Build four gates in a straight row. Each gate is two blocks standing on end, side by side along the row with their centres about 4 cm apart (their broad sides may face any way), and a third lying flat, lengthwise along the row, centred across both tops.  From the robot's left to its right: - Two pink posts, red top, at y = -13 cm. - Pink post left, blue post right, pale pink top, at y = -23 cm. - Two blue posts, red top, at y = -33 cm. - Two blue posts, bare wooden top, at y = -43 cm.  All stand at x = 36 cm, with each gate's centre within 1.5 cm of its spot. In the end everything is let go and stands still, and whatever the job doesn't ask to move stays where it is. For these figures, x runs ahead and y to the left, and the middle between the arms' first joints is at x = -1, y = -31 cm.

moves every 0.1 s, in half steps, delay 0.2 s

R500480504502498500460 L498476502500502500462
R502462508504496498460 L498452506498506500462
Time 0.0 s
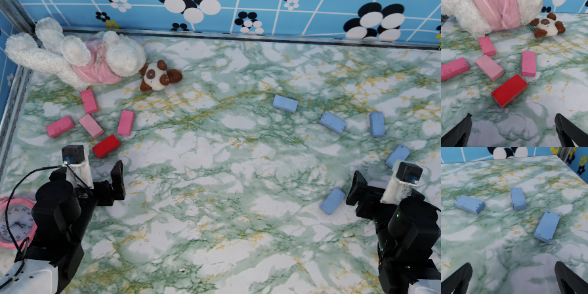C571 R589675295517552584598504478092 L434675306503552585600499497092

R497446518504488498478 L497430510488516503479
R492434533504478496500 L493418516480526505500
R488456543498468494500 L487442513466534508500
R484484541490460495500 L488480501455540511500
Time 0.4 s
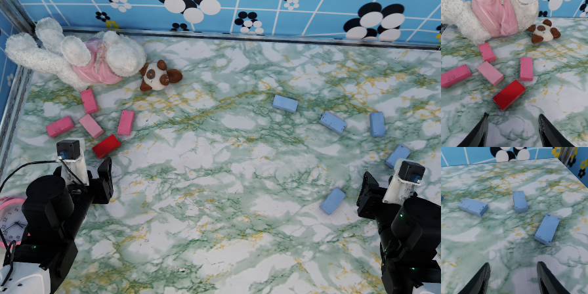C571 R589670296514551585598504482052 L433664309507552585600499493054

R478500539488456493500 L488514495445544513500
R474506540490452493500 L488532497443546513500
R470498542494450492500 L486540499443546515500
R473492546498450494500 L484540499447546515500
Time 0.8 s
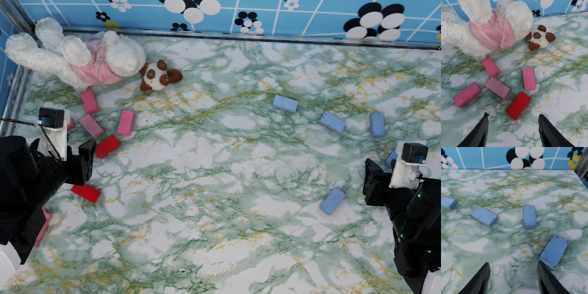C571 R587668303500554584600501499052 L429659314516567572597503476054

R473490546500450494500 L482534501453546519500
R472492544500450494500 L478530499455546521500
R470494540498448494500 L476524499457546522500
R470496540498448494500 L474522499459544522500
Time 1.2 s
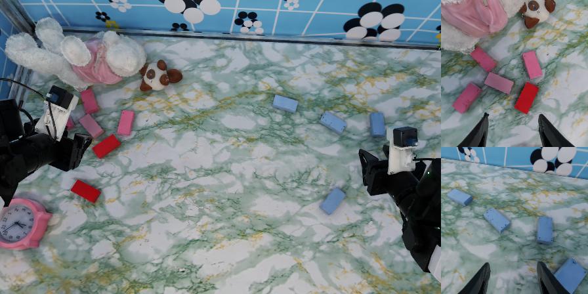C571 R585668310483556581598499521052 L425663318520583552590505457054

R470498538498450494500 L474524499461544524500
R472502536496450494500 L472528496461542526500
R472506534496450494500 L470528496462542528500
R474508532496450494500 L468528496462542530500
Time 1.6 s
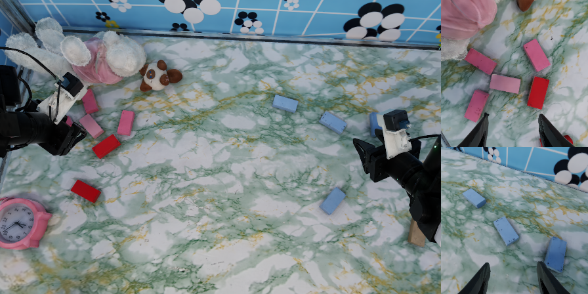C571 R581667317467557575591496542052 L422665324519592535578507438054

R474510530496450496500 L468528496464542532500
R473514526494450496500 L468528494464542534500
R473516526494450496500 L466530494466542536500
R473518526492450498500 L468528496468542536500
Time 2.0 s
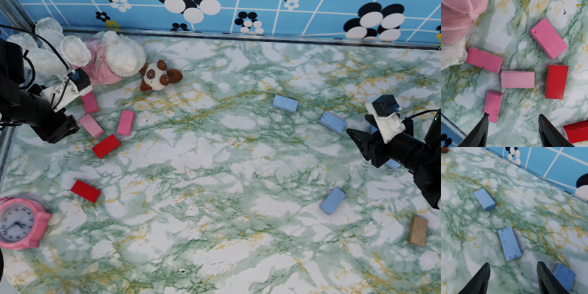C571 R579668325454559566579493561052 L416669328510597521564510423054

R473528524492454498500 L464532502470540536500
R473534518492460500500 L460534504472536534500
R474534503490470503500 L464532502476528527500
R478532493490478505500 L470530496479518517500
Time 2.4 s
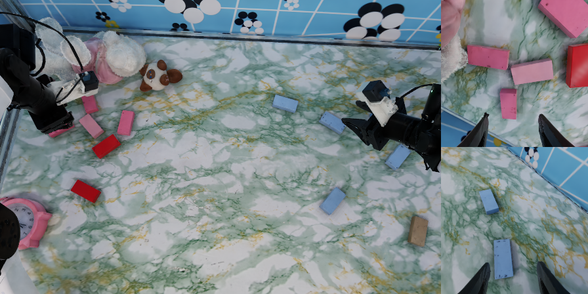C571 R577670333444562555565491576052 L411672333496599512546513412054

R483526491492486504500 L476526493483512511500
R486520493496490506500 L480524495486508507500
R486518495496492506500 L484524495486504505500
R488514497498492506500 L486522493486502503500
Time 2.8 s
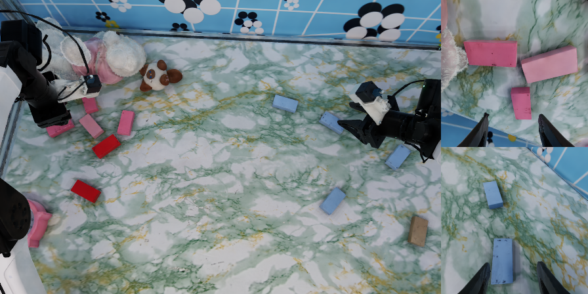C571 R576675333441564550560493580052 L408676336490599509538513408054

R488514497496492506500 L489522487486502501500
R488516497496494506500 L491524480486500501500
R488516497496494506500 L491526476484500499500
R488514497496494506500 L491532476484498499500
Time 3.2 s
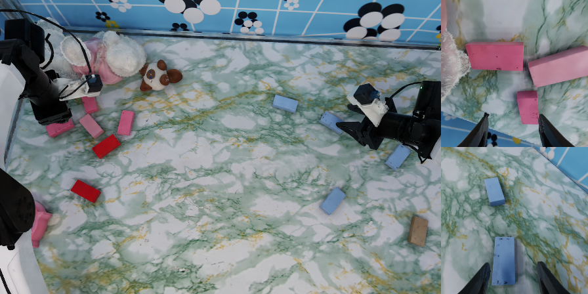C571 R576677332441564548559494580052 L407678338489599509536512408054

R488512497496494506500 L491530476484498499500
R488508497498494506500 L491524476486498501500
R488504497498494506500 L491516478488498501500
R488502499498494506500 L491514478488498501500
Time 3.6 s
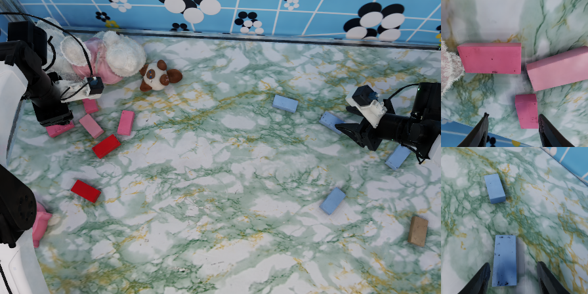C571 R576678332441565548559495580052 L407680337489599507536510407054

R488502499498494506500 L491514478488498501500
R488502499498494506500 L491514478488498501500
R490502497498496504500 L493514480488498501500
R492502496 L495512484490500499500
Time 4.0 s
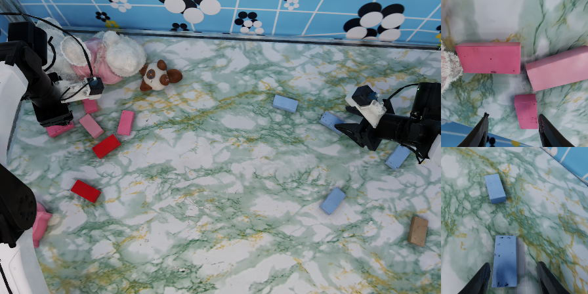C571 R576679332439564547558496581052 L407680336489599506536509407054

R494500496 L498504492
R496500498 L500496500
L500492504
L502494504
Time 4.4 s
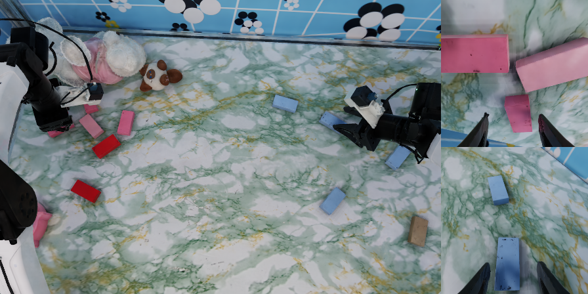C571 R575679332438563546557497582052 L406682334489599500537504407054

L500498502
L500498502
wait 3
R502514498496500500500 L502512498498500500500
R502526496494500502500 L502526494494500500500
R502538492490500503500 L502536492492500498500
R501542490490500503500 L503548488490500499500
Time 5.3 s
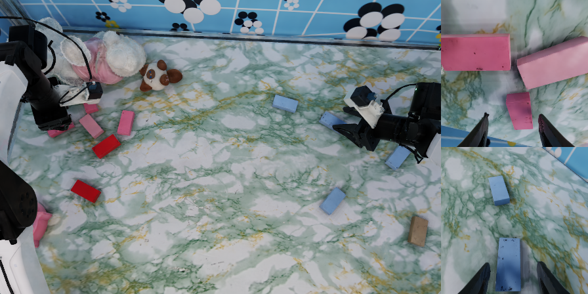C571 R575680332438564545557498582052 L406682334489599501536505407054

R501534490492500502500 L503546488490500499500
R502526492494500502500 L501542490490500499500
R502522494 L501538490492500498500
R502528492494502500500 L501536490492500498500
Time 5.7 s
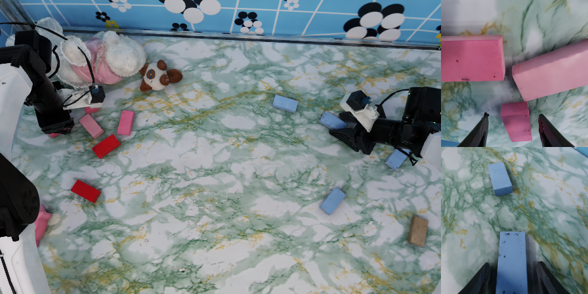C571 R574685331437565542557502582052 L406687333490599497536501407054

R504516494496502498466 L502514496496500500463
R506504496498502498466 L502502498500500500463
R506504496498502496481 L500502500500500500480
R508506496498502496490 L502502502502500500490
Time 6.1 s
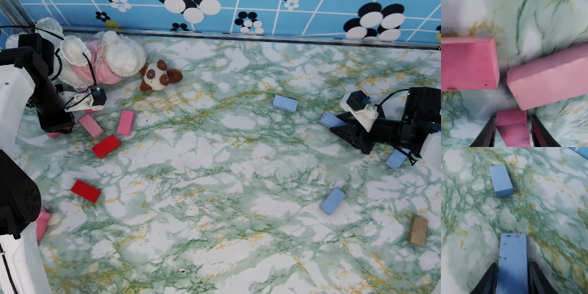C571 R574685331436564542556502582028 L406688332490599495536499407028

R506476496498506496490 L502502502502500500490
R506446496498508494490 L502502502502498500490
R506442496498508494490
R487436485492514494490 L500472498506498500490
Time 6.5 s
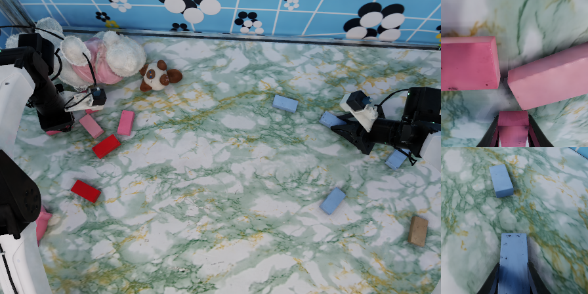C571 R574685331436564542557503582028 L406688333490599495536499407028

R467438476484518497490 L498442498510500499490
R469454476486516499490 L498442498510500499490
R462464470476524501490 L498430492514498495490
R464474470468534502490 L499426480516496491490
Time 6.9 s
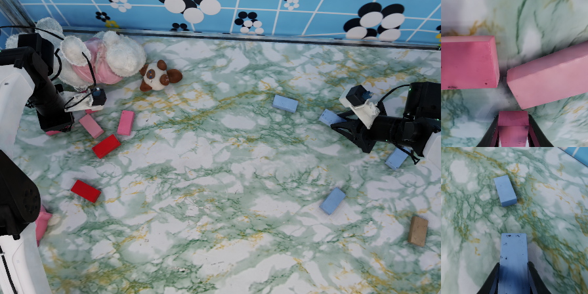C571 R569677329438566541559506580028 L406686333489599496536500407028

R463468476462542504490 L512422469521492485490
R459452486464544504490 L524418469529488480490
R463454488464546504490 L543422474537486476490
R469458488462548504490 L553430483542486472490
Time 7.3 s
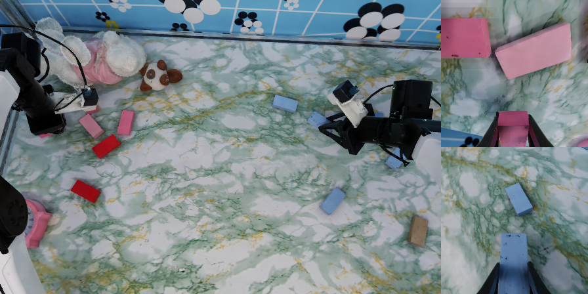C571 R560674326441571537568520570028 L406679326494600500539502408028

R471460488462548504490 L558442493546486467490
R471460486462548502490 L560452499546486463490
R469462484462548502490 L560456503546488461490
R469466482460548502490 L562454504546490459490
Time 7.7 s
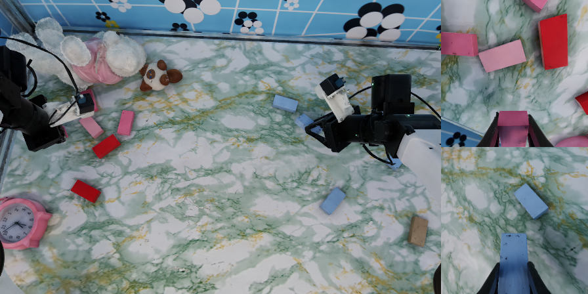C571 R553672324445577532578535551028 L413673319506599515545510412028

R469472482460548502490 L564454506546492459490
R469480482458548502490 L567454508546494457490
R467492482456548502490 L571456508544496455490
R467504480454548503490 L573456508541500454490
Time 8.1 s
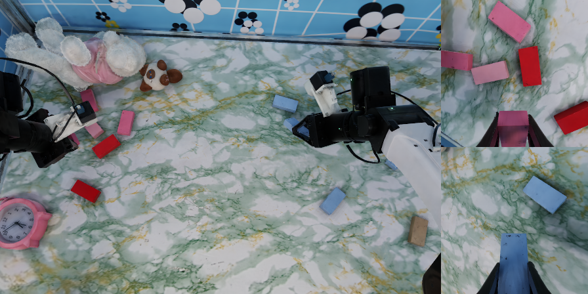C571 R545669321448582526585545529028 L422671315522593529552514416028

R467510480452546501490 L577456508539502454490
R467510476452546501490 L581454507539506454490
R465502478454546501490 L580454505537508452490
R465496478454546503490 L582452505537510452490
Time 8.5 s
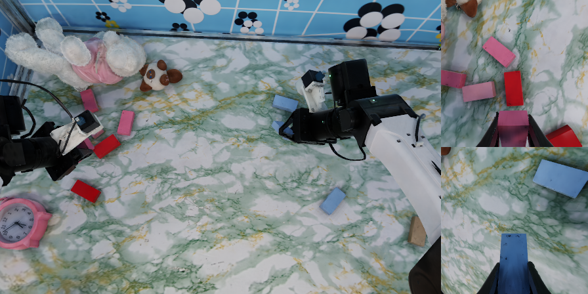C571 R537669319450585517586551503028 L431670312538583541556514418028

R465496478454544503490 L582452505537512450490
R465498478454544501490 L584452503535516450490
R462498474454544501490 L586452503533520450490
R458498472454544503490 L586452501533522452490
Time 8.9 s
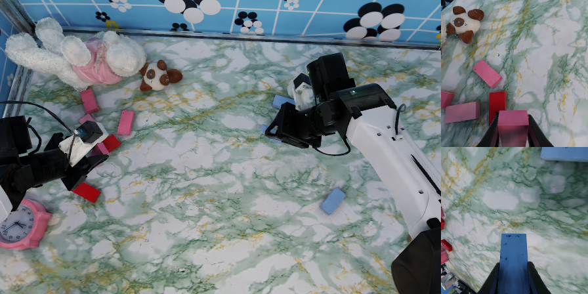C571 R529667317450586509583551477028 L440670309555569547557510419028

R456496472452544503490 L586450499533524452490
R458496474452544505490 L586452497531526452490
R458498474452544503490 L586454497529530454490
R458498472452544503490 L588460495525534454490
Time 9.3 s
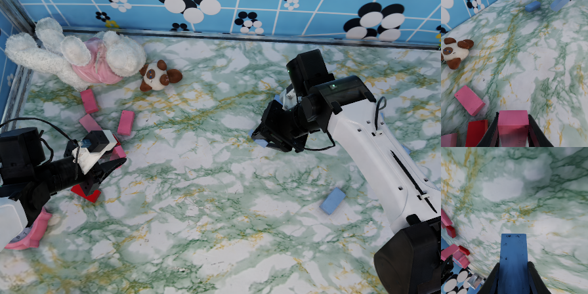C571 R521666315448586501575546453028 L451668308571551548553507415028

R456498472450542503490 L588464491524536457490
R456498472450542503490 L587466487524538459490
R456500472450542503490 L587466485522540461490
R456500470450544503490 L587468483522542463490
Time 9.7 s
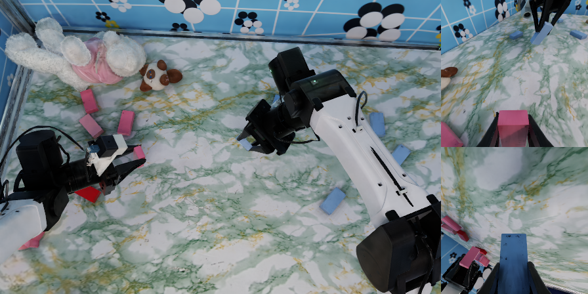C571 R513666313445583493564536432028 L463667307585533541542504409028

R450500469450544503490 L587472485520540469490
R444502469450542503490 L585474487520536473490
R438506471456538502490 L578478496521530479490
R440512473462532500490 L566480504521522483490
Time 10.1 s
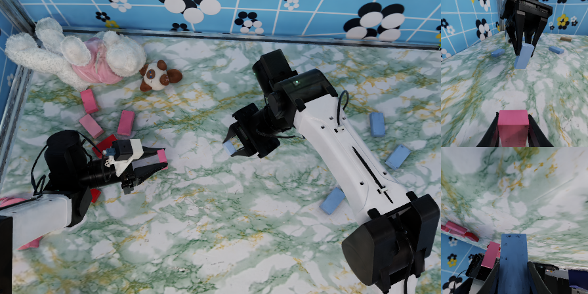C571 R505666309441579486549521415028 L476669305595519526526501404028

R451514479470528500490 L550482507519516487490
R467520488480520499490 L534488506515512489490
R482526497488516499490 L522492505514508493490
R494536498490512497490 L516496503512508493490
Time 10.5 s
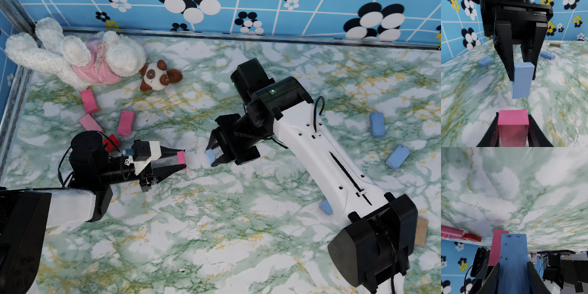C571 R495667304438576481539509408028 L484671306597513519519503402028

R498538498492510496490 L514498499510508495490
R498528498494506496490 L514494499510508495490
R498528496494504496490 L512494495508506496490
R502528496494504496490 L512496495508506496490
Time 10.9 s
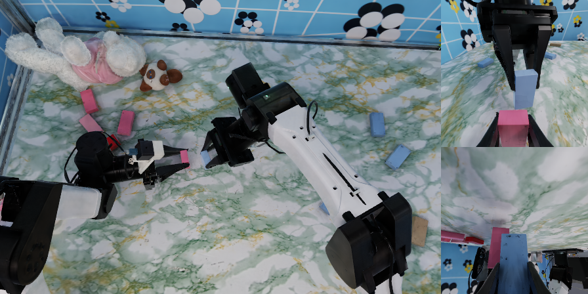C571 R494670304437575481535506406028 L484673307597512519519503402028

R504532496494504494490 L512500493506506498490
R506534494492504494490 L512502493504506498490
R506530494492504494490 L512496493504506498490
R506526492494502494490 L510494493504506498490
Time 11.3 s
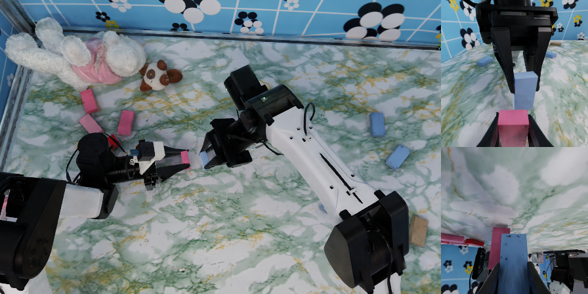C571 R494672305437575481535506406028 L484674307598511519519503402028

R506522492494502494490 L510492495506506498490
R506518492494502494490 L510492495506506498490
R506518492494502494490 L510492495506506498490
R508518494496502494490 L510492495506506498490
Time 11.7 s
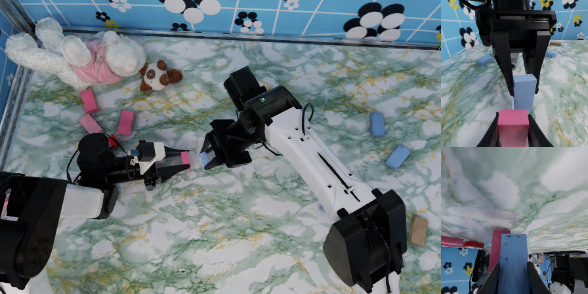C571 R493673305437575481535505406028 L484674306598512519519503402028

R506514496496502496490 L510492495506506498490
R506512496 L506492496504504498490
R504506500 L504494498
R504504500
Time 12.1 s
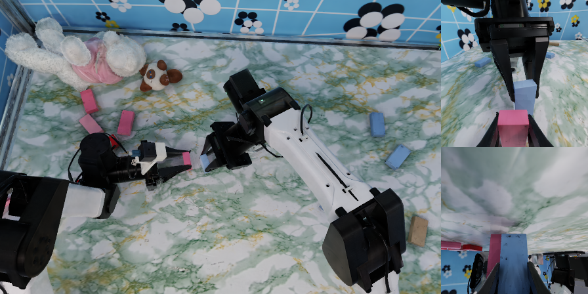C571 R494675304438575479534502406028 L485674306598511517516504401028

hold
hold
hold
hold
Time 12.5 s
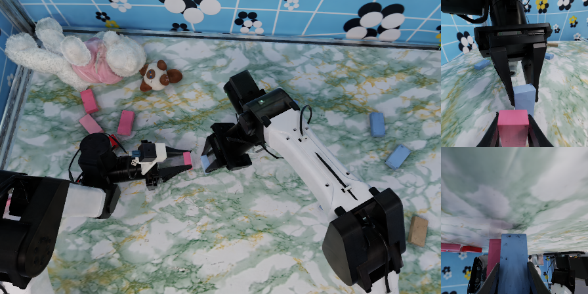C571 R494675304438575479534502406028 L486673306598510517516505401028

hold
R502502502 L502510494498500500490
R500508500498500498490 L503516490494502500490
R500512500 L501522486492502502490
R500518500496500498490 L499524486490500503490
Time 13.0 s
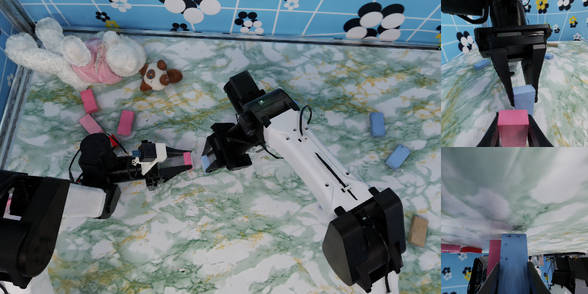C571 R494676304438576479534502406028 L486674305598510516516504401028

R502522498 L497526484490500503490
R502522498496500496490 L497530484488500503490
R500506500498500498536 L499518488492500502536
R500494502500500500536 L500508492496500502536
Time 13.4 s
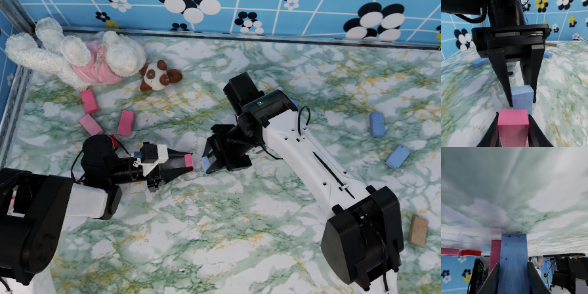C571 R494678303439576478534501406029 L486675305598510515515503401028

R498492502502500500524 L500506494496500502524
R498492502 L498504494
R515458509508500500500 L485480489
R529424516514500501500 L473454484500498504500
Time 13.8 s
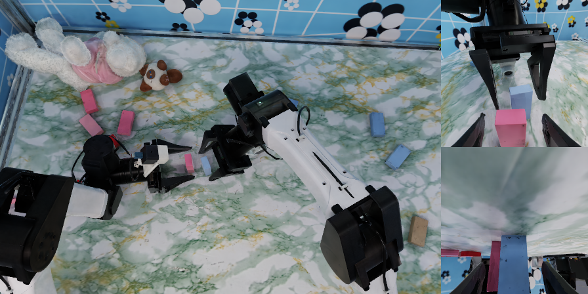C571 R494678303439576478534500406063 L486676305598510515515502401062

R555412511522498497500 L456434493501492510500
R575402508530494496500 L440418509505486516500
R566414506528494496500 L451446513503488514500
R572434498531492490500 L443480511489484523500
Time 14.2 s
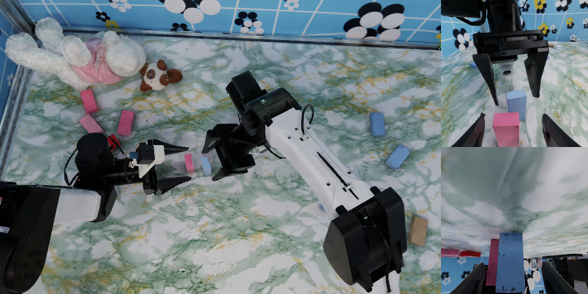C571 R499673303441578481534503406063 L482667304598513517517504402062

R576460492533486484500 L434502510482482531500
R589472483535484478500 L417500515478476541500
R596464495541482478500 L409494519481474545500
R598464498541480476500 L411508513477474547500
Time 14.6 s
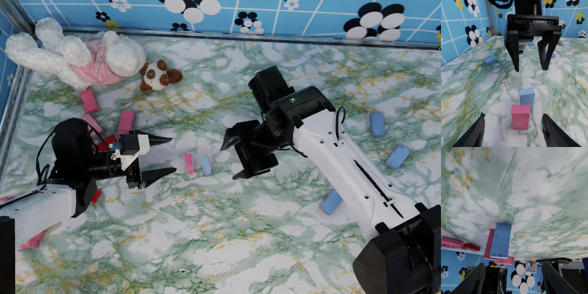C571 R510668300448584487538509408063 L474663308594524524524503403062

R596468499539476476500 L412526505471474548500
R594480493530474472489 L412540503465474548510
R595486487526472470489 L412542507465474548510
R597488486522472471493 L413534513469474550505
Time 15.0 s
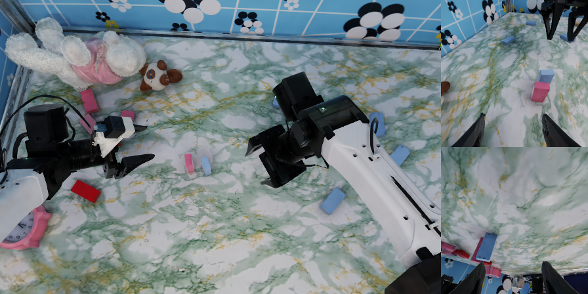C571 R524666298459591495548517414059 L461664313583545533536500407066

R599488486520472469500 L413534513469474550500
R599486486518470469500 L411536515469474548500
R597488484516470469500 L409534515469474548500
R597492482511472473500 L407534517471472548500
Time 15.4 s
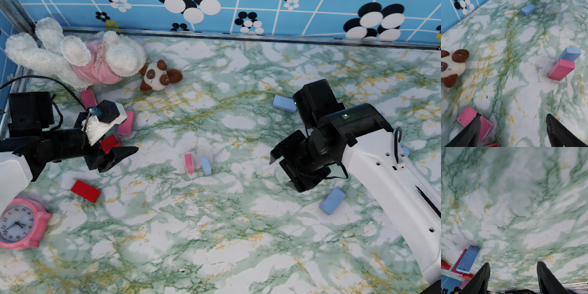C571 R537667296472596498559515421052 L451666319567565536548500412071

R599492482509476477500 L407532517473472548500
R601492482507482486500 L405532517473472548500
R601492480507486490500 L403532518473472546500
R591494483508488494500 L405532517474474540500
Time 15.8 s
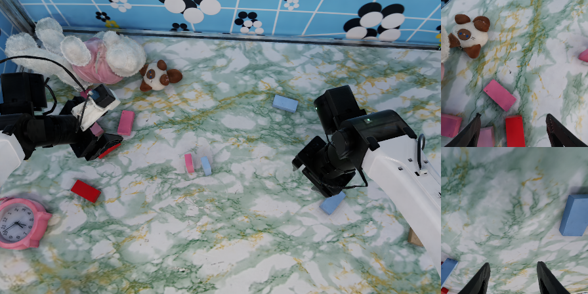C571 R551669293483598497568510427052 L439670326547580537557504418071

R578498490510490495500 L415530513478478531500
R560498497510490497500 L428526506479484523500
R542504500510490497500 L442524501483488517500
R528506504510492499500 L456522499487492511500
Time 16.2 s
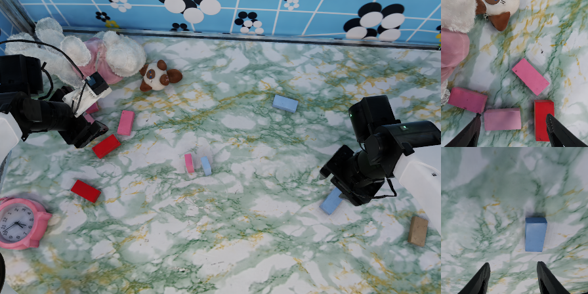C571 R564672289485599496569508428052 L429674332530589534564508424071

R520508505510492499500 L464522496490494509500
R516504507512494499500 L470518496492496506500
R515500509510496499500 L472512496492496506500
R511498509508496500500 L476510495494498506500
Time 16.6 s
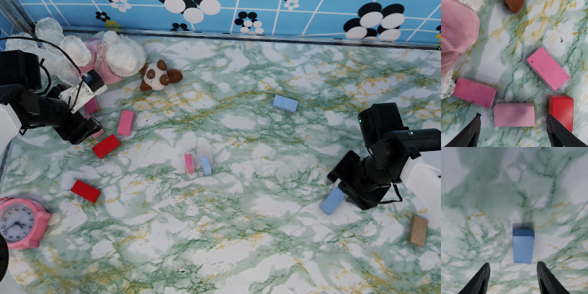C571 R567676288485599496570508429052 L425677333527591532566507425071

R509496510506496500500 L479512491492498504500
R508502506504496498500 L481516487490498505500
R508508502500498498500 L481520487490498503500
R508508500 L481514487492498504500
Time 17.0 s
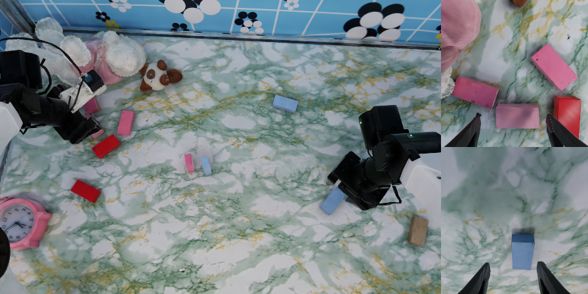C571 R567677288485599497571509430052 L424679334526591531566506425071

R508506502 L481508487494498504500
R508504500 L483502487494498504500
R508502502 L483502487494498504500
R508502500 L483502487494498504500
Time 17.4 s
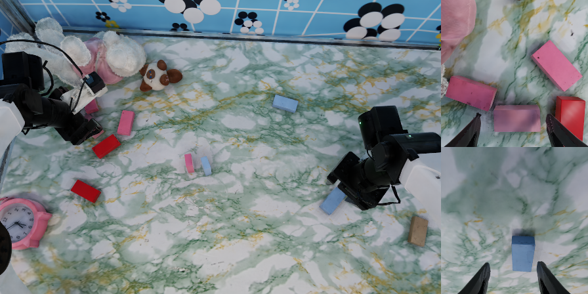C571 R567678288485599497571509430052 L424680334526592530566505425071

R508502500 L483502487494498504500
R508502500 L485502489
R508502500 L489500491
R504502500 L496498494
hold
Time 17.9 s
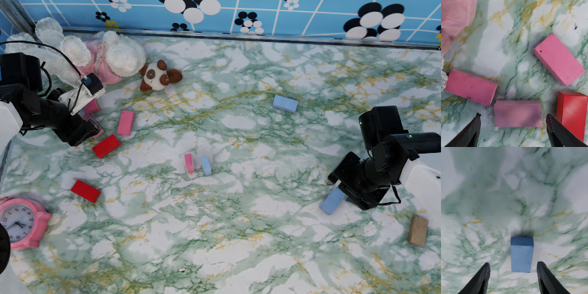C571 R568678289485599497571508430052 L422681332524593528567505426071

hold
L500496504
L500496504
L500498504
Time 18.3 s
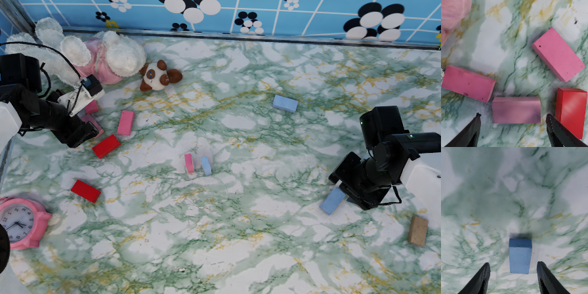C571 R568678288486599497571508430052 L422681332524593527567504426071

hold
hold
R500512496494500500500 L502502502500500498506
R500526494490500501500 L502504502500500498506
R501538490486500501500 L504514502498500498500
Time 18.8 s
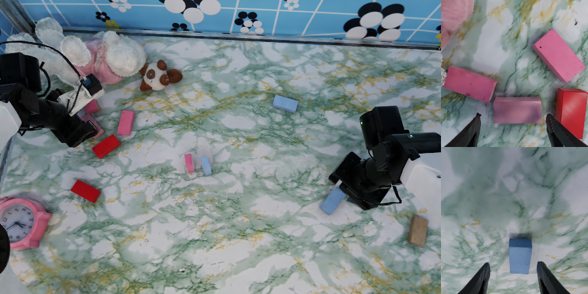C571 R569678288486599496571508430052 L422681332524593527567505426073

R501538490486500501500 L504528498494500498500
R500528492488500501500 L506538496492500496500
R500522492490500501500 L506546494490500497500
R500514494494500500500 L506540494490500497500
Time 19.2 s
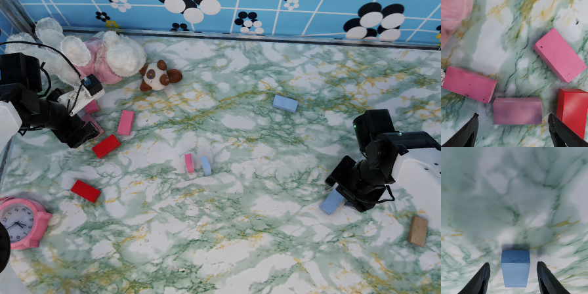C571 R569685287486598488571502430052 L422683332524594526567503426076

R500512496494500500500 L506534494492500498500
R500504498498500500466 L506528496494500498500
R500496502500500500466 L506526496494500498500
R500498500500500500481 L504514498498500498471
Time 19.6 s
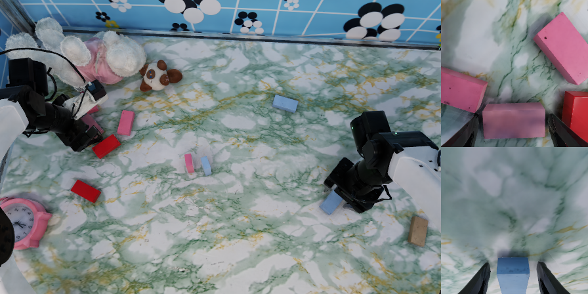C571 R569686286486598487572501430037 L422687331524594522567500426076

R500498500500500500490 L504502500500500498471
R498468506506498502490 L504502498500500498484
R495438512512498501491 L504504498500500500490
R493432514512498503490 L504504498500500498490
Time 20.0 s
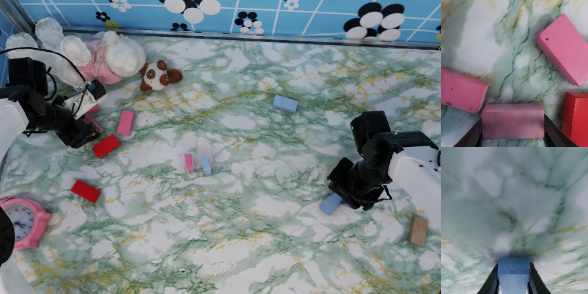C571 R569686286486598487572501430028 L422687331525594522567500426059

R477420513522488507490 L514476497504500500490
R461418510529478510490 L522448497508500500490
R452424507535470512490 L527440486506498500490
R446436505539464514490 L527436476502496498490
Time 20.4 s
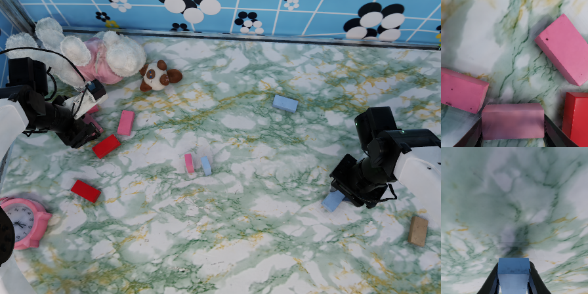C571 R568679288486599493574506433028 L422687332525594523567500426059

R447450511543462514490 L534436468500490498490
R447458517545462515490 L538444462496486496490
R445458525547462515490 L544448463498480496490
R444456531551460517490 L546448471502474496490
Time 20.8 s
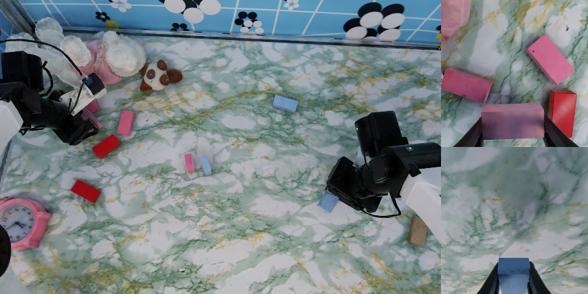C571 R562673286482598506584519448028 L425678330524594526569502427059

R444456533553460517490 L550452471504470496490
R442456533553460517490 L553456473504468496490
R442456535553460517490 L555460475504468496490
R440456537555458517490 L555464477504466496490
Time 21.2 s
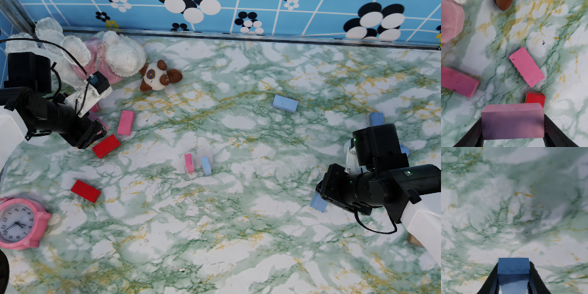C571 R556671287474595520590531468028 L432672326523593528576501435059

R440456537555458517490 L553470477504466496490
R440456537555458517490 L551474477504466496490
R438454538557458519490 L551478479504464496490
R438452538557458519490 L551478481504464496490
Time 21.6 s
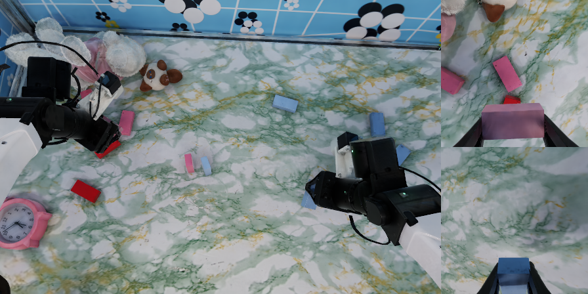C571 R550670289465588531592539491028 L441668322520593530584500445059

R436448538557458519490 L551480481504464496490
R434444540559458519490 L551480481504464496490
R434448540559458521490 L549480479506464496490
R434452536557456521490 L549482479506464496490
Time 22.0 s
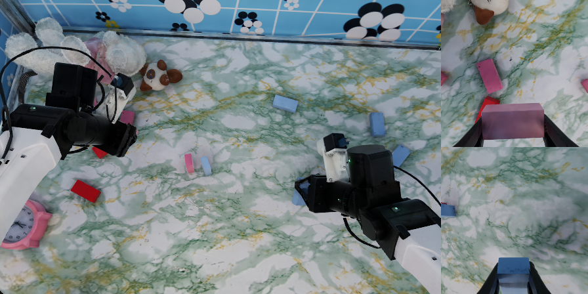C571 R544671291455580539589543515028 L450667319518593532590497457059

R434448536559456521490 L549484479506462498490
R432448536559456519490 L549484481506462498490
R432452532559456519490 L547484481506464498490
R434452530559454519490 L545484481506464498490
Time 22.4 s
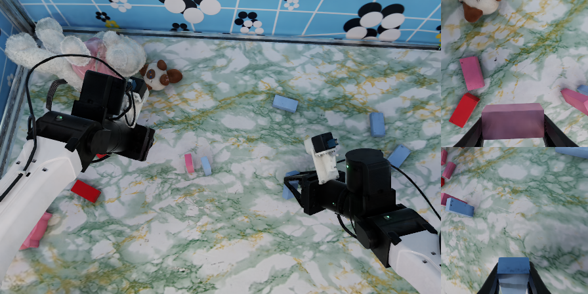C571 R538670294443568546582543538028 L460666316514593534595497469059

R433450528559454521490 L545484479506468498490
R431448526559454521490 L547482479506472500490
R431446522559454521490 L549482479506478500490
R429446518561452521490 L549480481506482500490
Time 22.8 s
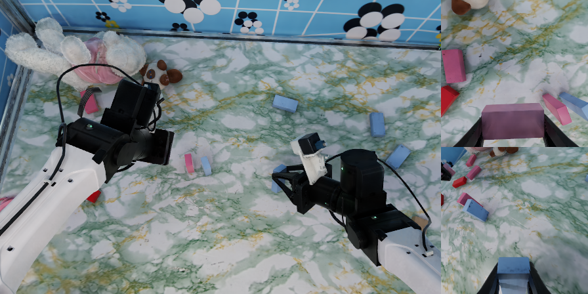C571 R532670297431555547571538560028 L469666312511593535598496481059

R431448514561452521490 L549482483506484500490
R433448512561452521490 L549486483506488500490
R431448512561452521490 L551492483504490502490
R429444514563452520490 L551498481502490502490
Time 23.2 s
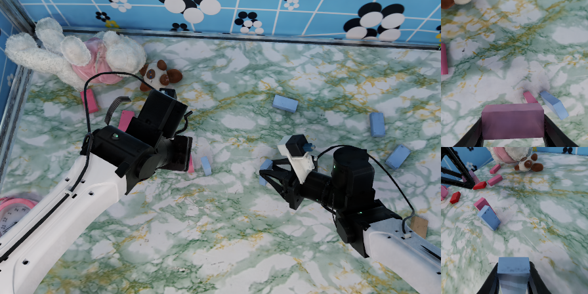C571 R524670299420542542556528578029 L478664309511592536599495484059

R421444521563454520490 L547506483502490504490
R421446521561456521490 L539510486502490504490
R433448514551464517490 L526510491502492504490
R450462507541472514490 L514512495502492504490
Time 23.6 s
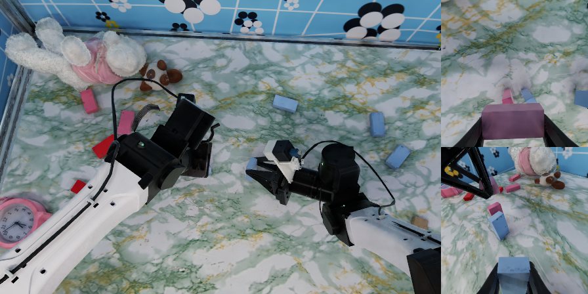C571 R516671301410529533539514591028 L487664305511592537599494485059

R464470504533480512490 L506512500502492504490
R470480504527484511490 L504514502502494504490
R472484502523486511490 L506516502502494504490
R474476501521488509490 L506512502504496504490
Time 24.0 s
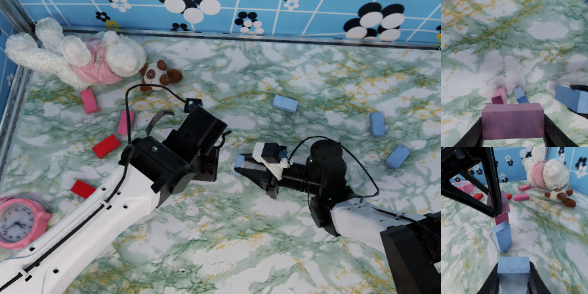C571 R512673302407524529531506595029 L488666304510593536599495487060

R478472501519488509490 L504512502504496504490
R480474501516490507490 L502512502502496504490
R482480501512490507490 L500516502502496506490
R484486501510490505490 L500520502500496506490
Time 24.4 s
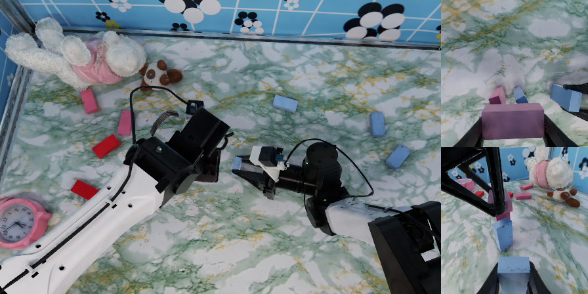C571 R510674302407522528530504595029 L489667304509593535599495487060

R484482501510490505490 L500514502502496506490
R484476501510492507490 L500510502
R484476499510492507490 L500504502504498504490
R484476499510492507490 L502504502
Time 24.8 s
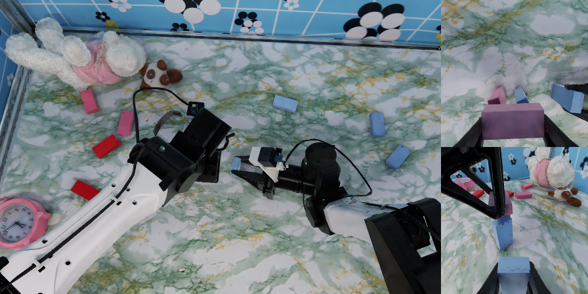C571 R510676302407522528529504596029 L489669304508594534599496487060

R486476499508492506490 L502504502
R486476499508492506490 L502504502
R486476499508492506490 L500504502
R490480501506494504490 L498504502
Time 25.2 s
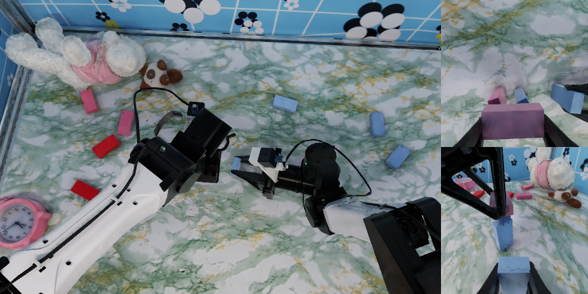C571 R510675302406521527528503596029 L489669304508593535599497487060

R494488500 L498506500
R498494500 L498506498
L498506498
L498506496
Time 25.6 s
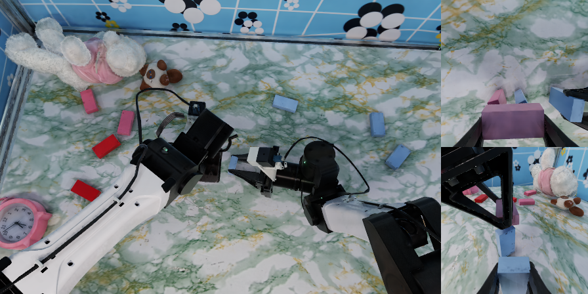C571 R508673302405519525525500597029 L489668305507593537599497488060

L498504496
L498504496
L498502498
hold
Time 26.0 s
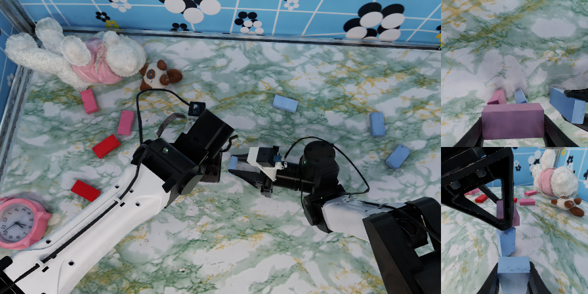C571 R508673302405519525525500597029 L489669305506593536599498488060

hold
R500508500 L498510496496500502490
R500516500496502498490 L496518496
R502526498494502498490 L494524494494498504490
R502534498492502498490 L494526496494498504490
R504540496490502497490 L498518498
R504542494490502497490 L498516500496500502490
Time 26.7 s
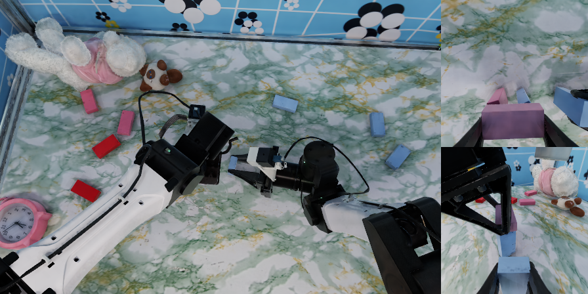C571 R508674302405519524525501597029 L488672304504594534599499489060

R502518500496502498536 L498510500496500502529
R500502504500502500536 L498504500498500500529
R500502504500502500524 L500502500498500500520
R500502504 L500494500
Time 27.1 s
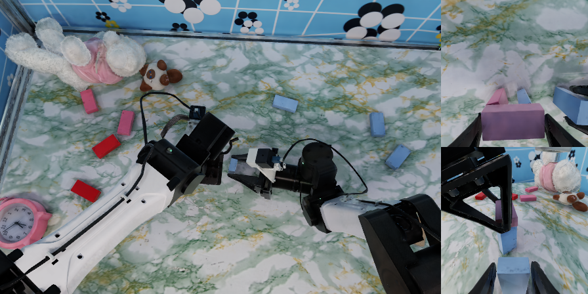C571 R508676302405520524525502597063 L488674304504594533599500489087

R502476502 L500452498504500496500
R504450502502504500500 L500410494510500491500
R515430509504506496500 L480388497510500493500
R525418517504510494500 L464370504514498491500
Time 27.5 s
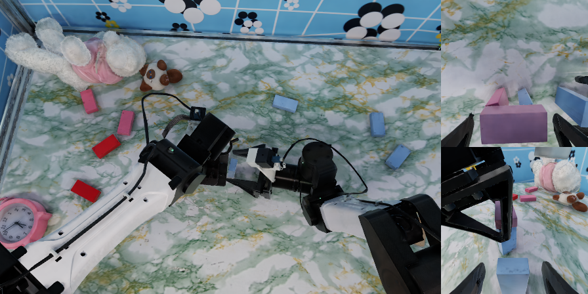C571 R508674302405520524525503597063 L488673303503595532599501489087

R537434520499510486500 L443394513516496495500
R545454523495510480500 L421430519514492499500
R556476533493512476500 L411462527516490503500
R562490535491510474500 L410478531520488505500
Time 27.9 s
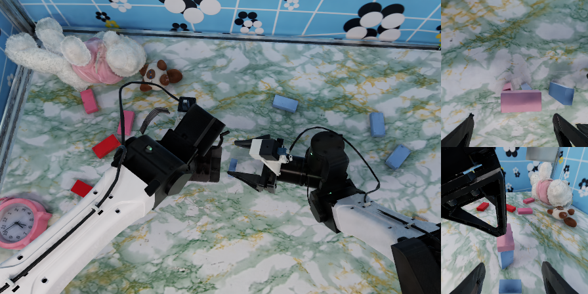C571 R510659304406521526526498596063 L482659305505592539600498492087

R564522536486508473500 L418480541526488503500
R564546538482508471500 L425472552534486500500
R562548539484506471500 L429470560538486500500
R558550537484504471500 L431474562538486500500
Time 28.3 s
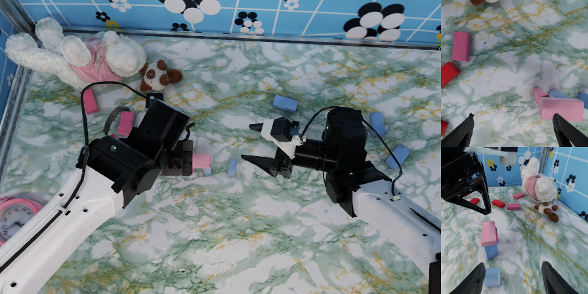C571 R518656311410531530530497595063 L468662308498590543600502500087

R558550537484504473489 L432478566538486500464
R558548535486504473489 L432480566538486500464
R556548537487504475493 L434484568538486502480
R554548537487502475500 L436488570536486502500
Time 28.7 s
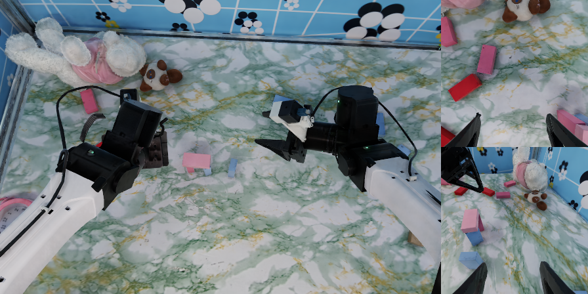C571 R525657319414541531532495595053 L456665315492585552600504509052

R541546522487502481500 L457480557530490500500
R541546522487502481500 L455482559532490500500
R543546524489502481500 L451490559532488502500
R548544539491502482500 L438500564532486504500
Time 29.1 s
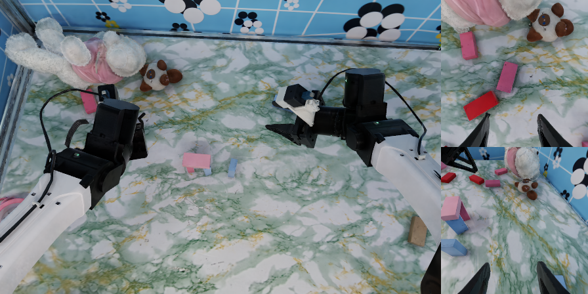C571 R530659325418549530532494595052 L448666321488578562599502517052

R555546543491502484500 L432502568532484504500
R557552543489502489500 L432496572536484504500
R554554541489502491500 L432492574538484504500
R550556539490500493500 L432492574538484504500
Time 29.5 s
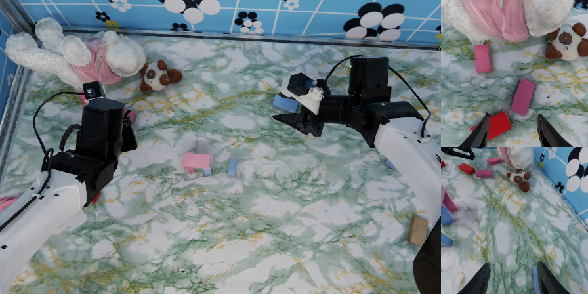C571 R536661334422554531532492594052 L438671328481571568597502525052

R548556539490500495500 L430492574536486504500
R540556536490500497500 L436492572532488502500
R536556526488500499500 L444490565528492502500
R527554516488500501500 L455484559524496503500
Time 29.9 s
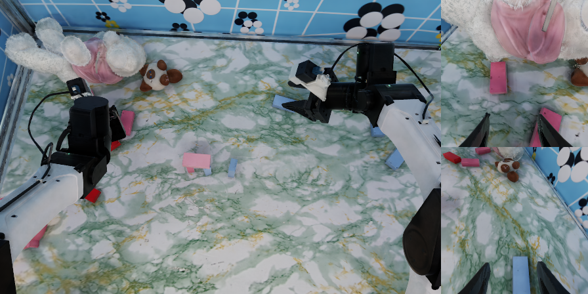C571 R542665343423556532533491594052 L427675337474562573594500534052

R518550505490498501500 L467478556522498503500
R514548499490498501500 L477474555520500501500
R512542495490498501500 L483474551518502501500
R512540497492500502500 L487476545516502501500
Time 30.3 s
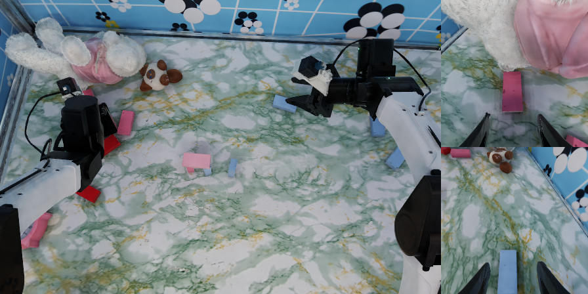C571 R544670346424557531532492594052 L421679341470559575593500537052

R512536495492500502500 L488476539514504499500
R512536493492500502500 L494478532512504499500
R512540493490500503500 L496480528510504499500
R512544493490500503500 L497484526508504500500
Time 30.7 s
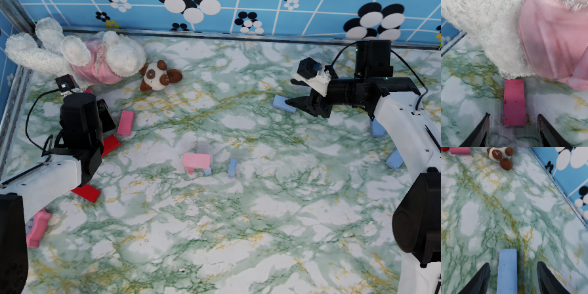C571 R544672346424557530532493594052 L419681344469558575592500538052

R512544493490500503500 L497488524508504500500
R512538493492500502500 L499484524508504500500
R512530493492500502500 L499478524510504499500
R512528493494500502500 L499474526510504499500
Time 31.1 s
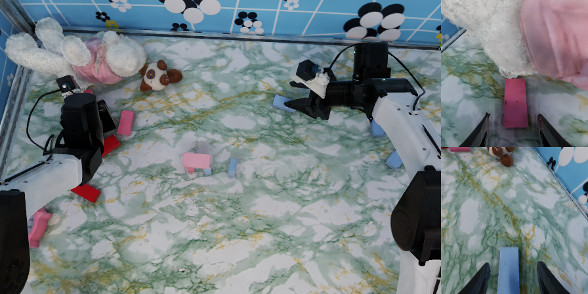C571 R544674346424558529532494595052 L419683343469559575592500538052

R512526493494500502500 L499472526510504499500
R512528493494500502500 L499472524510504499500
R512528493494500502500 L497474524510504499500
R510526493494500502500 L497478520508504500500
R506522494494500502500 L499484514506502500500
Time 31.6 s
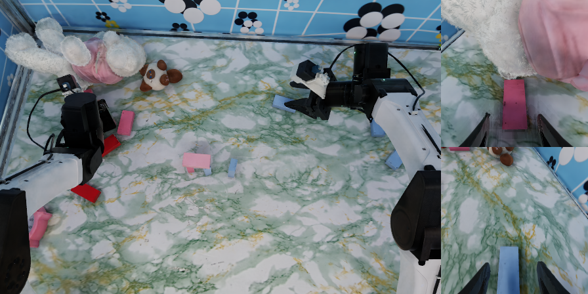C571 R545675346424558529532495594052 L420681345470558576593500537052

R500512494 L500492508
R496504494
R498502496
R498502496
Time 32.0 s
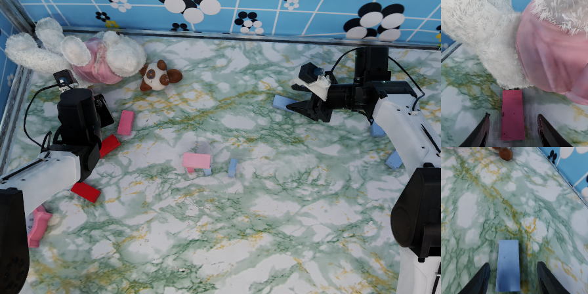C571 R546677346424558529533497594052 L419679347470555578593498537052

hold
hold
hold
hold
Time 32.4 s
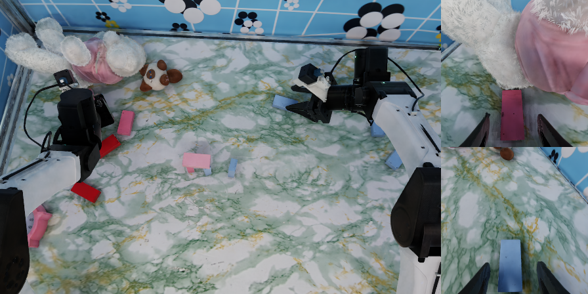C571 R546678345423558528533497595052 L419679347470556578593498536052

R500512498496500500500 L500514498498500500500
R500526496494500500500 L500528498494500500500
R500538494492500498500 L500538496492500500500
R502546494490500499500 L502540494490500501500
R502542494490500499500 L502532494492500500500
R502534494492500498500 L502524494
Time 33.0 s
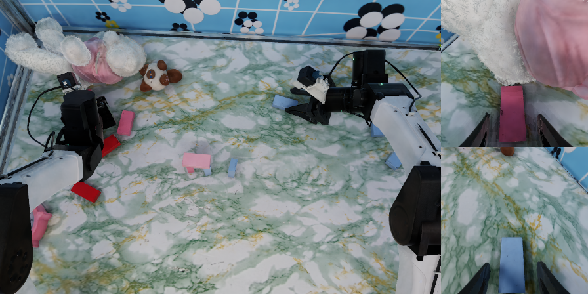C571 R546682345423558526532500595052 L419685346470558576593500537052

R502526496494500500500 L500522494494500500500
R502528496494500498500 L501528490492500500500
R502514498496500498466 L502516492494500500466
R502500502498502496466 L502504492496500498466
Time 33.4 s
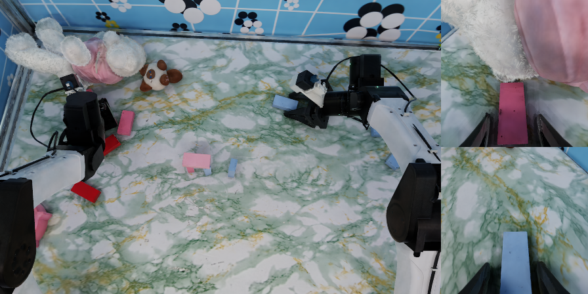C571 R545685344422558525532502595052 L419686347470558576593500537052

R504500502498502496481 L501504490496500498481
R506502502498502494491 L501504490496500498490
R504474496496506494491 L507488478496500498490
R503448488492510492491 L512472463496500498490
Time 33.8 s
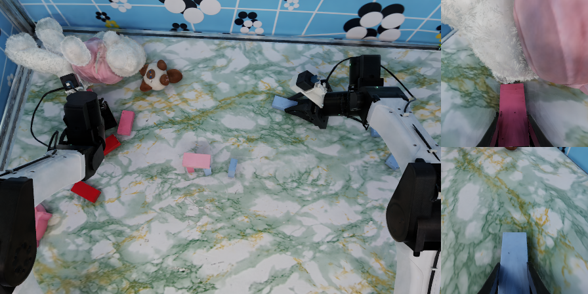C571 R545685344422557524531502595028 L419686347470558576593500537028

R495434476482520495490 L519464451
R488422471476530495490 L521458443
R485422475472536498490 L529454442498496494490
R481428483472540500490 L531460438496492492490
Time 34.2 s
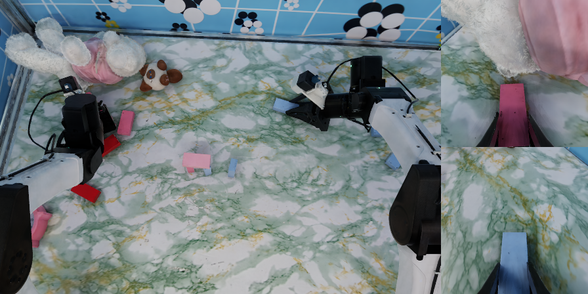C571 R546682339424560523537511592028 L420683343471559575593501536029

R485442489470542502490 L535456442491488484490
R493454488468546502490 L535452448487486477490
R495458490466546500490 L531458448480482473490
R493454490468546500490 L527464450478482471490
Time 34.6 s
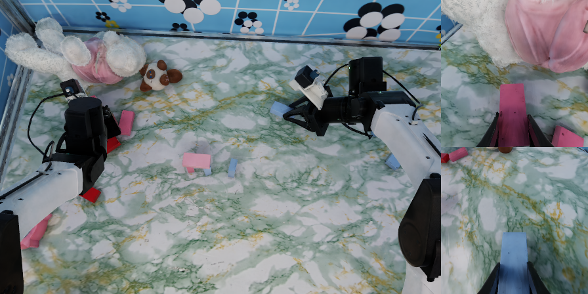C571 R542677334427564524551528581028 L426677337474563573593496537028

R491450488468546500490 L529472448474482469490
R489452483466546500490 L529480442470482470490
R491454484466546500490 L531482442470482468490
R493458484464546500490 L531480442470482468490
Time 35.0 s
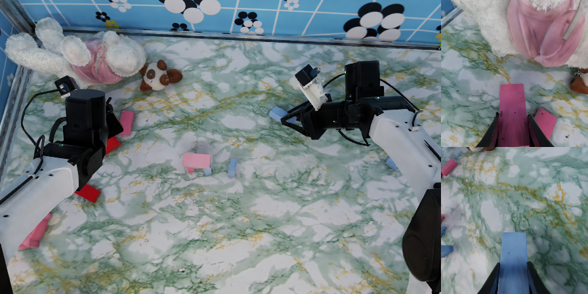C571 R541675331431568524565543562028 L430673333477573565588487545029

R495464482464546500490 L531484440468482468490
R495466480464546500490 L531488440466482470490
R493466480464546500490 L533494438464482470490
R493462482464546500490 L535504438462482470490
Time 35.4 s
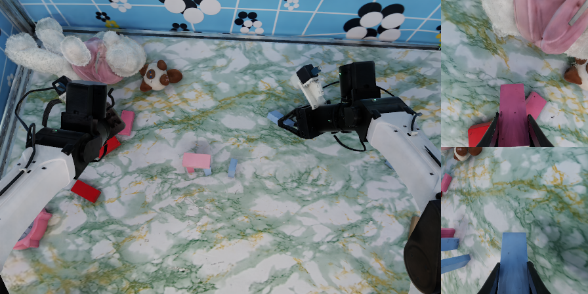C571 R539674327435572523574555539028 L434671329484583553582481554029

R491462482466546500490 L534504436462482470490
R493460482466546500490 L535506438462482470490
R491458484468546500490 L534504436462482470490
R491456486468546500490 L535500438462482470490
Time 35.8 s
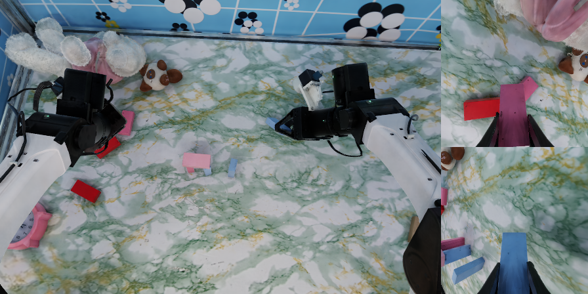C571 R537674324438576520578561511028 L439669325494590542574476562029

R491458486468546500490 L535498440462482470490
R491458486468546500490 L535496440462482470490
R489456487468546500490 L535498440462482470490
R489452489470546500490 L537496438460482470490
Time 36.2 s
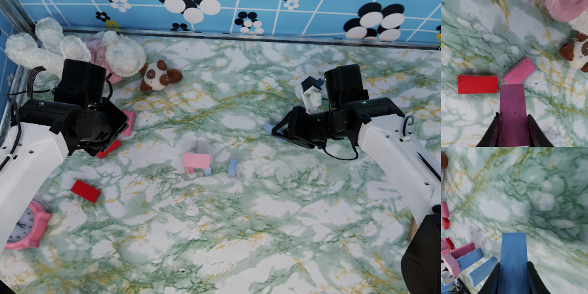C571 R535674320440579515577562483028 L444667321505595532566473570029

R489450491470544500490 L537496440460482470490
R487450491470544500490 L537494442460482470490
R487450491470544500490 L537494440460482470490
R487454487470544500490 L537492442460480470490
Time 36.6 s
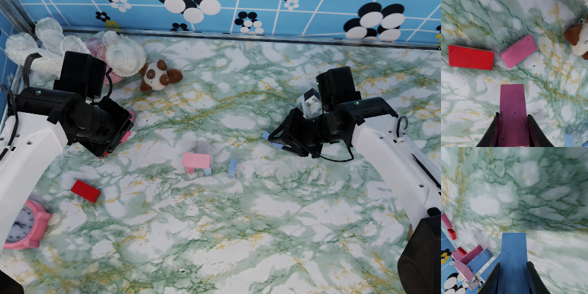C571 R533674316442581510570556456028 L450665317518596521557473577029

R487456485468544500490 L537492442460480470490
R485454485468544500490 L537492442460480468490
R483452487468544500490 L539492444460480468490
R481452485468544500490 L539490446460480468490
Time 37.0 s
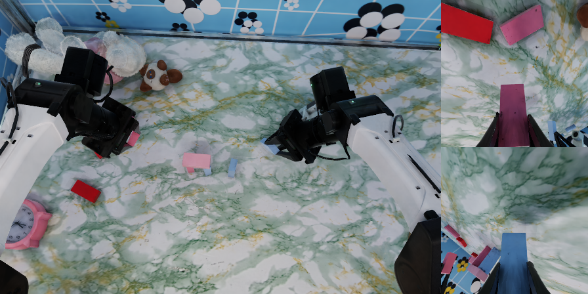C571 R531673312442582504559545433028 L456664314530595511548475584029

R481454483468544500490 L543492451460480468490
R481458481466544500490 L545494453458480468490
R477456481466544502490 L548508459458480470490
R475456479466544502490 L548522463460482470490
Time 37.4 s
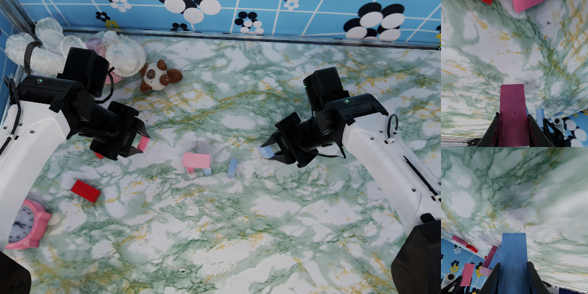C571 R528673309443582500544531416028 L462663310544590503538479590029

R469458476466544504490 L538536468465484476490
R466462472468542504490 L528544470471488480490
R475462477478532501490 L518538469473492486490
R479474483486524501490 L512532469477494491490
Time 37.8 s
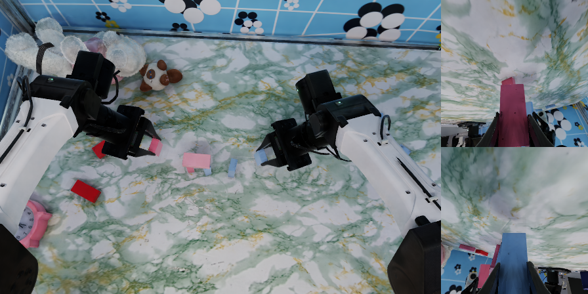C571 R524672305441581495526514404028 L468667310554584497530484594029

R483484491492518500490 L508526469482496493490
R486492493494514500490 L504524468482496495490
R486490495498512500490 L502524466482496497490
R488484501502508500490 L502518468482496497490
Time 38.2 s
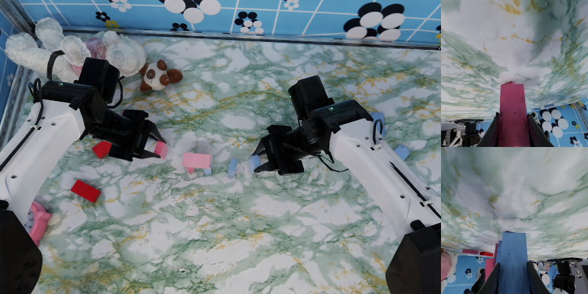C571 R521673302440580492517503402028 L469671310557582495529486595029

R492488500502506498490 L502518466480496499490
R494488502502504498490 L500520466478496499490
R498494500 L500522464476498499490
R498500500500504496490 L500522464476498499490
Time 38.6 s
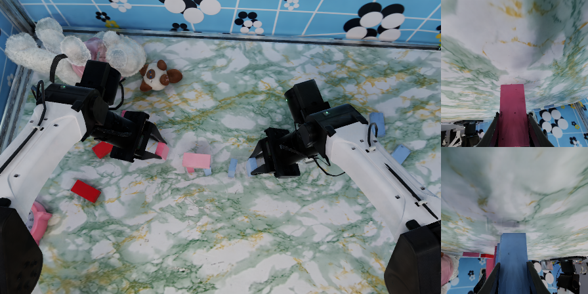C571 R520674302440579493515502401028 L469672310557582495528486595028

L500516464478498499490
L500508466482498499490
L502502466482498499490
L502502466482498499490
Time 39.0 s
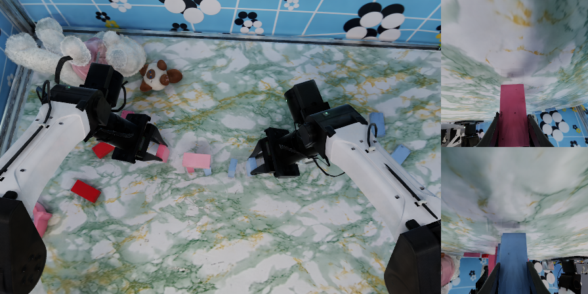C571 R520675302439579493514502401028 L469675310556582493528488595028

L500502466482498499490
L500502466484498499490
R504498502 L500502468484498499490
R504496502 L500502472486498499490
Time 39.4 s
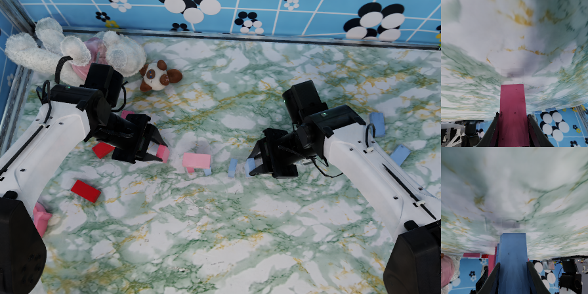C571 R519675301440580493513501401028 L469675309557582492528490595028

R502496502 L501500482490498499490
R502494502 L501498490
R500494502 L500498496
R500494500 L500500498
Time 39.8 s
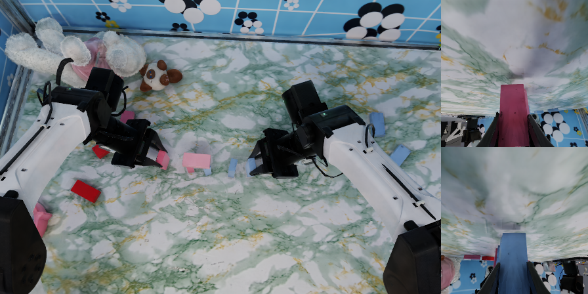C571 R520675302441580493513501401028 L469675305557581488527496596028

R500494502
R500494502
R500494500 L500496504
R500494500 L500496504
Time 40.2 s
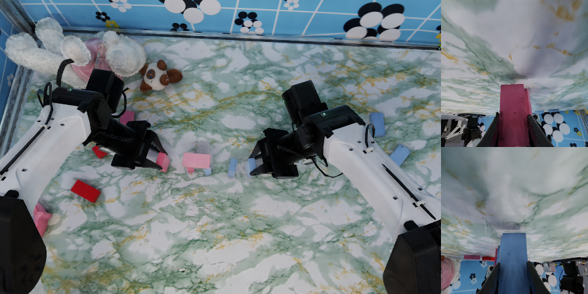C571 R520675302441581493513501401028 L469676305557581487527497596028

R500494500 L500496504
R500496500 L500496504
L500496504
L500496504
L500496504
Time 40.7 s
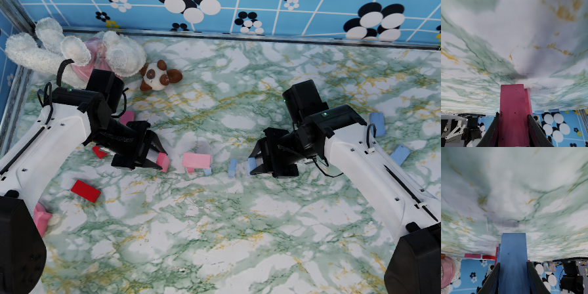C571 R520674302441580494513502401028 L469676305557581487527497596028

L500496504
L500496504
L500498504
L500496504
R498510500498498500490 L500506504
R496518500496498498490 L500514504498500502490
R496526500494498498490 L500522502494500502490
R496534500492498498490 L498530498492500502490
R496540498492498496490 L498534498490500503490
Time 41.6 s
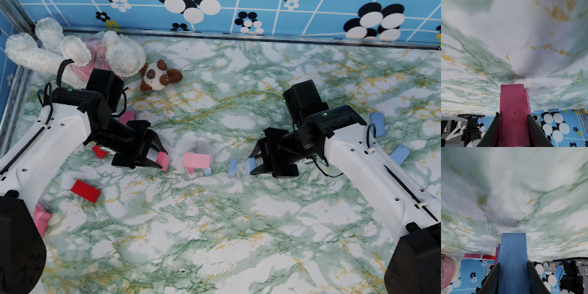C571 R520674302441580494513502401028 L469676305557581487527496596028

R498544498490498497490 L498538496488500503490
R496528500494498498537 L498524498492500502535
R496510504498498500537 L500508502498500502535
R496506504500498500524 L500504502500500500524
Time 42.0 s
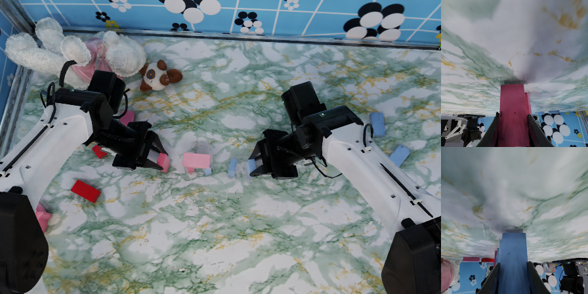C571 R520677301442581492513499401039 L469678305557581485527498596039

R496506504 L500504502
R515476515508498500500 L496466506510506501500
R535444524516498499500 L492428506522512503500
R557446523524496495500 L482422499530524504500
R577456522529494490500 L473430489534532504500
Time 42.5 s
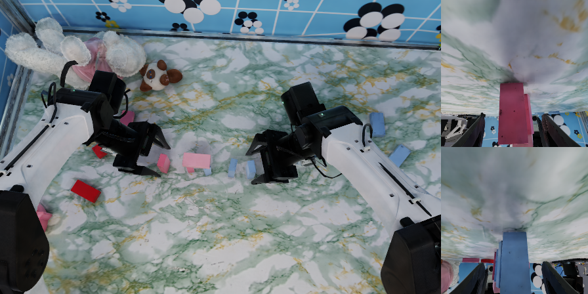C571 R520676301442581492514500401063 L469676305557581487528496596062

R585476515533492484500 L467458488536538506500
R585500507533488480500 L463482492535540508500
R577508510537486476500 L462494496537542510500
R571502518543486474500 L462496496539544512500
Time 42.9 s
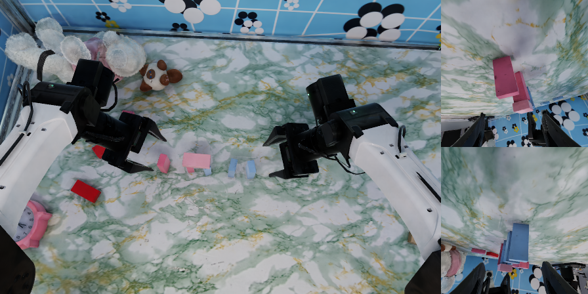C571 R532669303445584503515513402063 L467665306556582495542477588062

R567496522546486471500 L460496498541544512500
R568494526548486469500 L458496504543546512500
R568496530546486467500 L459498510543546514500
R570498532546488465500 L459502512543546514500
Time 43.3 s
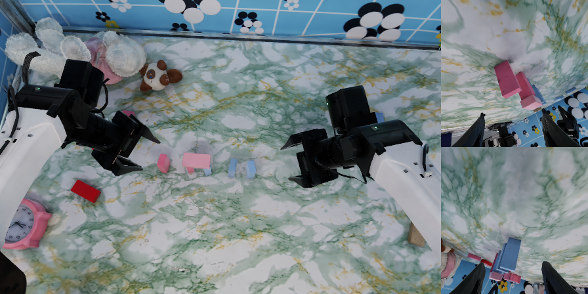C571 R541669302455588515524528407063 L463663305554584498558464573062

R570500532544488463500 L461506510541546516500
R572500530542490462500 L461508510539546516500
R572498532540490462488 L461510514539548516489
R572498532540492460488 L461510514539548516489
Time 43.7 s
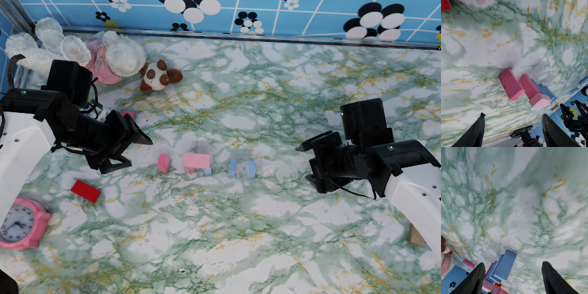C571 R550669302466590529534540415063 L458663307550586503573456552062

R572498532538492458493 L461512514539548516493
R574498532538492456500 L461510514539548518500
R576494536538494456500 L463510518541548518500
R578494536535494454500 L463510520541548518500
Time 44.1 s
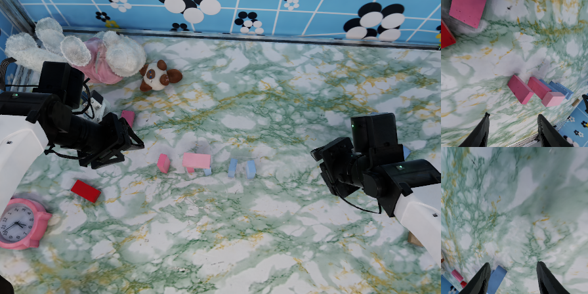C571 R558670303480589541546545423052 L454665307547588506584453529052

R578492536533496452500 L463512520539548520500
R576490536533498450500 L461512522539548520500
R578490534531498450500 L463512522539548520500
R580488534529500448500 L463512522537550522500
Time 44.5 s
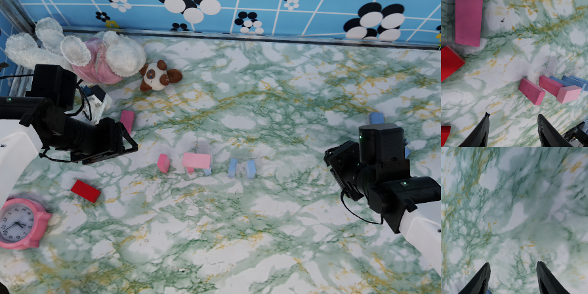C571 R567671303495586551557544431052 L450666309544589510590456502052

R584484535529502448500 L463510524537550522500
R584480535527504446500 L461510524539550524500
R586478533527506444500 L461510524537550524500
R586476533525508444500 L459510524538548526500
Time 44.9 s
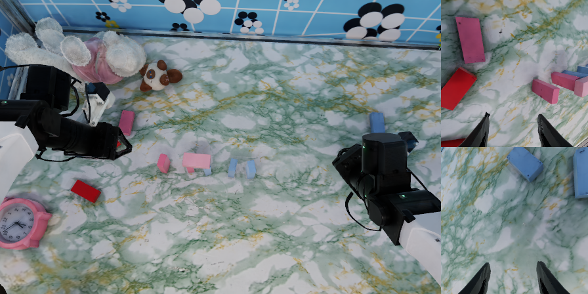C571 R577673304512580559567537436052 L447668311541590514590463476052

R590476531523510445500 L462506528540550526500
R592476531521512445500 L462508528538550526500
R596482529517514445500 L462508528538550528500
R598492526513516447500 L462508530538548530500
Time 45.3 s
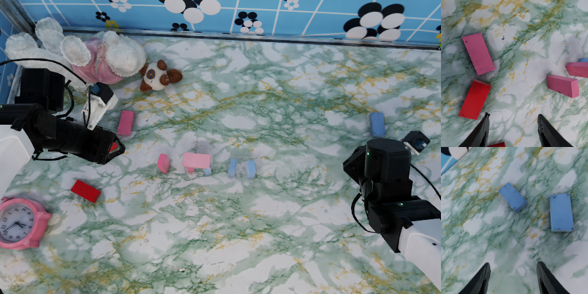C571 R587671307531569565573526437052 L442669313536591519584476452052

R597500523509514455500 L462514532536548530500
R589502519508512465500 L462514534532544528500
R571498518509510473500 L466510532527536524500
R549502517507506482500 L470522530521528519500
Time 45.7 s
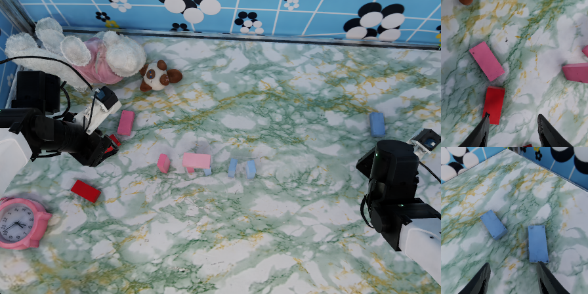C571 R599672308547560565574513434052 L439671316531592525573493432052

R533510514505504486500 L475532525515522517500
R529518510503504490500 L477540523511516513500
R527520509504504492500 L481544519509512512500
R524516507504504492500 L483542515505510510500
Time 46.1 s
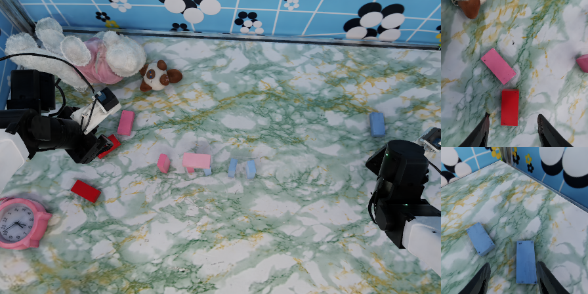C571 R604673309551556565574510433052 L436671319529591530565504424052

R518514507502504494500 L485540511502506508500
R514514507500504494500 L485540511500504506500
R514518505500504496500 L486542507496502506500
R514520505498504496500 L486546503494502504500
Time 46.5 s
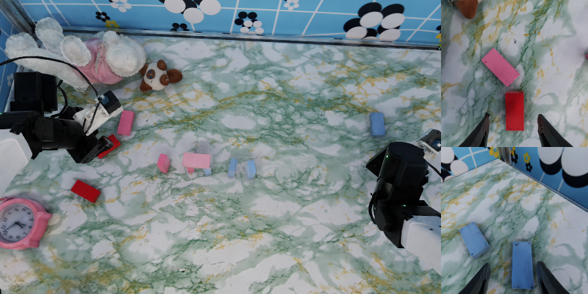C571 R605675309552556565574509433052 L436674320528591530562507422052

R514516505500504496500 L488540503494500504500
R514512505502504496500 L488532503
R514508507502504496500 L488526505
R514506507502504496500 L488526505
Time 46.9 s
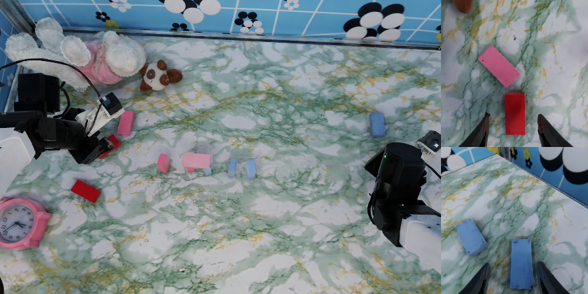C571 R605677309552557564574508433052 L436676320528592528562505422052

R514508505502504496500 L488524505
R514508505502504496500 L488524505
R512504505502504496500 L490522503
R508498504 L492514502
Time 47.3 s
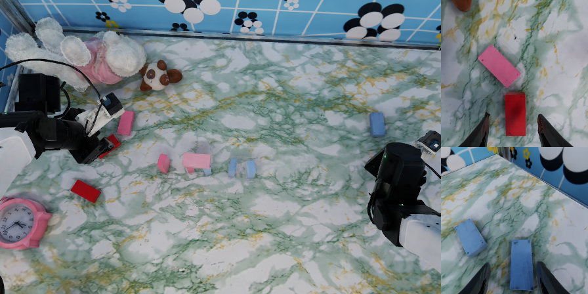C571 R606678309552557564574508433052 L435678320527592528562505422052

R504494504 L496506500
R504494504
R502496502
hold
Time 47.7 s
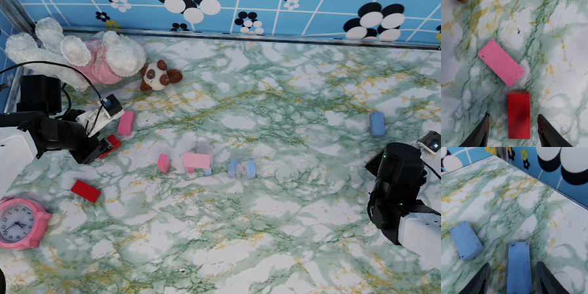C571 R607678310554555564573507432052 L434679321526592528562506422052

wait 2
R500512498496500500500 L502516496496502500500
R500526494492500500500 L504530494492502498500
R499536490490500501500 L503542490488502499500
R499538490488500501500 L503546488486500499500
R500530492490500501500 L503536490490500499500
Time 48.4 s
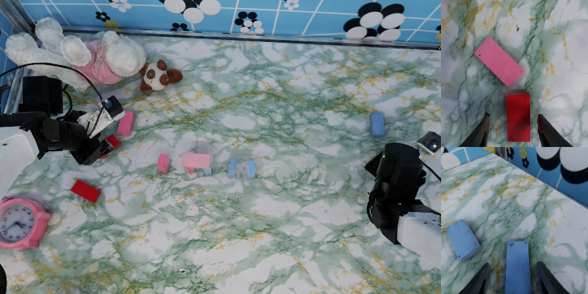C571 R607681309554557562573505432052 L434683320526593525562504421052

R500526492492500500500 L503528490492500498500
R500520494494500500500 L504522492494500498500
R500518494494500500500 L504522494494500498500
R500506496498500500466 L504512496496500500465
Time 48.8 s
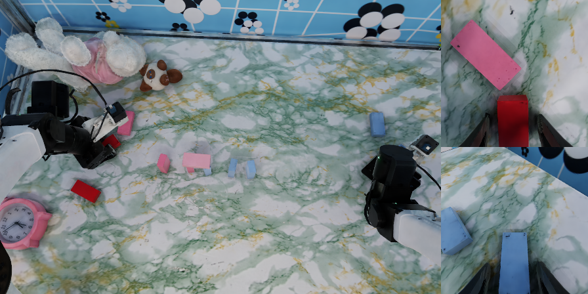C571 R607685308554560559573502431052 L434687319527594521562500421052

R498498498498500500466 L504502498498500500465
R498498496498500500481 L502502498498500500481
R498500496498500502490 L502504496498500500489
R492466504504500504490 L500466500502500500489
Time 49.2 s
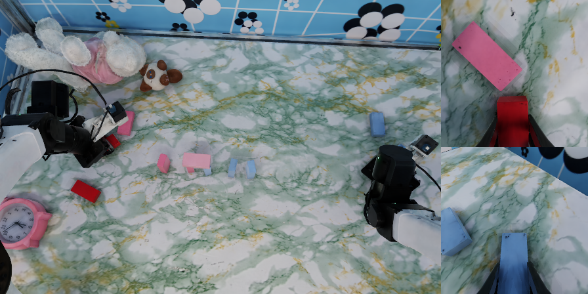C571 R607685308554559560573503431028 L434687319527594521562500421029

R487434515508500506490 L496430502508500500489
R469420512507500512490 L494406494508502500490
R452414509505502516490 L493382490510502497490
R432438496494504528490 L511374485512508497490
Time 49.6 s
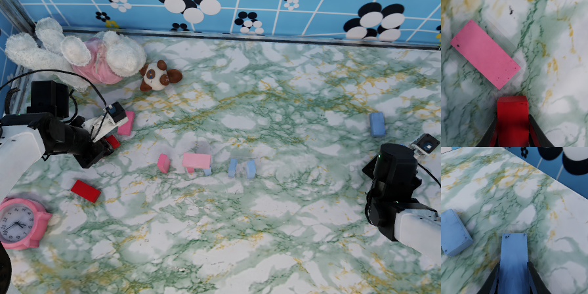C571 R607680309554559560572504431028 L434685317527594520562499421029

R419466485482506539490 L533380476510512497490
R439490477482506533490 L535412476506512496490
R442510467474508538490 L549422473504514496490
R440524461468510540490 L563426472504518494490
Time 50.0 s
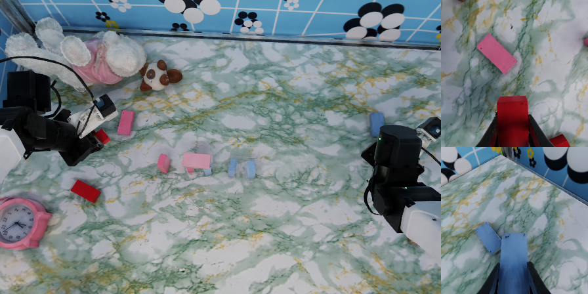C571 R598669313548565559570512430028 L433671315526594523560503420029

R428512468469512546490 L581422471504522494490
R420508470469512550490 L589416473508526494490
R420514462465512552490 L591424475508526494490
R421518454463514552490 L591436473506524494490
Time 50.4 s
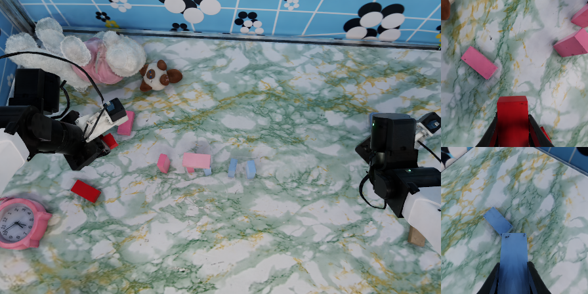C571 R591668312538577551564517425028 L442666311528594519552502415029

R421516452463514550490 L589452475504522494490
R419514453463514550490 L589462479502522496490
R419512455465514550490 L589464481502522496490
R419508457465514550490 L589468485502522496490
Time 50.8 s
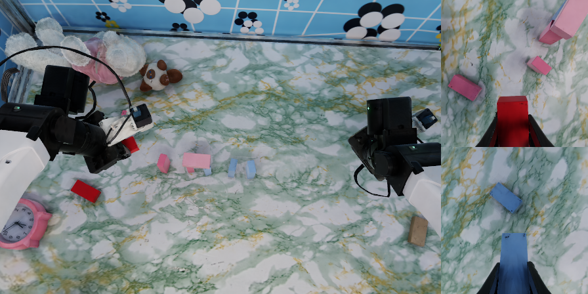C571 R582668311522590539555521419028 L455663307531594515540501408029

R419508457465514550490 L587474487500522496490
R417504457465514550490 L585480487498520498490
R415504457465514550490 L587484487498520498490
R415502457465514550490 L587482485500520498490
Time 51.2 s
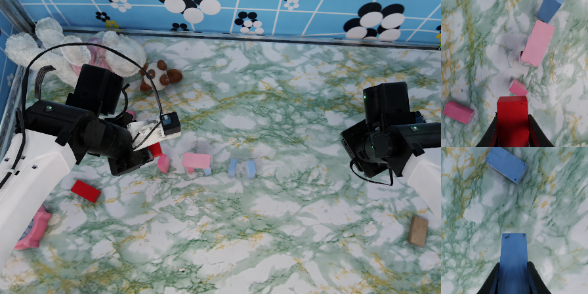C571 R574668309505596527545523414028 L469660305533594511527502404029

R414500459465514550490 L587482485502522498490
R414498459465514550490 L588484489502520498490
R414496461465514550490 L588486491500522498490
R412494459465514552490 L590488491500522498490
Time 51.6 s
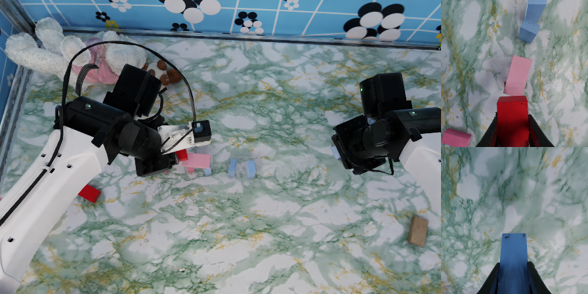C571 R565668308485597517534521409028 L482660303535594508515502401029

R410492461465514552490 L590490489500522498490
R408490461465514552490 L589490487500522498490
R404488463465514552490 L589492487500522498490
R400488464467514552490 L590494489500520498490
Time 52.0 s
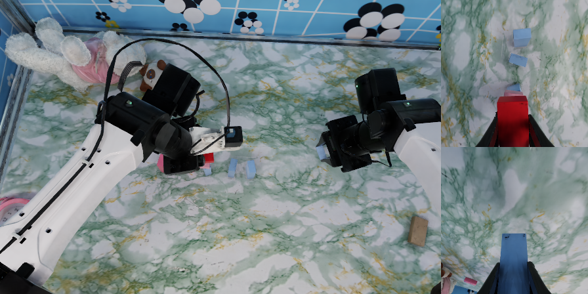C571 R555669307466594509524518405028 L496660303535593504503503400029

R400490466469512546490 L584502489500516498490
R404492467472510538490 L574506490500512498490
R418496471476506531490 L560506491500508500490
R436506474481506523490 L544510496
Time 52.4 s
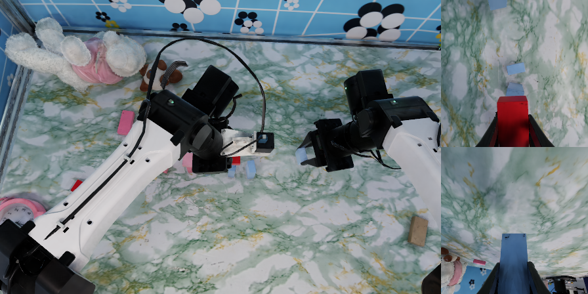C571 R544669305449586503516512402028 L509662302536593501493503400029

R454514475483504517490 L532512500
R466520474483504513490 L522512501
R470520472483502511490 L522510503
R474518471482500509490 L522506501
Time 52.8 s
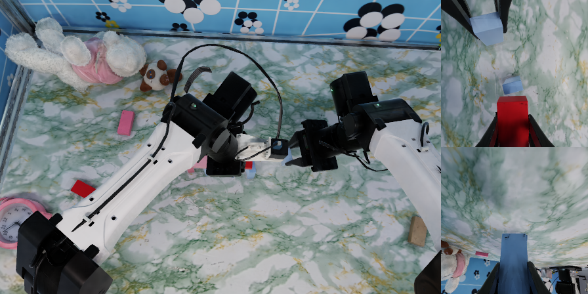C571 R538670306444583502513512402028 L513666302535594499491503400029

R476518469482500509490 L518510497500500498490
R478518467480500507490 L516514495
R480520465480500507490 L512518493496500500490
R480522465478500507490 L510520491494500502490
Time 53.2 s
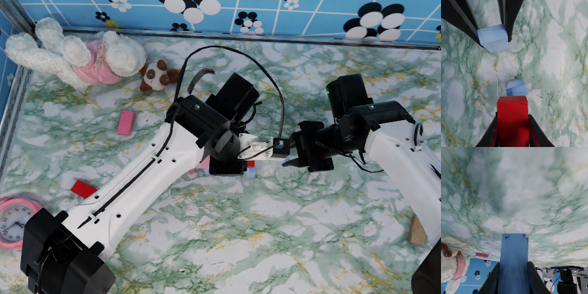C571 R537672306443582502513511401028 L514667303536593501491504400029

R480516465480500507490 L510516491
R482512465480500507490 L510508491
R482506467482498507490 L512500491
R482504467482498507490 L512496493
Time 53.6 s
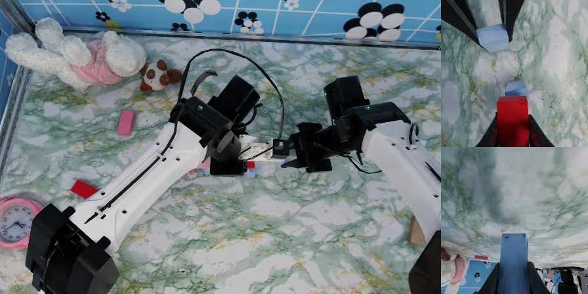C571 R537674306443582501513510401028 L514670302534594499491502400029

R482504467484498507490 L512496493
R480502469484500507490 L510496493
R484502471486500507490 L508494496
R491502474488500505490 L504494498
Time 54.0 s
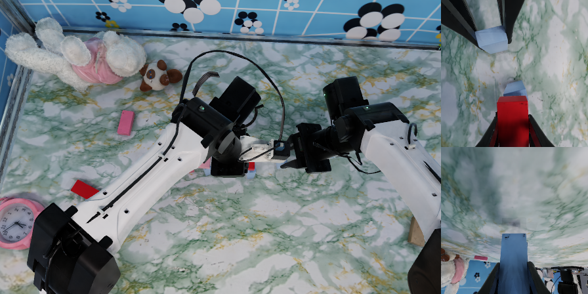C571 R536674305442582499513508401028 L515671302534594498491501400029

R497502484492500502490 L502494500
R500500492
hold
hold
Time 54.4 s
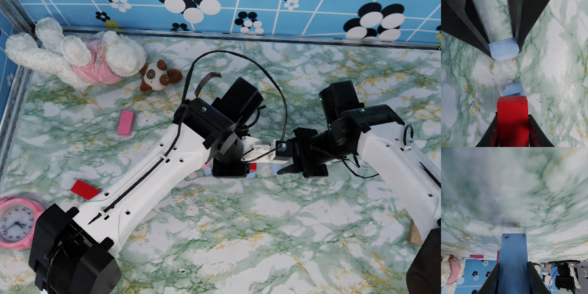C571 R535674302440580495513504401028 L515670302534594498491501400029

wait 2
R500508498498500498490 L502506500
R500516498496500498490 L504512500498500500490
R502524496492500498490 L504518500496502502490
R502532496492500496490 L502524500
R502530496492500496490 L502524498
R502524498494500498490 L500518496496502502490
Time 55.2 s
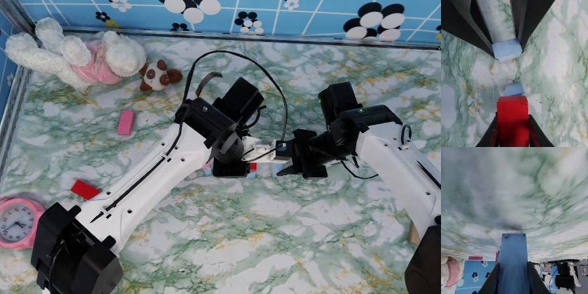C571 R535677301441580493513500401028 L515672302534594497491500400029

R502512500498500498536 L500508496498500500535
R502502502500500498536 L500502498500500500535
R502500502502500498524 L500502498500500500523
hold
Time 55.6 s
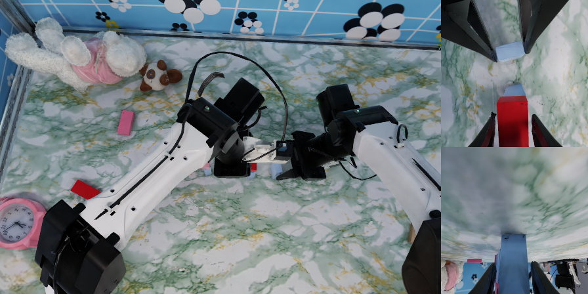C571 R535678301440580492513499401062 L516672302534594497491500400062

R504458506510498497500 L490462503504498496500
R504418508520496497500 L482422507508496494500
R512400495526492495500 L472410500508492494500
R519388487536488492500 L464402494508490492500
R533396488545482489500 L454400495509482489500
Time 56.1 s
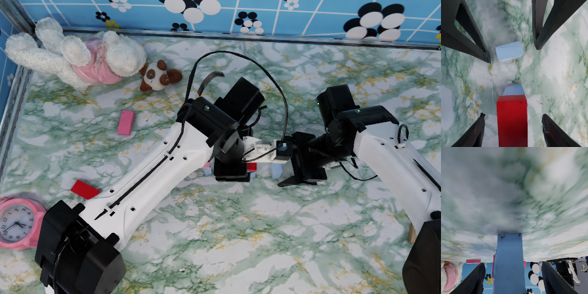C571 R535674300441580492513500401063 L515670301534594497492500400062

R545418485551480487500 L448410497511476487500
R557446489553478483500 L440430497511470485500
R564458498555476481500 L438440504513466483500
R571464514561476481500 L435448514517460481500
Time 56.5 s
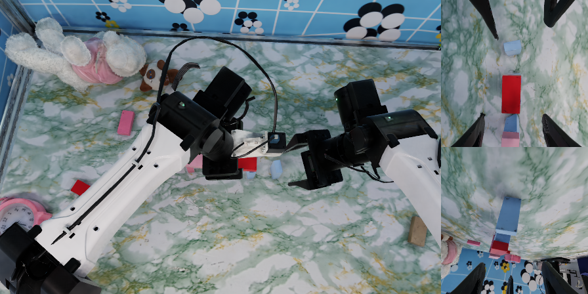C571 R538660295443582502522518404063 L509657300538592504501504400062

R573466524563474478500 L433452524521458479500
R574474526563474476500 L434460530521456479500
R572476530565474474500 L432466536523456479500
R572482534562474470500 L434474540525456481500
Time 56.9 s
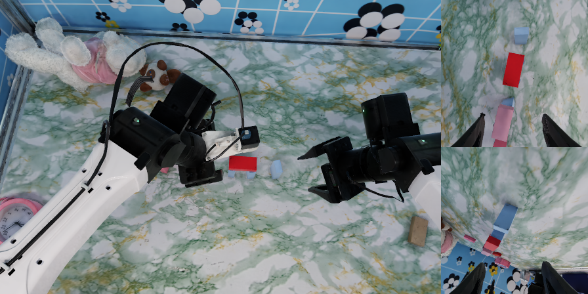C571 R548657293448584515533536413063 L498653300543589514520506402062

R570482538562474468500 L432482542525456481500
R571484546562474468489 L434484544525456481489
R571486548562474466489 L433486548525456481489
R573486550562474464493 L435486550527454480493
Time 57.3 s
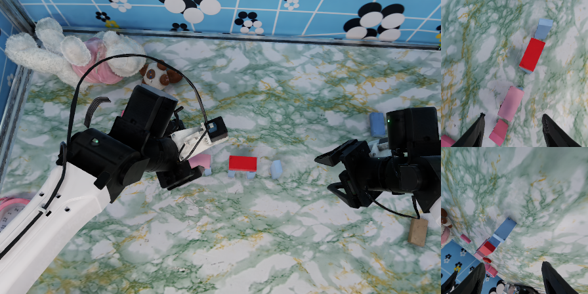C571 R556658294454584527546549426059 L487653303545585528540508409058

R571484554562474462500 L435486550527456482500
R571482556562476460500 L435486552527454482500
R572482560562476458500 L433486554529454482500
R572482562560478457500 L431488556529454482500
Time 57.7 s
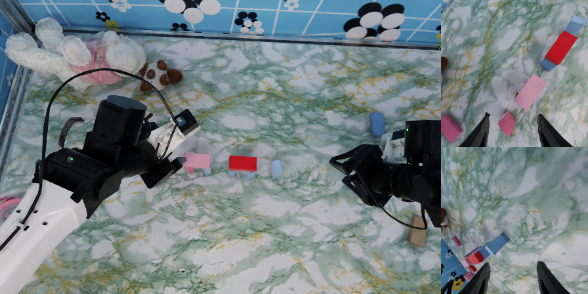C571 R565661296460583539560555442052 L478656307544580541559509420052

R572480564560478455500 L431490554529454482500
R570480566559480453500 L433488558529454482500
R570480568559480451500 L433488558529454482500
R572476570559482449500 L433486558531454482500
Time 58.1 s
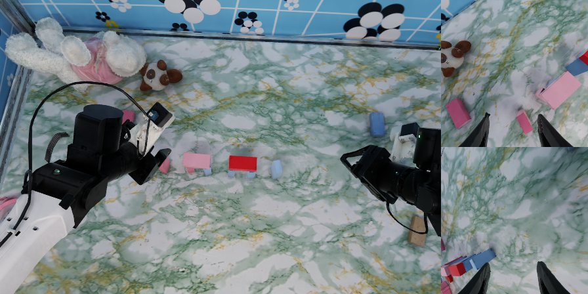C571 R573665300468581549574554459052 L468661312539575554575508434052

R574472574559484447500 L431488558531454482500
R576472576557486445500 L429492558529452482500
R576476576555488443500 L429496560529452484500
R575480578551490441500 L429504562527452484500
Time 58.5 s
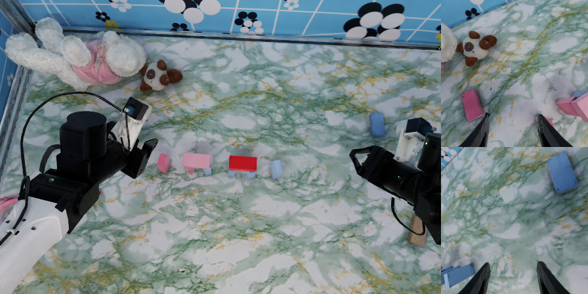C571 R580667305478575562586545476052 L459662318533567566587505451052

R574482576549492439500 L431512560525454487500
R577480582549492439500 L433516560523458487500
R581478586549494439500 L435516560523462489500
R579478590543498445500 L447520553522468493500
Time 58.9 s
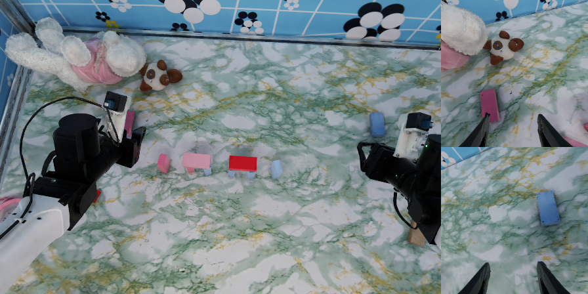C571 R587671312489569571595528488052 L451667326524561576595501469052

R571476586539500452500 L458520542520474495500
R561468579536500462500 L470514534520480497500
R552458575534502470500 L473510522518486499500
R546450571533502476500 L475506513516488501500
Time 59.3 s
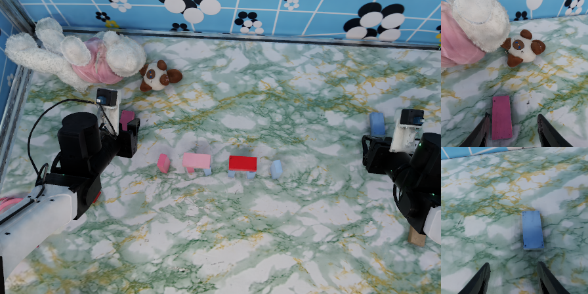C571 R594679319498565576599511494052 L447674332518558580598498479052

R540452564529504480500 L476504509512488501500
R535458556525504483500 L476504507512490501500
R533460548523504485500 L478502505510490503500
R530462540521504487500 L478502501508490504500
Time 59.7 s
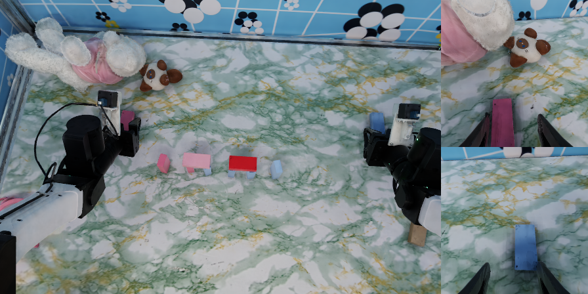C571 R596680325500561579600506495052 L447677334517556581598497481052

R528464534519504489500 L478504501506490504500
R528468532517506489500 L478506499506492504500
R528470530517506489500 L478510499504492504500
R528468530517506489500 L478506497504492504500
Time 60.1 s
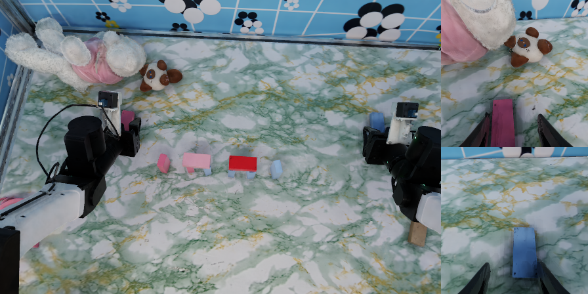C571 R596681326501561579600505495052 L447678334517556581598497481052

R526468529516504491500 L480502499506492504500
R526468529516504491500 L480498499506492504500
R526462529516504491500 L478498499506492504500
R526462529517504489500 L478498499506492504500
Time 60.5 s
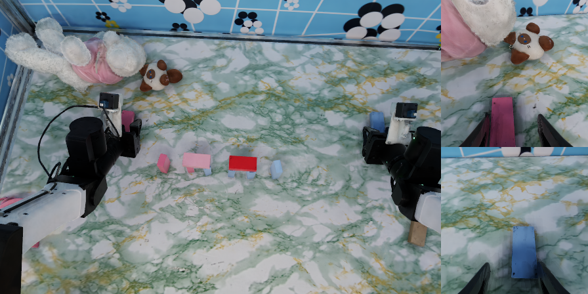C571 R596682326501561579600505495052 L447679334517556581598497481052

R528460528517506489500 L478498499506492504500
R524464527516504491500 L482496501506492504500
R515472519512504493500 L488494503504494504500
R509484512508502496500 L494494504
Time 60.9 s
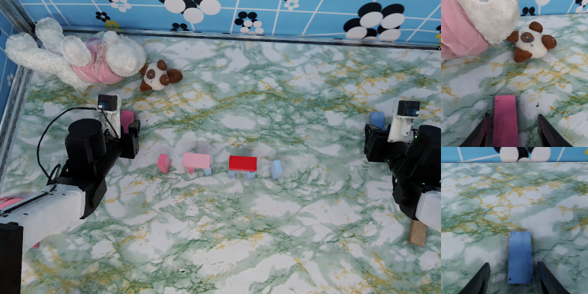C571 R598679328503557582600503494052 L445680333515556582599498483052

R502496502 L498496502
hold
R498504498
R498506496
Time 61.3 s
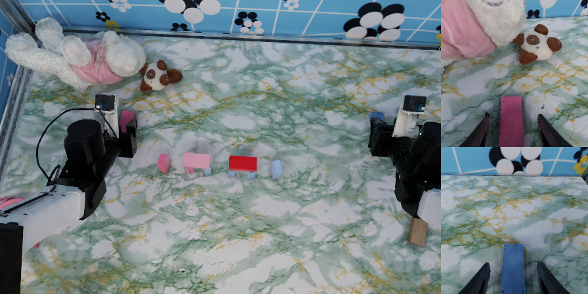C571 R600676330506554584600500493052 L444679334512554583599500485052

R498506496
R498506496
R498506496
R498506496
R498506496
R498506496
R498504496
R498506496
R498506496
R498506496
R498504496
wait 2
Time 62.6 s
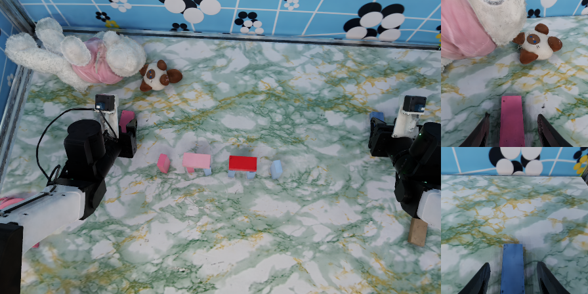C571 R600677330506554584600500493052 L444680334512555583599500485052

hold
L500496502
R498516498496500502500 L500508498498500500500
R498530498492500502500 L498522496496500500500
R498542494490500503500 L498532494494500500500
R498546494488500503500 L498542492490500501500
R500534496492500502500 L498546492490500501500
R500528498494500502500 L498542492490500501500
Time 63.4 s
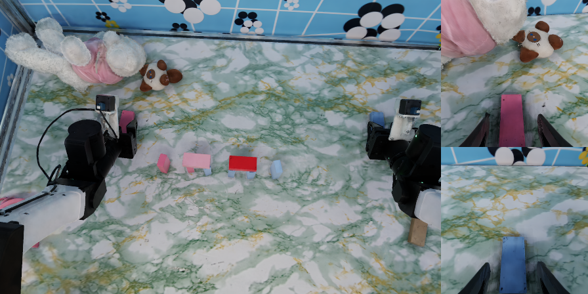C571 R600683328505558581600501493052 L444682333512556582599500485052

R500520498494500502500 L498536492492500500500
R500524496494500502500 L498532494494500500500
R500532494490500503500 L498532492494500500500
R500540492488500503500 L498534492492500500500
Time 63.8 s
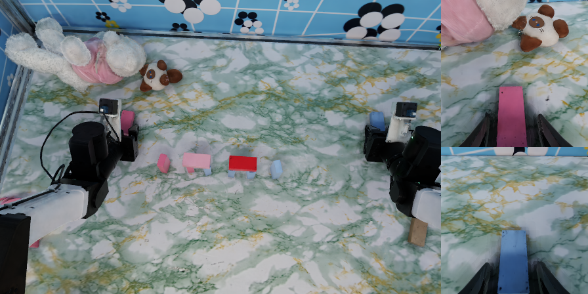C571 R600685328505559581600501493052 L444686332512559580599500486052

R500520494492500502466 L498514496496500500465
R500502496496500500466 L500498498500500500465
R502502494494502500481 L500498498500500500481
R504504494494502500491 L498500498500500500489
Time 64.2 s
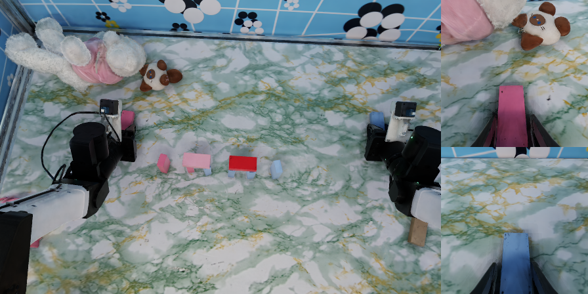C571 R599685329503558581600502494028 L443686333512559580599500486028

R496472494496502502491 L502464504502498496490
R488442497498504504491 L504428508502496492489
R473428487491508511490 L510418503491490484490
R461416484487516517490 L514418499485484479490
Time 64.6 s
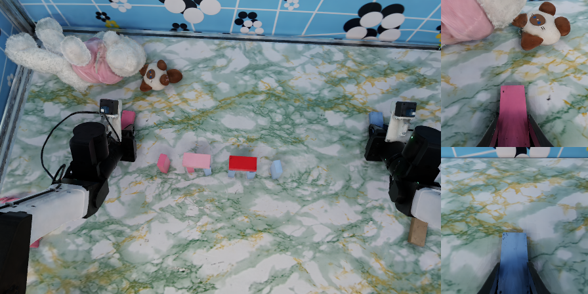C571 R599684328504560580600503494028 L443684332511560579599499486028

R451422485481520525490 L513448485472480474490
R451434485476526529490 L508482469460476472490
R459454478470530534490 L506500462452474471490
R462466470466534534490 L508498459452474469490
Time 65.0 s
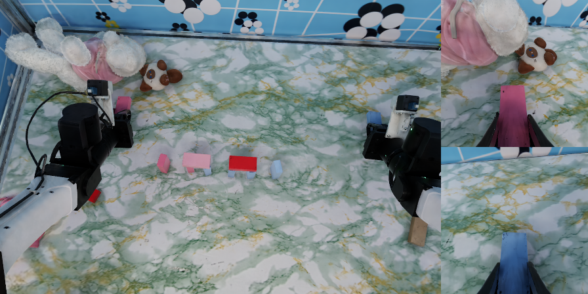C571 R592675326502567574599511487028 L445671334512563577599488494028

R462476464464534536490 L508498459452474469490
R458476464464534536490 L507504456452472471490
R456476466464534536490 L503508456452470471490
R454478467464534536490 L501514454450468473490
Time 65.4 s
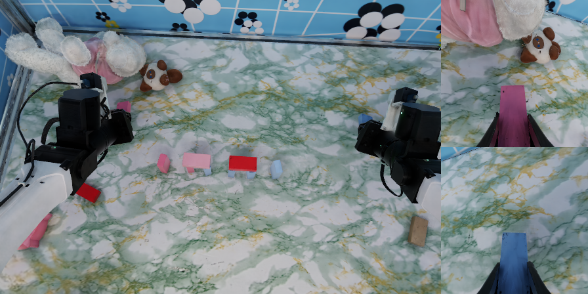C571 R586674322500580560593523470028 L446670331512576563596475511028

R454486467462534536490 L499518454450468473490
R454500463458532536490 L501524454448468473490
R454502461458532536490 L501528452448468473490
R452498461458532536490 L499526450448468473490
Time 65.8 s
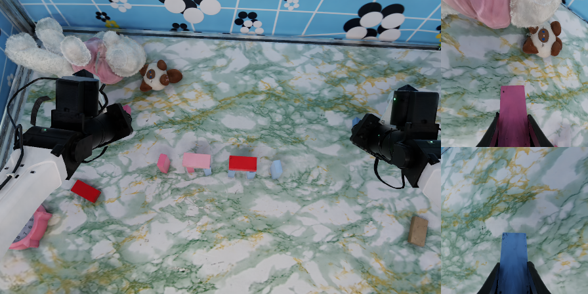C571 R580671320495588548583530452028 L447668327515585551590467528028

R450488463460532536490 L501520450450468473490
R448482465462532536490 L503516452450466473490
R448484463462530536490 L507518454450466473490
R446486461462530536490 L509518453450468473490
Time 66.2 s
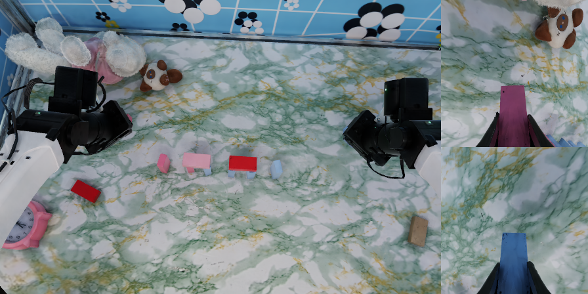C571 R574671317487593533569533435028 L448669323520591536580463547028

R446486461460530536490 L509518451450468473490
R446484463460530536490 L509518451448468473490
R444482463460530536490 L509514451450468473490
R442482463460530536490 L511512453450468471490
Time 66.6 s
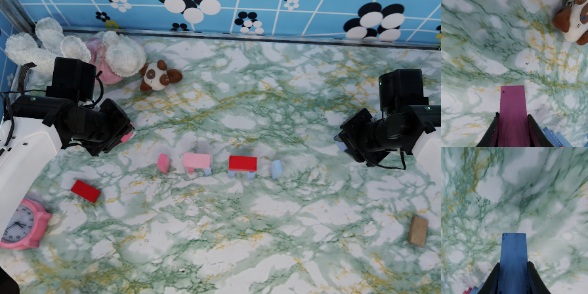C571 R568670313475595520554531421028 L450669319528593522568464564029

R438484461460530536490 L513512451448468471490
R438484461460530538490 L515510453448468471490
R436482462460530538490 L519510453448468471490
R436480462460530538490 L519510453448468471490
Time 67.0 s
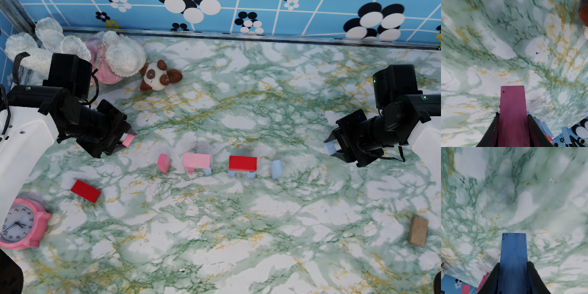C571 R561669310462592510537525410028 L452669316538592511553469579029

R430482462462528536490 L523508453448468471490
R428484462466526534490 L524508457452472473490
R434486464470520528490 L522508459459476476490
R448500465475516521490 L520514467465480482490
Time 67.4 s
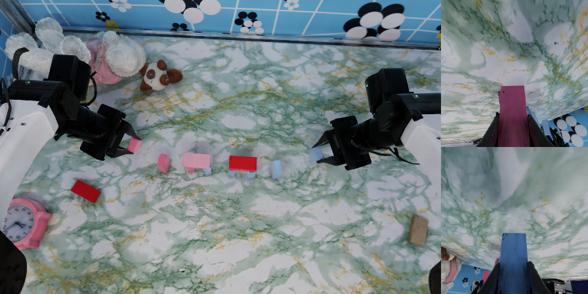C571 R553669306449586503521516404028 L455670311548588500539478589029

R460506474483512515490 L518520471469484486490
R471510480489508511490 L516528471471486488490
R475504485492506508490 L514532471471488490490
R479496491494504508490 L513530473475490491490
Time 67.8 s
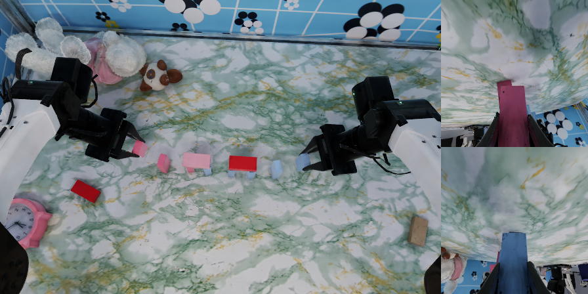C571 R548672302443582498515507401028 L458670310554584497532483593029

R483496491494502506490 L509530473478494493490
R487498489492502506490 L507532474478496495490
R487504487490500505490 L506536472476496495490
R487510485488500505490 L504538472476496495490
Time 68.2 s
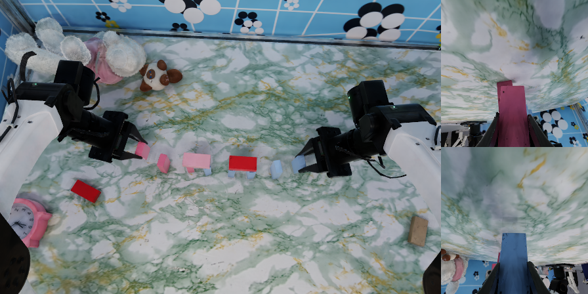C571 R546673303442582499513508401028 L459672310556583496529485595029

R489508485488500505490 L505530474478498497490
R489504485490500505490 L505524474480498497490
R489498487492500504490 L505520474482498497490
R489496487492500504490 L505516474482498497490
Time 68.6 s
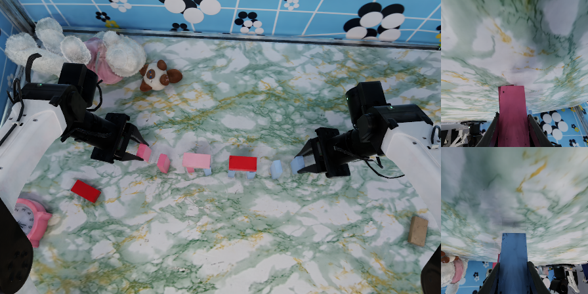C571 R546675303442582497513506401028 L459674309556583494528488595029

R489496485492500504490 L505516474482498497490
R489496485492500504490 L505516474482498497490
R491496484492500502490 L503514476484498497490
R495498486492500502490 L501510478488498497490
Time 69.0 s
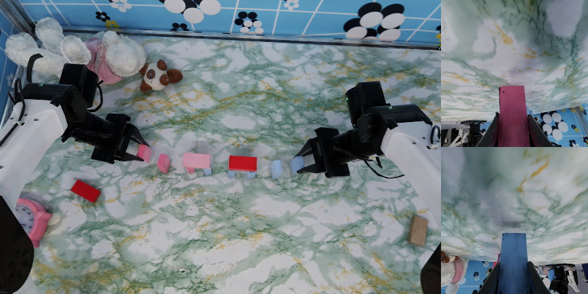C571 R546674302441581497513506401028 L459675309556582492528490595029

R497498490494500500490 L501504484492498498490
R500498494 L502502492
hold
hold
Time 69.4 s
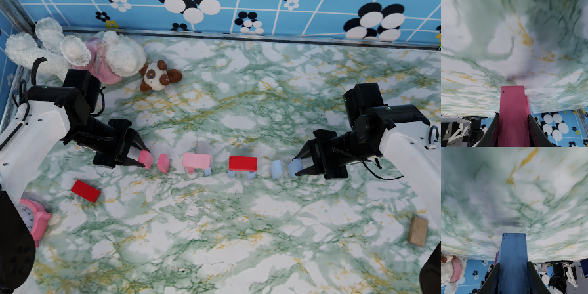C571 R545674301441580495513503401028 L459676306557581488527495596029

hold
hold
R500500504
R500500504
R500500504
R500500504
R500500504
R502498504
R502498504
R500498504
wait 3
R500510502498500500490 L500508500498500500490
R500518504496500500490 L500516498496500500490
R500526502494500500490 L498522496492500500490
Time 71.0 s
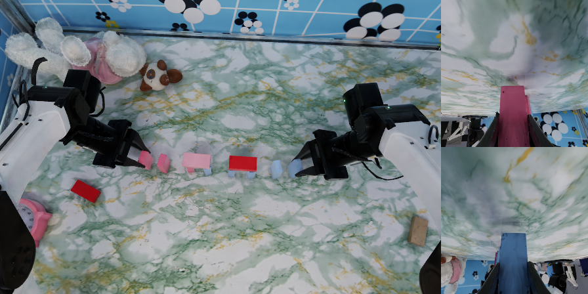C571 R545674301441580494513503401028 L459676306557581488527495596029

R500526498492500500490 L498530494490500501490
R500522498494500500490 L500528494492500500490
R502520496 L500524494492500500490
R502512496498500498536 L498510498498500502535
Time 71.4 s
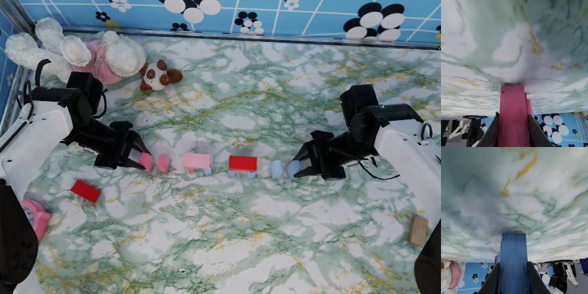C571 R544677301440580492513500401028 L459679305558581485527498596029

R502502496500500498536 L498502500500500502535
R504502496500500498524 L498502500500500502524
R502502498
R518464501508500498500 L486476507506500504500
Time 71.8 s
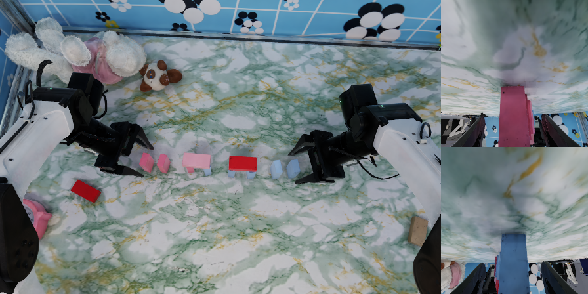C571 R544678301440580492513499401063 L459679305558580485527498596062

R535426508518500495500 L477448513514502505500
R549414487522496491500 L471438512514502507500
R558408469528490490500 L465432512517502509500
R566424454535484486500 L458442496515504515500
R567450444539480482500 L455454481511506519500
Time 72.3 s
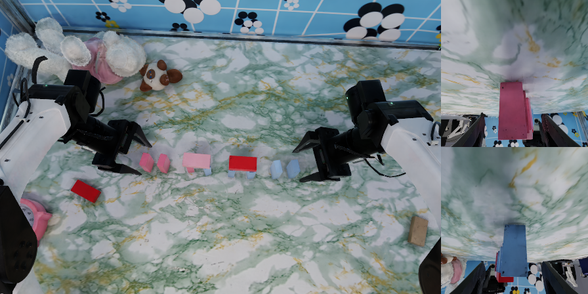C571 R548669302442582498514507401063 L457675307557582488527496596062

R569474444541476476500 L451464481513506525500
R570480456549474473500 L447470483518508527500
R572484466550472471500 L443478483518508529500
R574488468550470469500 L439482483518508529500
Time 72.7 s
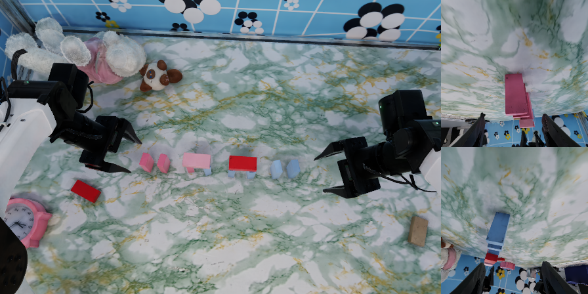C571 R557662292449586506524521405063 L453671305549587491529493595062

R574494470548470465500 L439486483518508531500
R574500470546470463500 L441490485520508531500
R576502470544468459489 L443492487520508531489
R579504471542468458489 L441494491520508531489
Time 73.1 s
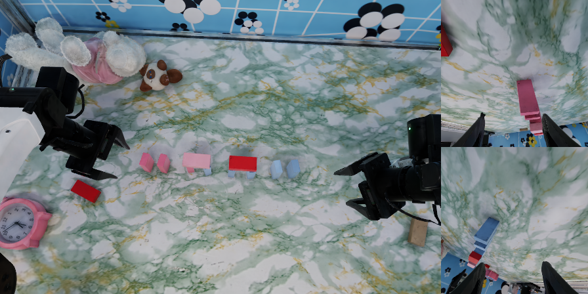C571 R567661285459589518539535415063 L446670301539592494533493594062

R579506473540468456493 L442496493522508531493
R581508475535468454500 L440496493522508531500
R581510475533468452500 L440496493522508531500
R583510477531470450500 L440496497522508531500
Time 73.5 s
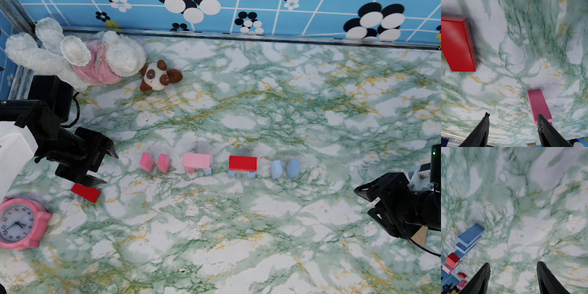C571 R577662278471592527556539427052 L440671298527596498537492593052

R583512477527470448500 L440500499522508531500
R585512479525470446500 L440500497522510531500
R589510483523470445500 L438500500524510531500
R591510483521470443500 L436498500524508531500
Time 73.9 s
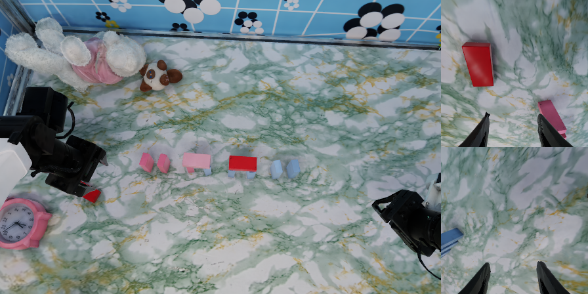C571 R587665273486593534572533439052 L434673295516599502541491591052

R595510487517470441500 L442502505522508529500
R598512488515472441500 L446508507519506525500
R596514495511476447500 L459512510517506519500
R588516501509480455500 L469512512515504515500
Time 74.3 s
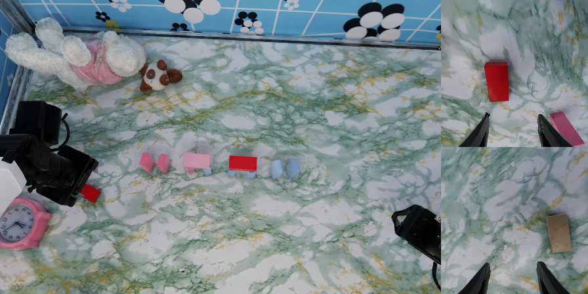C571 R599668269503592538585518450052 L428675292507599508544490589052

R575510508510484465500 L475504517515504513500
R557516513509486473500 L479500517513502511500
R541520514507490480500 L481498515511502509500
R531522514507492484500 L483500511509502510500
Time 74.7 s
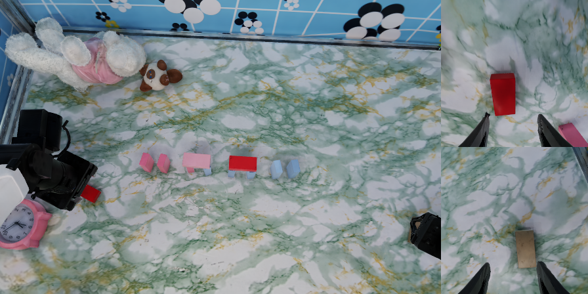C571 R609671268514591540590506456052 L426679292504599510545490588052

R527518513507496488500 L482500509507502510500
R527510511509498487500 L482500507504502508500
R520510507508498492500 L484500507504502508500
R516512503504500494500 L484504507502502508500
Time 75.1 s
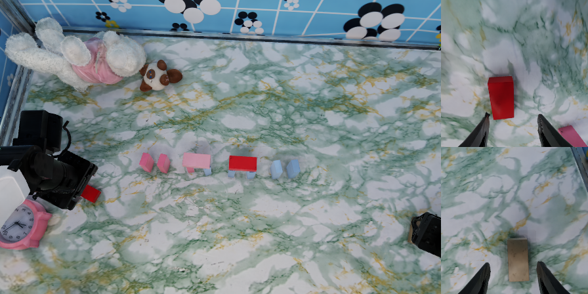C571 R612675269515590540591503459052 L426679293504599511545489588052

R512516501500500496500 L484506505502502508500
R510518499 L484508505500502508500
R510510501 L484508503500502508500
R510502501504500494500 L484508503500502508500
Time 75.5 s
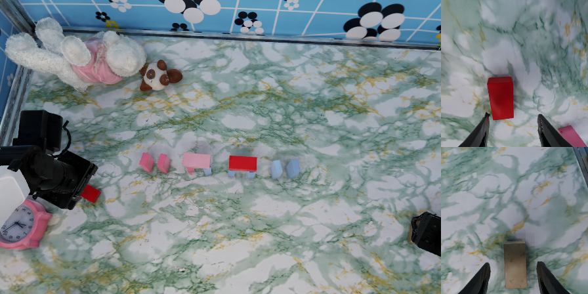C571 R612678269515591539591503459052 L426679293504599511546489588052

R510500501504500494500 L484504505500502508500
R508500502504500494500 L484504505502502508500
R510500501504500494500 L484504505502502508500
R510500501506500494500 L484502505502502508500
R508500502504500496500 L486502505502502508500
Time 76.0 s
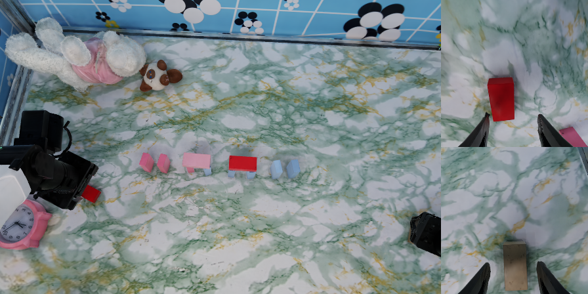C571 R612678269515591539591502459052 L426680293503599510546490588052

R506500500 L488502503
R506494502 L492502500
R504496502 L496502500
hold
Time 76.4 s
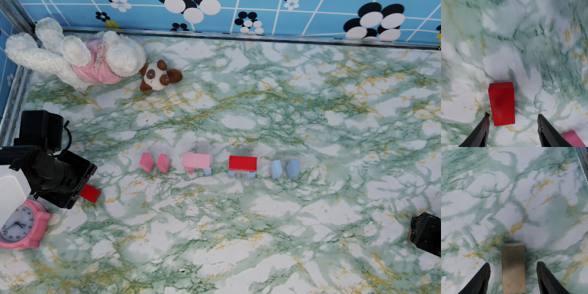C571 R613679269516590540591501459052 L424680293500599511547490588052

hold
hold
hold
hold
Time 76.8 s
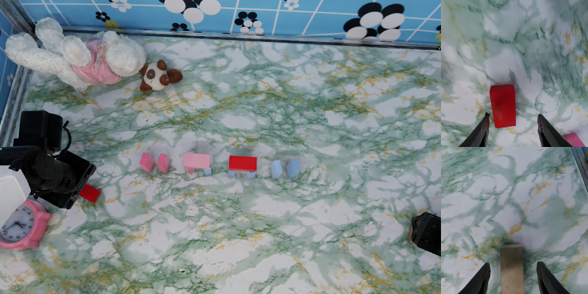C571 R613678269517590540591501459052 L424680293500599511547490588052

hold
R496512494496500502500 L500514494494500498500
R493524490492498504500 L499528490488498499500
R491534488488498507500 L499538488484498499500
R491540488484498509500 L499540486484498497500
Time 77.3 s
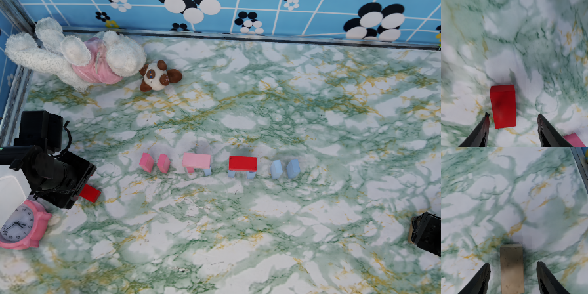C571 R613679269517590540591501459052 L424682293500600509547492588052

R493538490486500509500 L499530488488498499500
R494530492488500507500 L500522492490498499500
R494522494492500506500 L502516494492500498500
R496520496492500504500 L502514494494500498500
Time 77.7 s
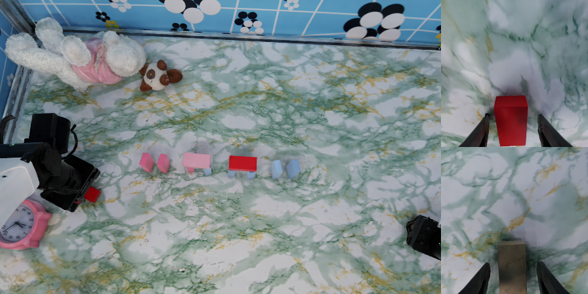C571 R612684267513593534591502459052 L423688291500600501547499589052

R496510498496500504466 L502506498498500498465
R498502502500500502466 L502500500500500498465
R498500502500500500481 L502500498500500498481
R498500502500500500490 L502500498498500498489
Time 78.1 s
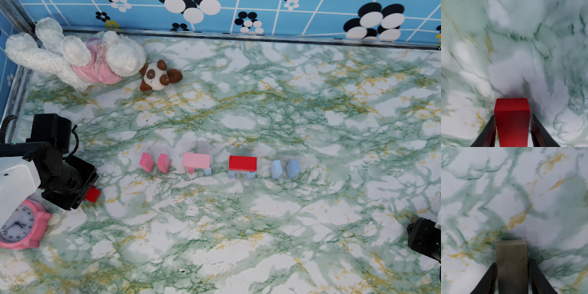C571 R612685266513594532591502459029 L423688291500600501547499588029

R495470510504496500490 L500476504502500500489
R489442521508494498490 L501454510508500500489
R470426528508484498490 L503442510508498500490
R454422535506476498490 L505432512508498500490
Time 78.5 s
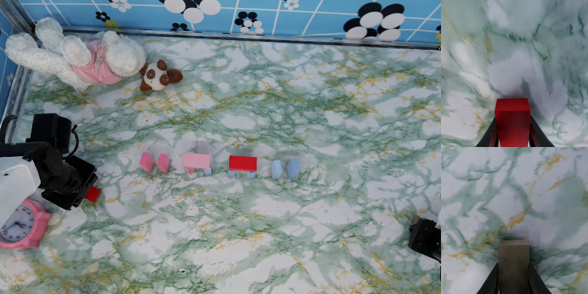C571 R612683266513593533591502459029 L423688290500600500547500588029

R432440532500464502490 L511426511508496498490
R419456527496454504490 L518426507506496498490
R421472523494448504490 L524426503504492496490
R423478522494444504490 L530426500504490494490
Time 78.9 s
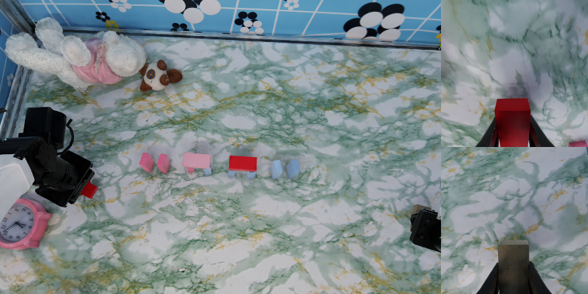C571 R605673272510592539596501473029 L423681292500600503546498589029

R427478524494442502490 L538428504504488494490
R427480526496440502490 L544430503504484492490
R427482528496440502490 L548446505502482492490
R427482526496440502490 L550460503498482492490
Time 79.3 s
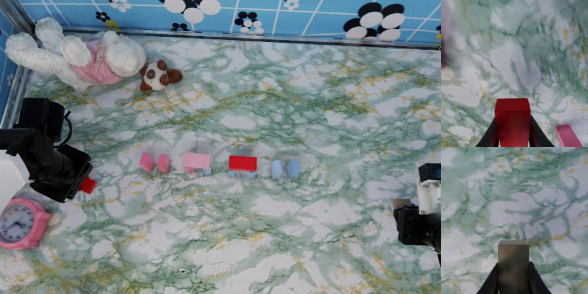C571 R595670276500592539600500500029 L426674293500600503542497591029

R427482526496440502490 L550466505498480494490
R427480526498440502490 L552468507498480494490
R429482526498440502490 L553472511498480494490
R427484524498440502490 L553476511498480494490
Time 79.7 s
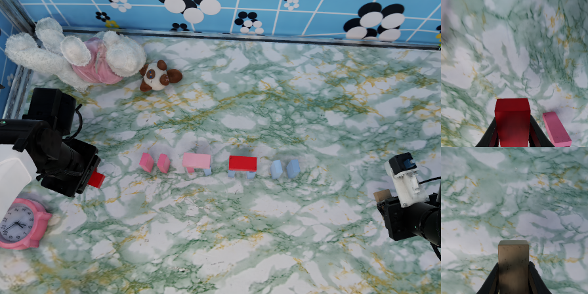C571 R586668280491593537596498528029 L433669295501600504536496593029

R427484524498440502490 L553478511498478494490
R427484524496440502490 L553478511498478494490
R427486522496440502490 L553480511498478494490
R427486522496440502490 L553482513498480496490
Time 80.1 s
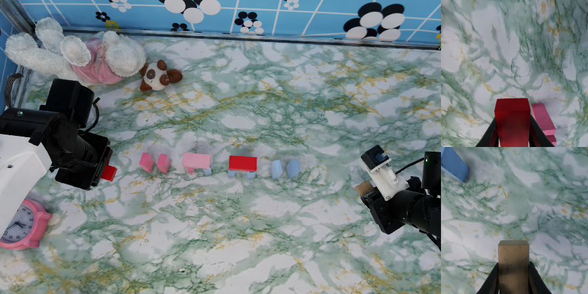C571 R577666284483593533584496554029 L440667298501600504528495596029

R427488518496438502490 L555484513500480496490
R427488518496438502490 L555484513500480496490
R425488518496438502490 L553486511500478496490
R423490516494438502490 L553486513500478496490
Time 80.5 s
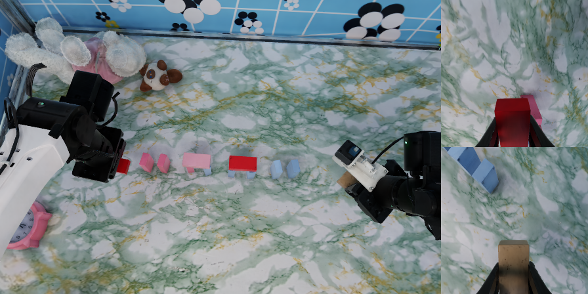C571 R568664289476593528566494575029 L447666301502600505521495598029

R423490514494438502490 L553488513498480496490
R423490512494438502490 L555488513498480496490
R421492513492438502490 L555490513498482496490
R417492513492438502490 L553492511498484496490
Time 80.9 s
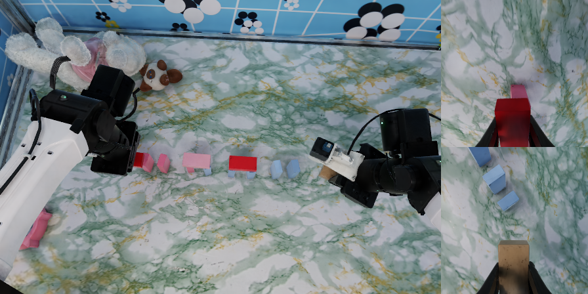C571 R558662294471593521541492591029 L454665304502600506513494599029

R415496513490446503490 L546498507498488498490
R418500507490454505490 L536502504498490498490
R430502500488464505490 L528502500498494498490
R444512495488476505490 L518502501
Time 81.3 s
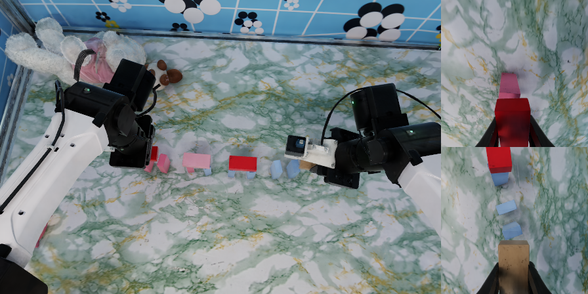C571 R547660300468594514515491598029 L461666306503600506508494599029

R454518495488484505490 L514502501498496498490
R459524492488488505490 L514502501
R464522494490492505490 L514504501
R468514494490492505490 L514502501
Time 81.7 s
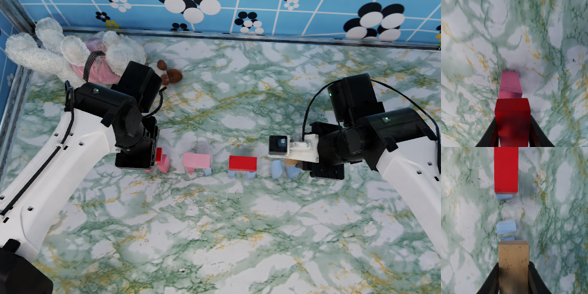C571 R542662301468594510506491599029 L462668306502600505507495600030

R474512493490494505490 L514500501
R478516495490496505490 L512504499498498500490
R479522491488496505490 L512506497
R479524491488496505490 L512508495496500500490
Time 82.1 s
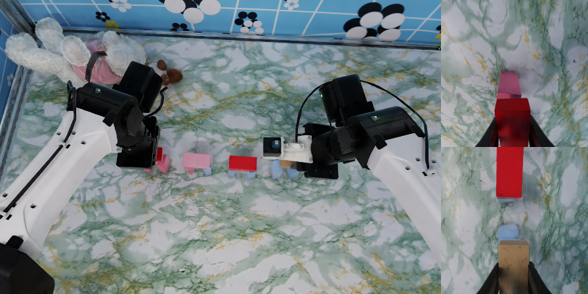C571 R541664301468594508505493600029 L462669306502600505506495600030

R479522491488496505490 L510504497
R479516489488496505490 L510500497
R479512489490496505490 L510498497
R479508489490496505490 L510498497
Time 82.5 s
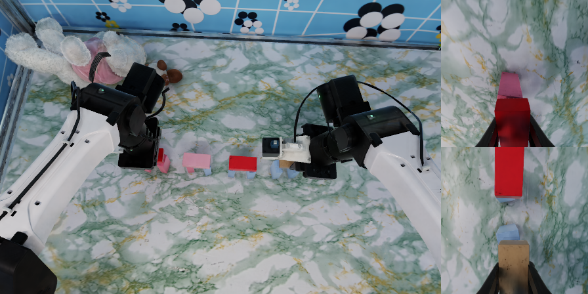C571 R541666301468595507505494600029 L462670306502600504506496600030

R479508489490496505490 L510498497
R479508489490496507490 L510498497
R481506491492496504490 L508498498
R490502493494498504490 L506496500
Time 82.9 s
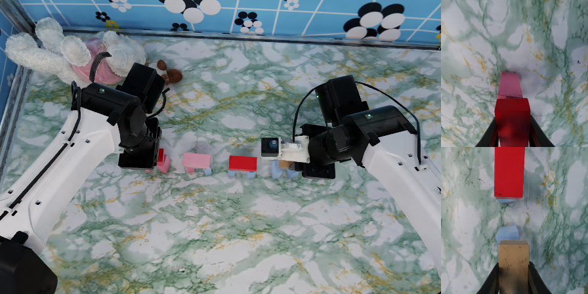C571 R539667301468594506504496600029 L463670306502600504507496600030

R496498494 L504494500
R500498496 L502496500
L502498498
L500498496
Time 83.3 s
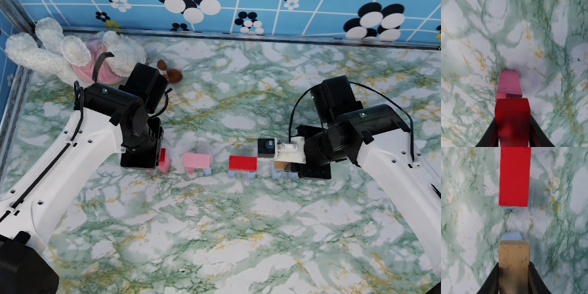C571 R538667300466594503503498600029 L463670306502600504507496600030

hold
hold
hold
hold
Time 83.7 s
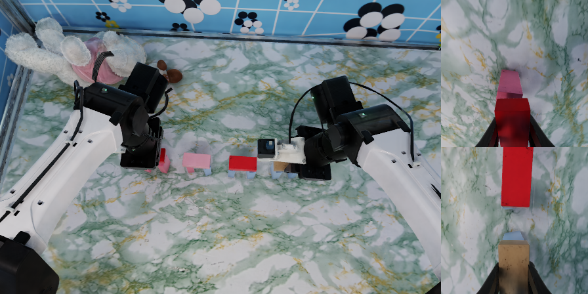C571 R538667300466594503503499600029 L463670306502600503506497600030

hold
R508506506498504498490 L502508496496500500490
R516514507496506498490 L500518494494500502490
R516522505494506498490 L500526492492500502490
R516528501492504496490 L497530490490500503490
R512526499492504496490 L497528488492500502490
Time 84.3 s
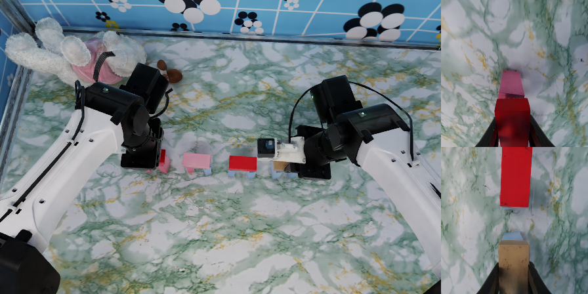C571 R538668301466594502504499600029 L463671306501600501507499600030

R510524495494502496490 L495526488492500502490
R508508500498502498536 L498512492496500502534
R506500504500502498536 L498504496498500500534
R506500504500502498524 L498504496498500500524
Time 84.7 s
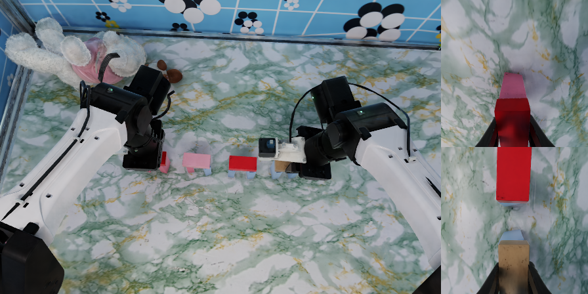C571 R539670301466594500504501600040 L463673305501600500507500600039

R506502504 L500504496
R512472497504500500500 L496470492502500500500
R518442493506498500500 L491438490504500500500
R523420489506500500500 L483414491
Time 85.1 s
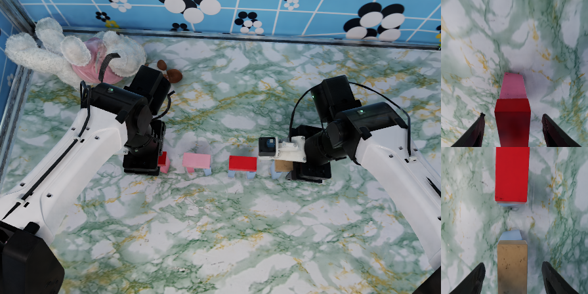C571 R539669301466594501504501600063 L463673305501600499507501600062

R527402486508500500500 L475398489
R527406478 L471404482
R524420471500500498500 L464416472
R524448465 L460442470498500500500
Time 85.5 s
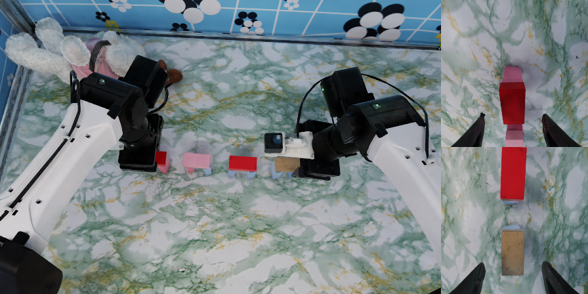C571 R541659301466594503503498600063 L463662305501600501507499600062

R522468467494502498500 L464462472
R522478469 L469472478498502500500
R517482477 L479478483
R517486477 L479480483
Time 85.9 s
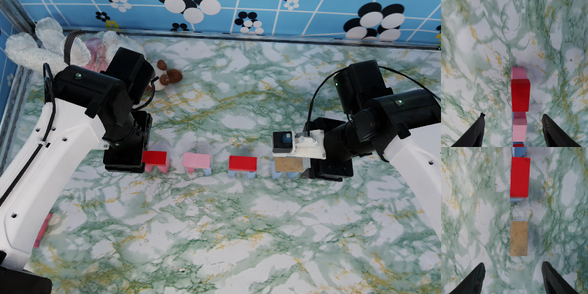C571 R543653298466594501503500600063 L459657302501600499506501600062

R517488477 L477482483
R521490475 L473480482
R521490477 L473482482
R515492481 L479484485
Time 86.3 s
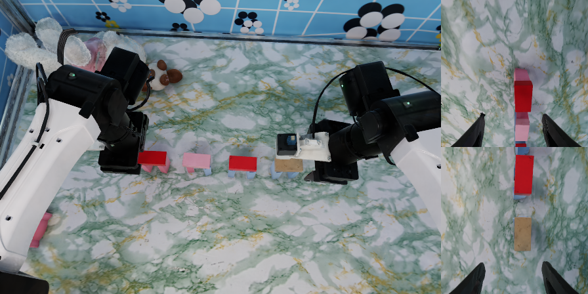C571 R545652296466594501504500600063 L457656301501600499506501600062

R511492483 L485488487
R507494486 L487490489
R507494486 L487490489
R507494486 L490488493
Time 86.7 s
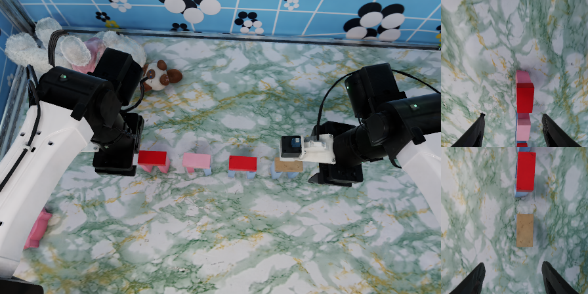C571 R546652295466594501504500600063 L456656300501600498507502600062

R507494486 L494492496
R507494490
R506496496
R502500498 L500504500
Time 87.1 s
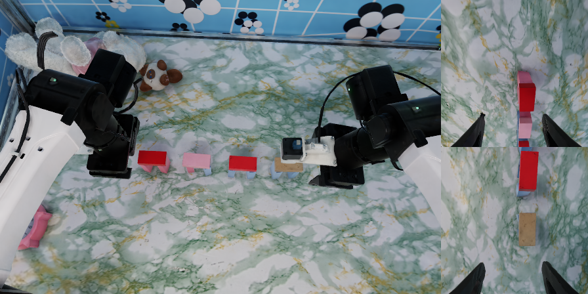C571 R546651294466594502504500600063 L455654299501600500507500600062

hold
hold
hold
hold
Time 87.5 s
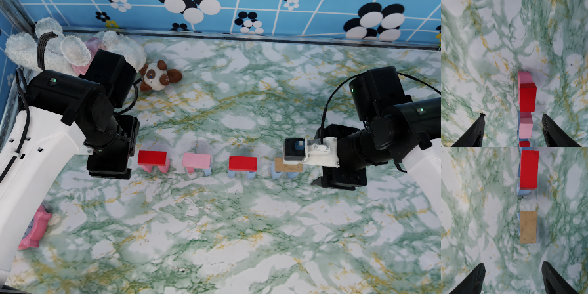C571 R547651294466594502504500600063 L455654299501600500507500600062

hold
hold
hold
hold
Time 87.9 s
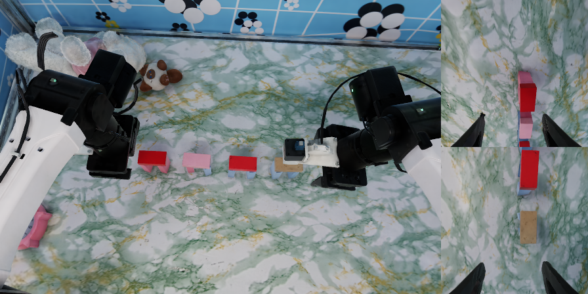C571 R547651294466594502504500600063 L455654299501600500507500600062

hold
hold
hold
hold
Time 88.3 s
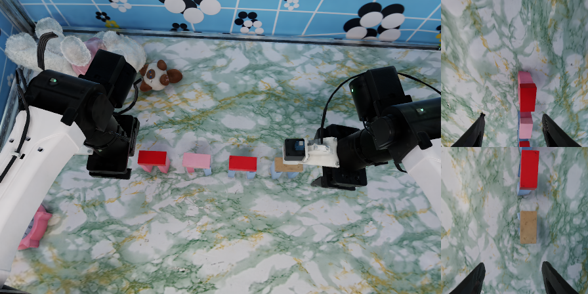C571 R547651294466594502504500600063 L455654299501600500507500600062

hold
hold
hold
hold
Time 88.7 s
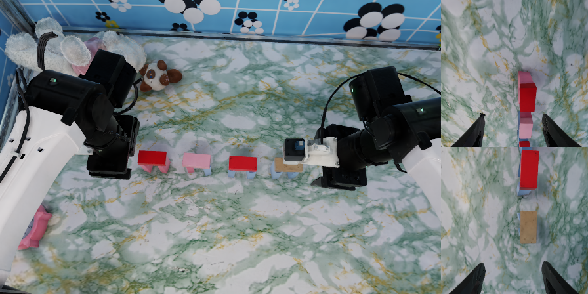C571 R547651294466594502504500600063 L455654299501600500507500600062

done
